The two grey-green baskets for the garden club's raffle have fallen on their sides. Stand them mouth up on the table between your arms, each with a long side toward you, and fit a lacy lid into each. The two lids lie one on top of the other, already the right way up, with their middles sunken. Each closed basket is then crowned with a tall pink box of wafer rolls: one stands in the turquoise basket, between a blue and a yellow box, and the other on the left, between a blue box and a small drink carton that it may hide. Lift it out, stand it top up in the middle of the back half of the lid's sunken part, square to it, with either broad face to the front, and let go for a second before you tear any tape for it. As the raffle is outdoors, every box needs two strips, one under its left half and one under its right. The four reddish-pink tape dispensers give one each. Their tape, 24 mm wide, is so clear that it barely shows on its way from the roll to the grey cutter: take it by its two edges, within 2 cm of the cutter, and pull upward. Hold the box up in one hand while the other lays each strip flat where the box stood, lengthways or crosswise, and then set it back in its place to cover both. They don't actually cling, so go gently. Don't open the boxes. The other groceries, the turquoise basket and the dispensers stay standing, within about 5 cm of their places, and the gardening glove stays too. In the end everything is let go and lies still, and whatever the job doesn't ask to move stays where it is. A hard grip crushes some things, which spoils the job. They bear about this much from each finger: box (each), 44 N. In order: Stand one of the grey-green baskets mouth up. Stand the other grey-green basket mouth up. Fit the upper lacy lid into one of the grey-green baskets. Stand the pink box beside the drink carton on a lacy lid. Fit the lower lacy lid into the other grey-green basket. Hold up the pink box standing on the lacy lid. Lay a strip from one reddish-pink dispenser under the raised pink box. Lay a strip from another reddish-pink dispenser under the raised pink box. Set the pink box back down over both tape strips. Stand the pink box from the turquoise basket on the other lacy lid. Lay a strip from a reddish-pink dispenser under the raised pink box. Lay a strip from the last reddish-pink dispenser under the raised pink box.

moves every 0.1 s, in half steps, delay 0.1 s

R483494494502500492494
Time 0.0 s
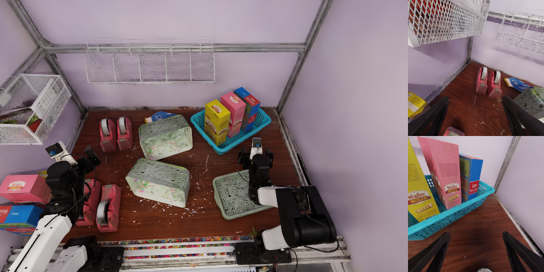C553 R558683372515528595598486489088 L381659351464524590589481541088

R466488488503498484494
R441480479506498472489
R437468475512500466489
R453460478515504467489
R460450477518506466489
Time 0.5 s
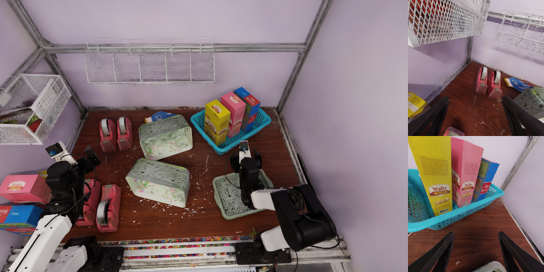C553 R543683369510526596596472498070 L381659351464524590589481541088

R458448472521508465489
R453448469520506467489
R455448464520506467489
R459450459518508466489
R458452454518508466489
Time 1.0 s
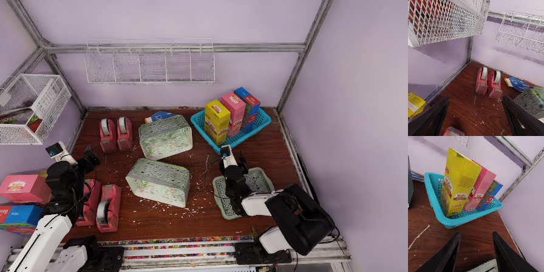C553 R532677363510516598589454498051 L381659351464524590589481541088

R457452449517506468492
R462452445516506470500
R463454441514506469500
R480462458513508477500
R482462454512508479500
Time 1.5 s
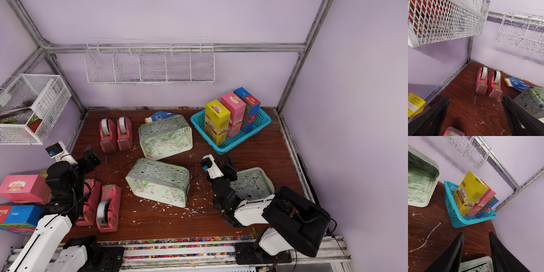C553 R518670353507506600577436498041 L381659351464524590589481541088

R478462448510508478500
R464462435509502476500
R478470452507504481500
R482468454504506482500
R474468451502504481500
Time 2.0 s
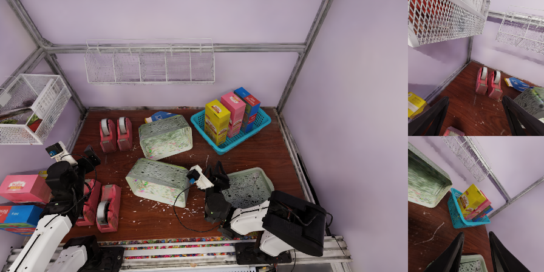C553 R510664343504499600567426497041 L381659351464524590589481541088

R458462439503500479500
R468462454502502486500
R466462460501502487500
R459466459499500484500
R442466449498494481500
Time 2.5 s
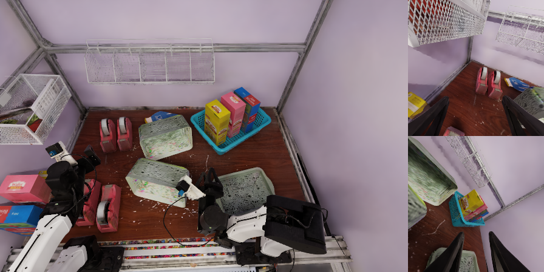C553 R501658331499497600556417498041 L381659351464524590589481541088

R454474461497496483500
R452480465497496479500
R446484464497494474500
R428482455496490471500
R443488467498492475500
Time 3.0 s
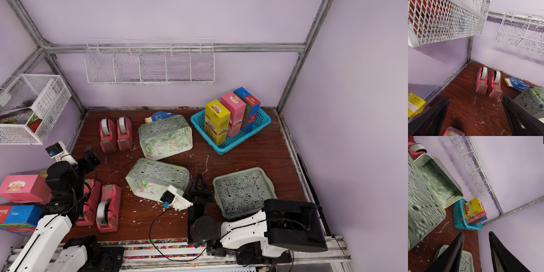C553 R490654324492499600549413503041 L381659351464524590589481541088

R440500472498492471500
R433512473500490467500
R419510469500486467500
R416524476498484466500
R416538487497482463500
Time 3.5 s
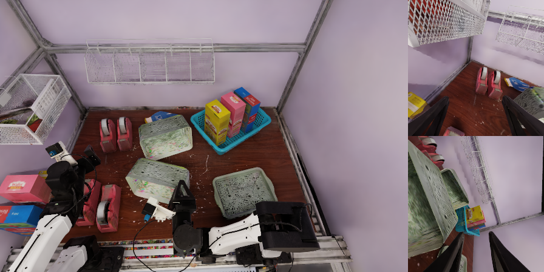C553 R477654317485501599533406506041 L381659351464524590589481541088

R419546493496482465500
R441538495497486474500
R451536501496488480500
R459530507495490487500
R460528510494492489500
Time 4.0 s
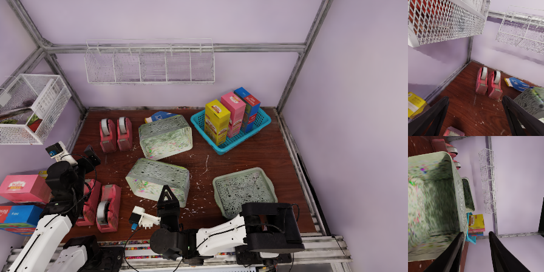C553 R465661316477506597513401510041 L381659351464524590589481541088

R464526510493492490500
R471520511494494493500
R474516508494496495500
R476516509495496496500
R477514507495498496500
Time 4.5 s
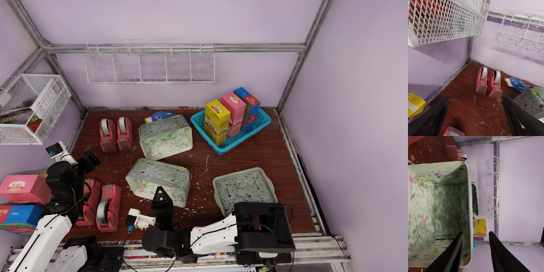C553 R460666317473511595505401513041 L381659351464524590589481541088

R481514509497498496500
R479512508497498496500
R483506508
R487500505
R489498504
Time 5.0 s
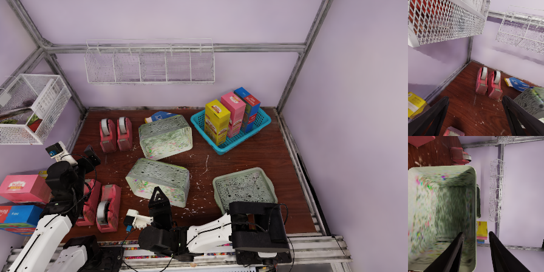C553 R458669318472513595501401514041 L381659351464524590589481541088

R492496503
R492496503
R492496503
R494498504
R496500503
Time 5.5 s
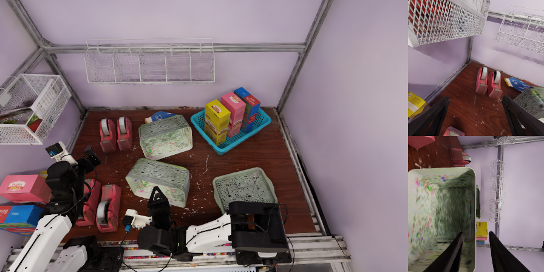C553 R457669318471514595502401515041 L381659351464524590589481541088

hold
hold
hold
hold
R496502518
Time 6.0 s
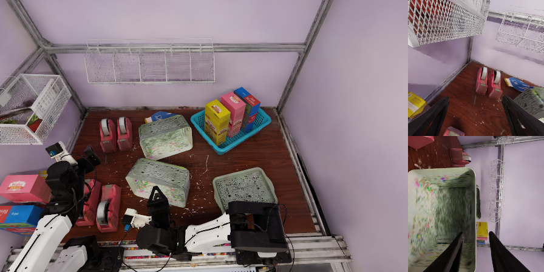C553 R457669318472514595502401515041 L381659351464524590589481541088

R493504534
R490504550
R488502550
R483496541
R484494530
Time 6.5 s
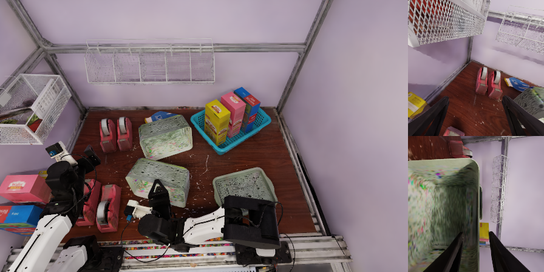C553 R456671328474515595501401516041 L381659351464524590589481541088

R485492524
R487492518
R488492516
R490494517
R492494512
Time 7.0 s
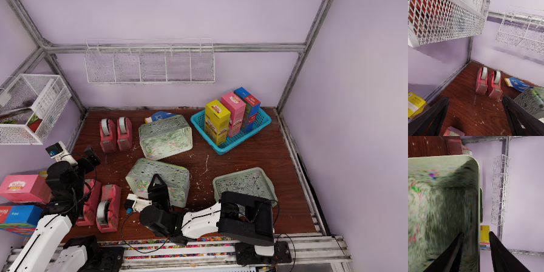C553 R455672332473515595501401516041 L381659351464524590589481541088

R492494512
R492492512
R493492510
R496492505
R496492500
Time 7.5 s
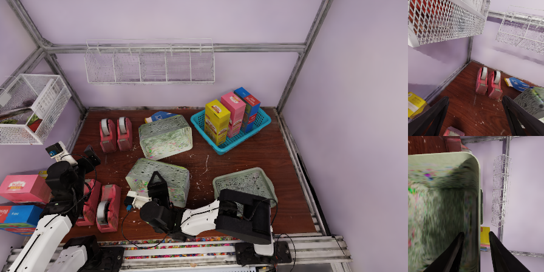C553 R454672334473515595501401516041 L381659351464524590589481541088

R496492498502500501460
R496492498502500501460
R496492498502500501483
R501508498
R503502499
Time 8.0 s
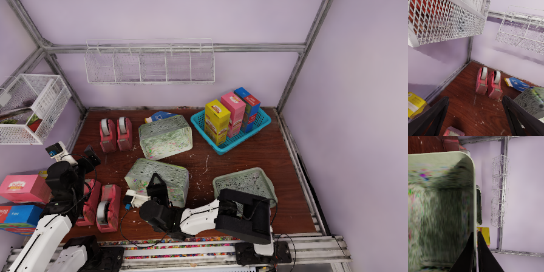C553 R453671335472514595503401515003 L381659351464524590589481541088

R503502499
R503502499
R503502499
R504502500
R504502500
R504502500
R503502499
R503502499
R504502502
R504502502
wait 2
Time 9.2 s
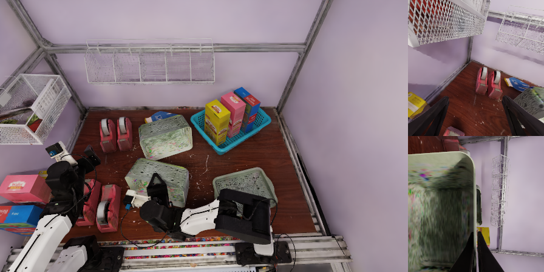C553 R453671335472514595503401515003 L381659351464524590589481541088

R502484501501502507498
R501466503504504515498
R497438505503504517498
R494410508503502517498
R477394527496500518498
R456380541488496521498
R447384557477490525498
R449404558468484522498
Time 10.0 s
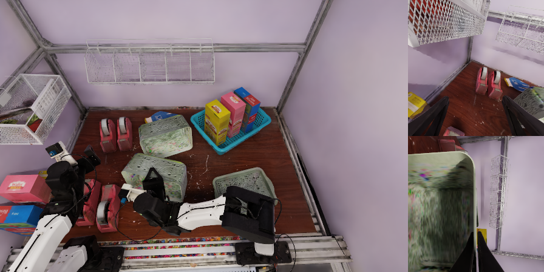C553 R450663339473517595502402519003 L381659351464524590589481541088

R463432542459478521498
R472450527454474518498
R481462509450472521498
R483460499450472523498
R483458494450472527498
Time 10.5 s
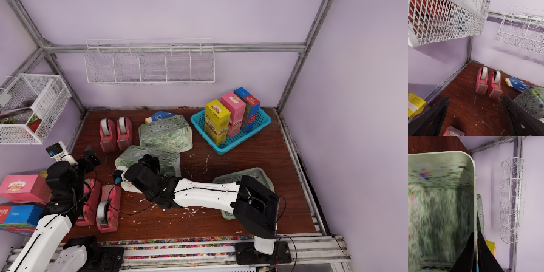C553 R445661349463544582501412547003 L381659351464524590589481541088

R483454494449474529498
R481456493449476529498
R481458493451478530498
R478468490449480529498
R479482488448480527498
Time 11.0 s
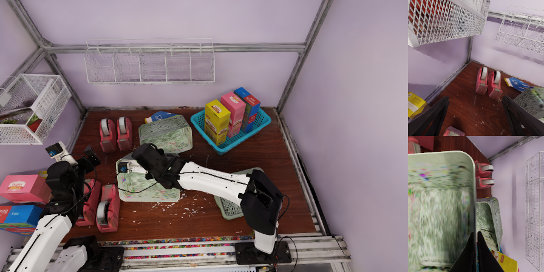C553 R446664350454564562499430571003 L381659351464524590589481541088

R481494484447482524498
R483506479445482523498
R488512470444484520498
R491510463442484521498
R493506453442488521498
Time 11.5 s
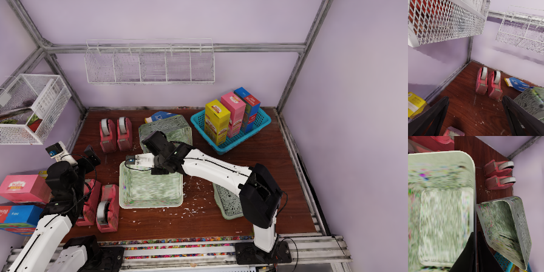C553 R449671350448578536496456590003 L381659351464524590589481541088

R496504447442490521498
R503510437443492518498
R510522427440494514498
R506518439453494511498
R510522436456496508498
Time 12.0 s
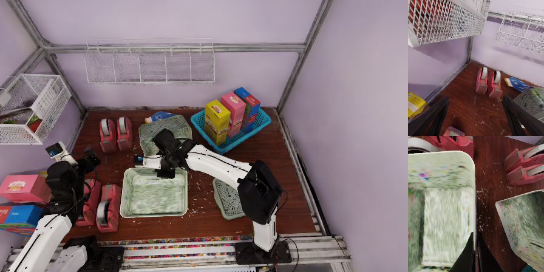C553 R453679342446583509495486599003 L381659351464524590589481541088

R509524438459498507498
R506532443464500507498
R501530454470500508498
R491522472480500510498
R483520485485500513498
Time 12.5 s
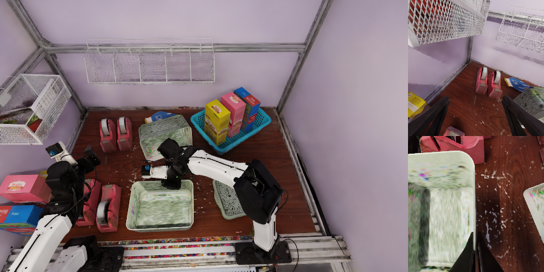C553 R459690334451587494496504600003 L381659351464524590589481541088

R482516492490500511498
R485512493491500509498
R489504495492500507498
R491500496494500504498
R493500497494500504498
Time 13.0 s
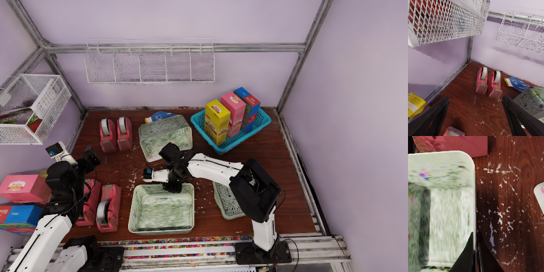C553 R459696333451587493496506600003 L381659351464524590589481541088

R493500497494500504498
R493500497494500504529
R493500497494500504529
R493498497494500504520
R493498497494500504500
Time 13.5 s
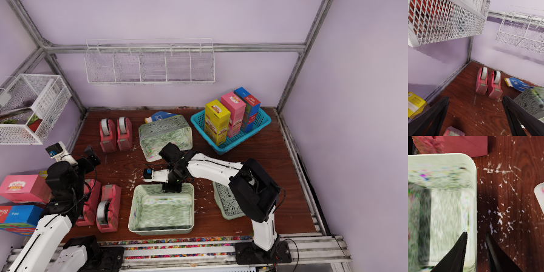C553 R459696333451587492496507600031 L381659351464524590589481541088

R493494497496500505500
R495494497
R501478503
R507466503
R519444507503500504500
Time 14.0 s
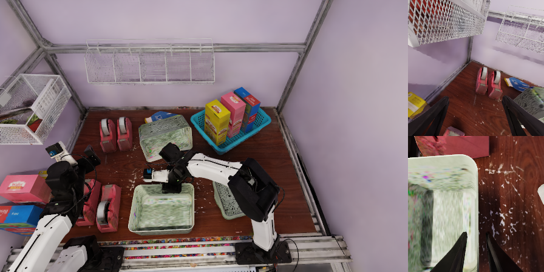C553 R459696333450586490497510599031 L381659351464524590589481541088

R526422506505498504500
R535404501508498506500
R536392499510496507500
R528418493508496506500
R517450492505494503500
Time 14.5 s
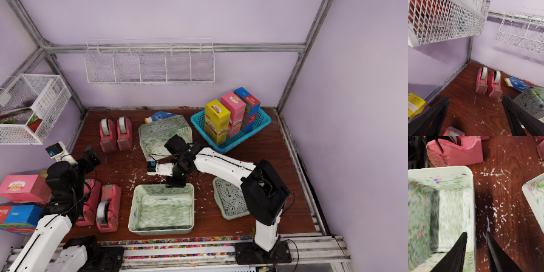C553 R464683335447584493498507600031 L381659351464524590589481541088

R511476490
R509484491
R505482494
R504482495
R504482497
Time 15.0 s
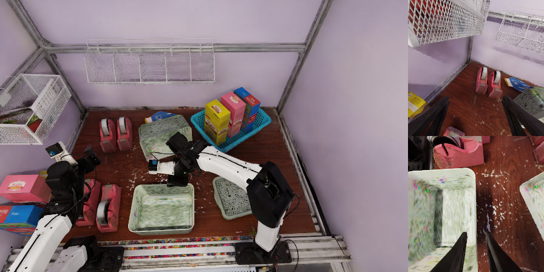C553 R465683334448585492497508600031 L381659351464524590589481541088

R501482498
R499484502
R497490501
hold
hold
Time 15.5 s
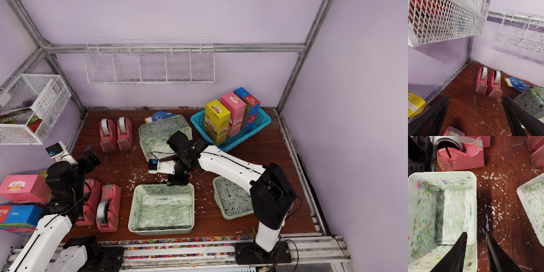C553 R465680333447584493495506600031 L381659351464524590589481541088

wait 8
L508496506499504506494
L516494512499510513494
L530486521498518523489
L544476529500524533489
L554470536501530540489
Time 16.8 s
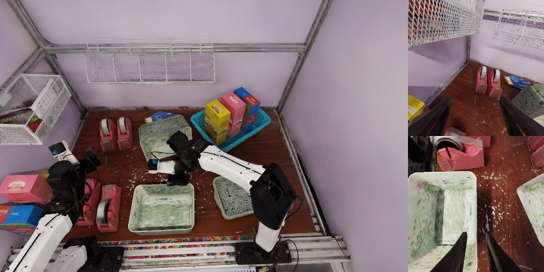C553 R465680333447585493495506600031 L384660353468525591593489536074

L557462538504532544489
L559456539507532547489
L561450539509532548489
L563446540510532549489
L563444540513532548489
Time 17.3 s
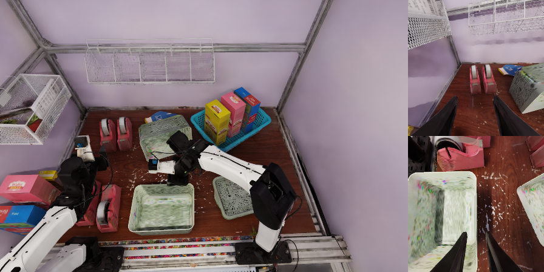C553 R465680333447585493495506600031 L395660360481523595598515515054

L564448538515532549489
L565454537515532549490
R523502498502500496500 L566456533516532547494
R545504494503498495500 L569456532517534548500
R571504489502494490500 L563458530519530544500
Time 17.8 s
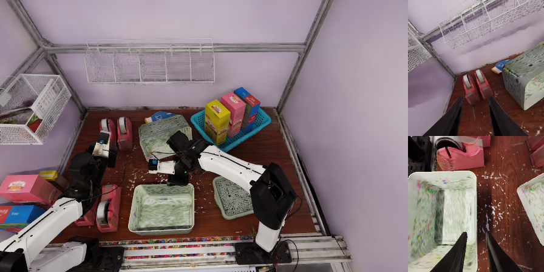C553 R466681333448585493496506600031 L406659365494519598592540498041

R590500487505492489500 L559462525519528540500
R588498486508490488500 L552464522517524534500
R589504480507490485500 L550464521518522533500
R590508478507488485500 L551464519519522531500
R595514476505488485500 L551470517519522531500
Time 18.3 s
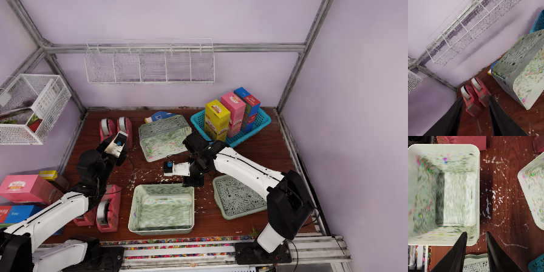C553 R481680332452588495494502600031 L416659369506516598579560485041

R600514474505488485500 L551474517519522531500
R598514470505488485500 L552474516519522531500
R596516470506486483500 L552474516519522531500
R595518467506486483500 L553474514520522529500
R597520468506486483500 L553478514521522530500
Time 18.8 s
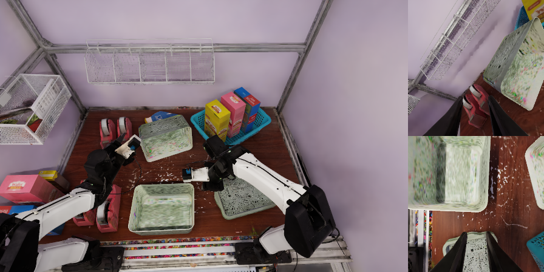C553 R499682329459591498490498600031 L425660371516515598563574478041

R597522466506488483500 L553482514520520529500
R597522463506486483500 L553484514521520532500
R594524460506486483500 L553484514521520530500
R592524459504486482500 L553484514521518530500
R591526456505486480500 L553486514521518530500
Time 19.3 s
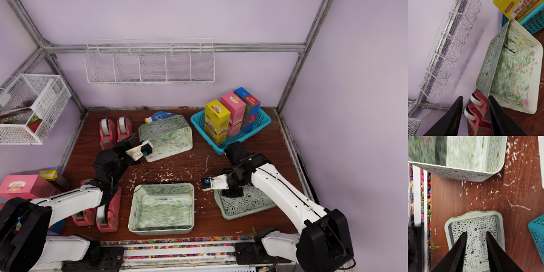C553 R518684325467594503487492599031 L433664372525514596545586475041

R589526455503486479500 L553488514523518531500
R591528452503486479500 L551490515524518529500
R589528451503486479500 L551494513524516529500
R581528449501486478500 L550490512523516526500
R567526452500486480500 L546486510522514524500
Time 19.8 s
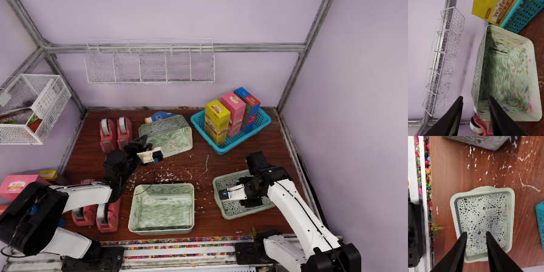C553 R537688319477597511483485597031 L443669374533514593522595478041

R550522459497488483500 L534482512520510518500
R542520462495490487500 L530482512519508516500
R536518466494490489500 L525484512516508512500
R531518466495492491500 L524486511515506509500
R526518468495492491500 L522484510513506506500
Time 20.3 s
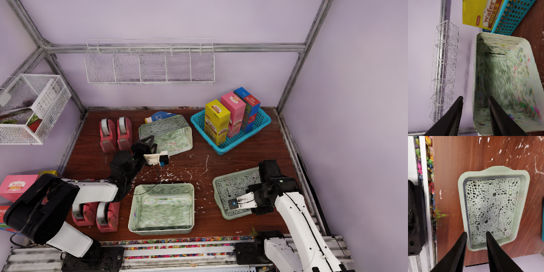C553 R544690315484598514480483596031 L447671375536513593510598482041

R521516470493492492500 L523484508511506505500
R517514473492494494500 L518484508511506505500
R517514473492494494500 L518486508512506503500
R517516473492496494500 L518490508509506504500
R515516472492496494500 L518488508510506502500
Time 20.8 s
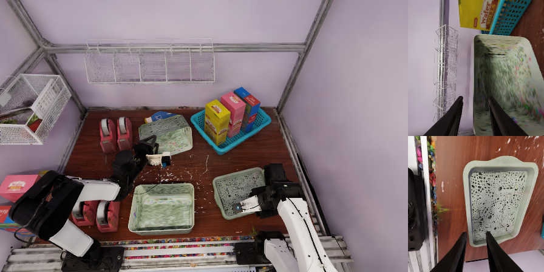C553 R548691313487598516477482596031 L449671375537512592505599485041

R509512476491496496500 L518482508508504502500
R506512478490496498500 L515482507509504500500
R503510479492496498500 L514484504507504499500
R503510479491498500500 L511486505505502498500
R500510480491498500500 L511488505505502498500
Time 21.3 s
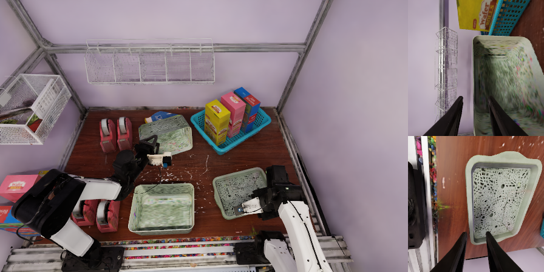C553 R550692313489598517476481595031 L450671376537511592503599487041

R500510480489498499500 L509488504
R499510482491498500500 L505492503
R500506487494498499500 L502494501
R499504493
hold
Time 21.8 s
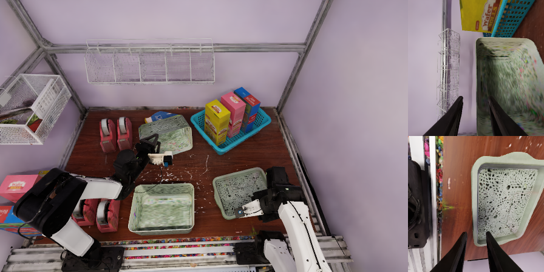C553 R550693310489598513475484596031 L451670376538509592504599489041

hold
hold
L508502515
L517504530
L522506543
L520508542498502499500
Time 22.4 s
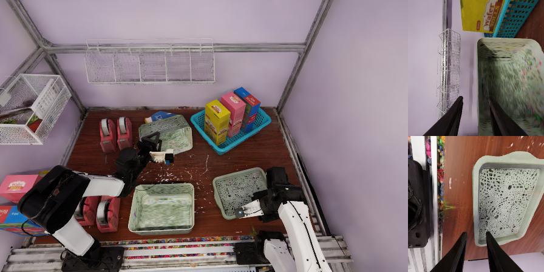C553 R550693310489599513475485596031 L453669380538508592504599490041

L516510536
L509512519
L506514516
L504514515
L506514520
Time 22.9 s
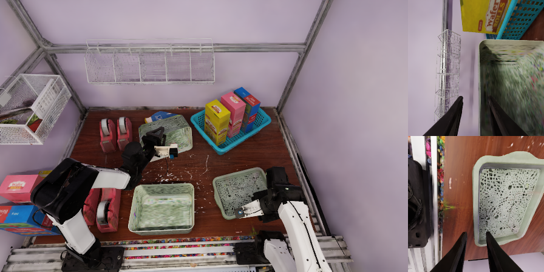C553 R550693310489599513475485596031 L456669386539506592505599491041

L504516520495500502500
L503518517493500501500
L504520515492500503500
L504520515492500503500
L499520511492500503500
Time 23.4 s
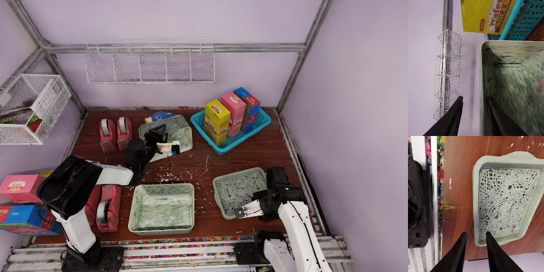C553 R550693310489599513475485596031 L458668390540505592505600492041

L497522505492500503500
L495522502492498503460
L496522500492498503460
L495520502493498501483
L492504503
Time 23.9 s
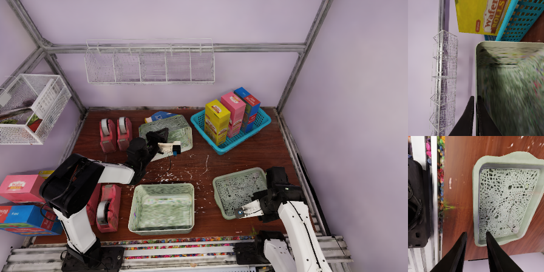C553 R550693310489599513475485596031 L459671390541508591504599489003

L492504503
L495502502
L497502501
hold
hold
L497504501
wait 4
L499480502506500496498
L501456503514500493498
L501426503519500491498
L501398503525500489498
L498374504523510489498
L496352505518518489498
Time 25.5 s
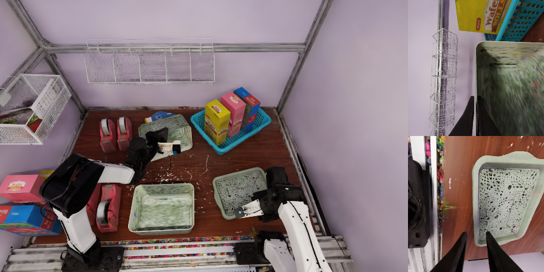C553 R550693310489599513475485596031 L459670390540509591505599488003

L496358503520518490498
L495376502511528492498
L500408500498538495498
L500436500484546497498
L499440497477548498498
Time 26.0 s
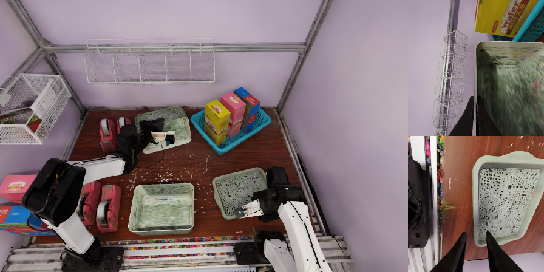C553 R550693310489599513475485596031 L455658394548510587507598484003

L508444493473546496498
L512448488469546495498
L518454495464538492498
L515466507460530490498
L513484519455516488498
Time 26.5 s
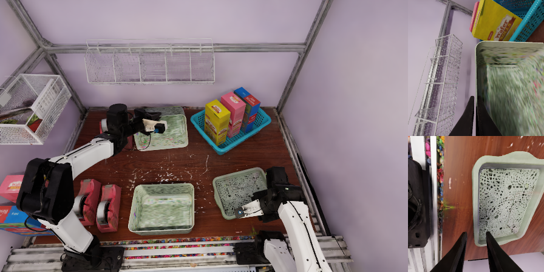C553 R550693310489599513475485596031 L453654398564527572505592461003

L506506525449506487498
L500516524447496486498
L493512523450490483498
L489504519453486483498
L486500520454482481498
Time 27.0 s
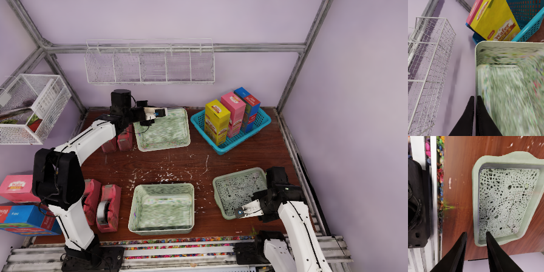C553 R550693310489599513475485596031 L454657405564545562512574434003

L483502517454480481498
L484506510454480481498
L489518499451482482498
L495524491451484482498
L506536478449492481498
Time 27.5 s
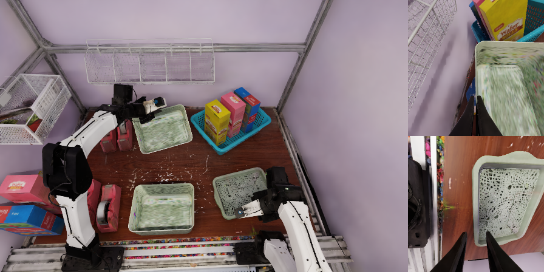C553 R550693310489599513475485596031 L451663409560557556529550418003

L513544467448498480498
L520548452448508480498
L526546439448518478498
L534538427452530480498
L541528422455538479498
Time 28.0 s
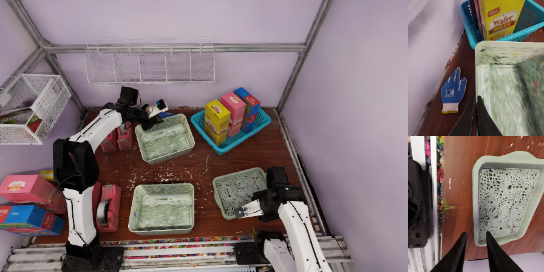C553 R550693310489599513475485596031 L452678403562570535533516407003

L555518420463544480498
L567512417467546480498
L569512424475542482498
L570514429480538482498
L552518445486528482498
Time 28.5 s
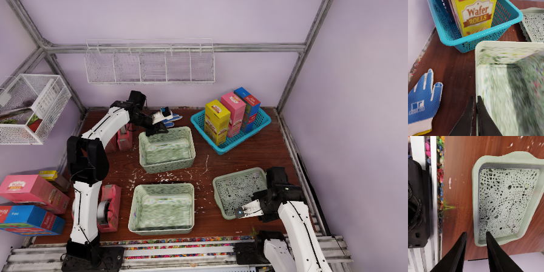C553 R550693310489599513475485596031 L460686395568573510516499401003

L533520462492520485498
L519516474495514487498
L512518479496512489498
L509520480495510491498
L508518484496510494498
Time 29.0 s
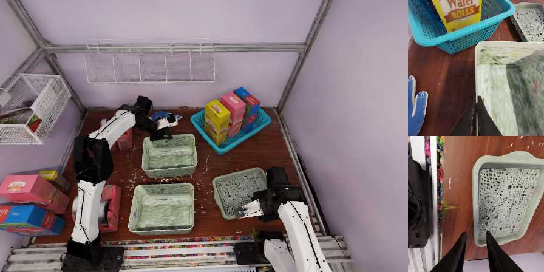C553 R550693310489599513475485596031 L462691392568573506511497401003

L507512481496510494498
L506508483496508494498
L507508481496508494529
L508508482496508494529
L507508481496508494520
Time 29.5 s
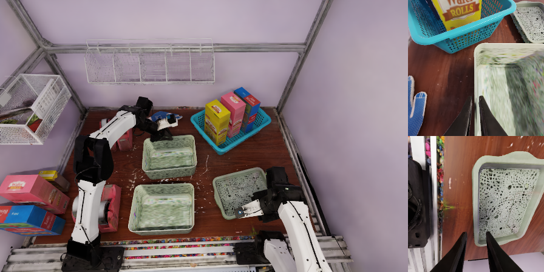C553 R550693310489599513475485596031 L462692392568573506511497401030

L507506481494508493500
L506504483496508494500
L506500487496506494500
L494488489497504496500
L484476492
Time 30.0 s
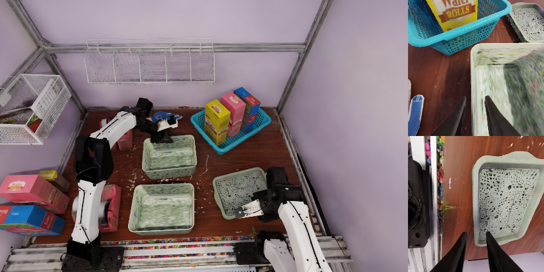C553 R550693310489599513475485596031 L463692391570572503508497400030

L467452496500502500500
L453430500504500500500
L447410504510498498500
L446400497510498498500
L463410494510500498500
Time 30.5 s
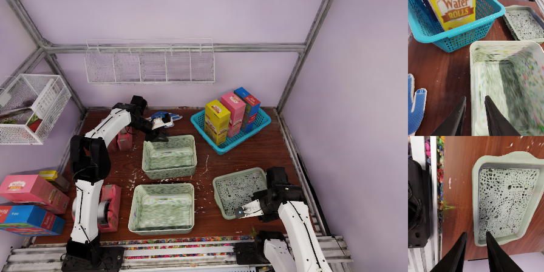C553 R550693310489599513475485596031 L457689390570572501507494400031

L482420496512502499500
L495438496512502499500
L499450497509500500500
L498454499509500500500
L498454499509500500500
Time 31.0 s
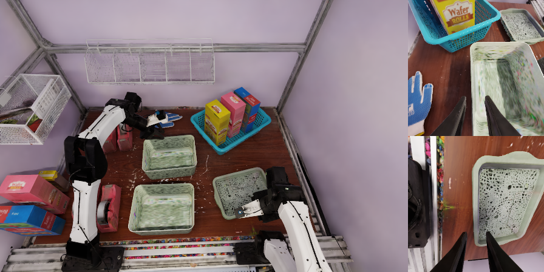C553 R550693310489599513475485596031 L453683390570571502507496400031

L499456502510500498500
L498468504507500499500
L499484502
hold
L500510500
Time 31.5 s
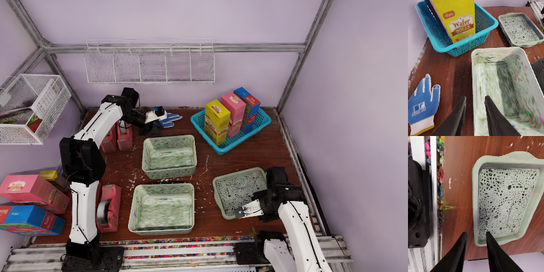C553 R550693310489599513475485596031 L453677390571571505507500400031

L499508502
L499508502
L499508502
L499510502
L499508502
L499508502
L499508502
L499508502
L491500500500490500540
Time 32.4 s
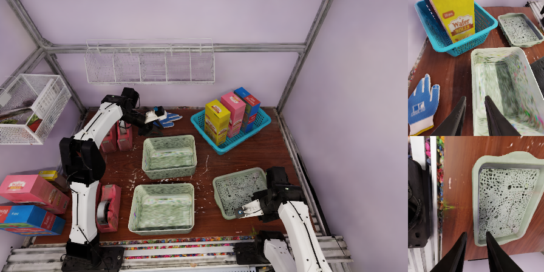C553 R550693310489599513475485596031 L453676390571571505507500400031

L481490498500482500540
L464476492501468498535
L452444493507456499516
L443424494514448498508
L441420499519442498500
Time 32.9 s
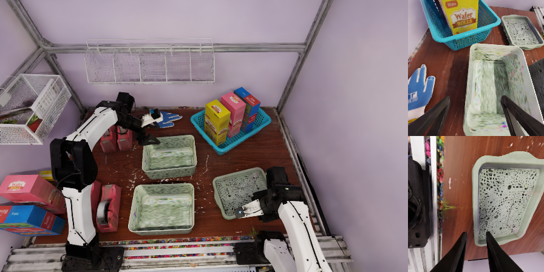C553 R550693310489599513475485596031 L447675385570570513522496403085

L442434497517440497500
L441446499514438498500
L442454497512438497500
L440454496515436496500
L437452493516436494500
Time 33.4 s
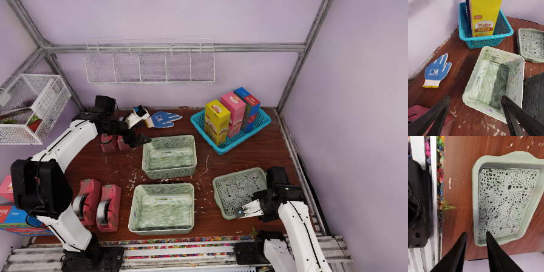C553 R550693310489599513475485596031 L438666379563568539552500415085

L435452492518436495500
L435452492519436493500
L436456490519434493500
L433458487519434491500
L432458486521434492500
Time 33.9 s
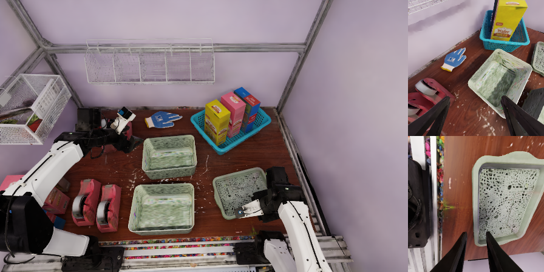C553 R550693310489599513475485596031 L429660373550563559575503434085

L430458485522434490500
L428460484522434490500
L427462481523434489500
L426464479523434489500
L427466477523434489500
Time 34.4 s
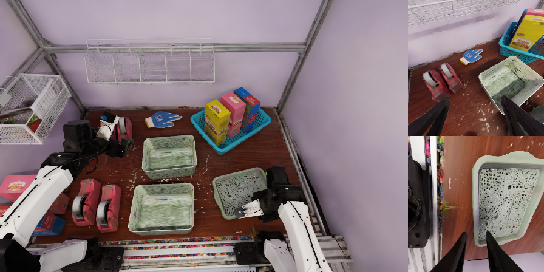C553 R550693310489599513475485596031 L419656366529556577593503463085

L426466474526434488500
R499516502 L428468471526434488500
R498532504 L429470467526434488500
R496550505 L427468466528434487500
R495562502 L422470464528434487500
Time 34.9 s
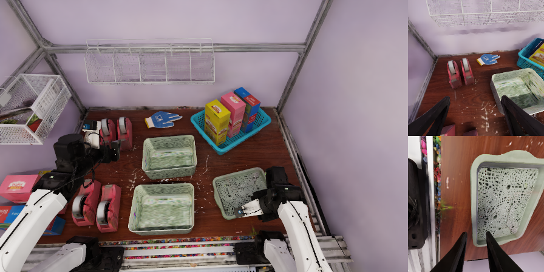C553 R550694311489598514475484595031 L408652359504547588600500496085

R496562505 L421474461528434487500
R498560510 L422472459528434487500
R498548510 L424476456529434485500
R498538508 L421476452529434485500
R499524506 L420480449531434486500
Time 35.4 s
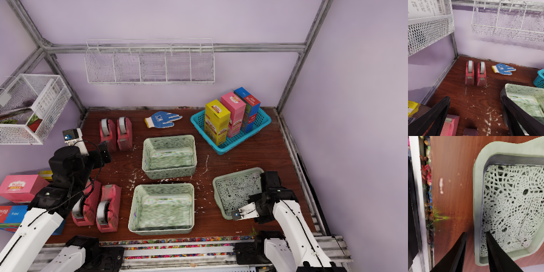C553 R549705312489599512474485596031 L396649350475537589595491530085

R499518502 L422482446530434488500
R500514496500502500494 L422486444530434488500
R500514491497502501494 L422484440530434488500
R501514489496502500489 L423488438530434488500
R501514489496502500489 L425492434530434488500
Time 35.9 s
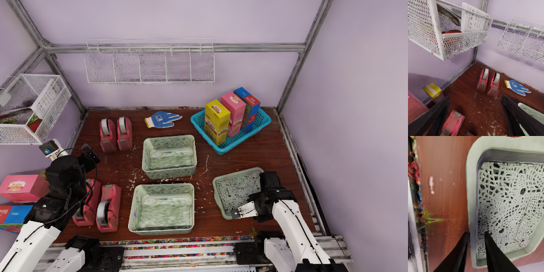C553 R549706313489598514475483595024 L385645342451528583581480555085

R500512491496502500489 L428496431529436489500
R500506496498500499491 L430500428528436491500
R501502498500500500493 L432500424528436491500
R501502498500500500493 L432502424528436493500
R501502498500500500495 L431504426524434496500
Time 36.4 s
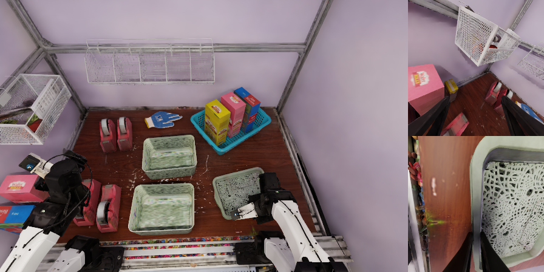C553 R549707312489599513475485596012 L375644332428521567559466574085

R501502498500500500495 L428506427521432497500
R501502498500500500504 L423512438510432502500
L423514453497436505500
R501488498 L427510464492444507500
R501476498 L438502471493454506500
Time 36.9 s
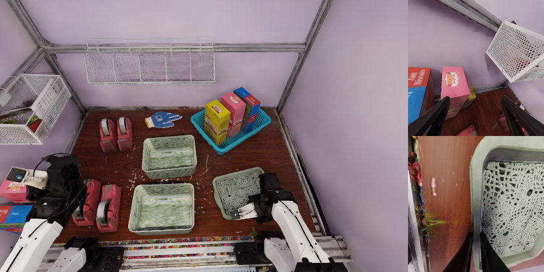C553 R549707312489599513475484596012 L360649323409522534526467591085

R499468497 L450494475497462507500
R499470497 L468486479501472507500
R499464502 L474486479503476508500
R500462504 L477484478504478506500
R501460507 L475486477504478506500
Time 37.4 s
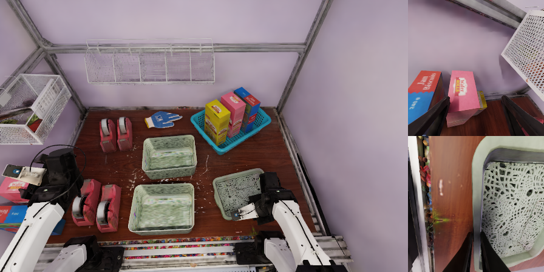C553 R549705311489599511475487596012 L354651322405524521514473595085

R500460509 L479486479503478508500
R501462507 L481490480503480508500
R501462507 L481488478503480508500
R501462507 L480486477503480508500
R501468507 L485482480505482509500
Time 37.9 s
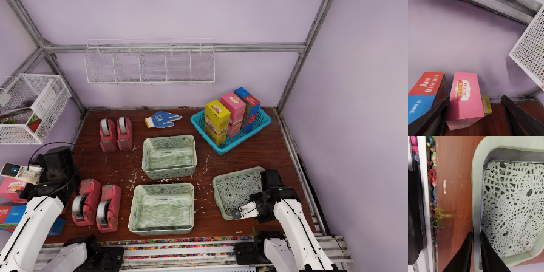C553 R549701311489599511475487596012 L351653322404526515509477597085

R501474507 L490482480507484510500
R500478509 L493480481507486510500
R502480510 L493480481507486510500
R502482510 L493480481507486510500
R502490505 L493480481507486510500
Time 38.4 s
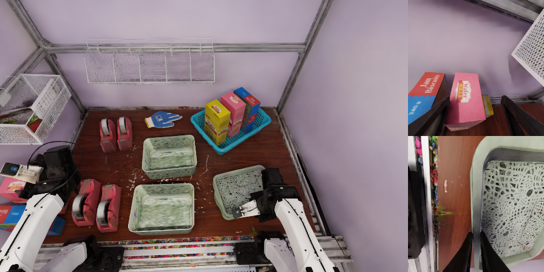C553 R549698312489599511475486596012 L350653322404526513507478597085

R499496502 L495480482507488508500
L497484488506492505500
L497490492505496504500
L498496495
hold
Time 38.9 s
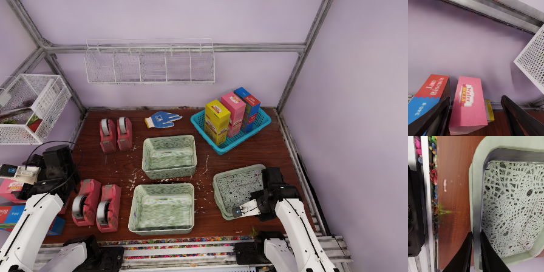C553 R549697312489599512475486596012 L349650319403522508503475597085

L502504501
L502508501
L502508501
L502508501
L502508501
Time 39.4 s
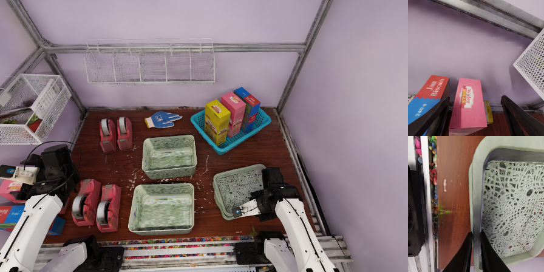C553 R549697312489599512475486596012 L349649319403521508502474596085

L502508501
L502504501
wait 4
L495514502495496497500
L487524500488494497500
L485538500482492496500
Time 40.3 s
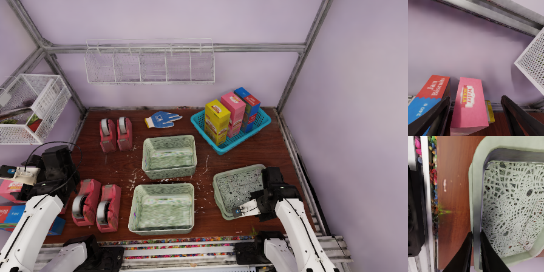C553 R549697312489599512475486596012 L349650319403521508502475597085

L483548499478490494500
L487554499477494493500
L491556496476494495500
L494552493478496494500
L497548496480498495500
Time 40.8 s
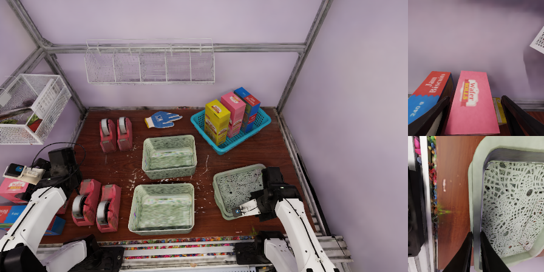C553 R549697312489599512475485596012 L347661319403525500498492600085

L498536495484498497500
L498526495488498497500
L497514496494498499500
L497508496
L497506496496498500494
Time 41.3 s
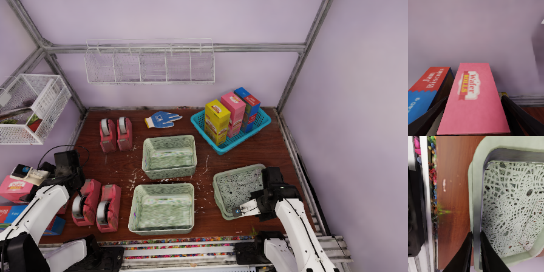C553 R549697312489599512475485596012 L347665319404527498498499600085

L496506498497498501494
L496504498498498499489
L496504498498498499489
L496502498498498499489
L498502499498498499489
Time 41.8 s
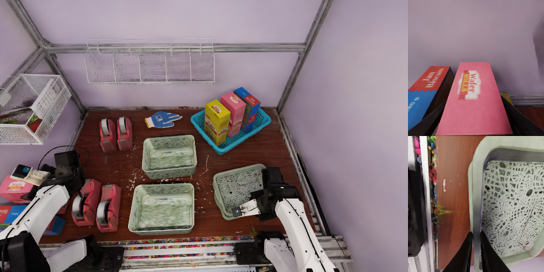C553 R549697312489599512475485596012 L347666319404527498498500600068

L500500500500498500489
L500500500500500500489
L500498500500500500489
L500500500498500499494
L500500500500500500494
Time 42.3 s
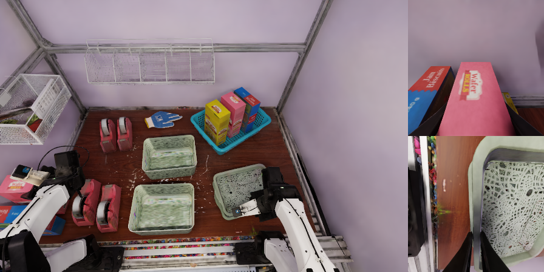C553 R549697312489599512475485596012 L346666318404527497497500600063

L500498500500500500494
L500500500498500499504
hold
hold
R489482510497502501500
R477464520497504501500
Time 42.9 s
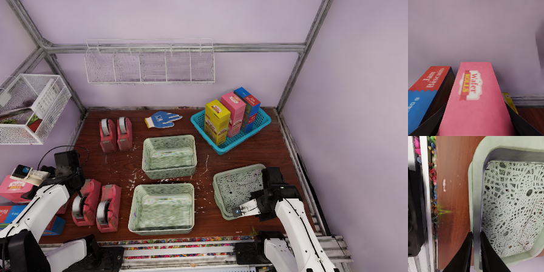C553 R548697312489599513475485596012 L346666318404527497497500600063

R463444531495508502500
R458442529490512502500
R457442522488516501500
R474466508489516499500
R471468504489516499500
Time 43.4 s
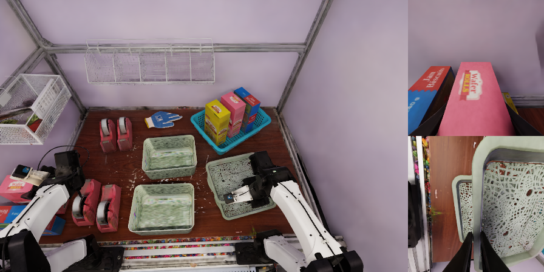C553 R540685321487598512475485596012 L346666318404527497497500600063

R464468505486516498500
R450456517486514498500
R463464514490514498500
R461472508490514498500 L501492498
R454476505487514494500 L501484494496498503500
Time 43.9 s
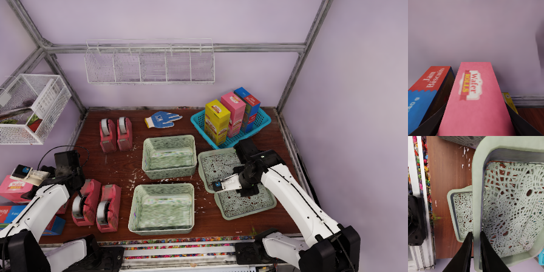C553 R529676325487599509481488597013 L346666318404527497497500600063

R438472511487512494500 L502476492495498502500
R454480509489512495500 L501476489496496505500
R453486507489514495500 L501466487496496505500
R448490502488514492500 L502456486495496506500
R430488507490512493500 L503448484495496506500
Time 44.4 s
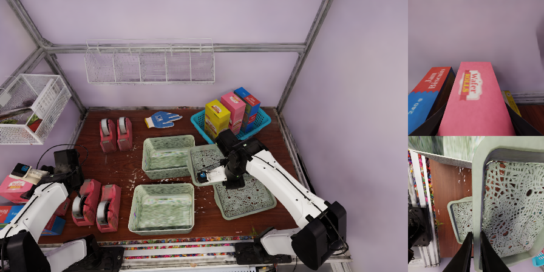C553 R517671328488599505483493598013 L347665318405530496498505600063

R449494505492512494500 L502448486498496508500
R451496506492512494500 L501438489504494511500
R447498509493512492500 L499428493511494514500
R430498514493510492500 L498418495515492516500
R447504509494508493500 L498424495516492518500
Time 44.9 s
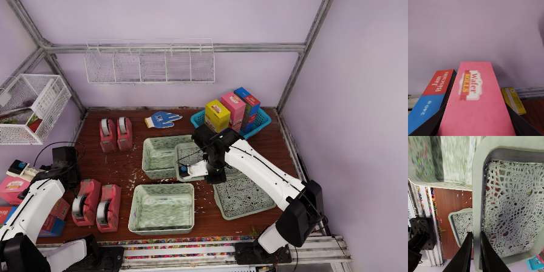C553 R502669331490599502486496599013 L348663316406535495500514599063

R450506512494508493500 L498422495516492518500
R449504516494508493500 L498420495518492519500
R432504523494506493500 L497412496518492519500
R449508516494506493500 L495420496518492519500
R455512516494504493500 L496420494518492519500
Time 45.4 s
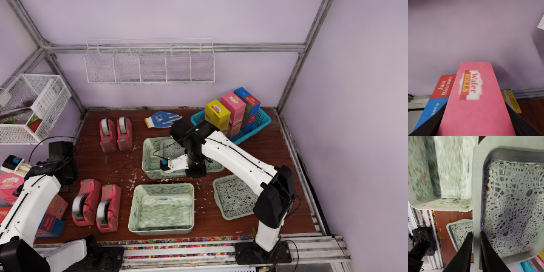C553 R485668336490599502488497599013 L348656317407535494500515599063

R454512523496504494500 L498420495518494519500
R438512533 L498414495518494519500
R451516524 L498420495519494520500
R456518524499502497500 L498418495519492520500
R460518525499502497500 L499418493519492520500
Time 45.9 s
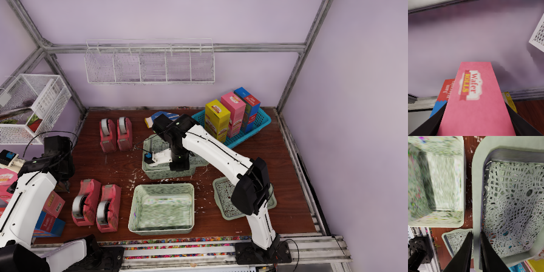C553 R474669342489599502489497599012 L348651317407536495500515599063

R454516534502502501500 L498416495519492520500
R458520529502500501500 L495424496518492519500
R471524520 L496426498519492520500
R477524516498500499500 L496426500521494521500
R480522515 L496426503523494522500
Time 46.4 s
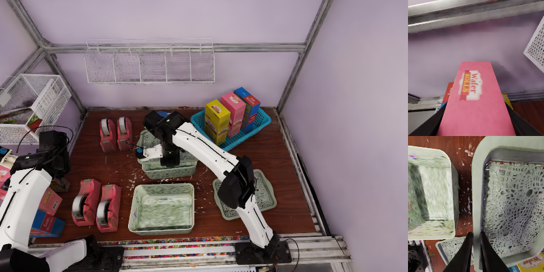C553 R464670348485599505490493599012 L349644317407536495500514599063

R483524512498500499500 L495426502524494520500
R484522510 L495428502522492519500
R490522507 L495434502521492521500
R493522506 L495438502521492521500
R497524501 L495440502522492519500
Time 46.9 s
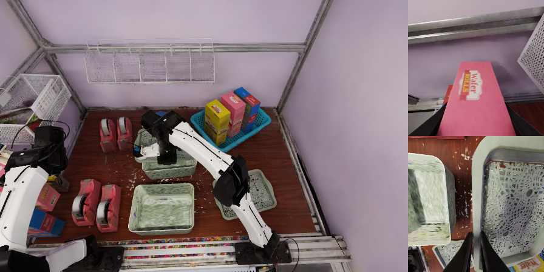C553 R462671350485599505490493599012 L349639318407535496500511599063

R497526501 L495434502524492520500
R497528501 L494436504526492521500
R498528499 L496444500524492520500
R498524499 L496450500521492521500
R498520499 L496450500521492521500
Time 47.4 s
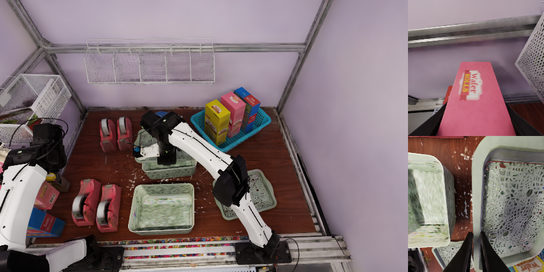C553 R462672350485599505490493599012 L349637318406535497500510600063

R500520500 L496450500521492521500
R500520500 L494450499521492521500
R501520498 L495450497519492520500
R501516498 L494456495518492519500
R498510499 L493462490512492517500
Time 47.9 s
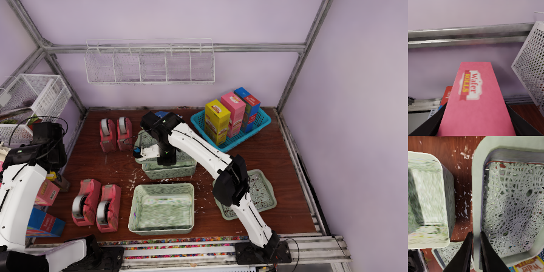C553 R462674350486599505490494599012 L349635320406534498500505600063

R498506499 L494472489508492512500
L496482489502494510500
L499492493500496504500
L500500496
hold
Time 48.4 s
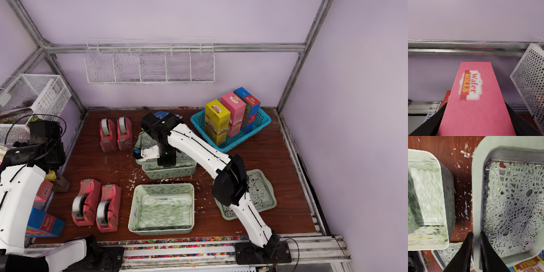C553 R462675350486599504490495599012 L348631319404527496496499600063

L501504498
L501504498
L501504498
hold
hold
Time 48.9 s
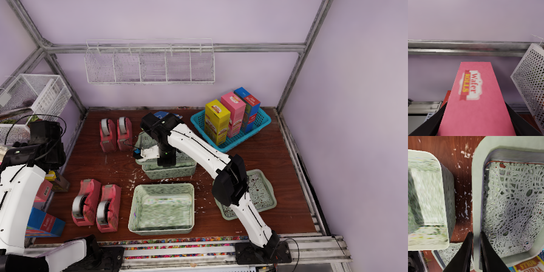C553 R462675350486599504490495599012 L348631318404527496496500600063

hold
hold
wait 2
R501506498502500501500
R499516497
R500524496503500504500 L509484509502510496500
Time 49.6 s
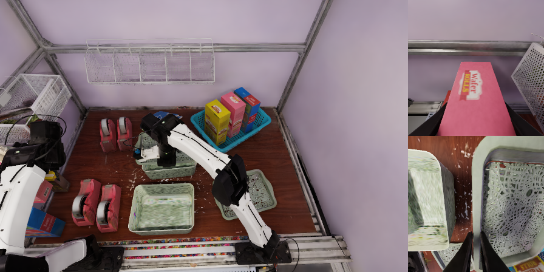C553 R462679350488599502489497599012 L348631318404527496496500600063

R496512498506500507500 L520468514501518494500
R493496501508500511500 L536448523501530489500
R493492501507500510500 L547440526500540485500
R494492499504500506500 L537462520496534485500
R499490506 L542472515492538483500
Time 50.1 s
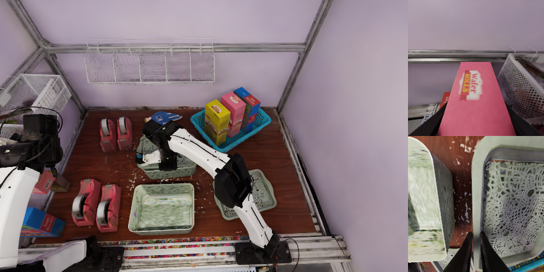C553 R462682349486599504490495599013 L354619322405530513511494599063

R506488511 L547478517486544482500
R511488518 L558474518486554482500
R513488524 L561472515489560482500
R513488524 L562478509489560482500
R513488524 L564484510488562483500
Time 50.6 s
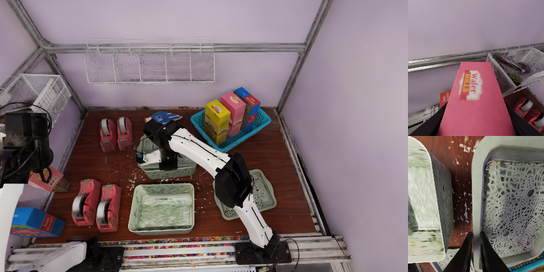C553 R463682350486599504490495599013 L362612322413537534534495594063

R508498517508498502500 L568492520487564485500
R503510512512498497500 L572500529486566487500
R502520510516498494500 L576502540488568488500
R505522509517500492500 L581502549490570489500
R503514508516500494500 L584500557494570489500
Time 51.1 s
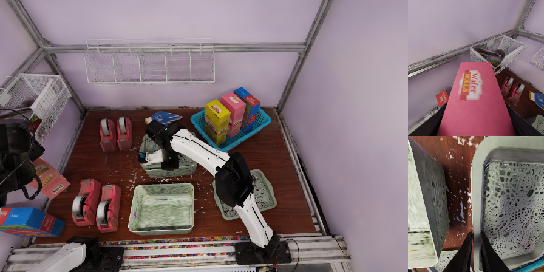C553 R464686352488599507489491599013 L372608321431544557562498578063

R503508508515502496500 L588496563496572489500
R503500508512502499500 L593492570501572489500
R506496505508502497500 L597486576505574489500
R509494504505500498514 L602482580510574489500
R509494504505500498512 L604474584514576489500
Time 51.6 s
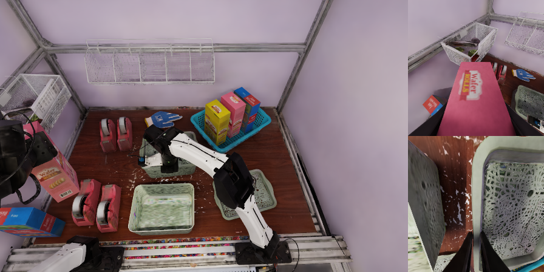C553 R463688353489599512489487598014 L383611326454553571585501553063

R507492503505500498508 L606470589517578488500
R506488505 L608470594518578489500
R505486504 L609470597520578490500
R503488504 L613466594523580489500
R503466499 L612466592523580489500
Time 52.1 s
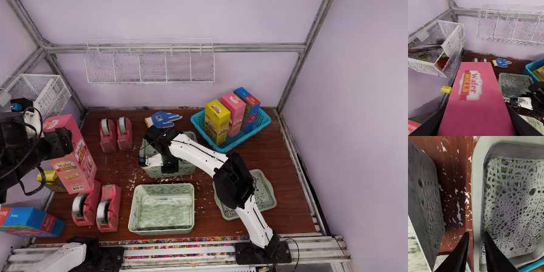C553 R464689353490599513489486598024 L396612336484557580598499521063

R503446495503500504500 L613468590525580489500
R514426493500500504510 L611466585527580488500
R527410495499498506510 L609464579530580488500
R529428496498498504506 L591464565527566488500
R551458504491496500500 L586466558527562488500
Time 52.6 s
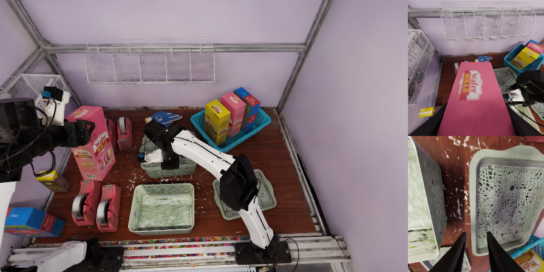C553 R465678352487598516489482598034 L408614348513558580599496488063

R573492514481494498500 L582466551527560488500
R590508520473494496500 L584464552528562487500
R566512509477492498500 L572464545528552487500
R563514498476490500500 L573462543528552487500
R563518492475486502500 L574460539531554486500
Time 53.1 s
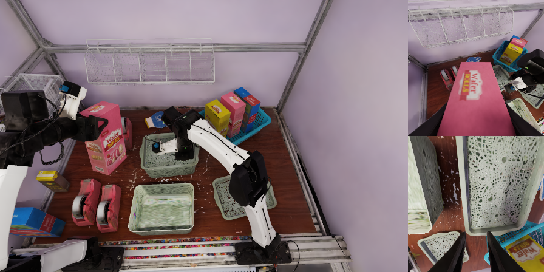C553 R479675359488599511490488599034 L416616354530557576594494468063

R576520493472486503500 L577464543529560485500
R565514497479490503500 L571464537528554487500
R566516495480490504500 L572464536529554485500
R565520488480488506500 L573458532532556484500
R573522485479488508500 L578456532533560482500
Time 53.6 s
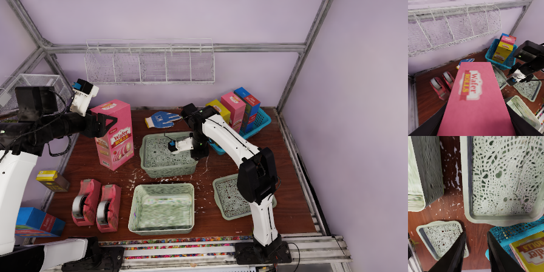C553 R493678360489599500486498599034 L422619360543556571588493453063

R557518491481490507500 L571454527530554483500
R561520493483492508500 L572454525533556482500
R561524488484490510500 L574448521535558481500
R572530483482490509500 L580444522536564479500
R553522490487492509500 L574444517534558478500
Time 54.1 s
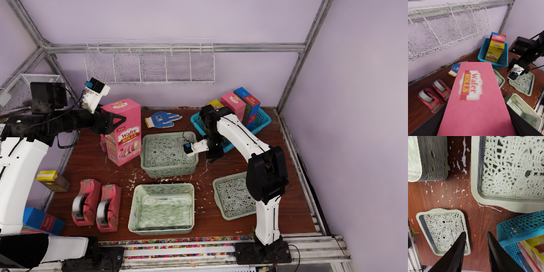C553 R507682359488599491483507598034 L428622365555555563578492438063

R553522496488492512500 L575446515534558478500
R554528492488490512500 L577450509535560477500
R566534487485490513500 L581452511533564476500
R553526490488492512500 L574450506533558476500
R553526491490492513500 L576452502532560475500
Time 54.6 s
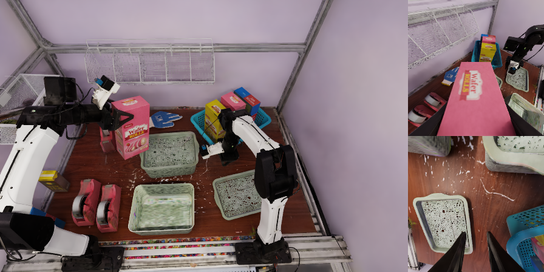C553 R523689359486598484481513597034 L435625372567551553565493424063

R554530492489492515500 L580454500534562474500
R561538487486492516500 L585456502533568471500
R569540490485492513500 L594466506535574468500
R565544488485492513500 L599474506536580466500
R544540485485490513500 L599476500537580464500
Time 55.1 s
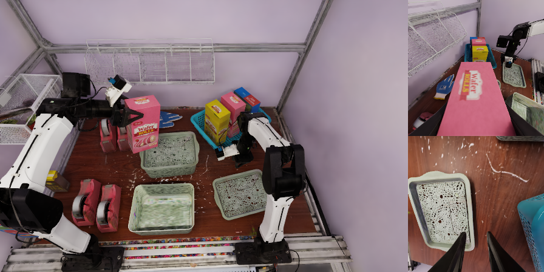C553 R536692360482597483479514597034 L442628377578547542549496413063

R525540483483492512500 L592474492536576461500
R510534483484494510500 L575462480533566462500
R499528484484496510500 L557458472528554463500
R495524482485498508500 L544456467526546463500
R492524483485498508500 L538462467522540466500
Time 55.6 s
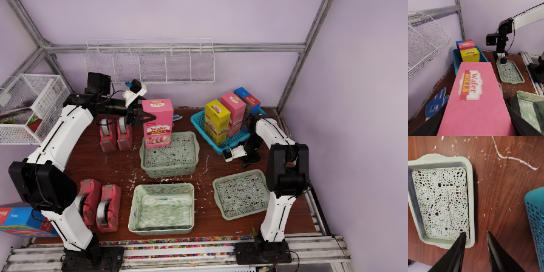C553 R542695360481596481476514596034 L452634381587542526529501404063

R492524483485500508500 L536470466518540466500
R493524481485500508500 L534480465513538467500
R493524481485500508500 L534480465511536467500
R495520482486500507500 L531482466511536467500
R497510488489502504500 L531478466510534469500
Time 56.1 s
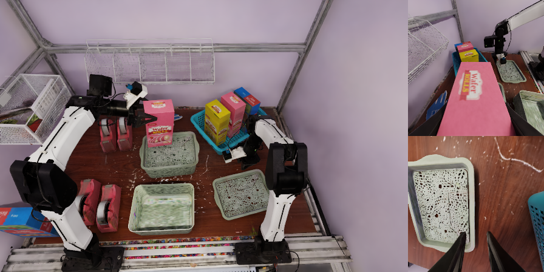C553 R541698359479595478474517595034 L453636382588540525525504403063

R500500491494502504500 L531478466513534468500
R499496493 L529476465510534469500
R500496496 L529472465510534469500
R501496498 L529464465510534469500
R501498498 L529464465510532469500
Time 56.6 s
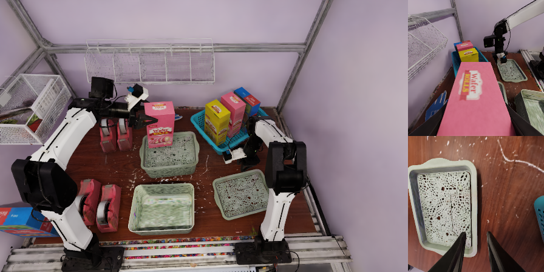C553 R541698358477594475475519595034 L454638382588540525525505403063

L529464465508532468500
L529464465508532468500
L528464464507532470500
L524464463505530471500
L521466465503526475500
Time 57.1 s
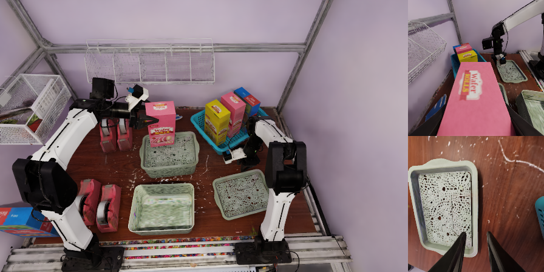C553 R541698357477594475475519595034 L455637381591535522521508402063

L515470467499522478500
L514474471498520481500
L510476474499516484500
L508480477497514488500
L506486483498510490500
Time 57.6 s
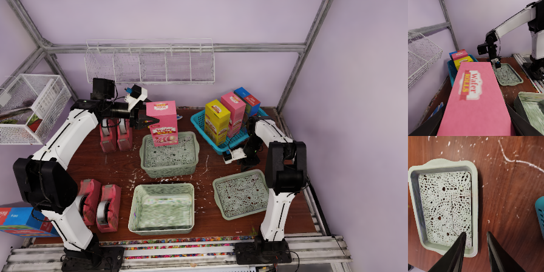C553 R541698357477594475475519595034 L457635379594529516515508401063

L504490486497506492500
L502494492497504496500
L500498496
hold
hold
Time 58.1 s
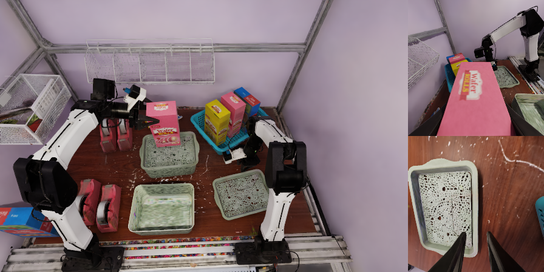C553 R541698357477594475475519595034 L458634377596526513511507401062

hold
hold
hold
L499496502
L499496502
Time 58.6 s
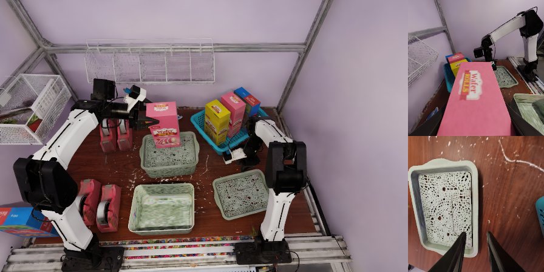C553 R541698357477594475475519595034 L457634377596526512511505401062

L498494504
L498496504
L500496504
L499500502
hold
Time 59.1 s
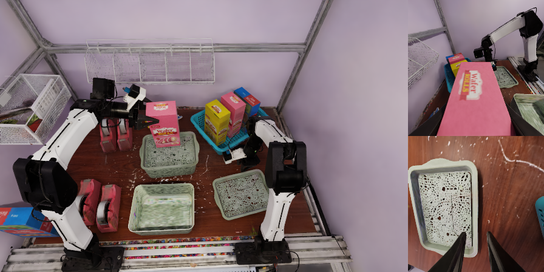C553 R541698357477594475475519595034 L457633377596526513511506401062

hold
L500510509497498501500
L502518514
L501526521496500500500
L504530524493500501500
R497514496 L502528523493500501500
R494530493 L501524516
R492542489 L502520510496500500500
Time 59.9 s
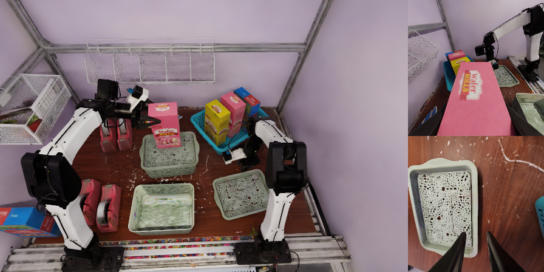C553 R541699357477594475475519595034 L458639381596527511511503401062

R488548492 L500520509496498500500
R488548497 L502522510496498500500
R485548500 L502524510493500501500
R484540501 L501524507493500501500
R483532503 L502520505493500501500
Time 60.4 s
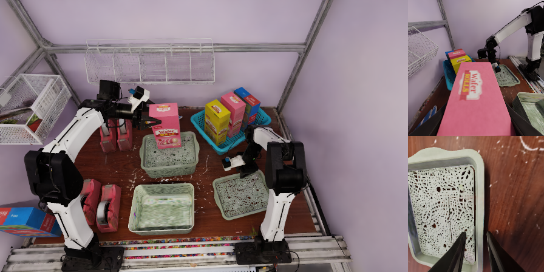C553 R541707353478594474475520595034 L458641382596527511511501401062

R487522505 L500510500
R489514506
R490510502497502501494 L501502498497498501526
R489510499496500500494 L501502498497498501526
R489510499496500500489 L498506499497498501516
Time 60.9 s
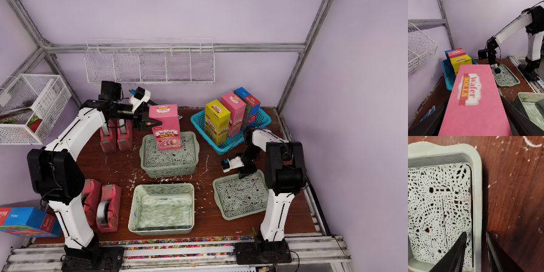C553 R540709354478595476475518595031 L458641383596526510510501401079

R489510499496500500489 L496516498491496505500
R492508498496500500489 L496518498491496505500
R496508500496502500489 L496518498491496505500
R497506501497502501491 L498518499491496505500
R498502504499500502493 L498518499491496505500
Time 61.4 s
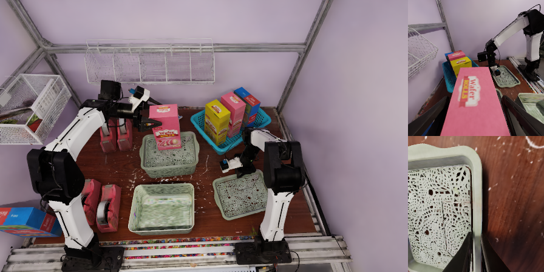C553 R539710354478594475475519595013 L459641383596525510510502400086

R499502502500500500495 L498516499493496506500
R499502502500500500495 L498514499494496504500
R497484501500500500504 L499490497502498501500
R499466502 L498468495509500500500
R498450499 L498436490519500498500
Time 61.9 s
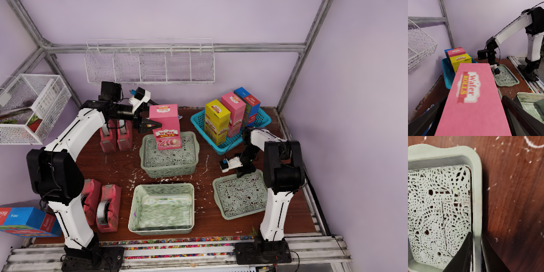C553 R539710355478594476475519595012 L458642382596527511511499401086

R500440491 L497414488528500497500
R500446485 L488404488530498496500
R501452483 L483410490528496497500
R500456485 L480428491523496498500
R501460487 L482452496517496497500
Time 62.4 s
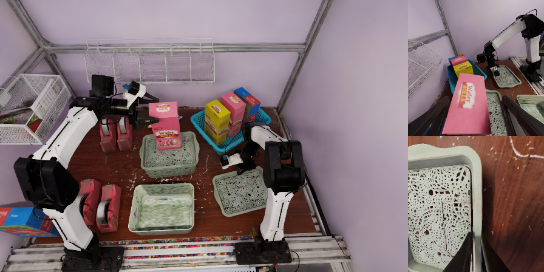C553 R539706355478594474475520595013 L457630379596525514512510401086

R500464491 L474468503512494499500
R501466494 L472480507507494499500
R501468494 L472488509505494498500
R501468494 L472490507505494498500
R501470494 L474490503505494498500
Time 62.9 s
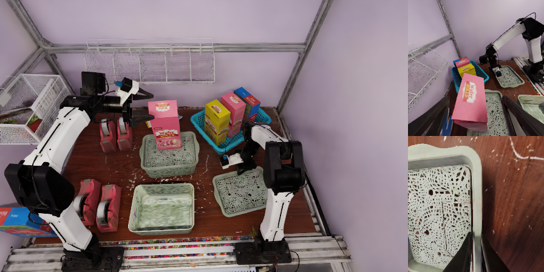C553 R539704355478594473475521595013 L454625378595524519516515402086

R501472494 L481492502505496498500
R500484496 L482492505505496498500
R502496496 L481492507505496498500
L483494508504496500500
L485494508504498500500
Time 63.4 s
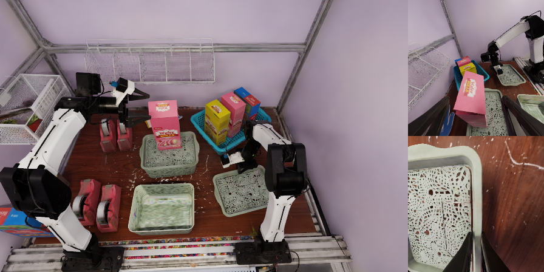C553 R539700354478594475475519595013 L451624377595524521518514403086

L490494507
L492494507
L492494507507500499500
L491492509507500499500
L494492508507500499500
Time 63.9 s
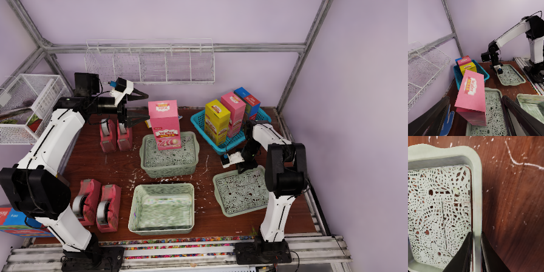C553 R539700354478594475475519595013 L450624377594524522519513403086

L497492505507500499500
L500494504507502499500
L501496503
L501496503
hold
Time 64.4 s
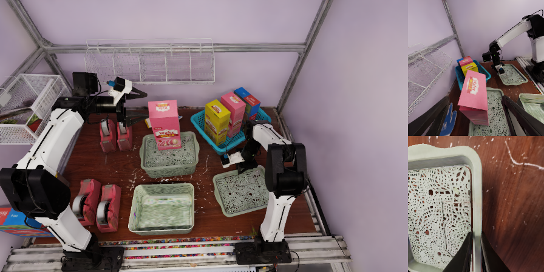C553 R539700354478594475475519595013 L449623378594524523520516403086

hold
L501504503
L499506502
L499506502
L499506502
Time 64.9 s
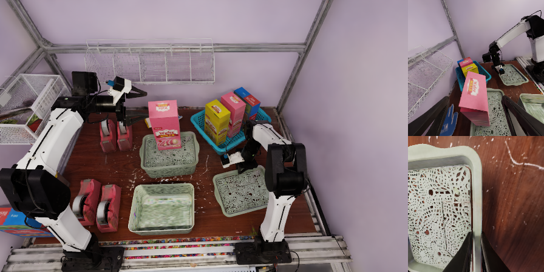C553 R539700354478594475475519595013 L449622378595523523519518403086

L501506503
L501506503
L493502510493494501494
L483494517488486503494
L466494530481474507489
L452498542474464508489
L440518545467456509489
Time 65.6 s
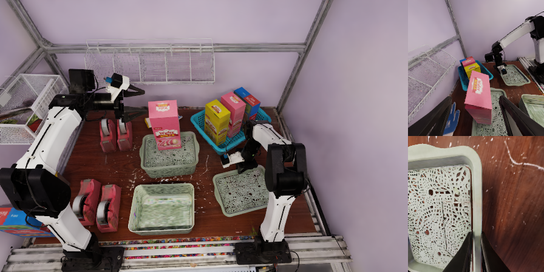C553 R539700354478594475475519595013 L446621381593524527524516404076

L435536545462452511489
L432552541460448510489
L432556537462446511489
R485488491503502499500 L430566531464446512489
R468474483506506496500 L429568529467444513489
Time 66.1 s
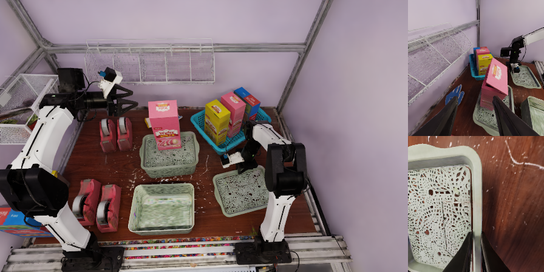C553 R539701354478594475475520595013 L433629390580537547551499414053

R456448477508508497500 L434556522474448512493
R449418481514508498500 L440542516480450510500
R457408484515510500500 L446528512487456509500
R455406488508510502500 L447526510489458510500
R450408494503508504500 L447526510489460510500
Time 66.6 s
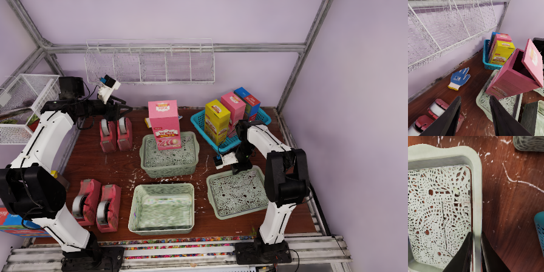C553 R530692349479596479478516596013 L423641393564550558571490430047

R443404504502508505500 L447530510487460509500
R430414507499508506500 L445534510487458509500
R423430508495508506500 L446536508487458509500
R415446511492508507500 L445536505489458510500
R410464504490510507500 L443534504489458508500
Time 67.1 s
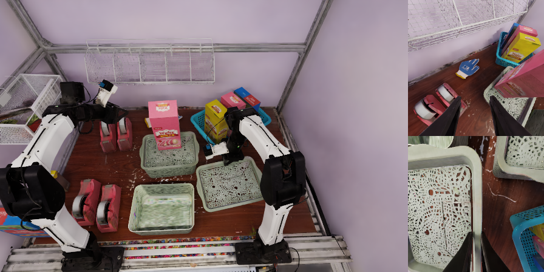C553 R519679354479596483479513597013 L416650395551559563582488445047

R406470498492510507500 L441532503491458509500
R403472495495512506500 L441530503491458509500
R402470483498512508500 L441530503491458509500
R404468473500514509500 L442532502491456509500
R406466465501514512500 L440536501490456511500
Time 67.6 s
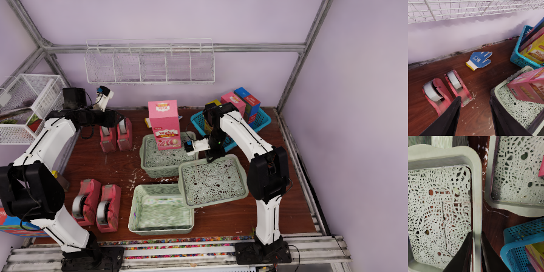C553 R502677353479596481481515597013 L407659396535567565592487464047

R405462467505514513500 L439542498490456511500
R404458469509516518500 L439542498490456511500
R402454468511516518500 L437546497491456509500
R427456481511514518500 L452532500494466508500
R427454481511514518500 L450538499494466508500
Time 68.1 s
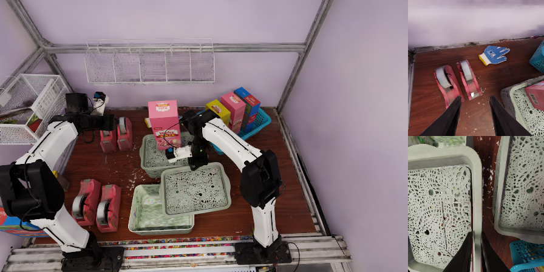C553 R486676344478596481486516598013 L399667396518573566598490484047

R421456481510514520500 L448546498492464507500
R407454477510514520500 L443560495488458508500
R423456482510508520500 L454552494490466507500
R422460488509510519500 L454550494489466508500
R426468494507512519500 L453546491491466509500
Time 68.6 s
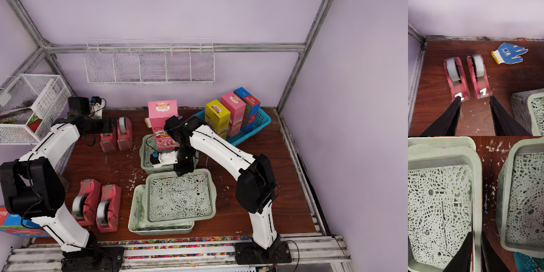C553 R474674337475595484490514598013 L392674395505577563600493501047

R423472495507512519500 L453546491491466509500
R424480493505508518500 L457546489492468507500
R435490496504506515500 L459542490492470507500
R446494502504506515500 L462538491495472506500
R454494505506506516500 L465534490495476506500
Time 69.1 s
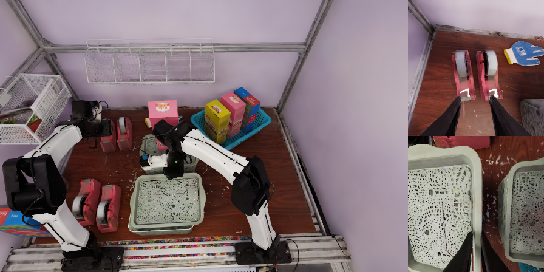C553 R465675335472595485494514599013 L386680395494580560599496515047

R456492504506504516500 L469532490495478506500
R460496501505502513500 L472528489495480506500
R466494502503502512500 L476524491497482505500
R472500503504502511500 L476522489497484505500
R477506502502500510500 L476524489496484505500
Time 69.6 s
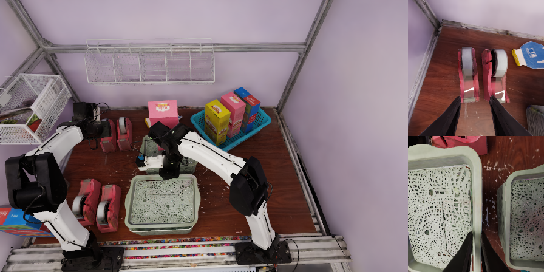C553 R462676335470594487495512599013 L384683394490580559598497520047

R479506503502500510500 L476524489495484506500
R476498504504500511500 L480522491496486505500
R476492504504500511500 L483518490497486505500
R477488502504500511500 L485514491497488505500
R479488503504498511500 L485514491497490505500
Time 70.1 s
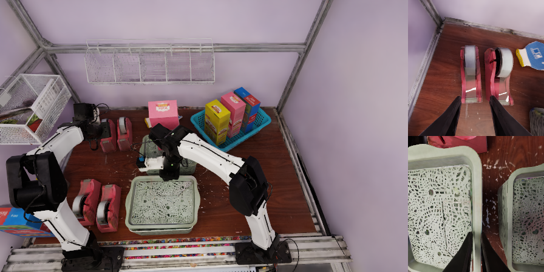C553 R462678335470594487496512599013 L383685394488581557597498523047

R479488503504498511500 L486512491497490505500
R479490501504498511500 L488512492498492504500
R480490500502498510500 L494506495499494502500
R486490498501500507500 L496502498
R492490498
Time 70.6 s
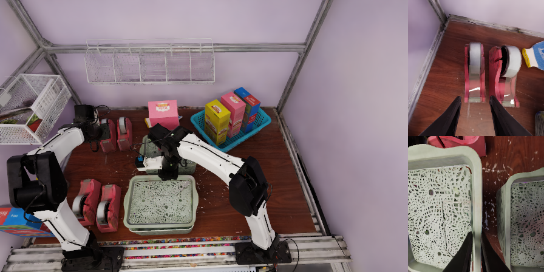C553 R460678335468594488495511599013 L381686393484581556596500527047

R496492500
R498492499
R500492500
R500494500
R500494500
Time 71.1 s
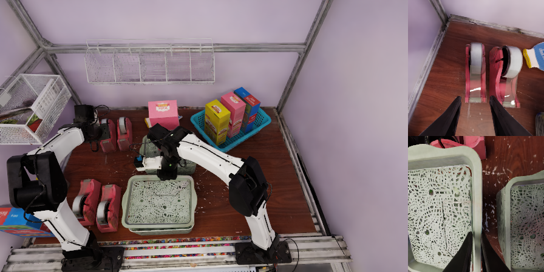C553 R459677335466593488495511599013 L381686393484581556596500528047

R502494501
R502494501
R502494501
R502494501
R500494500
R500494500
R500494500
R500508500
R498522499
R498528499500498500500
R498530499
R501522494
R508518488
R513512482
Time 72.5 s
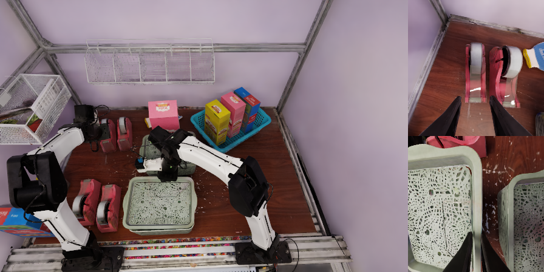C553 R460681335466593488496511599013 L381686393484581556596500528047

R511504481
R508500484
R507504485
R505518489495498496500
R504532491491498491500
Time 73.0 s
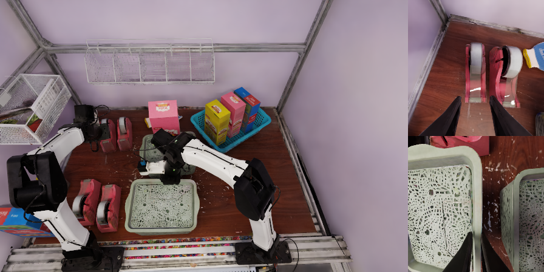C553 R462680332465593489495510599013 L381686393484581556596500528047

R503544493486498487500
R502552492483498485500
R501554494483498485500
R503550495484500486500
R504538495488500488500
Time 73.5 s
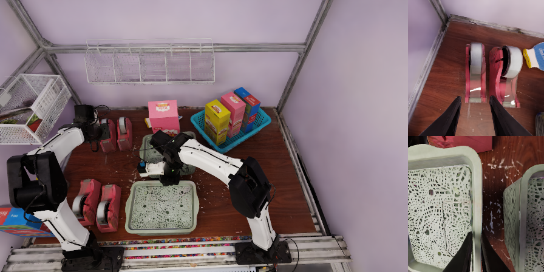C553 R461684332468593485495514599013 L381686393484581556596500528047

R505530498491500491500
R505530498491500491514
R505530498493500492512
R505530498493500492508
R504530500493500490500
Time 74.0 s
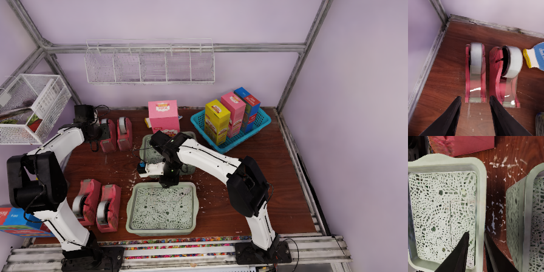C553 R461685331468593483495517598024 L381686393484581556596500528047

R504526500495500491500
R504520500496498494500
R510496502499500497500
R515472507
R517438510503500504540
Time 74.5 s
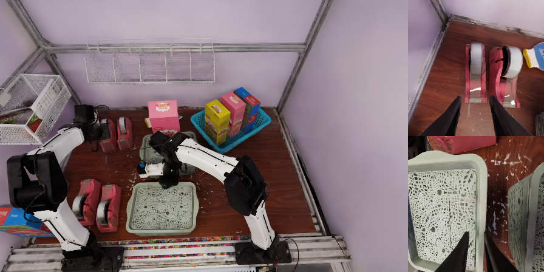C553 R461686331470594481496519598024 L381686393484581556596500528047

R521404516505500509540
R512370526507504523540
R506346529506506534522
R503330532507508543512
R503318532508508550500
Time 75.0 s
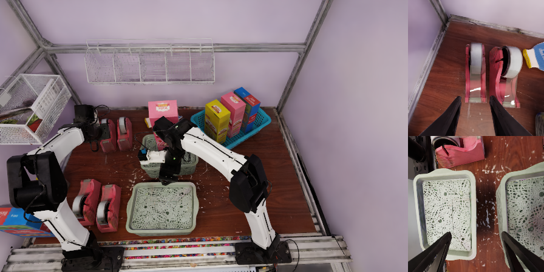C553 R462671338462591483499518598084 L381686393484581556596500528047

R505316531507506552500
R507318528507506552500
R514324531509506553500
R519344535505506551500
R526376548501504549500
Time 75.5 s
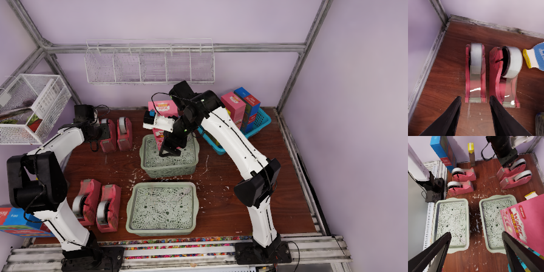C553 R464634350431572495503510599085 L381686393484581556596500528047

R530396558501504551500
R531422561502502547500
R527432561505498546500
R517436559512496545500
R516452565515494544500
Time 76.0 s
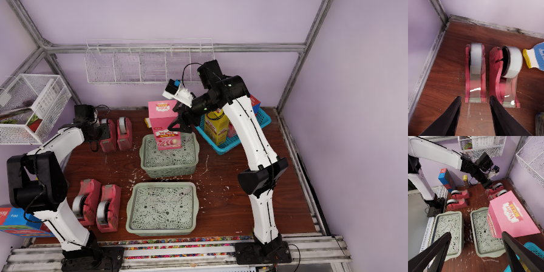C553 R472622363416554499506512599085 L381686393484581556596500528047

R520462571516492545500
R521464569517492543500
R522466566523492546500
R520480562525490545500
R511494547524488542500
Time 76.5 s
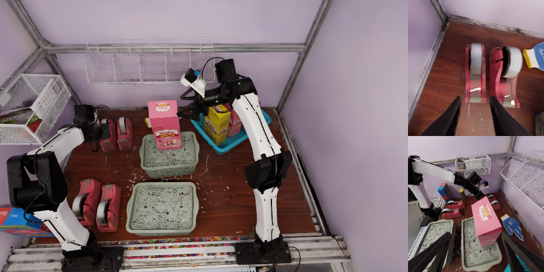C553 R477624379406534499504512599085 L381686393484581556596500528047

R507472532532488541500
R478452510535484534500
R460436492536482528500
R452434484532482521500
R449456481522484515500
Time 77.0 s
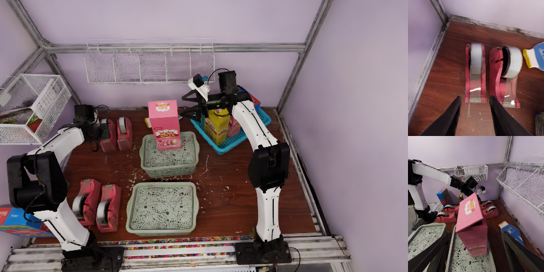C553 R477631387402518496497508600085 L381686393484581556596500528047

R457472484515486509500
R465480490513490506500
R472482494511492505500
R476480491511494505500
R478478490511494505500
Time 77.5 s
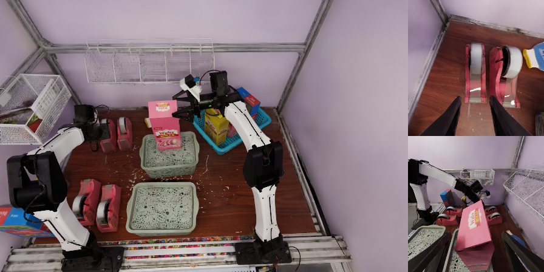C553 R469631385402514489490504599085 L381686393484581556596500528047

R476478489511494505500
R476480491511494505500
R479478493509496504500
R485476493509496504500
R492474494509498504500
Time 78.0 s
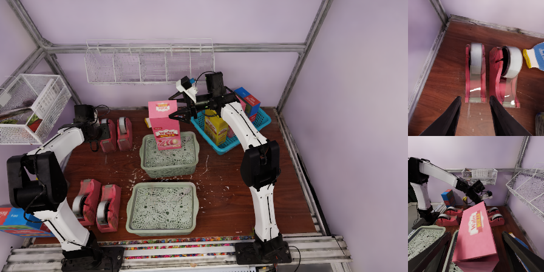C553 R466632385402514487487504599085 L381686393484581556596500528047

R494474493509498504500
R494476493509498504500
R494476493509498504500
R494476493509498504500
R496478494507498503500
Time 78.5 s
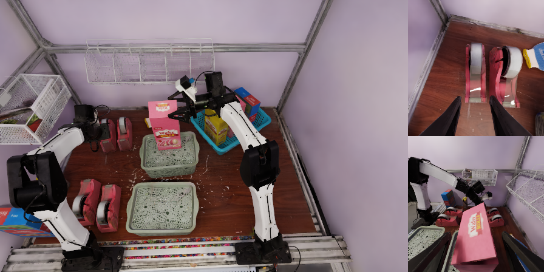C553 R465631384402514486487502599085 L381686393484581556596500528047

R498480495505500503500
R502484496
R502490496
R502492496
R502492496
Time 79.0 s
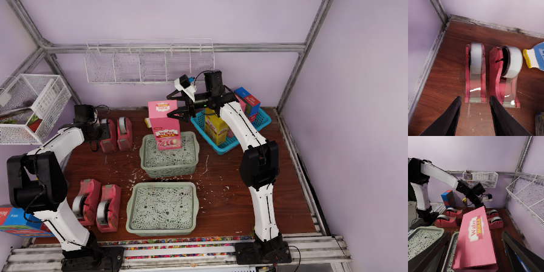C553 R465630384402513486486500599085 L381686393484581556596500528047

R502494496
R502494496
R502494496
R502496496
hold
R500506500
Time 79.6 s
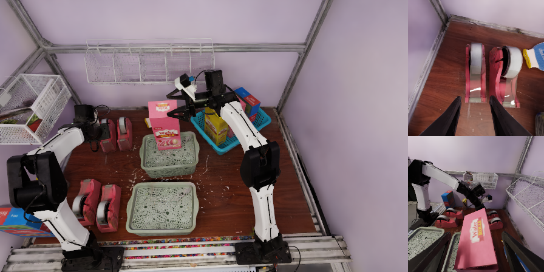C553 R465627384402512486486499599085 L381686393484581556596500528047

R499510502
R501508503
R501504503
R501504503
R501504503
R496520503
R494538504
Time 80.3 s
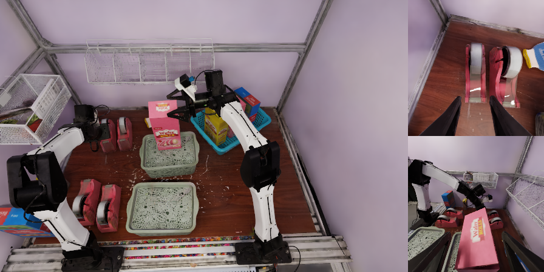C553 R465628384402513486486500599085 L381686393484581556596500528047

R490556502 L499518502
R486560502 L497534505
R486550502508498502500 L497552507
R488536503510500502500 L497566507
R490520507512500503500 L496564503
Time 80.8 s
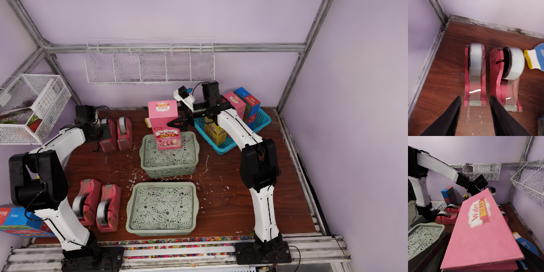C553 R463642383402514485485504599085 L381689394484581556596500528047

R493522506507500503500 L496550503
R495508506507500503500 L496530503
R496504505 L497518501
R496502505504500502494 L498516499502502501494
R498504504502500501494 L498518495499502502494
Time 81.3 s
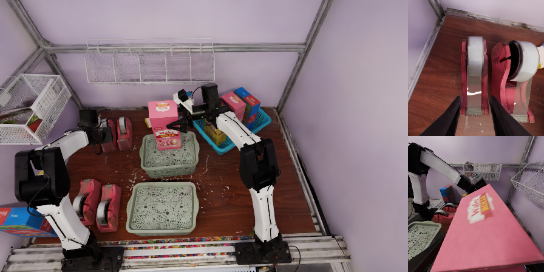C553 R463644383402513485485500599084 L381694395484581556596500528045

R498506504500500500489 L498520495497502501489
R496506503500500500489 L499520493497500501489
R496506503500500500489 L498518495498500499489
R499506502500500500489 L498512495498500499489
R499506502498500499489 L498504499500500500489
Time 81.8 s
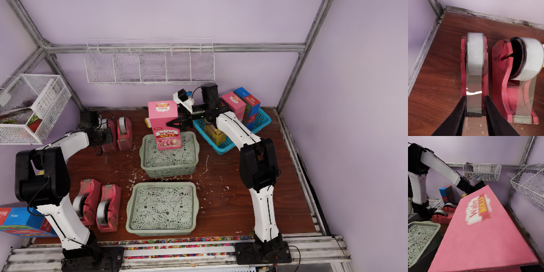C553 R462644383402513485485499599064 L380696394483581556596500528025

R499508502498500499489 L500500500500500500489
R499506502498500499489 L502500501500500500489
R497506501500500500489 L502500501500500500494
R499506502501500498494 L502500501500500500494
R499506502501500498494 L502500501500500500494
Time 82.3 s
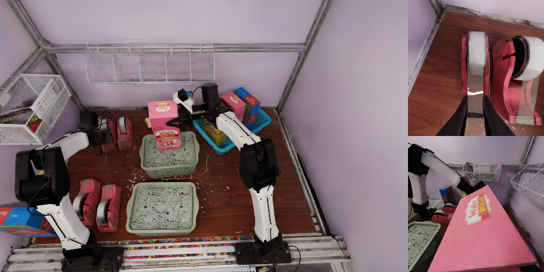C553 R462644383402513485485500599061 L380697394484581556596500528023

R498492499502500501494 L500484509508500502504
R499478497505498503504 L499468517516500503500
R499456497 L496442527530500507500
R499436497502500501500 L494416537542500509500
R501424498 L493394543547500509500
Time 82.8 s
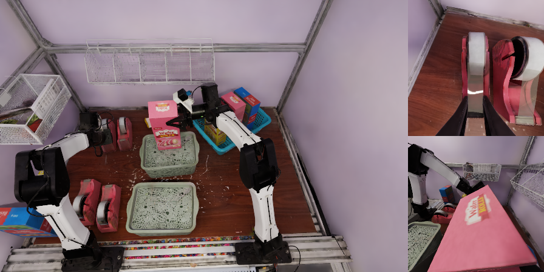C553 R462643384402514486486501599061 L380696394483579559596500528023

R503410495504498502500 L493374548550500510500
R503410493508496506500 L494366546544500509500
R505416489512496508500 L494360546542500509500
R506432487512496508500 L492360545542500509500
R505442489512496508500 L492362545542498509500
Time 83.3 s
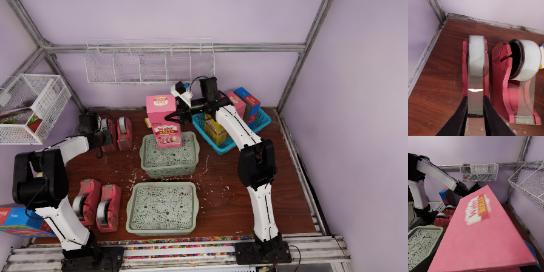C553 R462638385402516487488507599061 L380696394483577561596500527023

R505438489515494509500 L492364545540498508500
R502434490518494513500 L492366545540498508500
R502434490520494514500 L491368544540498508500
R502434490520494514500 L491368544540498508500
R504436491518494513500 L491376542539498507500
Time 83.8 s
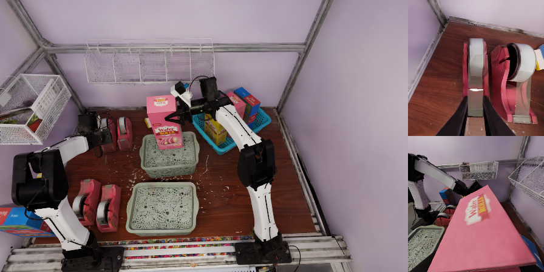C553 R462638385402517487488508599061 L380691396482574565596499528023

R503440488516494512500 L492400532531498505500
R504452486513494510500 L498480504
R506468487506496505500 L503566484479500497500
R505476489 L507598477469502495500
R506480492 L507590477471502495500
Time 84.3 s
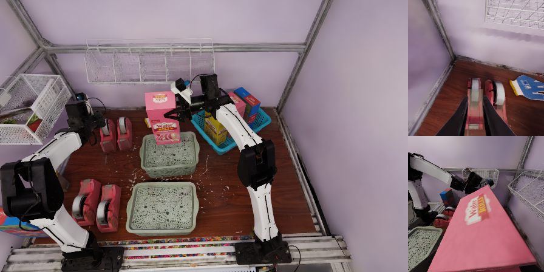C553 R461633384402514486486501599061 L378668404478555581596497528023

R505482494 L506566478478502496500
R504486495 L504534486487502499500
R504494497 L503508495
R502504501
R501510503
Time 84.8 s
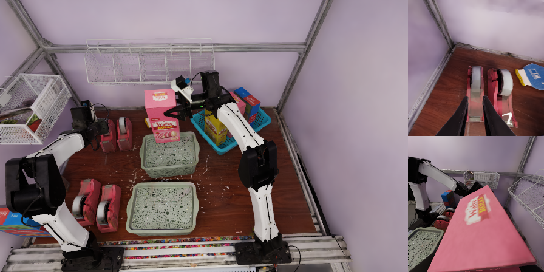C553 R462629383402513485485499599061 L378678400479564574596499528023

R500512504 L502496501
R500510504 L501496503
R498510504 L499496502
R498508504 L499496502
R498508504 L501496503
R500508504 L502496501
R500508504 L502496501
R498508504 L499496502
R498508504 L524496505496500498500
R498508504 L548498507490502498500
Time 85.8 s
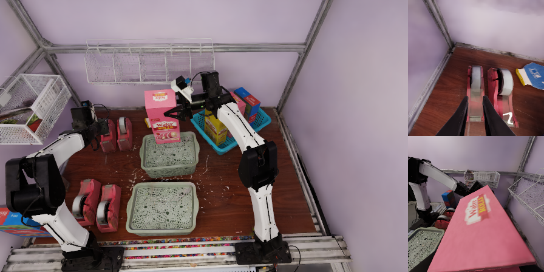C553 R462630383402513485485500599061 L379679400479564574596499528023

R500508504 L575496509486504496500
R498508504 L584494513483502494500
R498508504 L582498509480498495500
R510500502 L579506501478494496500
R522492501500504500500 L576510493476494495500
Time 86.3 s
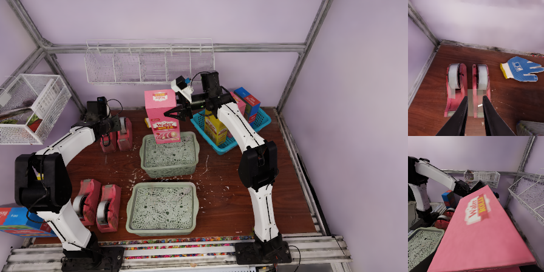C553 R462630383402513485485500599061 L396677403486570570598499520023

R531486499497506501500 L576512489476494495500
R530484496497506501500 L552510489479492497500
R546468491502510501500 L551508486481492498500
R560454484504512502500 L557506482478492499500
R574448479504514502500 L570504482478494499500
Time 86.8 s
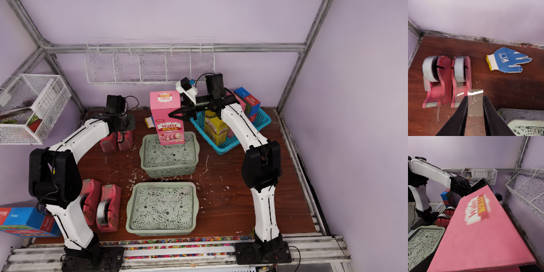C553 R468632383402514489490504599062 L413678402490579561598499518023

R559452483505512503500 L558504485483494499500
R562464480504514502500 L555508477482494501500
R566480478500516500500 L554508474480494500500
R574488475498518499500 L565506475480494500500
R556484480500514500500 L554504479484494501500
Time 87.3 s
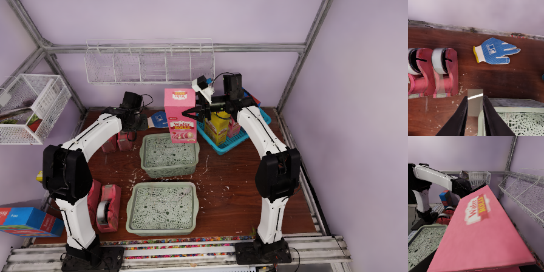C553 R481627380401514498499503600062 L426678400493584554599498515023

R559484481502516501500 L556504471484494501500
R564490477504518502500 L555506468483494503500
R572500469500520500500 L563504465481494502500
R557496478500516500500 L548504472486494502500
R552494478504516502500 L549508466486494502500
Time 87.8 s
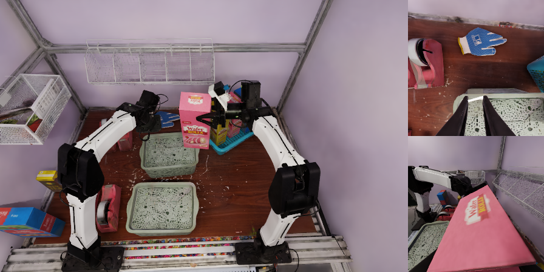C553 R496627375402515511511504599062 L444677395497588547599498511023

R552502473504516500500 L551508462483494503500
R560514466502518501500 L562506461483494503500
R546508477502514501500 L550506468488494503500
R542506482504514502500 L548512458485494504500
R537508482504514502500 L547514456485494504500
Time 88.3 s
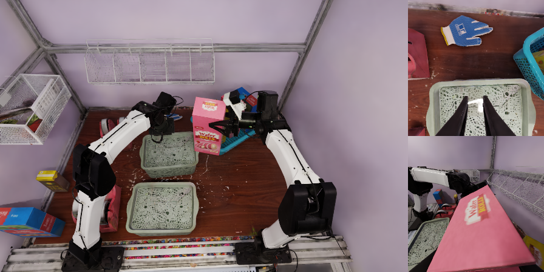C553 R507628369403514521521501598062 L457678389499591541600498509023

R535512481502512501500 L546512462485494504500
R529508485500512500500 L541526464487494505500
R524502491502510501500 L535538468487494505500
R513504495502506501500 L514556475489494506500
R509504500 L500568487491494505500
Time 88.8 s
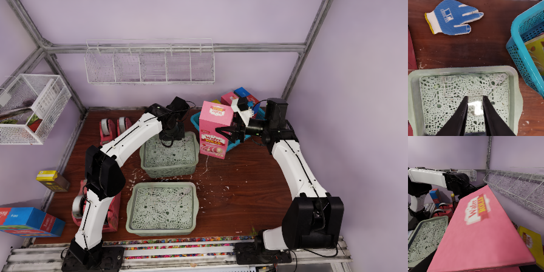C553 R512630365404513526527500596062 L466681384499593536600498508023

R505502504 L492564494493492506500
R503502504 L494548499496492503500
R503502504 L499522506500494500500
R503504504 L496516505
R503504504 L495512502
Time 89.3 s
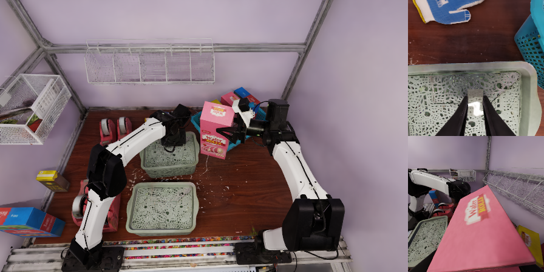C553 R512630365405513527527499596062 L466689383497594533600500509023

R501504503 L494514499
L495514497497494501514
L495514497497494501511
L495514497496496503507
L495510497
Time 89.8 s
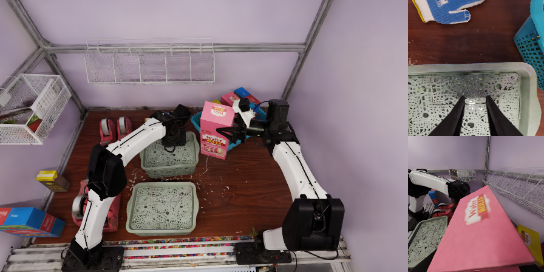C553 R512630365405513527528500596062 L466689383497594533600500509034

L496508498
L496500498
L496478498502498501500
L497456496503498499500
L494430495505500498500
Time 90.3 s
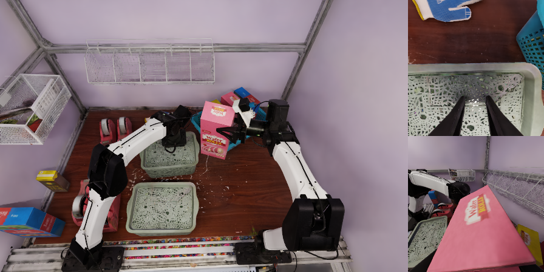C553 R513630366405513528528500596062 L466690383496595532599500511034

L492406498508500497500
L466410511511498496512
L442418521512498497512
L433436522510498498507
L422444525511498501500
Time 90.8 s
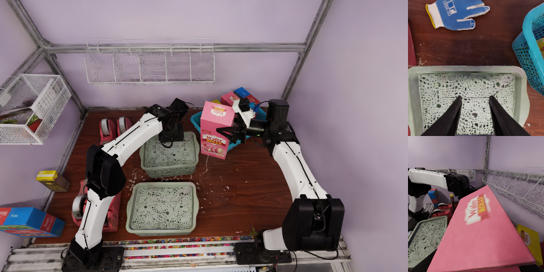C553 R513630366405513528528500596062 L460681385496594534599499515044

L423450528512500499500
L425454529513502500500
L420454535516504499500
L421452538519504498500
L423452537519504498500
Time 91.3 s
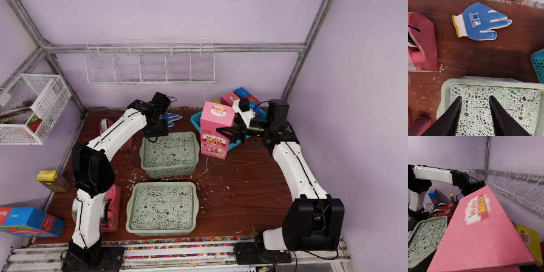C553 R513630366405513528528500596062 L445681390493594534598501519045

L424456535519504498500
L425460533521506499500
L424462531521506499500
L423466528522506499500
L423470528523506498500
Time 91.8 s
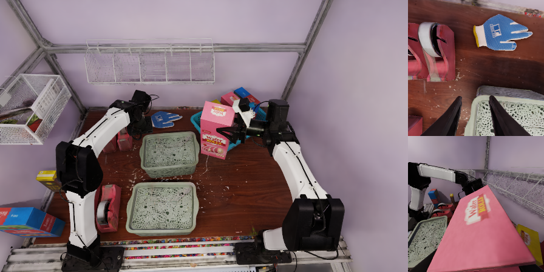C553 R513630366405513528528500596062 L427682394490593537597502522045

L426472525522506499500
L430476523524508500500
L438476520524508500500
L449474516524508500500
L464466521524508500500
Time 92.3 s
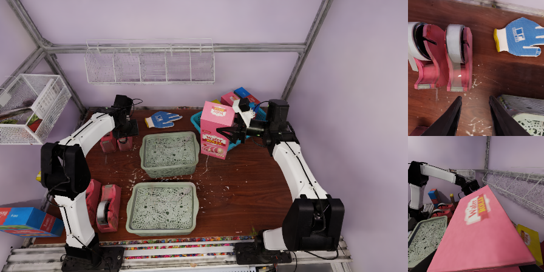C553 R513630366405513528528500596062 L411688394488591539597502525045

L473462520524508500500
L476460518522508501500
L478460514520508500500
L479460512520506500500
L483460512518506499500
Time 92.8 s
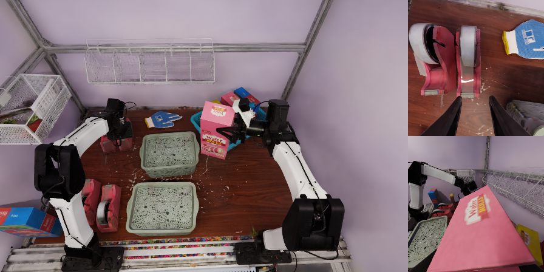C553 R513630366405513528528500596062 L404690395488590542597502524045

L488458512517506501500
L487458514517506501500
L486460511517506501500
L485460508515506500500
L490456511515506500500
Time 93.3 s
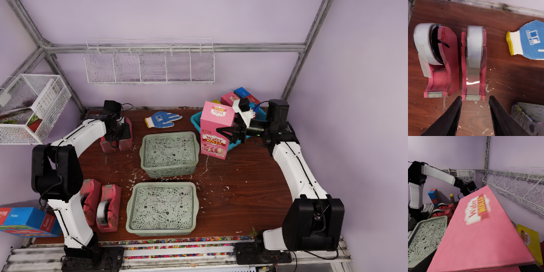C553 R513630366405513528528500596062 L402692394488589543597502524045

L496454514515506500500
L500454513515506500500
L499454511515506500500
L501454512515506500500
L499454511515506500500
L499460511513504500500
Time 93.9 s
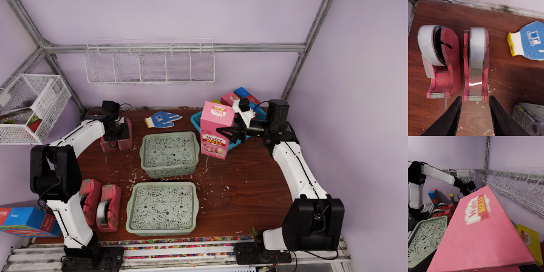C553 R513630366405513528528500596062 L401690395488588545597501523045

L498474508509504500500
L498494504
R500500500500500500504 L500506500
L501508498
L501508498
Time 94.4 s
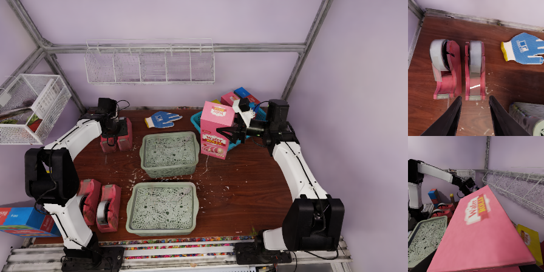C553 R513630366405513528528500596062 L401685396489586550598500521045

L501506498
L501506498
L500504500
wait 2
L481502498498498499500
L462502496498496499500
L434502489498494499500
L418504486499494502500
L438502487
L447498491502498501500
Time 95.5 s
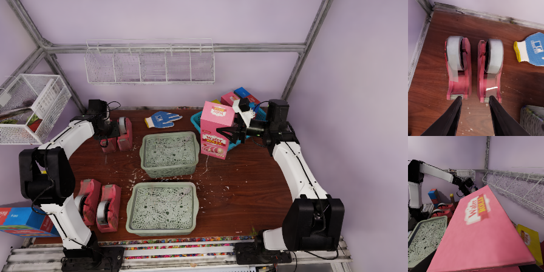C553 R513630366405513528528500596062 L390688394487587548596500526045

L452494495
L461506499504500500500
L466518502
L486528507
L499538513
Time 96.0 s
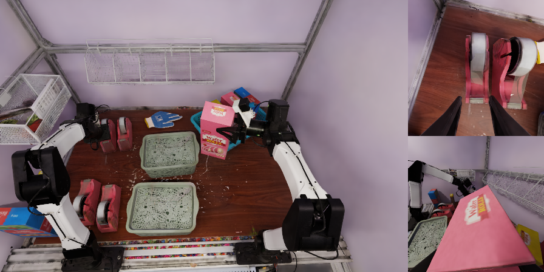C553 R513630366405513528528500596062 L380691392485587547596501529045

L500538513
L501538512
L501532507
L500522504
L500518504500502500494
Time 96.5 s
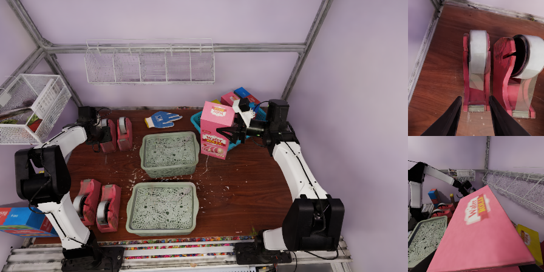C553 R513630366405513528528500596062 L380695394485586549596500528045

L501516503498502499494
L502518501498500499489
L502518501496500500489
L500516500496500500489
L501512498498500499489
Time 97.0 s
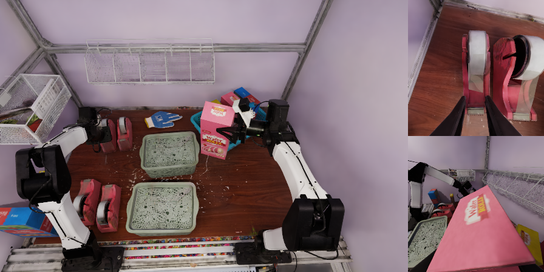C553 R513630366405513528528500596062 L380696394485586549596500528030

L500502500500500500489
L500496500500500500489
L500496500500500500490
L500496500500500500492
L500496500500500500494
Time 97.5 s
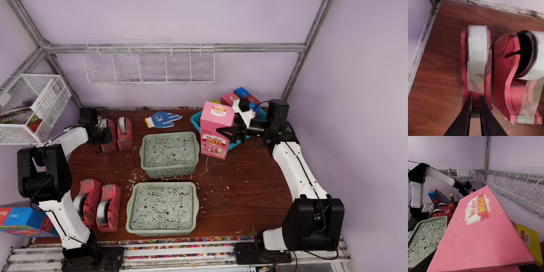C553 R513630366405513528528500596062 L380697394486586549596500528009

L500496500500500500495
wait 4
L499486506506500501500
L499476513512500503500
L497456521522500506500
L496438527530500507500
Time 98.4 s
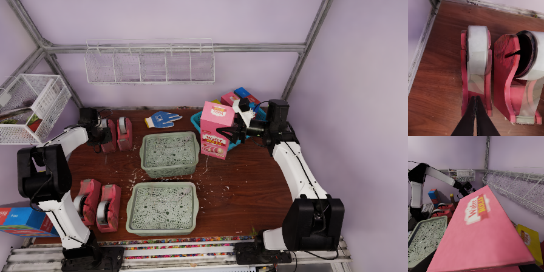C553 R513630366405513528528500596062 L380697394486586549596500528000

L495422529538500509500
L495410531542500509500
L495404529536500508500
L495404524530500507500
L496426518522500506500
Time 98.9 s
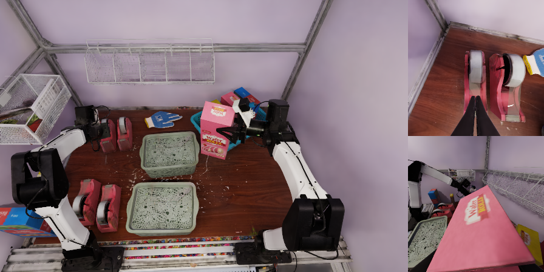C553 R513630366405513528528500596062 L379687398484577562596498527000

L498442514517500506500
L498454514514498504500
L498456514514498504500
L498456514514498504500
L498456514514498504500
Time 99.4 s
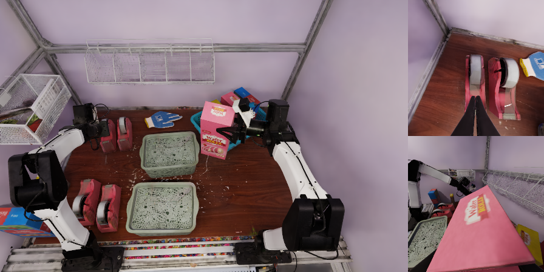C553 R513630366405513528528500596062 L379684398483575564596498527000

L497460512514498504500
L498468510510498502500
L497484505
hold
L501506498
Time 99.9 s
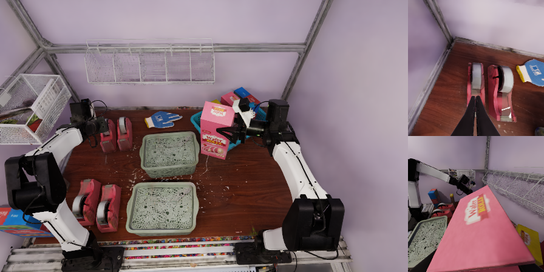C553 R513630366405513528528500596062 L378678400481570568596499528000

L501508498
L503508499
L503508499
L501508498
L501508498
L501508498
L501506498
L501506498
L520512496492502498540
L536518495488504497540
L561526488478506494528
L570534486474506494507
L561538482472504494500
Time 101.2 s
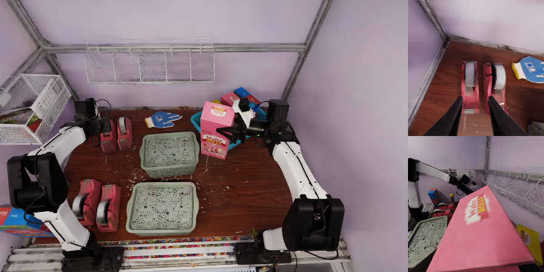C553 R513630366405513528528500596062 L386678400485573566597499524044

L550546477471500495500
L536546475473498496500
L528542478475498497500
L525536481479498497500
L521532483481498498500
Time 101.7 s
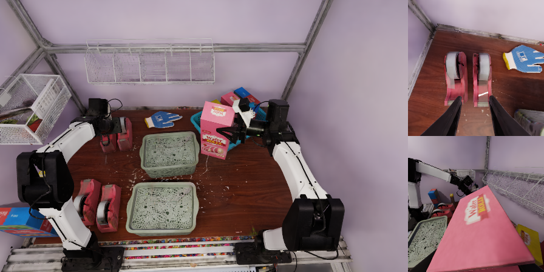C553 R513630366405513528528500596062 L395681398488580558598499522045

L518530484483498499500
L518530486485498500500
L515530487485498500500
L515530487485498500500
L510526489487498500500
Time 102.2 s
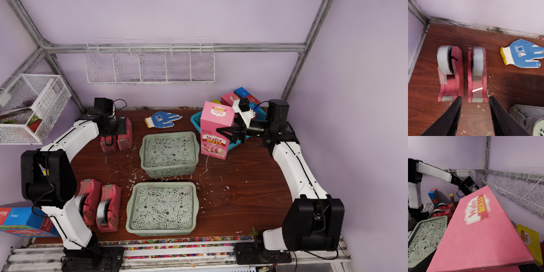C553 R513630366405513528528500596062 L399683397489583554598499521045

L505524489489498499500
L501522489489498499500
L500522491491498500500
L499522493491498500500
L499520493491498500500
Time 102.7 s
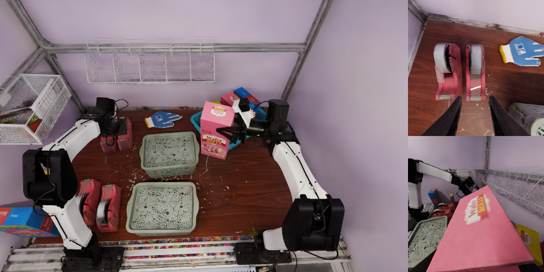C553 R513630366405513528528500596062 L400684397489584553598499521045

L499518493493498501500
L500510496
L499504497
hold
hold
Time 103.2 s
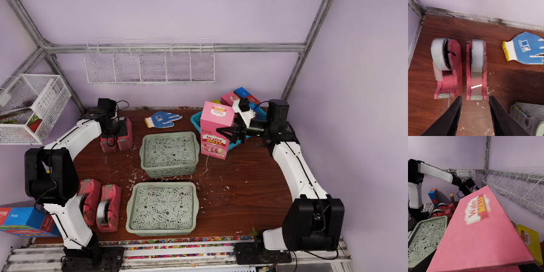C553 R513630366405513528528500596062 L400686396488586550597500522045

hold
L501520503
L500538504
L501554507
L500566504498500499500
L500558504
L500544504
L500524504
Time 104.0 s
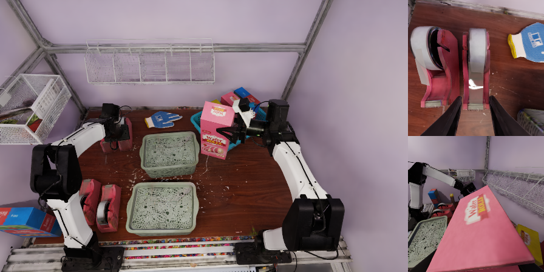C553 R513630366405513528528500596062 L400695397488587548597501522045

L498512504
L499510502503500499494
L499512497503500499494
L499512497501500498489
L500512496501500498489
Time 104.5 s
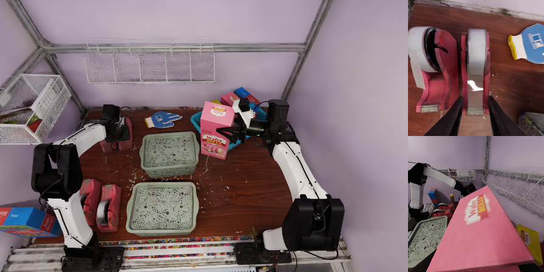C553 R513630366405513528528500596062 L400697397488586549597501522036

L499506497501500498489
L500504500501500498489
L500500500501502498489
L503500499500502500489
L503500499500502500489
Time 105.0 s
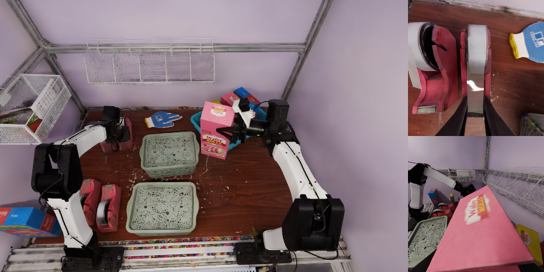C553 R513630366405513528528500596062 L400697397488586549597501523023

L503500499500502500494
L501500498500500500494
L500490504506500501494
L499478511511500501504
L498460519522500501500
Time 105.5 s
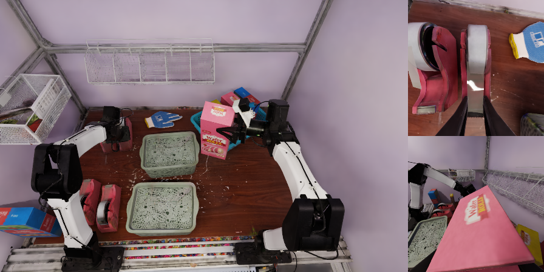C553 R513630366405513528528500596062 L400697397488586550597500522023

L499440526528500502500
L500422533536500503500
L498402541542500504500
L497382540542500504500
L496362542542498504500
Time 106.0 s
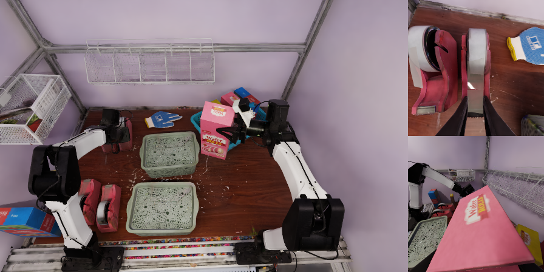C553 R513630366405513528528500596062 L400697397488583555597499522023

L496364542540498503500
L497368540538498504500
L497378540536498503500
L498386539534498503500
L497414530525498503500
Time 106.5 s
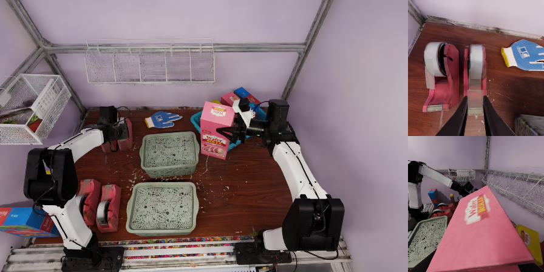C553 R513630366405513528528500596062 L400689400488577562597497522023

L497440521516498503500
L498454514512500503500
L498468508507500503500
L498482504
L500496500
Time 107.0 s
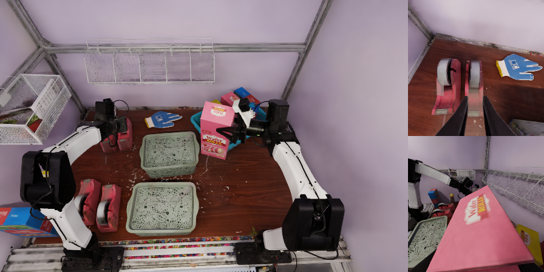C553 R513630366405513528528500596062 L400680403487571569597496523023

hold
L501504498
L501504498
L501504498
L501504498
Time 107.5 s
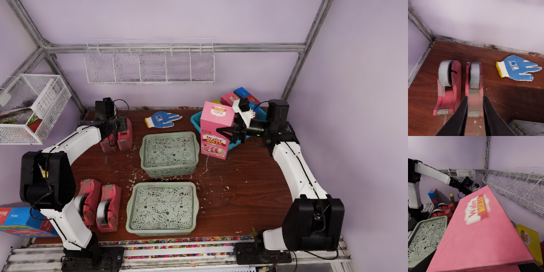C553 R513630366405513528528500596062 L400679403486571569597497523023

L501504498
L501504498
L501504498
L499504497
L520504494492502498500
L542504491486502498500
L568504486478504496500
L581514478471502495500
L571534471467500496500
L565552460460498495500
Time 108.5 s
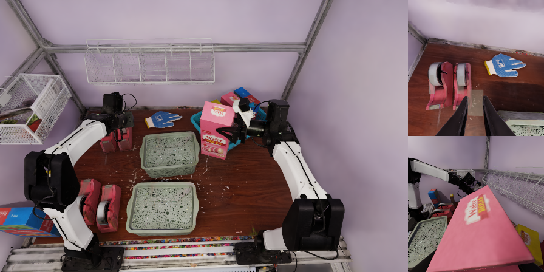C553 R513630366405513528528500596062 L412672403491574567599497517023

L563558454458496496500
L568552454457496498500
L572546450459498498500
L570546444461498499500
L565548440461496499500
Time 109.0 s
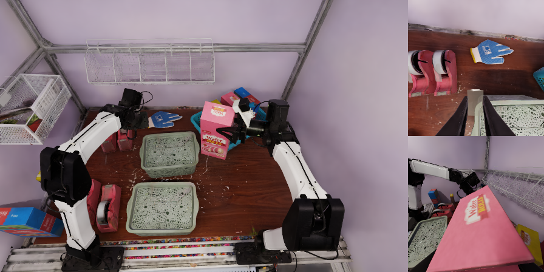C553 R513630366405513528528500596062 L429673398496584554599497513023

L564548439461496499500
L564548437460496501500
L563546437460496501500
L563550435460496501500
L563554430460496501500
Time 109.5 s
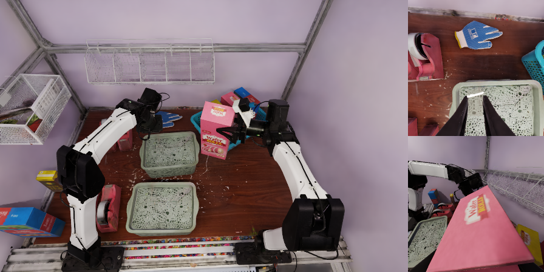C553 R513630366405513528528500596062 L446674390498592540600498509023

L538554443466496502500
L521566455471494502500
L508576464474494503500
L500588476479492503500
L495604478478494505500
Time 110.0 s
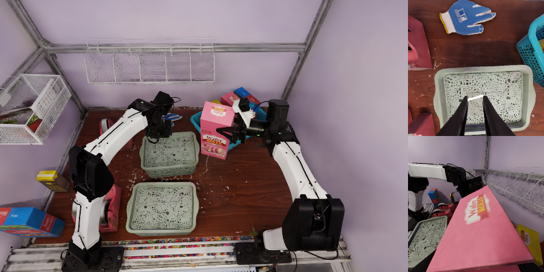C553 R513630366405513528528500596062 L453677383499595532600498508023

L496598485482494505500
L498584490486494502500
L498564495488494501500
L499552493491494500500
L497548492488494501500
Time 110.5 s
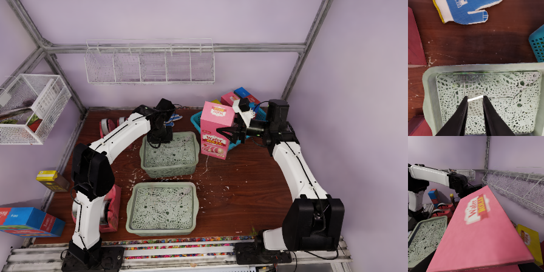C553 R513630366405513528528500596062 L453685382498596528600500509023

L496548489488494501500
L494546489488494501514
L494546489488496503511
L494542489488496503507
L497530492490498502500
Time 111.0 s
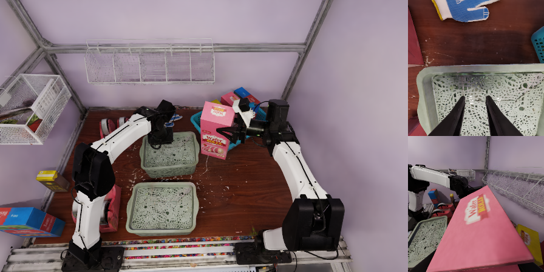C553 R513630366405513528528500596062 L453688382497596526599500510034

L497514492
L496500494
L499476493500500500500
L499454493503500499500
L497426492505500498500
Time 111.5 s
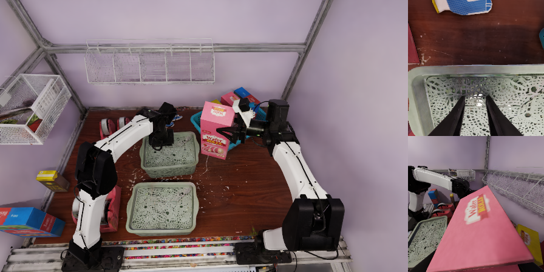C553 R513630366405513528528500596062 L453691381497597524599501511034

L494398493511502496500
L496402498513502495500
L489390499520504494494
L481380498527508495494
L479376501529510494489
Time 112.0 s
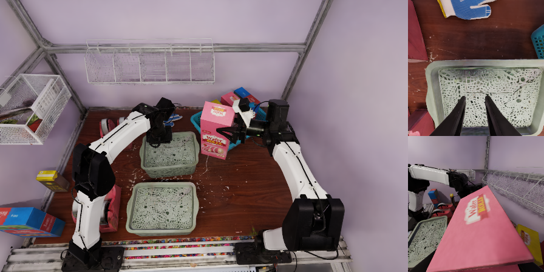C553 R513630366405513528528500596062 L452680380498596526599499511028

L473374501535514496489
L466378502538514500489
L460384506539516501490
L468406512532512502491
L469400514537512502493
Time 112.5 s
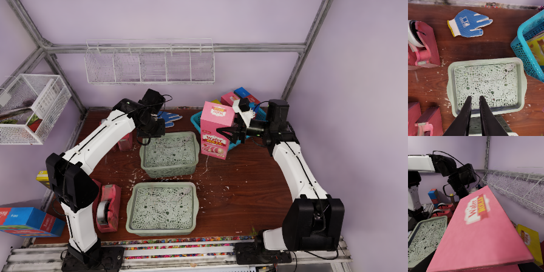C553 R513630366405513528528500596062 L449664378503592539600495504010

L467396513539512502495
L463386509543514502500
R486498507500496500500 L459370507548514500500
R470496512500492500500 L459366507551514499500
R460494519501488498500 L461372508550514501500
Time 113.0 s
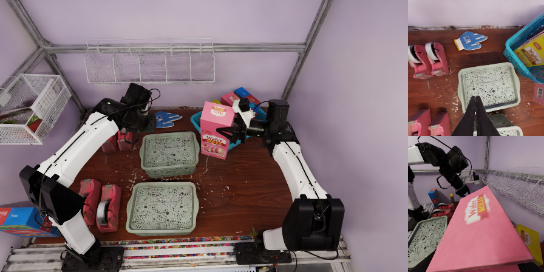C553 R512630366405513527528500596062 L444650377507584553600494496000

R439490527503484499500 L464380507548514500500
R426486532504480500500 L466384506547514502500
R419486533504480500500 L470384504546514501500
R415486535506480501500 L476392504544514501500
R417484536506480501500 L479400501539512501500
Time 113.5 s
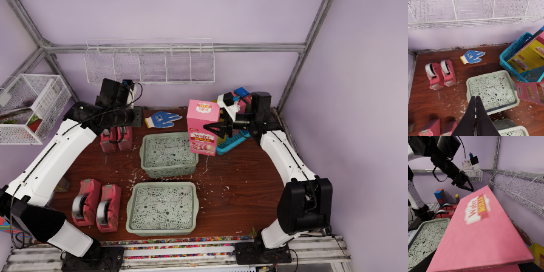C553 R497630370402513513513501599062 L437633377512570570599496488000

R416482538506480501500 L482410501536512499500
R438484529506486501500 L488424503530510501500
R437490521504486502500 L490434502527508499500
R432496519502486501500 L492440503524506500500
R416494525503482504500 L491442500522506499500
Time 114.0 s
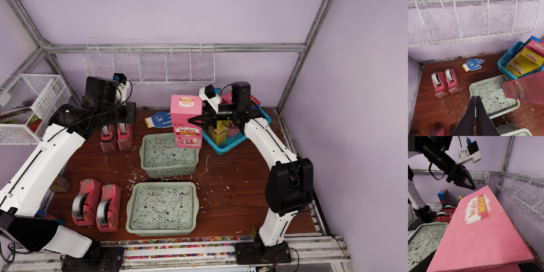C553 R484629376401513503503498600062 L435627377514564576599497484000

R432496517501484503500 L491442500522504499500
R436500514501486503500 L492444498521504499500
R443496513503486504500 L494448499521502499500
R440492514503486504500 L493450501519502498500
R448494507503486504500 L493452501519502498500
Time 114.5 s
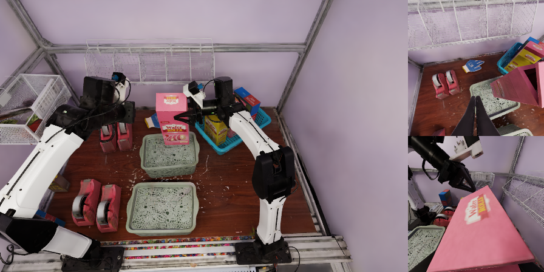C553 R471630380401512494493497600062 L434626377515562577598498483000

R465508499499490502500 L493450501519502498500
R479516497499492502500 L496456500516502499500
R486518498499494502500 L497470501512502499500
R487522499499494502500 L499486502
R486526498499494502500 L501496503
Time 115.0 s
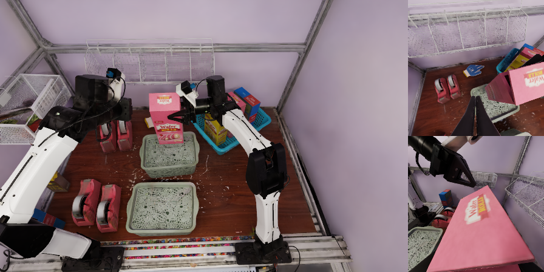C553 R466631381401511491490495599062 L434620377516556581598498482000

R486526498499494502500
R486526496499494502500
R488526497499494502500
R491528496499494502500
R491522496499494502500
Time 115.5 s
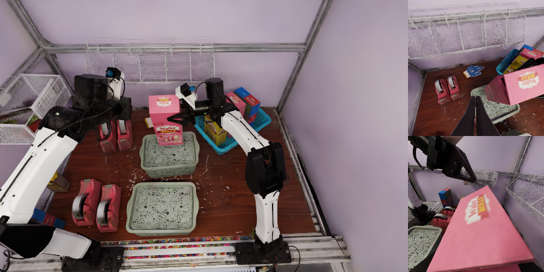C553 R465634381401511490490496599062 L434620377516555582598499481000

R491518496499494502500
R491512496499494502500
R491510496501494503500
R491510496499494502500
R491510496
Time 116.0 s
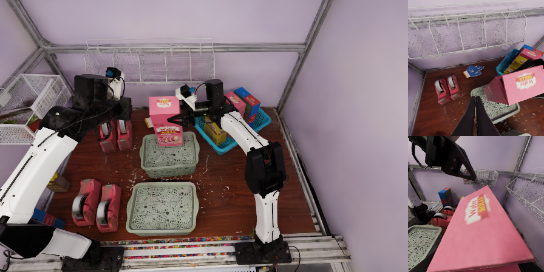C553 R465635381401511490489496599062 L434620377516555582598499481000

R493510497
R495506496
hold
R501496498
hold
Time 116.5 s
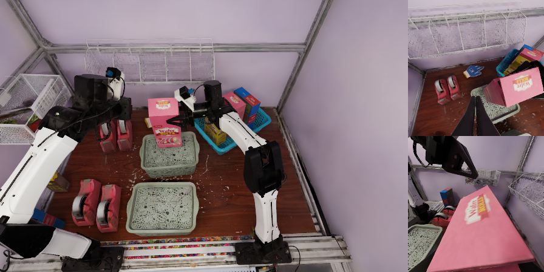C553 R464637381401511487487496599062 L434620377516555582598499481000

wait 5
R497506501
R492512503498500499500
R491518505496500498500
R490524507
R491530509495500497500
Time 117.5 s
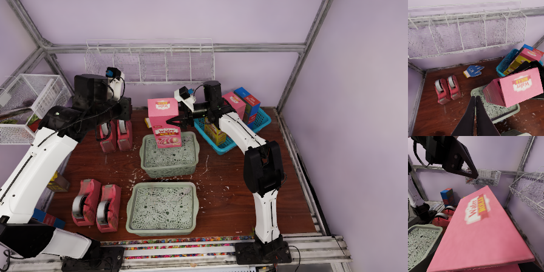C553 R463638380401511487487497599062 L434620377516556581598499481000

R492532512
R495530511495500497500 L520500509500504500500
R495526511 L543500518500508500500
R497516507 L568502525500512500500
R497510505 L584506524499516502500
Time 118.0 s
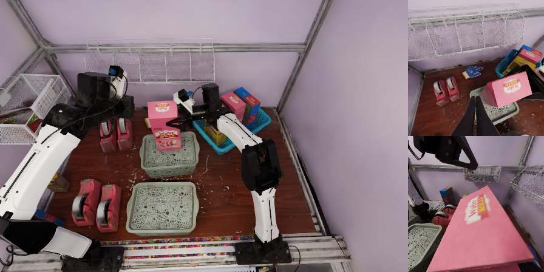C553 R462643382402512486486500599062 L439620379519556581598499478000

R498504504 L571504518500514500500
R498504504 L559514514497512501500
R498504504 L551522513496510503500
R498504504 L541532510494508504500
R498504504 L532540508491506505500
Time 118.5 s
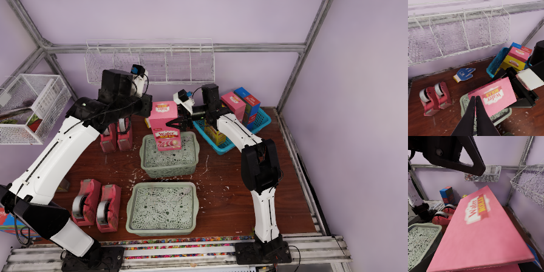C553 R462643382402511486486500599062 L451623383525558578595499470000

R498504504 L515540505491502505500
R498504504 L507538503491500505500
R498502504 L506540501491500505500
L504546502490500507500
L504556502488500508500
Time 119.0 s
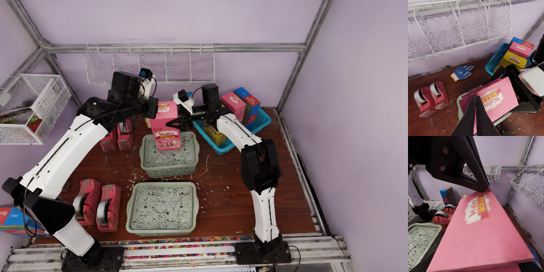C553 R462643382402511486486500599062 L453627384525561575595499469000

L504562502486500507500
L502560501486500507500
L500556500488500508500
L499544497490500507500
L499534497493500506500
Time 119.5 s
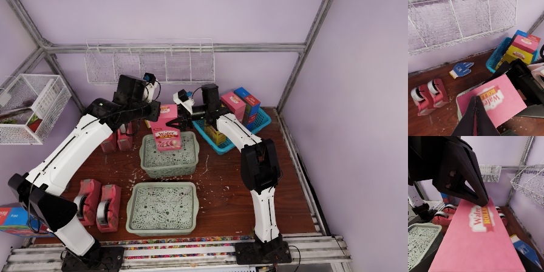C553 R462643382402511486486500599062 L454634385524565572595500469000

L499530497494500504500
L499530497494500504500
L491506496497498501500
L484488497503496499500
L485484495
L483472494506496496500
L479462493509496495500
L477454492511496496500
L476448491511496494500
L478446490511496494500
L479448493511496494500
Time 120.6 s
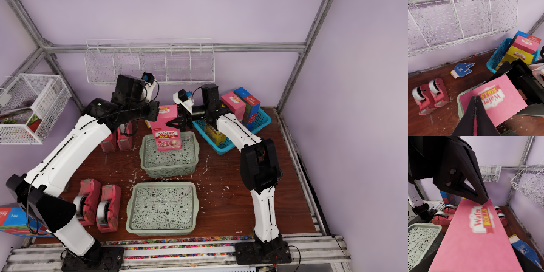C553 R462643382402511486486501599062 L452632385523564573595500470000

L480446491511496494500
L480446491511496494500
L478442490514496493500
L480446491511496494500
R500502500500502500526 L482452492511498494500
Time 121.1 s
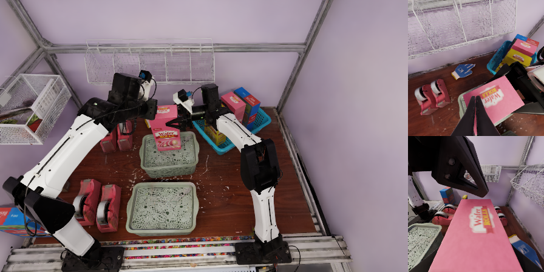C553 R462643382402511486486501599062 L452629385523562575595500470000

R500502500500502500526 L485460493509498495500
R501502498498502499516 L485464493509498495500
R502506496492500498500 L485464493508498497500
R504508495492500498500 L486464491508498497500
R504506495492500498500 L488468492508498497500
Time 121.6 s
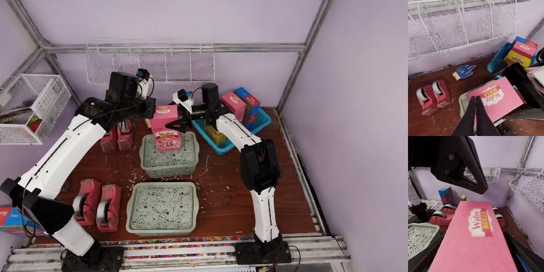C553 R462642383401511487487497599086 L450627384523561576596500471000

R503508495492500498500 L494476495506498496500
R503508495492500498500 L496488498
R502504496
L502504505
R501496498 L503504504
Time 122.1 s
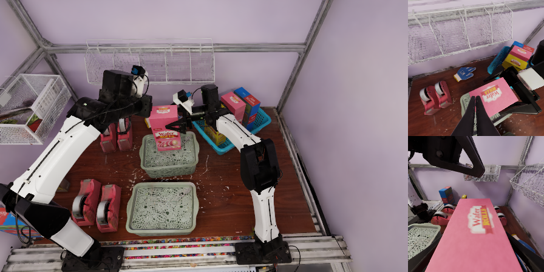C553 R462644383402511487487501599086 L449623383524558578596499471000

R501496498 L503504504
R501496498 L503504504
L503504504
L503504504
L503504504
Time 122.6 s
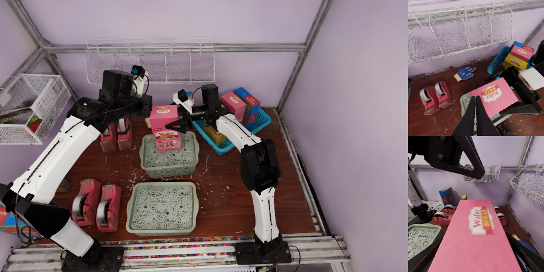C553 R462643382401511487487501599086 L449623383524558578596499471000

L503504504
L503506504
L501506503
L502506501
L502506501
L502508501
R503478493506500501500 L502506501
R506456487512500503500 L502506501
R510428487519500507500 L502506501
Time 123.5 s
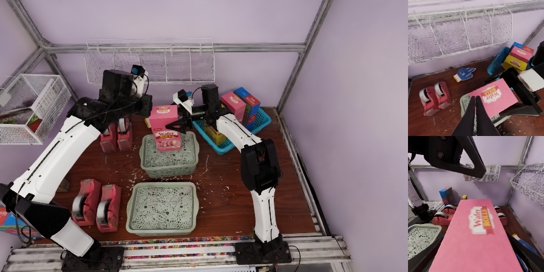C553 R462643382402511487487501599086 L449623383524558578596498472000

R511406492524500509500
R508420497523500508500
R525424503521506507500
R540432505517510506500
R539444507515510505500
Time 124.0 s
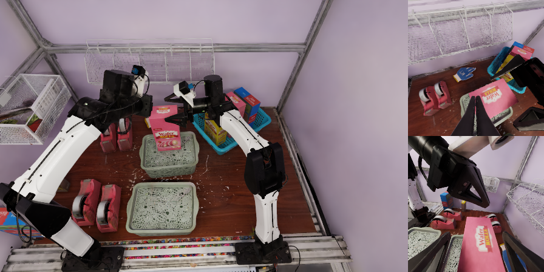C553 R464628380401508488487489599086 L449623384524558578596499472000

R556452522511520505500 L482500496497500501540
R564462532507528503500 L465500495495498502540
R568472538504532502500 L452500493495498502528
R570484548502536501500 L434506485490496502507
R568496554501538503500 L422512473488496503500
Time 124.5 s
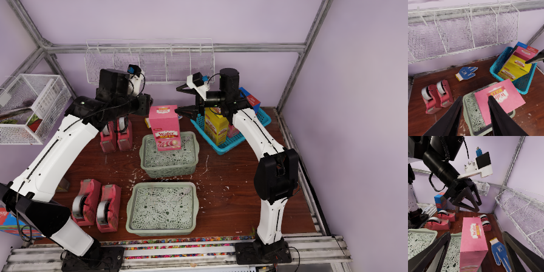C553 R475618382400506500499483599086 L445624385522559578597498475043

R570508559499540502500 L413518464485496504500
R571514562501540503500 L414524453487496505500
R575516561503540504500 L422532448487498505500
R576516560505540504500 L430540446486498507500
R557510549505532503500 L450528457489500504500
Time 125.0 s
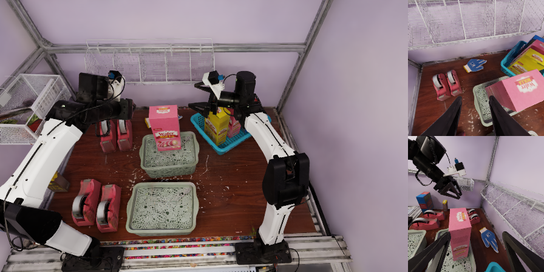C553 R489620390402506521520486597086 L428630381516566574598496482045

R558510547505532503500 L452532456491500505500
R563512545507532503500 L451538453489500504500
R574520545505536503500 L443546447489498504500
R564514543505532503500 L455526459494498504500
R563514540505532503500 L458526458496500503500
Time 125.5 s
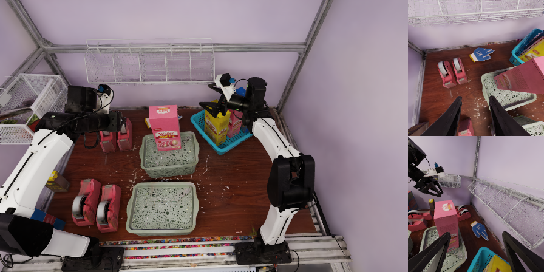C553 R503626397408505540539486591086 L415642373510573567599496488045

R565514537507534503500 L458530458496500503500
R575520537506536505500 L448544450494498504500
R565512535506532505500 L460530462
R568510534506532505500 L464528463496500503500
R568510529508534506500 L463530461496500503500
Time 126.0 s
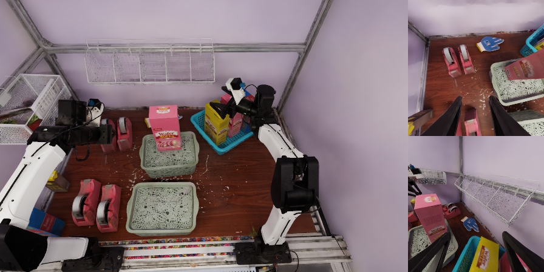C553 R513631401416504554553488584086 L407651366507577563600497493045

R577516529508536506500 L454542452494498504500
R567508527506532505500 L464532459
R570506526508532506500 L465532462496500503500
R572506520508534506500 L463534461496500503500
R582514518507538508500 L457546451495496502500
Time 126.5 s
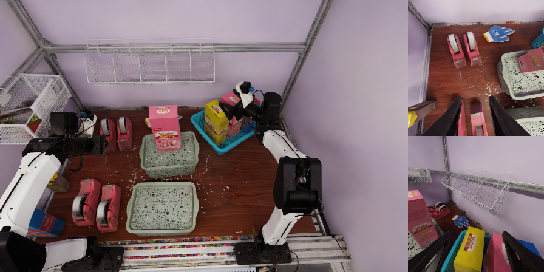C553 R524636404426502567567490574086 L398660358503581558600497498045

R571508518506532505500 L466534460
R570508515508532506500 L468534459496500503500
R571510513508532506500 L467536458496500503500
R580520508508534506500 L461548451494498504500
R568514510508528506500 L471536458
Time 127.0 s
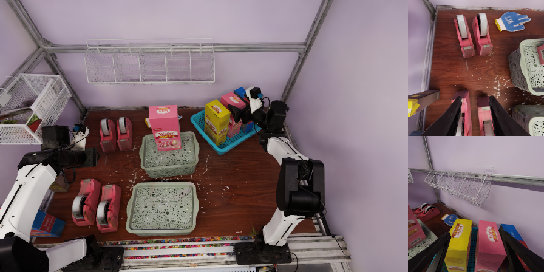C553 R535640405437501578577492563086 L390669351499584554600498505045

R544510523509520504500 L472536461496502503500
R522506534510514502500 L472536461498500504500
R511514543507510503500 L470542455496498503500
R512524545505510503500 L477534460
R505522546504506502500 L481526469499502502500
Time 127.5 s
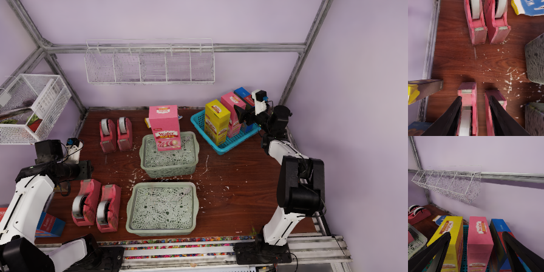C553 R542644408444499583583493556086 L382680341496587549599499511045

R495512544505504503500 L485520475499504502500
R491506542506502501500 L490518478
R491508538506502501500 L494514480499504502500
R496512533 L496512480
R496514531 L497508483
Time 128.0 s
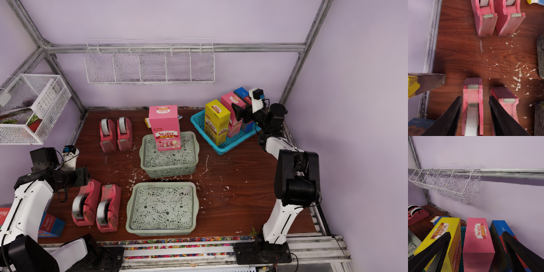C553 R539646412442498582582493557086 L379685338494588548599500512045

R496514531 L497508483500504500500
R496512531502504501500 L497510483500504500500
R496512531 L499510484497504501500
R500512529 L500508485
R502516523 L502502490
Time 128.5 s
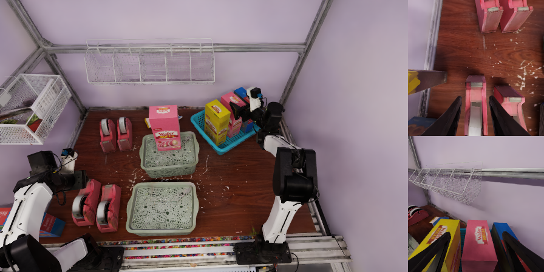C553 R537645414442497581581492558086 L377686336494588547599500513045

R505518522 L504502491
R506518520 L504502491
R506518520 L504502491
R506518520 L504502491
R506514516 L504502491
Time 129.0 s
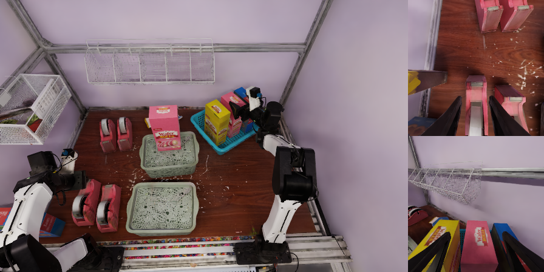C553 R538647416442498582582493557086 L377687336493588547599501512045

R504504511 L505500494
R502492505 L505500494
R499490502 L504502495
R498494499 L504504495
L502504496
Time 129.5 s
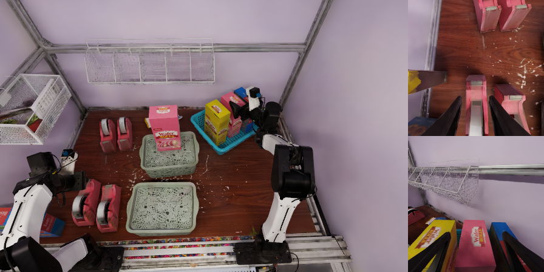C553 R538648417444497583583493556086 L377686335494588547599501511045

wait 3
R501504498
hold
R501504498
R501504498
hold
R495518506497496501494
R491532515494494499494
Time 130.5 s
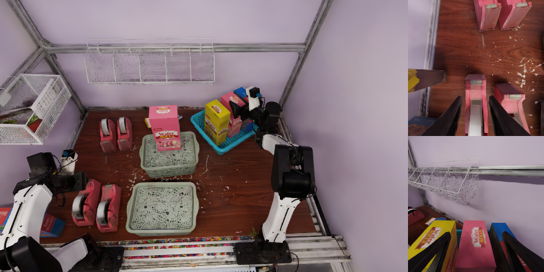C553 R538647417444497583583493556085 L377687335494588547599501511045

R489550519491494500495
R488556516488494501500
R489556508488494501500
R490552502488496501500
R491542500491496500500
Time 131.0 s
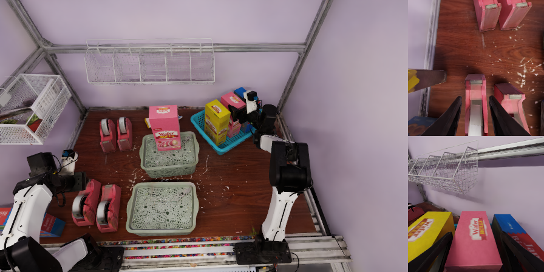C553 R538658420443503582582497557080 L377687335494588547599501511045

R492538498491496500500
R493530497493496501500
R493524497494496499500
R494520495496496500494
R494518495496496500494
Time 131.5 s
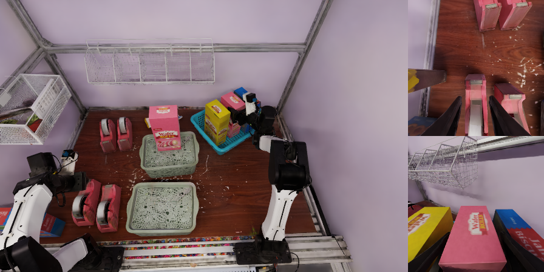C553 R538661421443504582582499557079 L377687335494588547599501511045

R494518495496496500489
R494518495496496500489
R494518495496496500489
R497516496496498500489
R497516496496500500489
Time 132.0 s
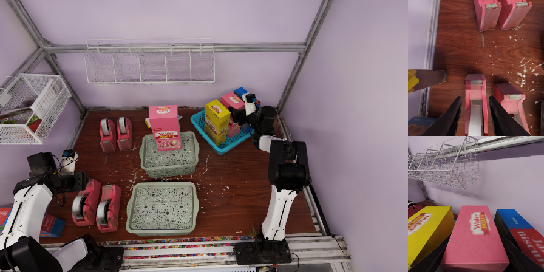C553 R537661420442504581581499558064 L377687335494588547599501511045

R497514496496500500489
R499514497496500500494
R498514499496500500494
R496506498496498500494
R496500498496498498504
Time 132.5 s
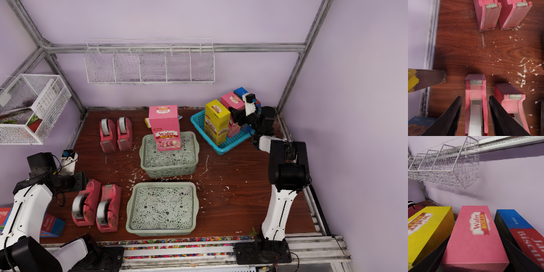C553 R537661420442503581581498558064 L377687335494588547599501511045

R499492493487498500500
R501484489478498501500
R503454484478498501500
R505424480481498502500
R507390479489498504500
R510356478
R508358482509498504500
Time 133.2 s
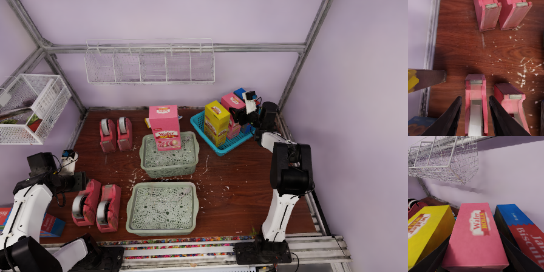C553 R537661418442517580581506558064 L377687335494588547599501511045

R508330484523498502500
R503332488532498502500
R503334493537498502500
R503336493541498502500
R504336495541498502500
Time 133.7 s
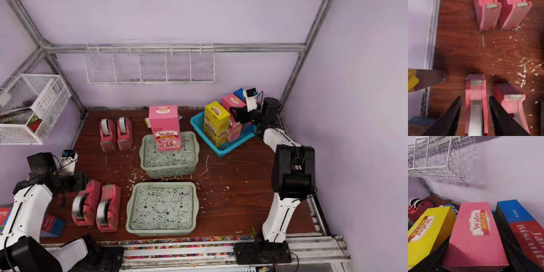C553 R537660417442524578581513557063 L377687335494588547599501511045

R504336495542498500500
R504336495542498500500
R504340495544498501500
R504354497543498498500
R504352495541500497500
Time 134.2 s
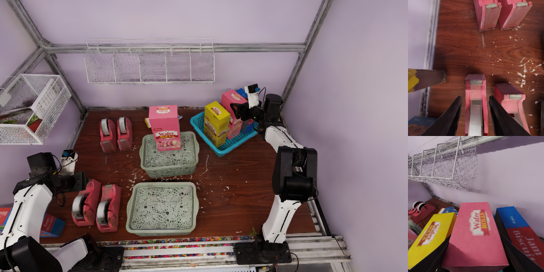C553 R537651416441520578581512558063 L377687335494588547599501511045

R505384498535500496500
R504418500526502497500
R505462503516502499500
R506492507507504499500
R507504510
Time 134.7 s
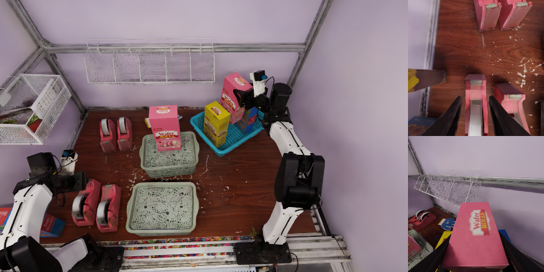C553 R537632415440507580580502560063 L377687335494588547599501511045

R507504510505504498500
R507504510505504498500
R507504510505504498500
R507504510505504498500
R507506510504504497500
R507510510
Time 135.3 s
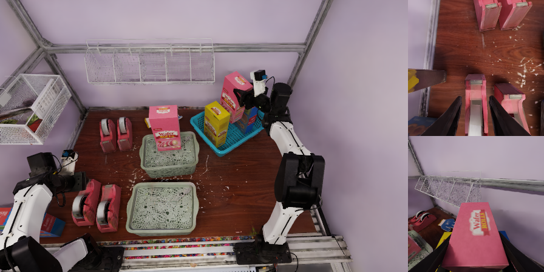C553 R537630415440506580580501560063 L377687335494588547599501511045

R505514509
R504516506
R504516506
R502516505
R500516504
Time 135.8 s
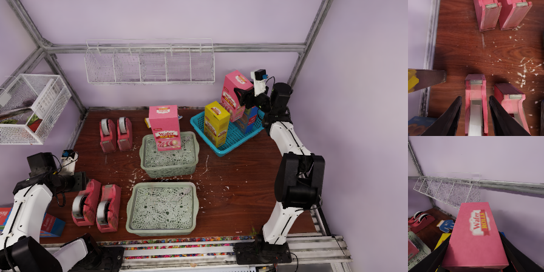C553 R538630415441505580580500559063 L377687335494588547599501511045

R500514504
R499510502
R498504499
hold
hold
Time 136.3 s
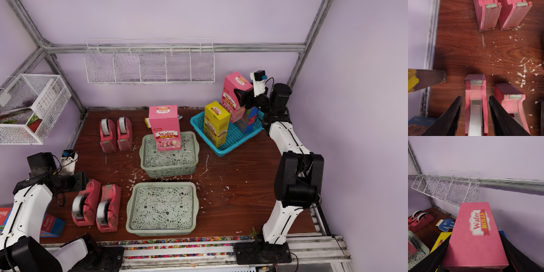C553 R538632416441506581581500559063 L377687335494588547599501511045

R504480491
R511458485501500498500
R519418469504500497500
R526374455507498494500
R516334432511496492500
R503350433512494492500
R489348420512490492500
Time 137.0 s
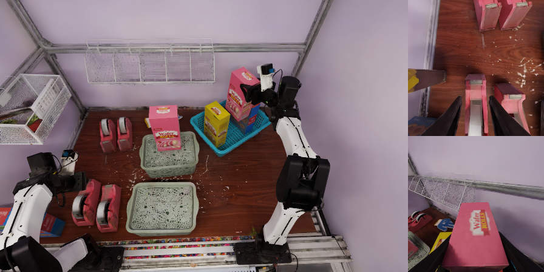C553 R544622414444508582583499556063 L377687335494588547599501511045

R471372407503488493500
R455386397494488495500
R440412393491488496500
R429432392492486498500
R424450398491486500500
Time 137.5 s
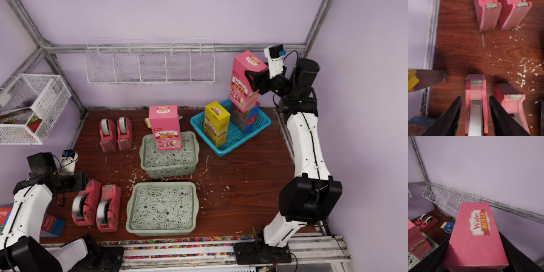C553 R540599401441507581580493559063 L377687335494588547599501511045

R448470427490490502500
R452484433490492502500
R451492431489492504500
R439494419489490504500
R446494426491490505500
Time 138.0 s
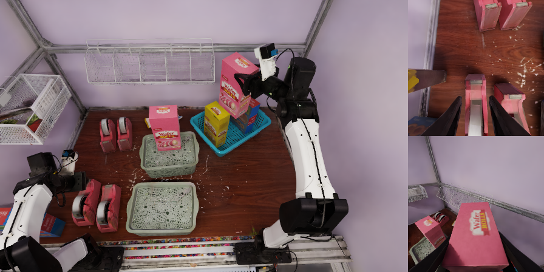C553 R529595389436510576576495564063 L377687335494588547599501511045

R448498427492488507500
R451510429491488509500
R442520425489486508500
R452510438492486507500
R453504436496484509500
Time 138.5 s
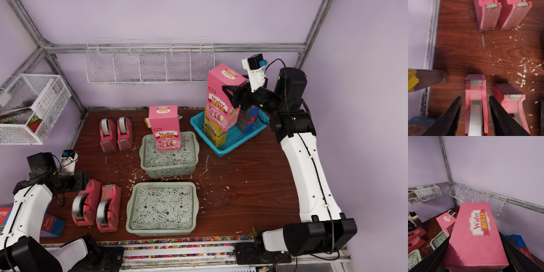C553 R518597377430512570571500571063 L377687335494588547599501511045

R454508432498484510500
R444520421496478509500
R449510434498480510500
R453506436500478509500
R453508434502476510500
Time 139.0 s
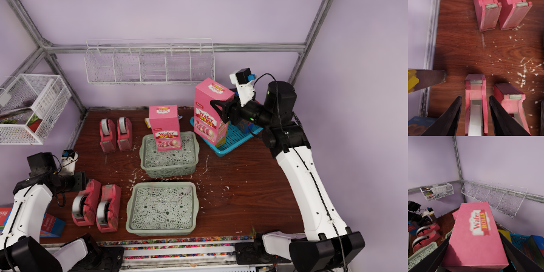C553 R508602366423512562563505578063 L377687335494588547599501511045

R444516421502470510500
R451510431500474509500
R451508431503470508500
R449510430505470509500
R441520422506466507500
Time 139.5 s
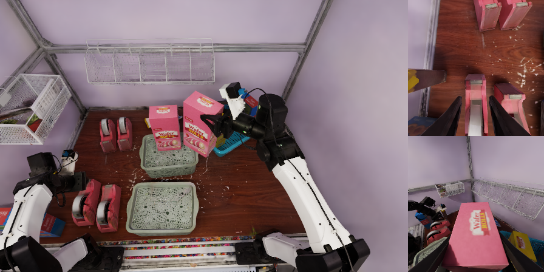C553 R500607357415511552553506585063 L377687335494588547599501511045

R452514433502470505500
R452512433502470505500
R452514433505470504500
R441524424505466504500
R453518434503470504500
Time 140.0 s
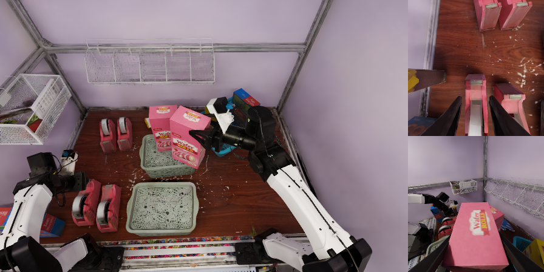C553 R489614345407510536537506593063 L377687335494588547599501511045

R455518435505470503500
R454516432507472503500
R445522424510468502500
R457518436506472501500
R462518438506474501500
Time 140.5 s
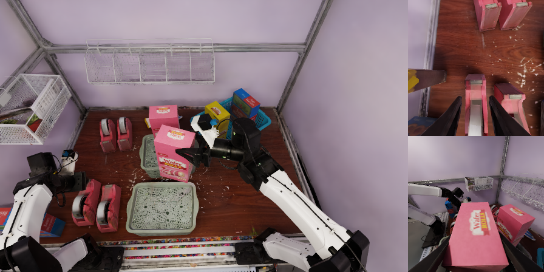C553 R479620334402510519520505598063 L377687335494588547599501511045

R459520437508474502500
R450532428509470500500
R462528440504476500500
R469528453504480500500
R472528461504484500500
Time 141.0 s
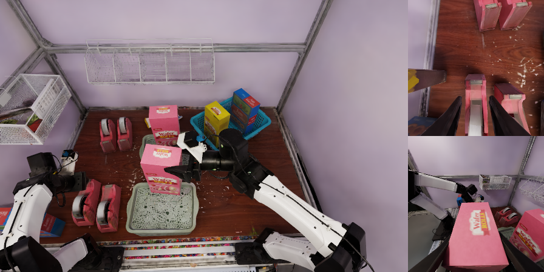C553 R471624324401510506506501600063 L377687335494588547599501511045

R471532462505484498500
R475530464503486499500
R485532480501490498500
R492532489
R494530493
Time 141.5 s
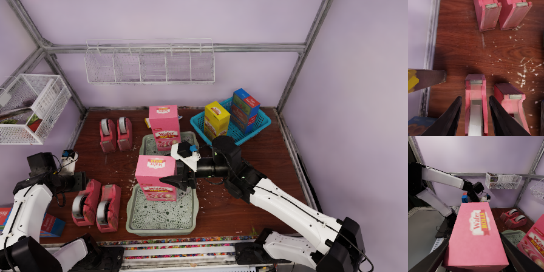C553 R468629319401511500500499600063 L377687335494588547599501511045

R495528491
R495526491
R495524491
R495526491
R495522491
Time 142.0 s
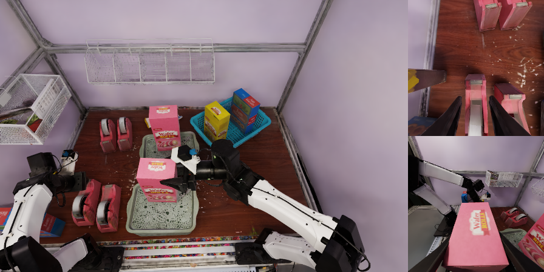C553 R468633319401511500500499600063 L377687335494588547599501511045

R495516491
R495510491
R496508489
R496508489
R496510489
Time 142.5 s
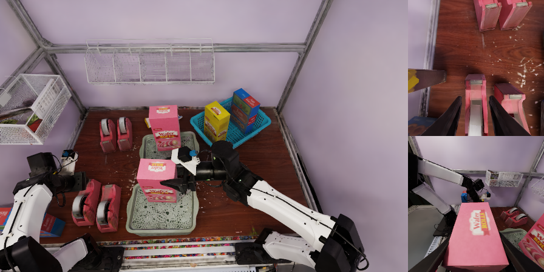C553 R467634319401510500500498600063 L377687335494588547599501511045

R498510490
R498508495
R500504496
hold
R500500496
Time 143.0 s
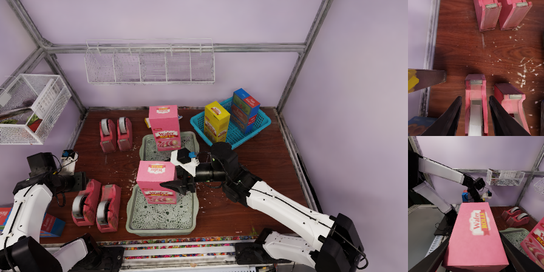C553 R467635318401511499499499600063 L377687335494588547599501511045

R500500496
hold
hold
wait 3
R501506503
R502512505498502499500
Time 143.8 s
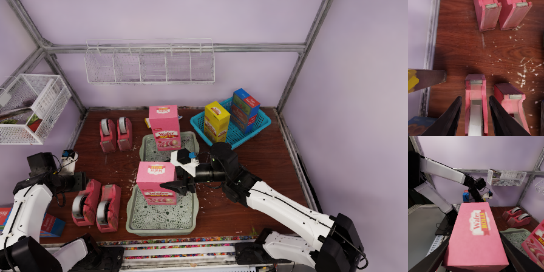C553 R467635318401511498498499600063 L377687335494588547599501511045

R500516509497502496500
R497518512495502496500
R497512512495502496500
R497514512495502496500
R497512512495502496500
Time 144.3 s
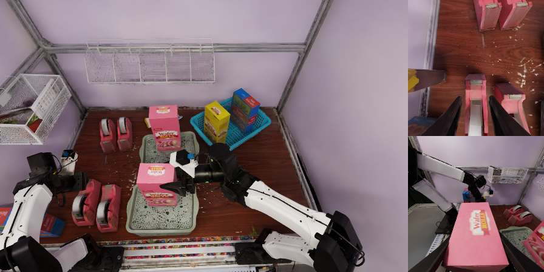C553 R466638318401513497498501600063 L377687335494588547599501511045

R497510512
R497510512
R497508512497502496500
R499510513
R499508513497504496500
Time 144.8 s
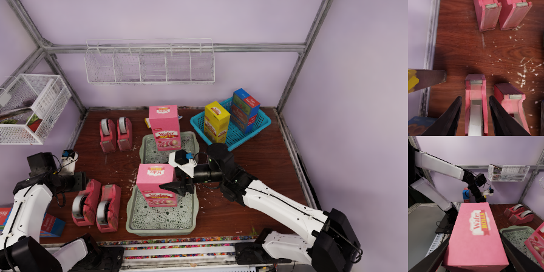C553 R466639319401513497497502600063 L377687335494588547599501511045

R499508511495504496500
R499508511495504496500
R500508513495504496525
R500508513495504496525
R500508509495504496515
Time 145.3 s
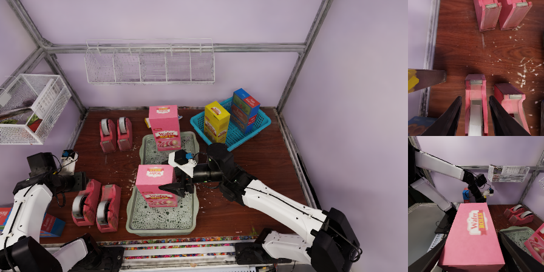C553 R465638319401512497497500600079 L377687335494588547599501511045

R502522505491502491500
R503538504486502487500
R503538504486502487500
R502536501488502488500
R502530501489502490500
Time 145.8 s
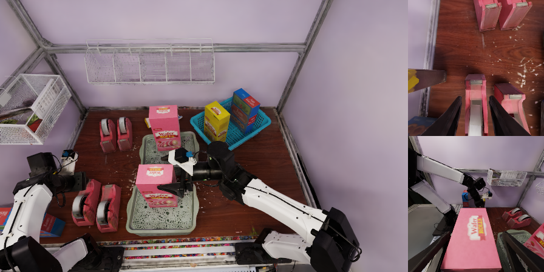C553 R465638320401512497497500600087 L377687335494588547599501511045

R502522501493502492500
R502516501495502496500
R502510501
R502506501
R502504501
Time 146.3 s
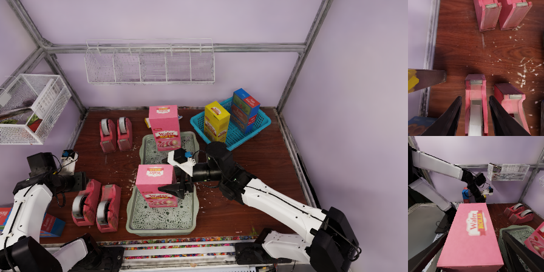C553 R465640320401514497498503600087 L377687335494588547599501511045

R500504500
hold
hold
hold
hold
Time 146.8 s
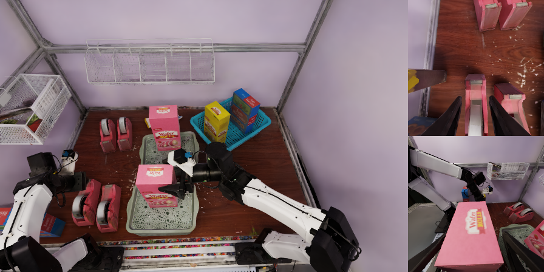C553 R465641320401515498498503600087 L377687335494588547599501511045

hold
hold
hold
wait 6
L501516503
L500532504
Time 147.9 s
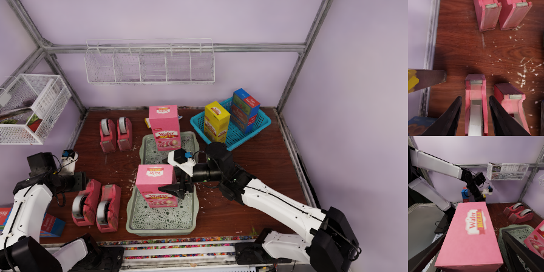C553 R465640320401514498498503600087 L377687335494588547599501511045

R496510494499498497500 L499550506501500498500
R492520489495496496500 L502560505
R492524489495496496500 L501548507
R490524489495496496500 L499532511
R493514492497496496500 L499516511
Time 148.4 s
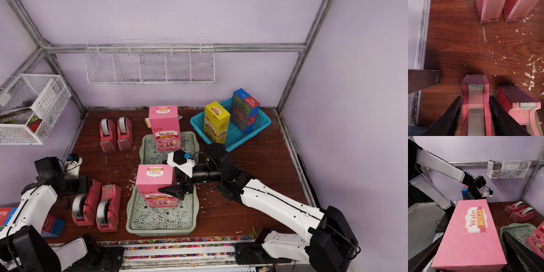C553 R465643320401516497498504600087 L377695335495589546599500511045

R494504495 L501510507
R497502496500498500494 L504508502503500499494
R497500496500498500494 L505508498501500498494
R497500496500498500489 L507510494499500497489
R497500496500498500489 L507508494499500497489
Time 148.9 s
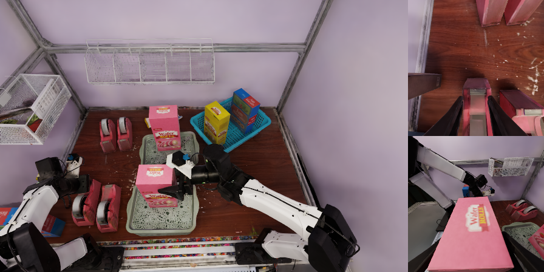C553 R465644319401517496497505600078 L376696337494588548599501511037

R497500496500498500489 L507506494499500497489
R497500496500498500489 L505502498499500497489
R497500496500498500489 L503500499500500500489
R500498500500500500489 L500500500499498502489
R499498502500500500489 L498500499499498502489
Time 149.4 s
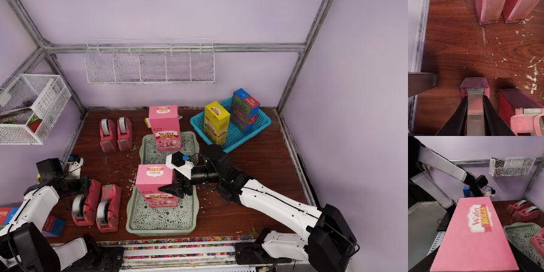C553 R464644318402517495496505600063 L377697336495588548599499511023

R499498502500500500489 L496500498499498502494
R499498502500500500494 L496500498499498502494
R499498502500500500494 L496500498499498502494
R499486502504500502494 L492484512501498503504
R497472501506500505504 L489468524504500506500
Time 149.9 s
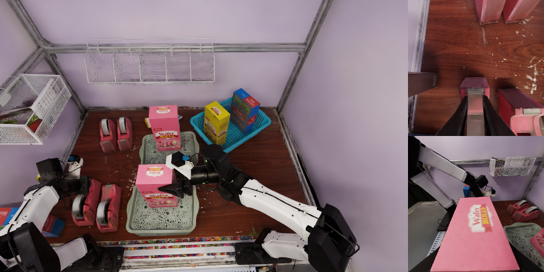C553 R464644318402517495496505600062 L377697336495588548599499511023

R499452502505500504500 L486446531504500506500
R500432500 L483426536506500507500
R500426500503500504500 L485426537510500507500
R501424498506500507500 L488430541515502507500
R502420496510498511500 L488438541519504507500
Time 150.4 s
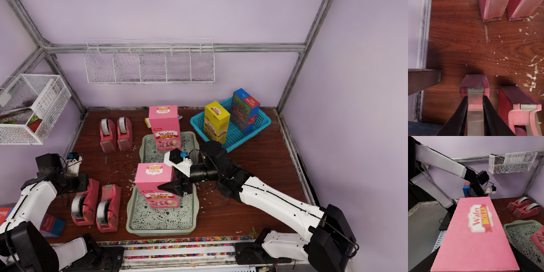C553 R464643319402521495497510599062 L377694336493590542599502513023

R500416496514498513500 L491446533518504504500
R499414497515498516500 L499466517510504502500
R499410497516498518500 L500476513506504501500
R497408496516498518500 L502478514504504500500
R497410496518496519500 L500478513504504500500
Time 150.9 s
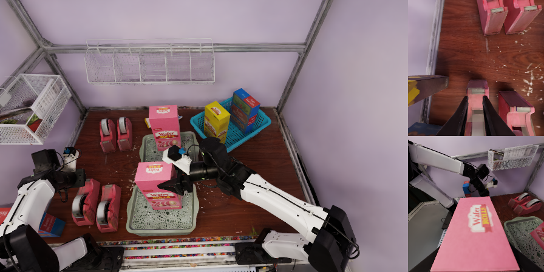C553 R465641319404526495499514599062 L375689339491588547599504513023

R497412496519496522500 L501478512504504500500
R497418496519496522500 L501480512504504500500
R498422495519496522500 L503486508
R498422495519496522500 L505492504
R497420496520496523500 L506498501
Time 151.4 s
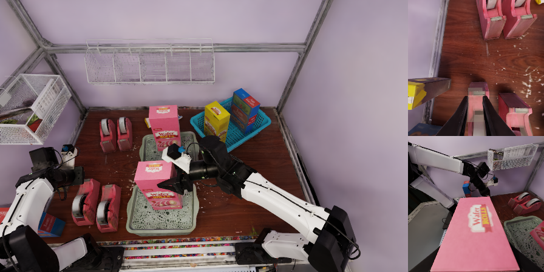C553 R465640319404526495499514599062 L375686341490586549599504513023

R497424496519496522500 L504500500
R498434495518496519500
R501450494515496516500
R502466492510496511500
R501482494506496507500
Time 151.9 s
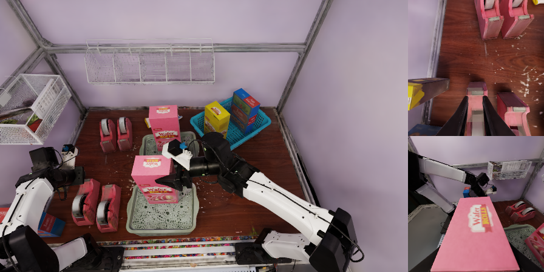C553 R464631319402519496497507600062 L375686341492587549599503512023

R499494497
hold
R499504502
R499504502
R499504502
R499504502
R499504502
R499504502
R499504502
R499504502
R499504502 L522496501
R499504502 L545494503
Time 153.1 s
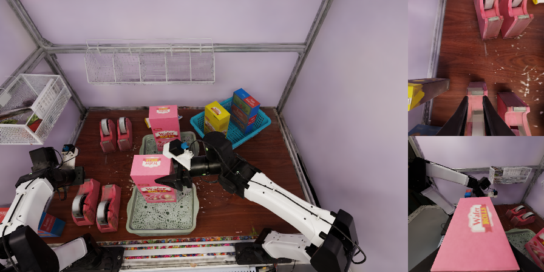C553 R464630318402517495495506600062 L375686341492586550599503511023

R499504502 L568492501496500498500
R501504503 L576498493495494497500
R501504503 L571504489490488498500
R511504510499506497500 L570504486492486498500
R521502516501510498500 L567504485491482500500
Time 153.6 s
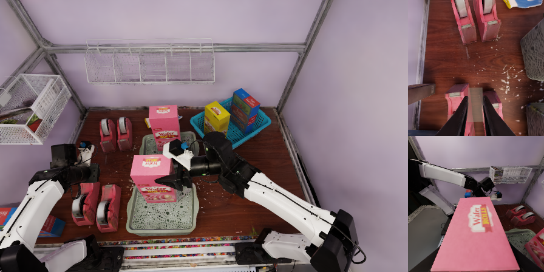C553 R464630318402517495495506600062 L392683343496586551600503503023

R532502521499512497500 L567500485493482501500
R529502518500512500500 L539498487495480502500
R544502523500516500500 L537494491497480501500
R554508527499518497500 L544490492499480502500
R568516534497522496500 L564490490499484502500
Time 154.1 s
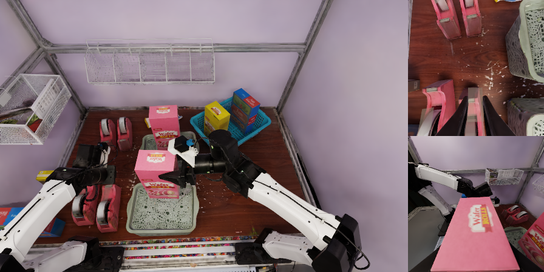C553 R468627321401515501501504600062 L407683341497588548600502503023

R553524524494518495500 L542494491498484504500
R553530523492518494500 L536498490498480504500
R559532525490520493500 L542500486499480506500
R571534533490524493500 L562498485502484505500
R559532525492520494500 L540498490502484505500
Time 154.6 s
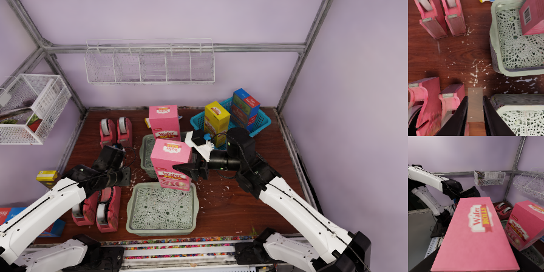C553 R481625329403515517518503598062 L425681338498587548600502501023

R551530519492516494500 L534498489504480506500
R551532517492516494500 L539498487504480506500
R559534521491518496500 L559496481506484507500
R547534517491514496500 L536498488504484506500
R537532511491510496500 L530498488508482506500
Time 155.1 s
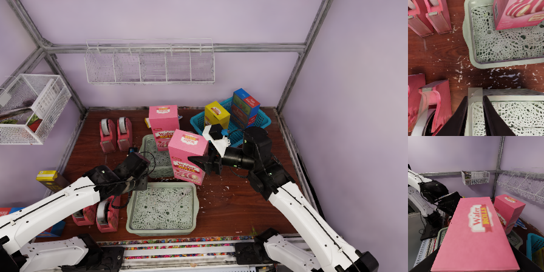C553 R491625335406515530530503595062 L437681334498587549600502501023

R531532505491508496500 L536500484510482507500
R535532505491508496500 L556500475512486508500
R529530505493506497500 L538500485510486507500
R522530501493504497500 L530498483515484505500
R512534497491500496500 L534496478520486505500
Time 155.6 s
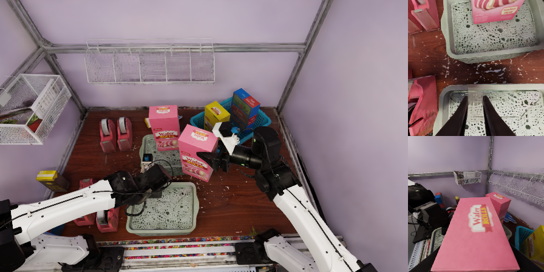C553 R497625338408515537538503593062 L450681329498585552600502502023

R512534497490500498500 L552498469522490506500
R512532497490500498500 L533498482517490506500
R509532495492500498500 L527498484521490503500
R505530494492498498500 L530496479526492501500
R503530493492498498500 L536498475526494501500
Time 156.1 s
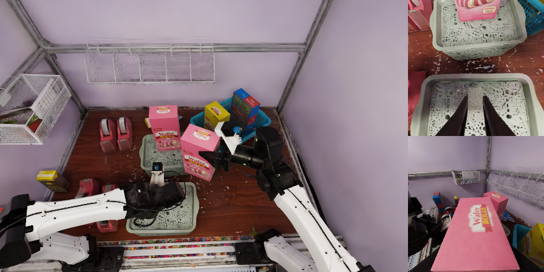C553 R499626338409515538539503592062 L461681321500580560600500500023

R503528495492498498500 L533512482523496502500
R503528495493498497500 L524520496524492500500
R503524495493498497500 L508534511521492503500
R502516496 L495552515515492505500
R502508496 L483552518512492508500
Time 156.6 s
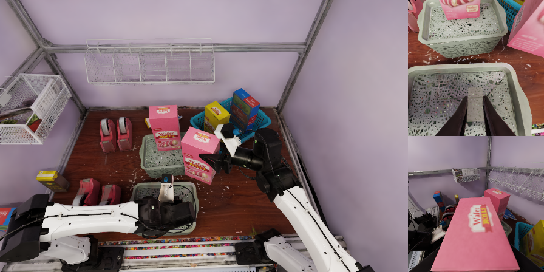C553 R499628338409517537538505592062 L469684317503575566600499498023

R501504498 L483544517510492507500
L485524517510494507500
L483516517510494507500
L480512515509494509500
L478512514508494511500
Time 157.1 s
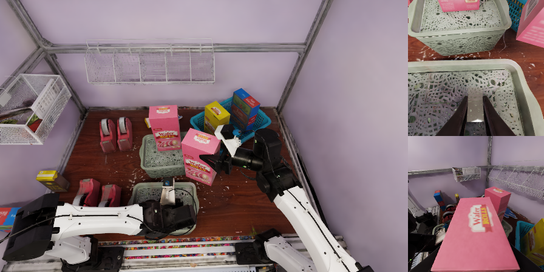C553 R499629338409518536538506592062 L469689317504575567600497498023

L475512515508494512514
L474512514508494512511
L477512511506494511507
L482510505505496509500
L488510501501498507500
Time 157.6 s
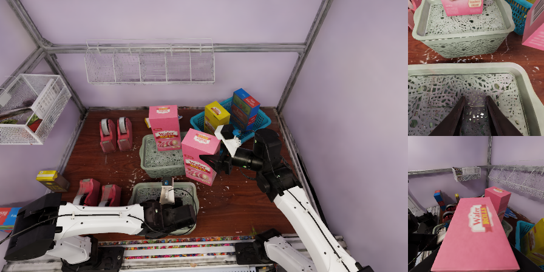C553 R499629337409518536538506592062 L468690319500572570600500500033

L490508498
L493486492497500501500
L495462487
L479444497489498499512
L467428505481496498512
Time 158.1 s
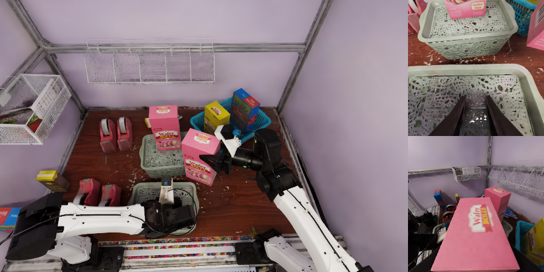C553 R499629337409518536538506592062 L465689319496572569600505501038

L452432522474494494507
L444448531467496496500
L443470527465500499500
L446480521462506500500
L450480518462510496500
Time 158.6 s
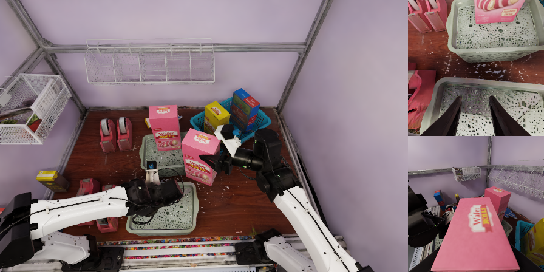C553 R499629338409518536538506592062 L450683327487583555599508512045

L446476521462510491500
L473474510474512490500
L475476506477514487500
L469478505477514487500
L447476515475508486500
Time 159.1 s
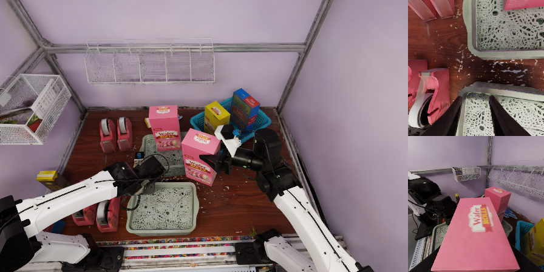C553 R499629338409518536538506592061 L438684330485591538599511512045

L464476512483508485500
L467478505483512483500
L463478503484512482500
L446478503484510482500
L464480501490512484500
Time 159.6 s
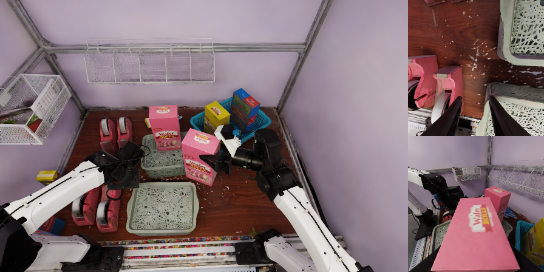C553 R499629338409518536538506592061 L423685332486597522598511516045

L467484496491514482500
L465490495491514482500
L457492493491510482500
L468494492492510485500
L479494493493514486500
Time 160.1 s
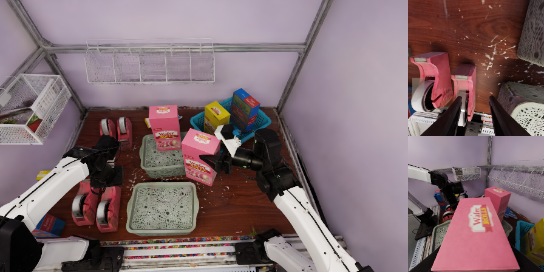C553 R499629338409518536538506592061 L409686331491599511598507517045

L487494494498512486500
L488494497499510488500
L495494497499510488500
L497492501501510489500
L499492502501508489500
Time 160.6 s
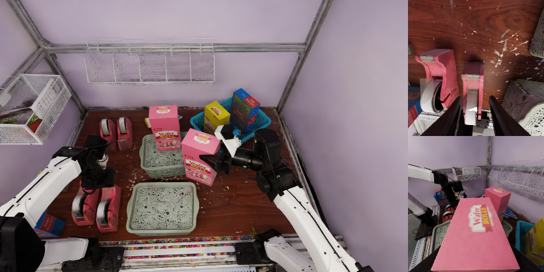C553 R499629338409518536538506592061 L403687329494600507599505516045

L501494503501508489500
L501494503501508489500
L501494503502508490500
L505494504502506490500
L511492505504506491500
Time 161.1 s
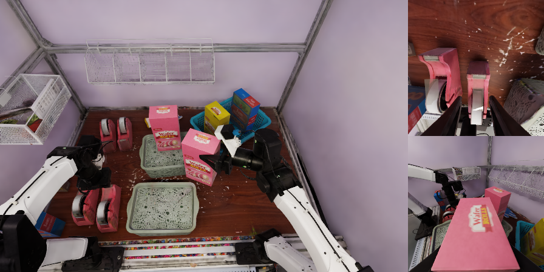C553 R499629337409518536538506592061 L400687328495600504599504516045

L515492507503506493500
L515492507505506494500
L515492507505506494500
L515490507506506492500
L515490507505506494500
L510490507504504495500
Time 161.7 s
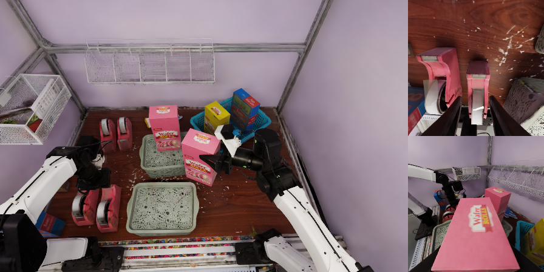C553 R499629337409518536538506592061 L401687328498600504599502514045

L507490508505502498500
L504490506
L501492507
L501492507
L499496506
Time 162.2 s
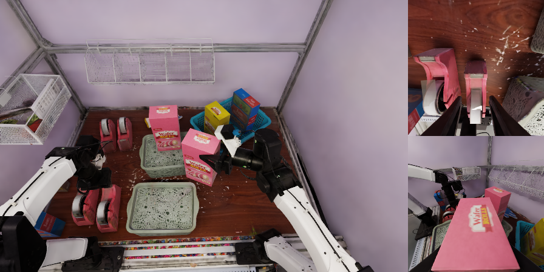C553 R499629337409518536538506592061 L401687328499600505599500514045

L499496506
L500496504
L500498504
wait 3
L498518504
L498534504
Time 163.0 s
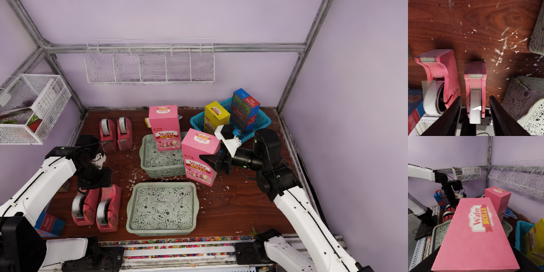C553 R499629338409518536538506592061 L401686329499600506599500513045

L499554502
L498568495
L498562495
L499552497
L499536497
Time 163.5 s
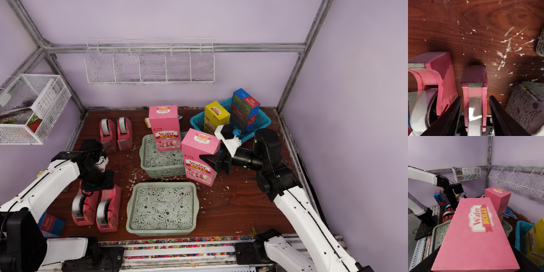C553 R499629338409518536538506592061 L402693330499600507599500513045

L498526495
L498522490496500500494
L499522488494500499494
L498522486492500498489
L499522484491500500489
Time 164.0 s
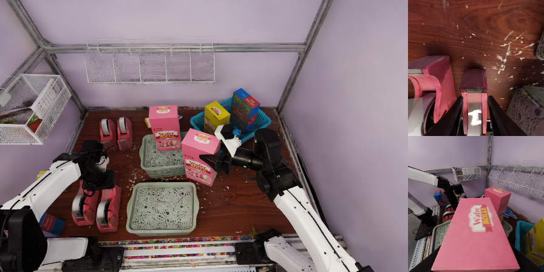C553 R499629338409518536538506592061 L402695331499600510599500513037

L498518486493500501489
L498510490496500500489
L499504497498500499489
L500500500500500500489
L500500500500500500489
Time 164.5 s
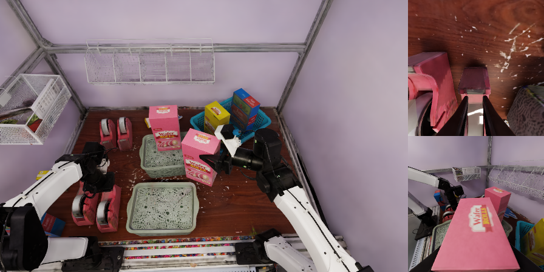C553 R499629338409518536538506592061 L402697330499600507599500513023

L500500500500500500494
L500500500500500500494
L500482509496500498494
L499464517495500497504
L500438515
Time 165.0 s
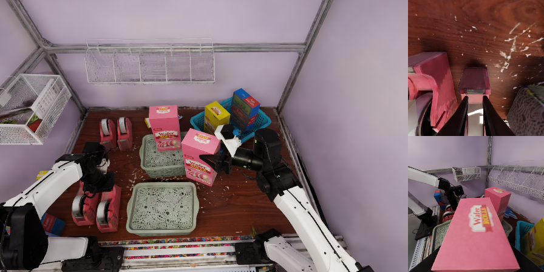C553 R499629338409518536538506592061 L402697330499600505599501513023

L500414515
L501420518508500497500
L499438522512500499500
L499462513510498498500
L498480499
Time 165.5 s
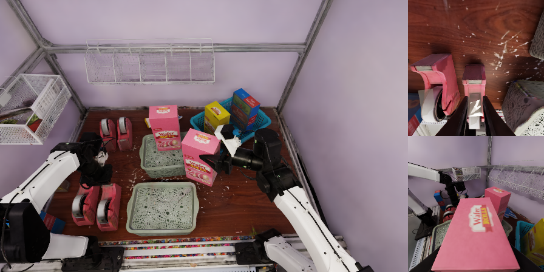C553 R499629338409518536538506592061 L402688332500600504599500512023

L499482497
L500482500
L499482502
L500486504
L499492502
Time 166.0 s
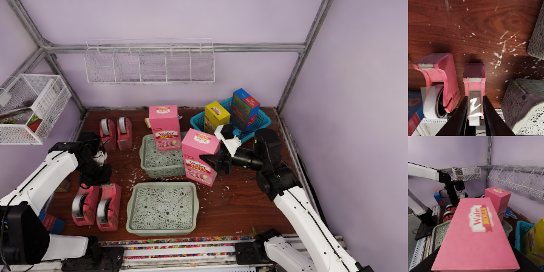C553 R499629338409518536538506592061 L402686332501600504599499513023

hold
hold
hold
hold
hold
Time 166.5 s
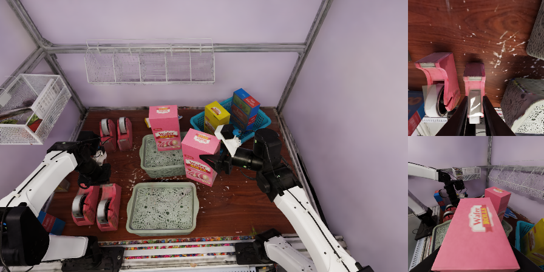C553 R499629338409518536538506592061 L402686332501600504599499513023

hold
L524494500504502502500
L547488498505504503500
L573484494507504503500
L584482490509502504500
L582482490510498507500
L552488493508494506500
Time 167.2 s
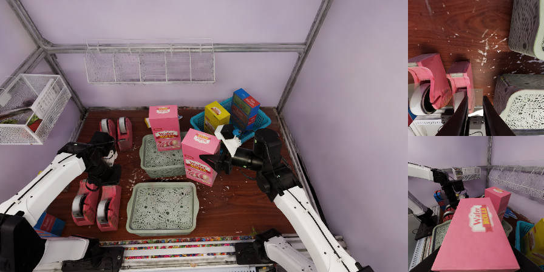C553 R499629338409518536538506592061 L416683330501600508600498505023

L548490491508492506500
L554492488510492507500
L574490484514496509500
L560490490513494506500
L555490490515492505500
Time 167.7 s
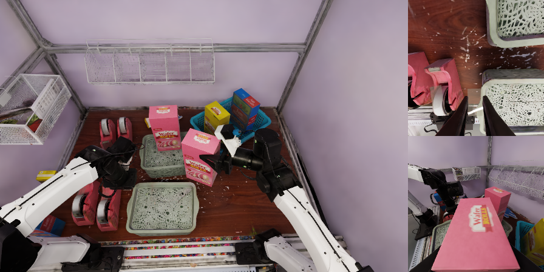C553 R499629338409518536538506592061 L430681326500599513600500501023

L558492489518490504500
L574494484521494503500
L560496490519494502500
L558498494520492500500
L562502489522492501500
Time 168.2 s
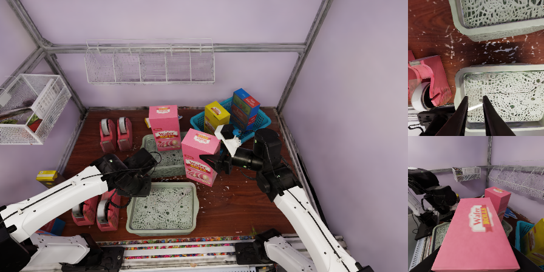C553 R499629338409518536538506592061 L442680321500598521600500500023

L567506485522494501500
L561520487520494500500
L549532494520492500500
L529552505514492502500
L507572508511492505500
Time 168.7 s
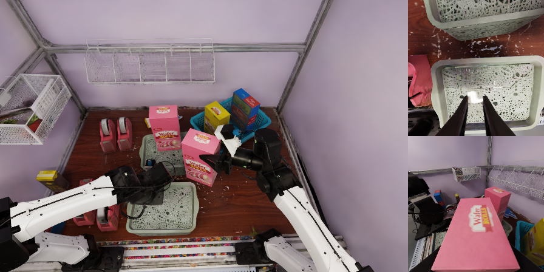C553 R499629338409518536538506592061 L454681317502596529600498498023

L495570511506492507500
L495556511506494507500
L500534513507496503500
L497526512507496503500
L492522507504496506500
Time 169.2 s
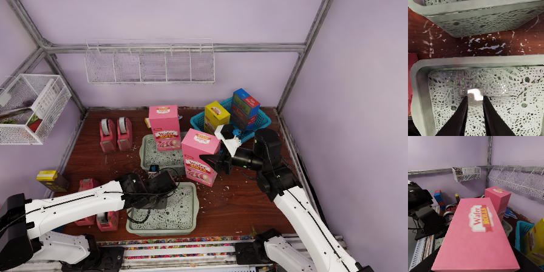C553 R499629338409518536538506592061 L455689317501595530600499499023

L490520507504496506500
L489520506503496508514
L489520504503496508511
L489518504503496508507
L492512503
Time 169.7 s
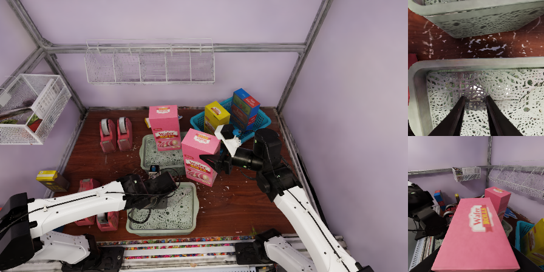C553 R499629338409518536538506592061 L454690317500595531600500500033

L497506501
L497506501
L497482496500500500500
L498460495
L484442501501494498500
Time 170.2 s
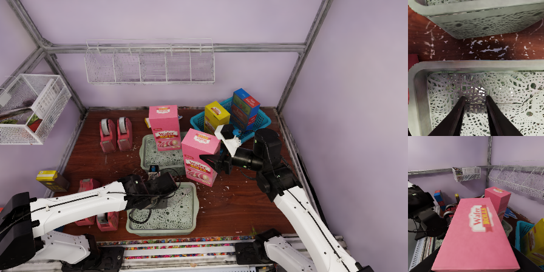C553 R499629338409518536538506592061 L454690318499595532600501501033

L472424513503486495500
L453432531504476491500
L436444543505468489500
L443462537502472492500
R483500490502494501500 L444470536502472492500
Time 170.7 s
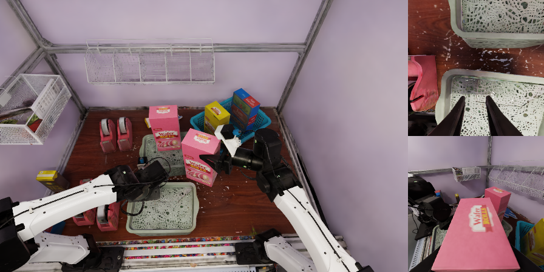C553 R499629338409518536538506592061 L446683323495594533599499516033

R465500479502488501500 L443474537502470490500
R461500480504486502500 L451472534503472488500
R445500472504482502500 L453472531503474488500
R437500470505480503500 L457474531503476488500
R427500464505476504500 L454476534504474486500
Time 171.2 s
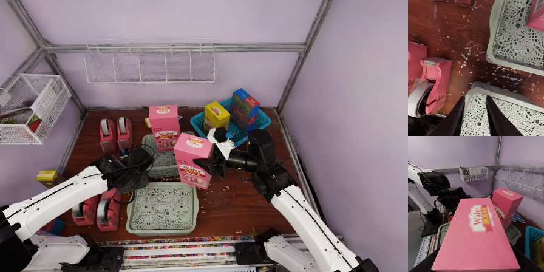C553 R491629332405517525527505596061 L431681332488594532592498539033

R426500461506476505500 L456474533505474485500
R427498462506478505500 L462472533507476485500
R426498461508478506500 L466472535508478484500
R447496476506486505500 L482470529508486484500
R451496477507488508500 L489470528509488485500
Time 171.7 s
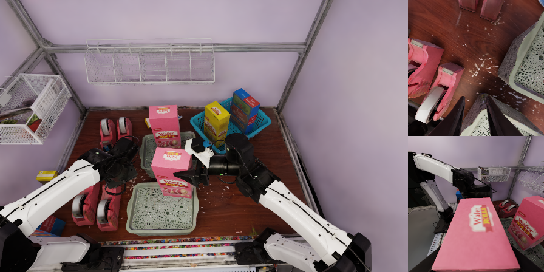C553 R476631323402516507508504600061 L420681337484594530583497555033

R455494479507490508500 L494472528509492486500
R453494474509490509500 L492472527509490486500
R462498478506492507500 L497474525509494486500
R476508491505498504500 L505476522508496488500
R487518500 L509478519508498488500
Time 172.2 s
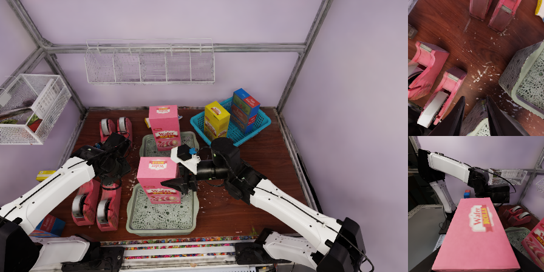C553 R468631317401514497497502600061 L415680339483594530578494562033

R490526502503502504500 L509478518505500489500
R491534500 L509478518505500489500
R491536500 L509476518505500489500
R494530499 L511478514507502490500
R496524498 L514478513507502490500
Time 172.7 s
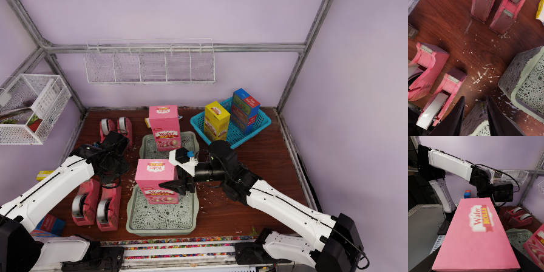C553 R466634317401512496496501600061 L414680341483594530576493564033

R497526501 L515478511507502490500
R497528501 L515478511507502490500
R498526499 L515478511506502492500
R498522499 L513480510506502492500
R498516499 L508484506505502494500
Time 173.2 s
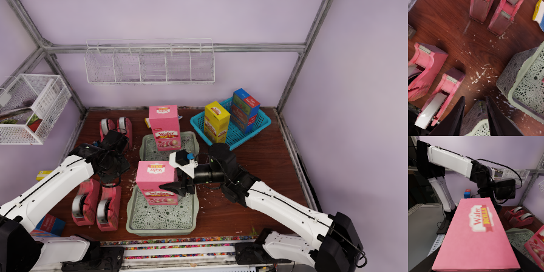C553 R466636317401512496496500600061 L415679342486594532576490564033

R498514499 L504492502
R498516499 L502494501
R498516499
R499514502
R499506502
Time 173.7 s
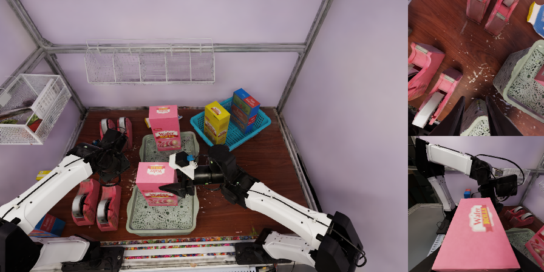C553 R466638317401512496496500600061 L416678342488594533576488564033

hold
hold
hold
hold
hold
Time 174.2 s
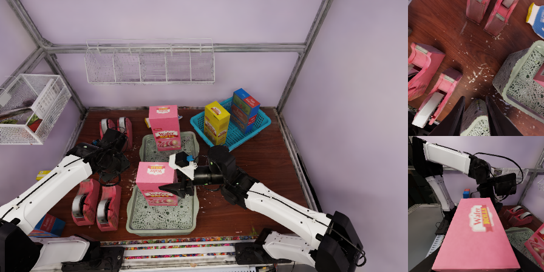C553 R466638317401512498498500600061 L416678342488594533576487564033

hold
R496508503499498497500
R490514507497498496500
R487520509495498496500
R487518509495498496500
R493506506
R494500504498498499500
R494500504498498499500
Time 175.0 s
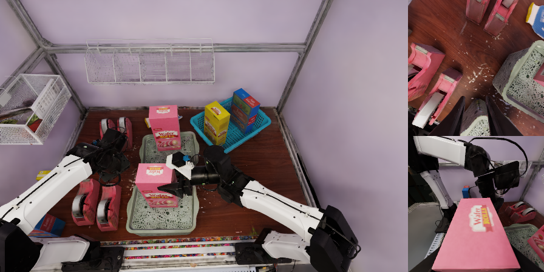C553 R464643318401515497498503600061 L416678342488594533576487563033

R493504506
R493508506497498496500
R493512506495498496500
R494512504496498494500
R494510504496498494500
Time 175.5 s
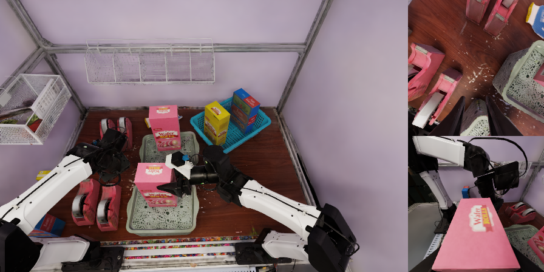C553 R463643319401514497498503600061 L416678342488594533576488563033

R496510503494498493500
R496510503494498493500
R496510503494498493527
R496510503494498493527
R500518500493498492516
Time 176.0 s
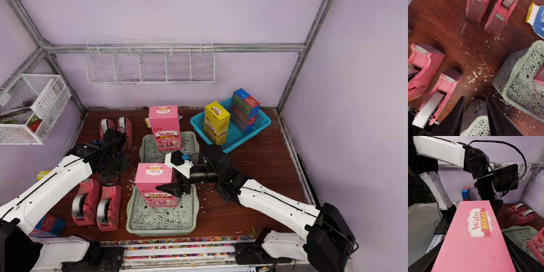C553 R463640320401513497498501600079 L416678342488594533576488563033

R504540497488500488500
R504546497489500486500
R504544497489500486500
R505538498490500489500
R505530498493500492500
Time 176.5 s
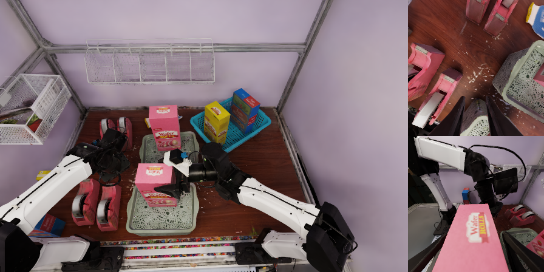C553 R462641320401514496497503600087 L416678342488594533576488563033

R504518497495500496500
R501506498
hold
hold
hold
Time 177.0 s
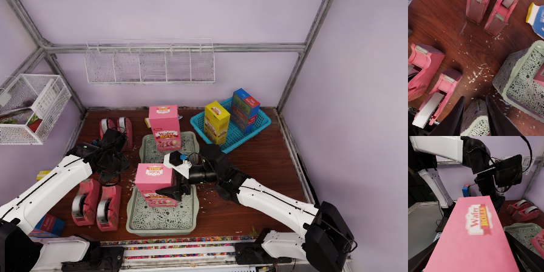C553 R463644319402517496497506600087 L416678342488594533576488563033

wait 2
R502476496505500504500
R504456491508500511500
R508424493515500516500
R513392495520502523500
R534380503526510525500
R558384509526516525500
R574414526521524521500
R579446539517530515500
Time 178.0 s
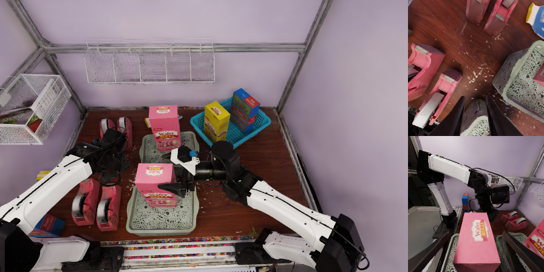C553 R470627320400504503503492600087 L416678342488594533576488563033

R571478542510528507500
R547496531505520503500
R537498528504518502500
R532500526502516501500
R534502527502516501500
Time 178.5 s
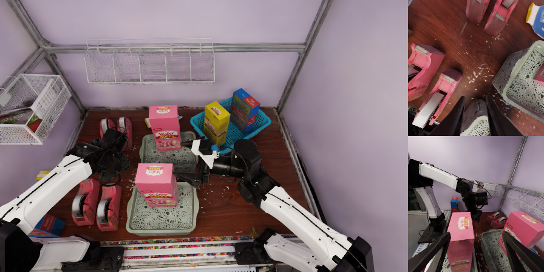C553 R480624326401500516516489598087 L416678342488594533576488563033

R530500525502516501500
R526498519502512501500
R522498515502512501500
R520498514502510501500
R519498511502510501500
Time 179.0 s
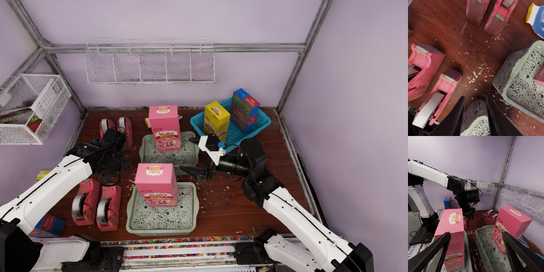C553 R485625330403500523523489597087 L416678342488594533576488563033

R520498514502510501500
R520498514502510501500
R515496509502508501500
R509496504
R506494501
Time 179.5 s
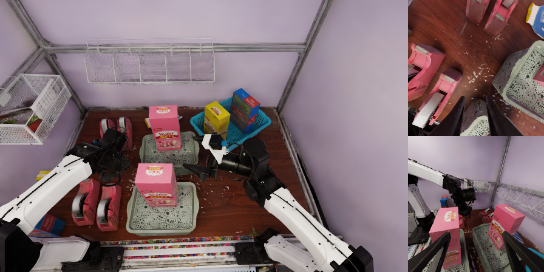C553 R487626333404501527527489596087 L416678342488594533576488563033

R506494501
R506494501
R506494501
R506496501
R504500502
R503502504
R501504503
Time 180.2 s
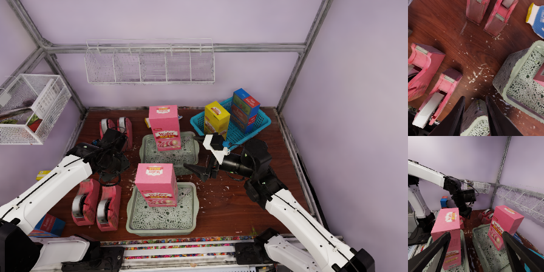C553 R488625332404500527527488596087 L416678342488594533576488563033

hold
hold
hold
hold
hold
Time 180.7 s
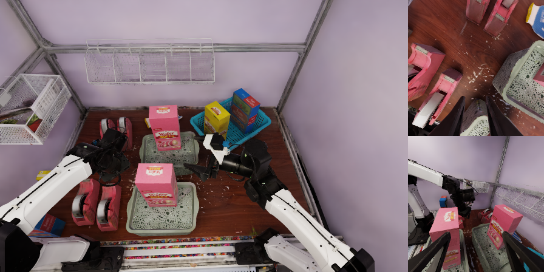C553 R488625333404500528528488595087 L416678342488594533576488563033

hold
hold
hold
hold
hold
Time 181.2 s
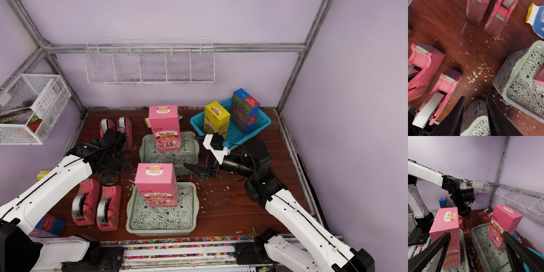C553 R488625333404500528528488595087 L416678342488594533576488563033

hold
hold
hold
hold
hold
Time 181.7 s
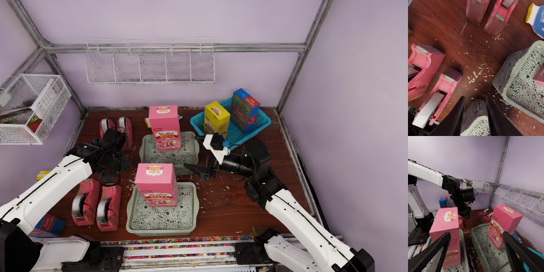C553 R488625333404500528528488595087 L416678342488594533576488563033

done
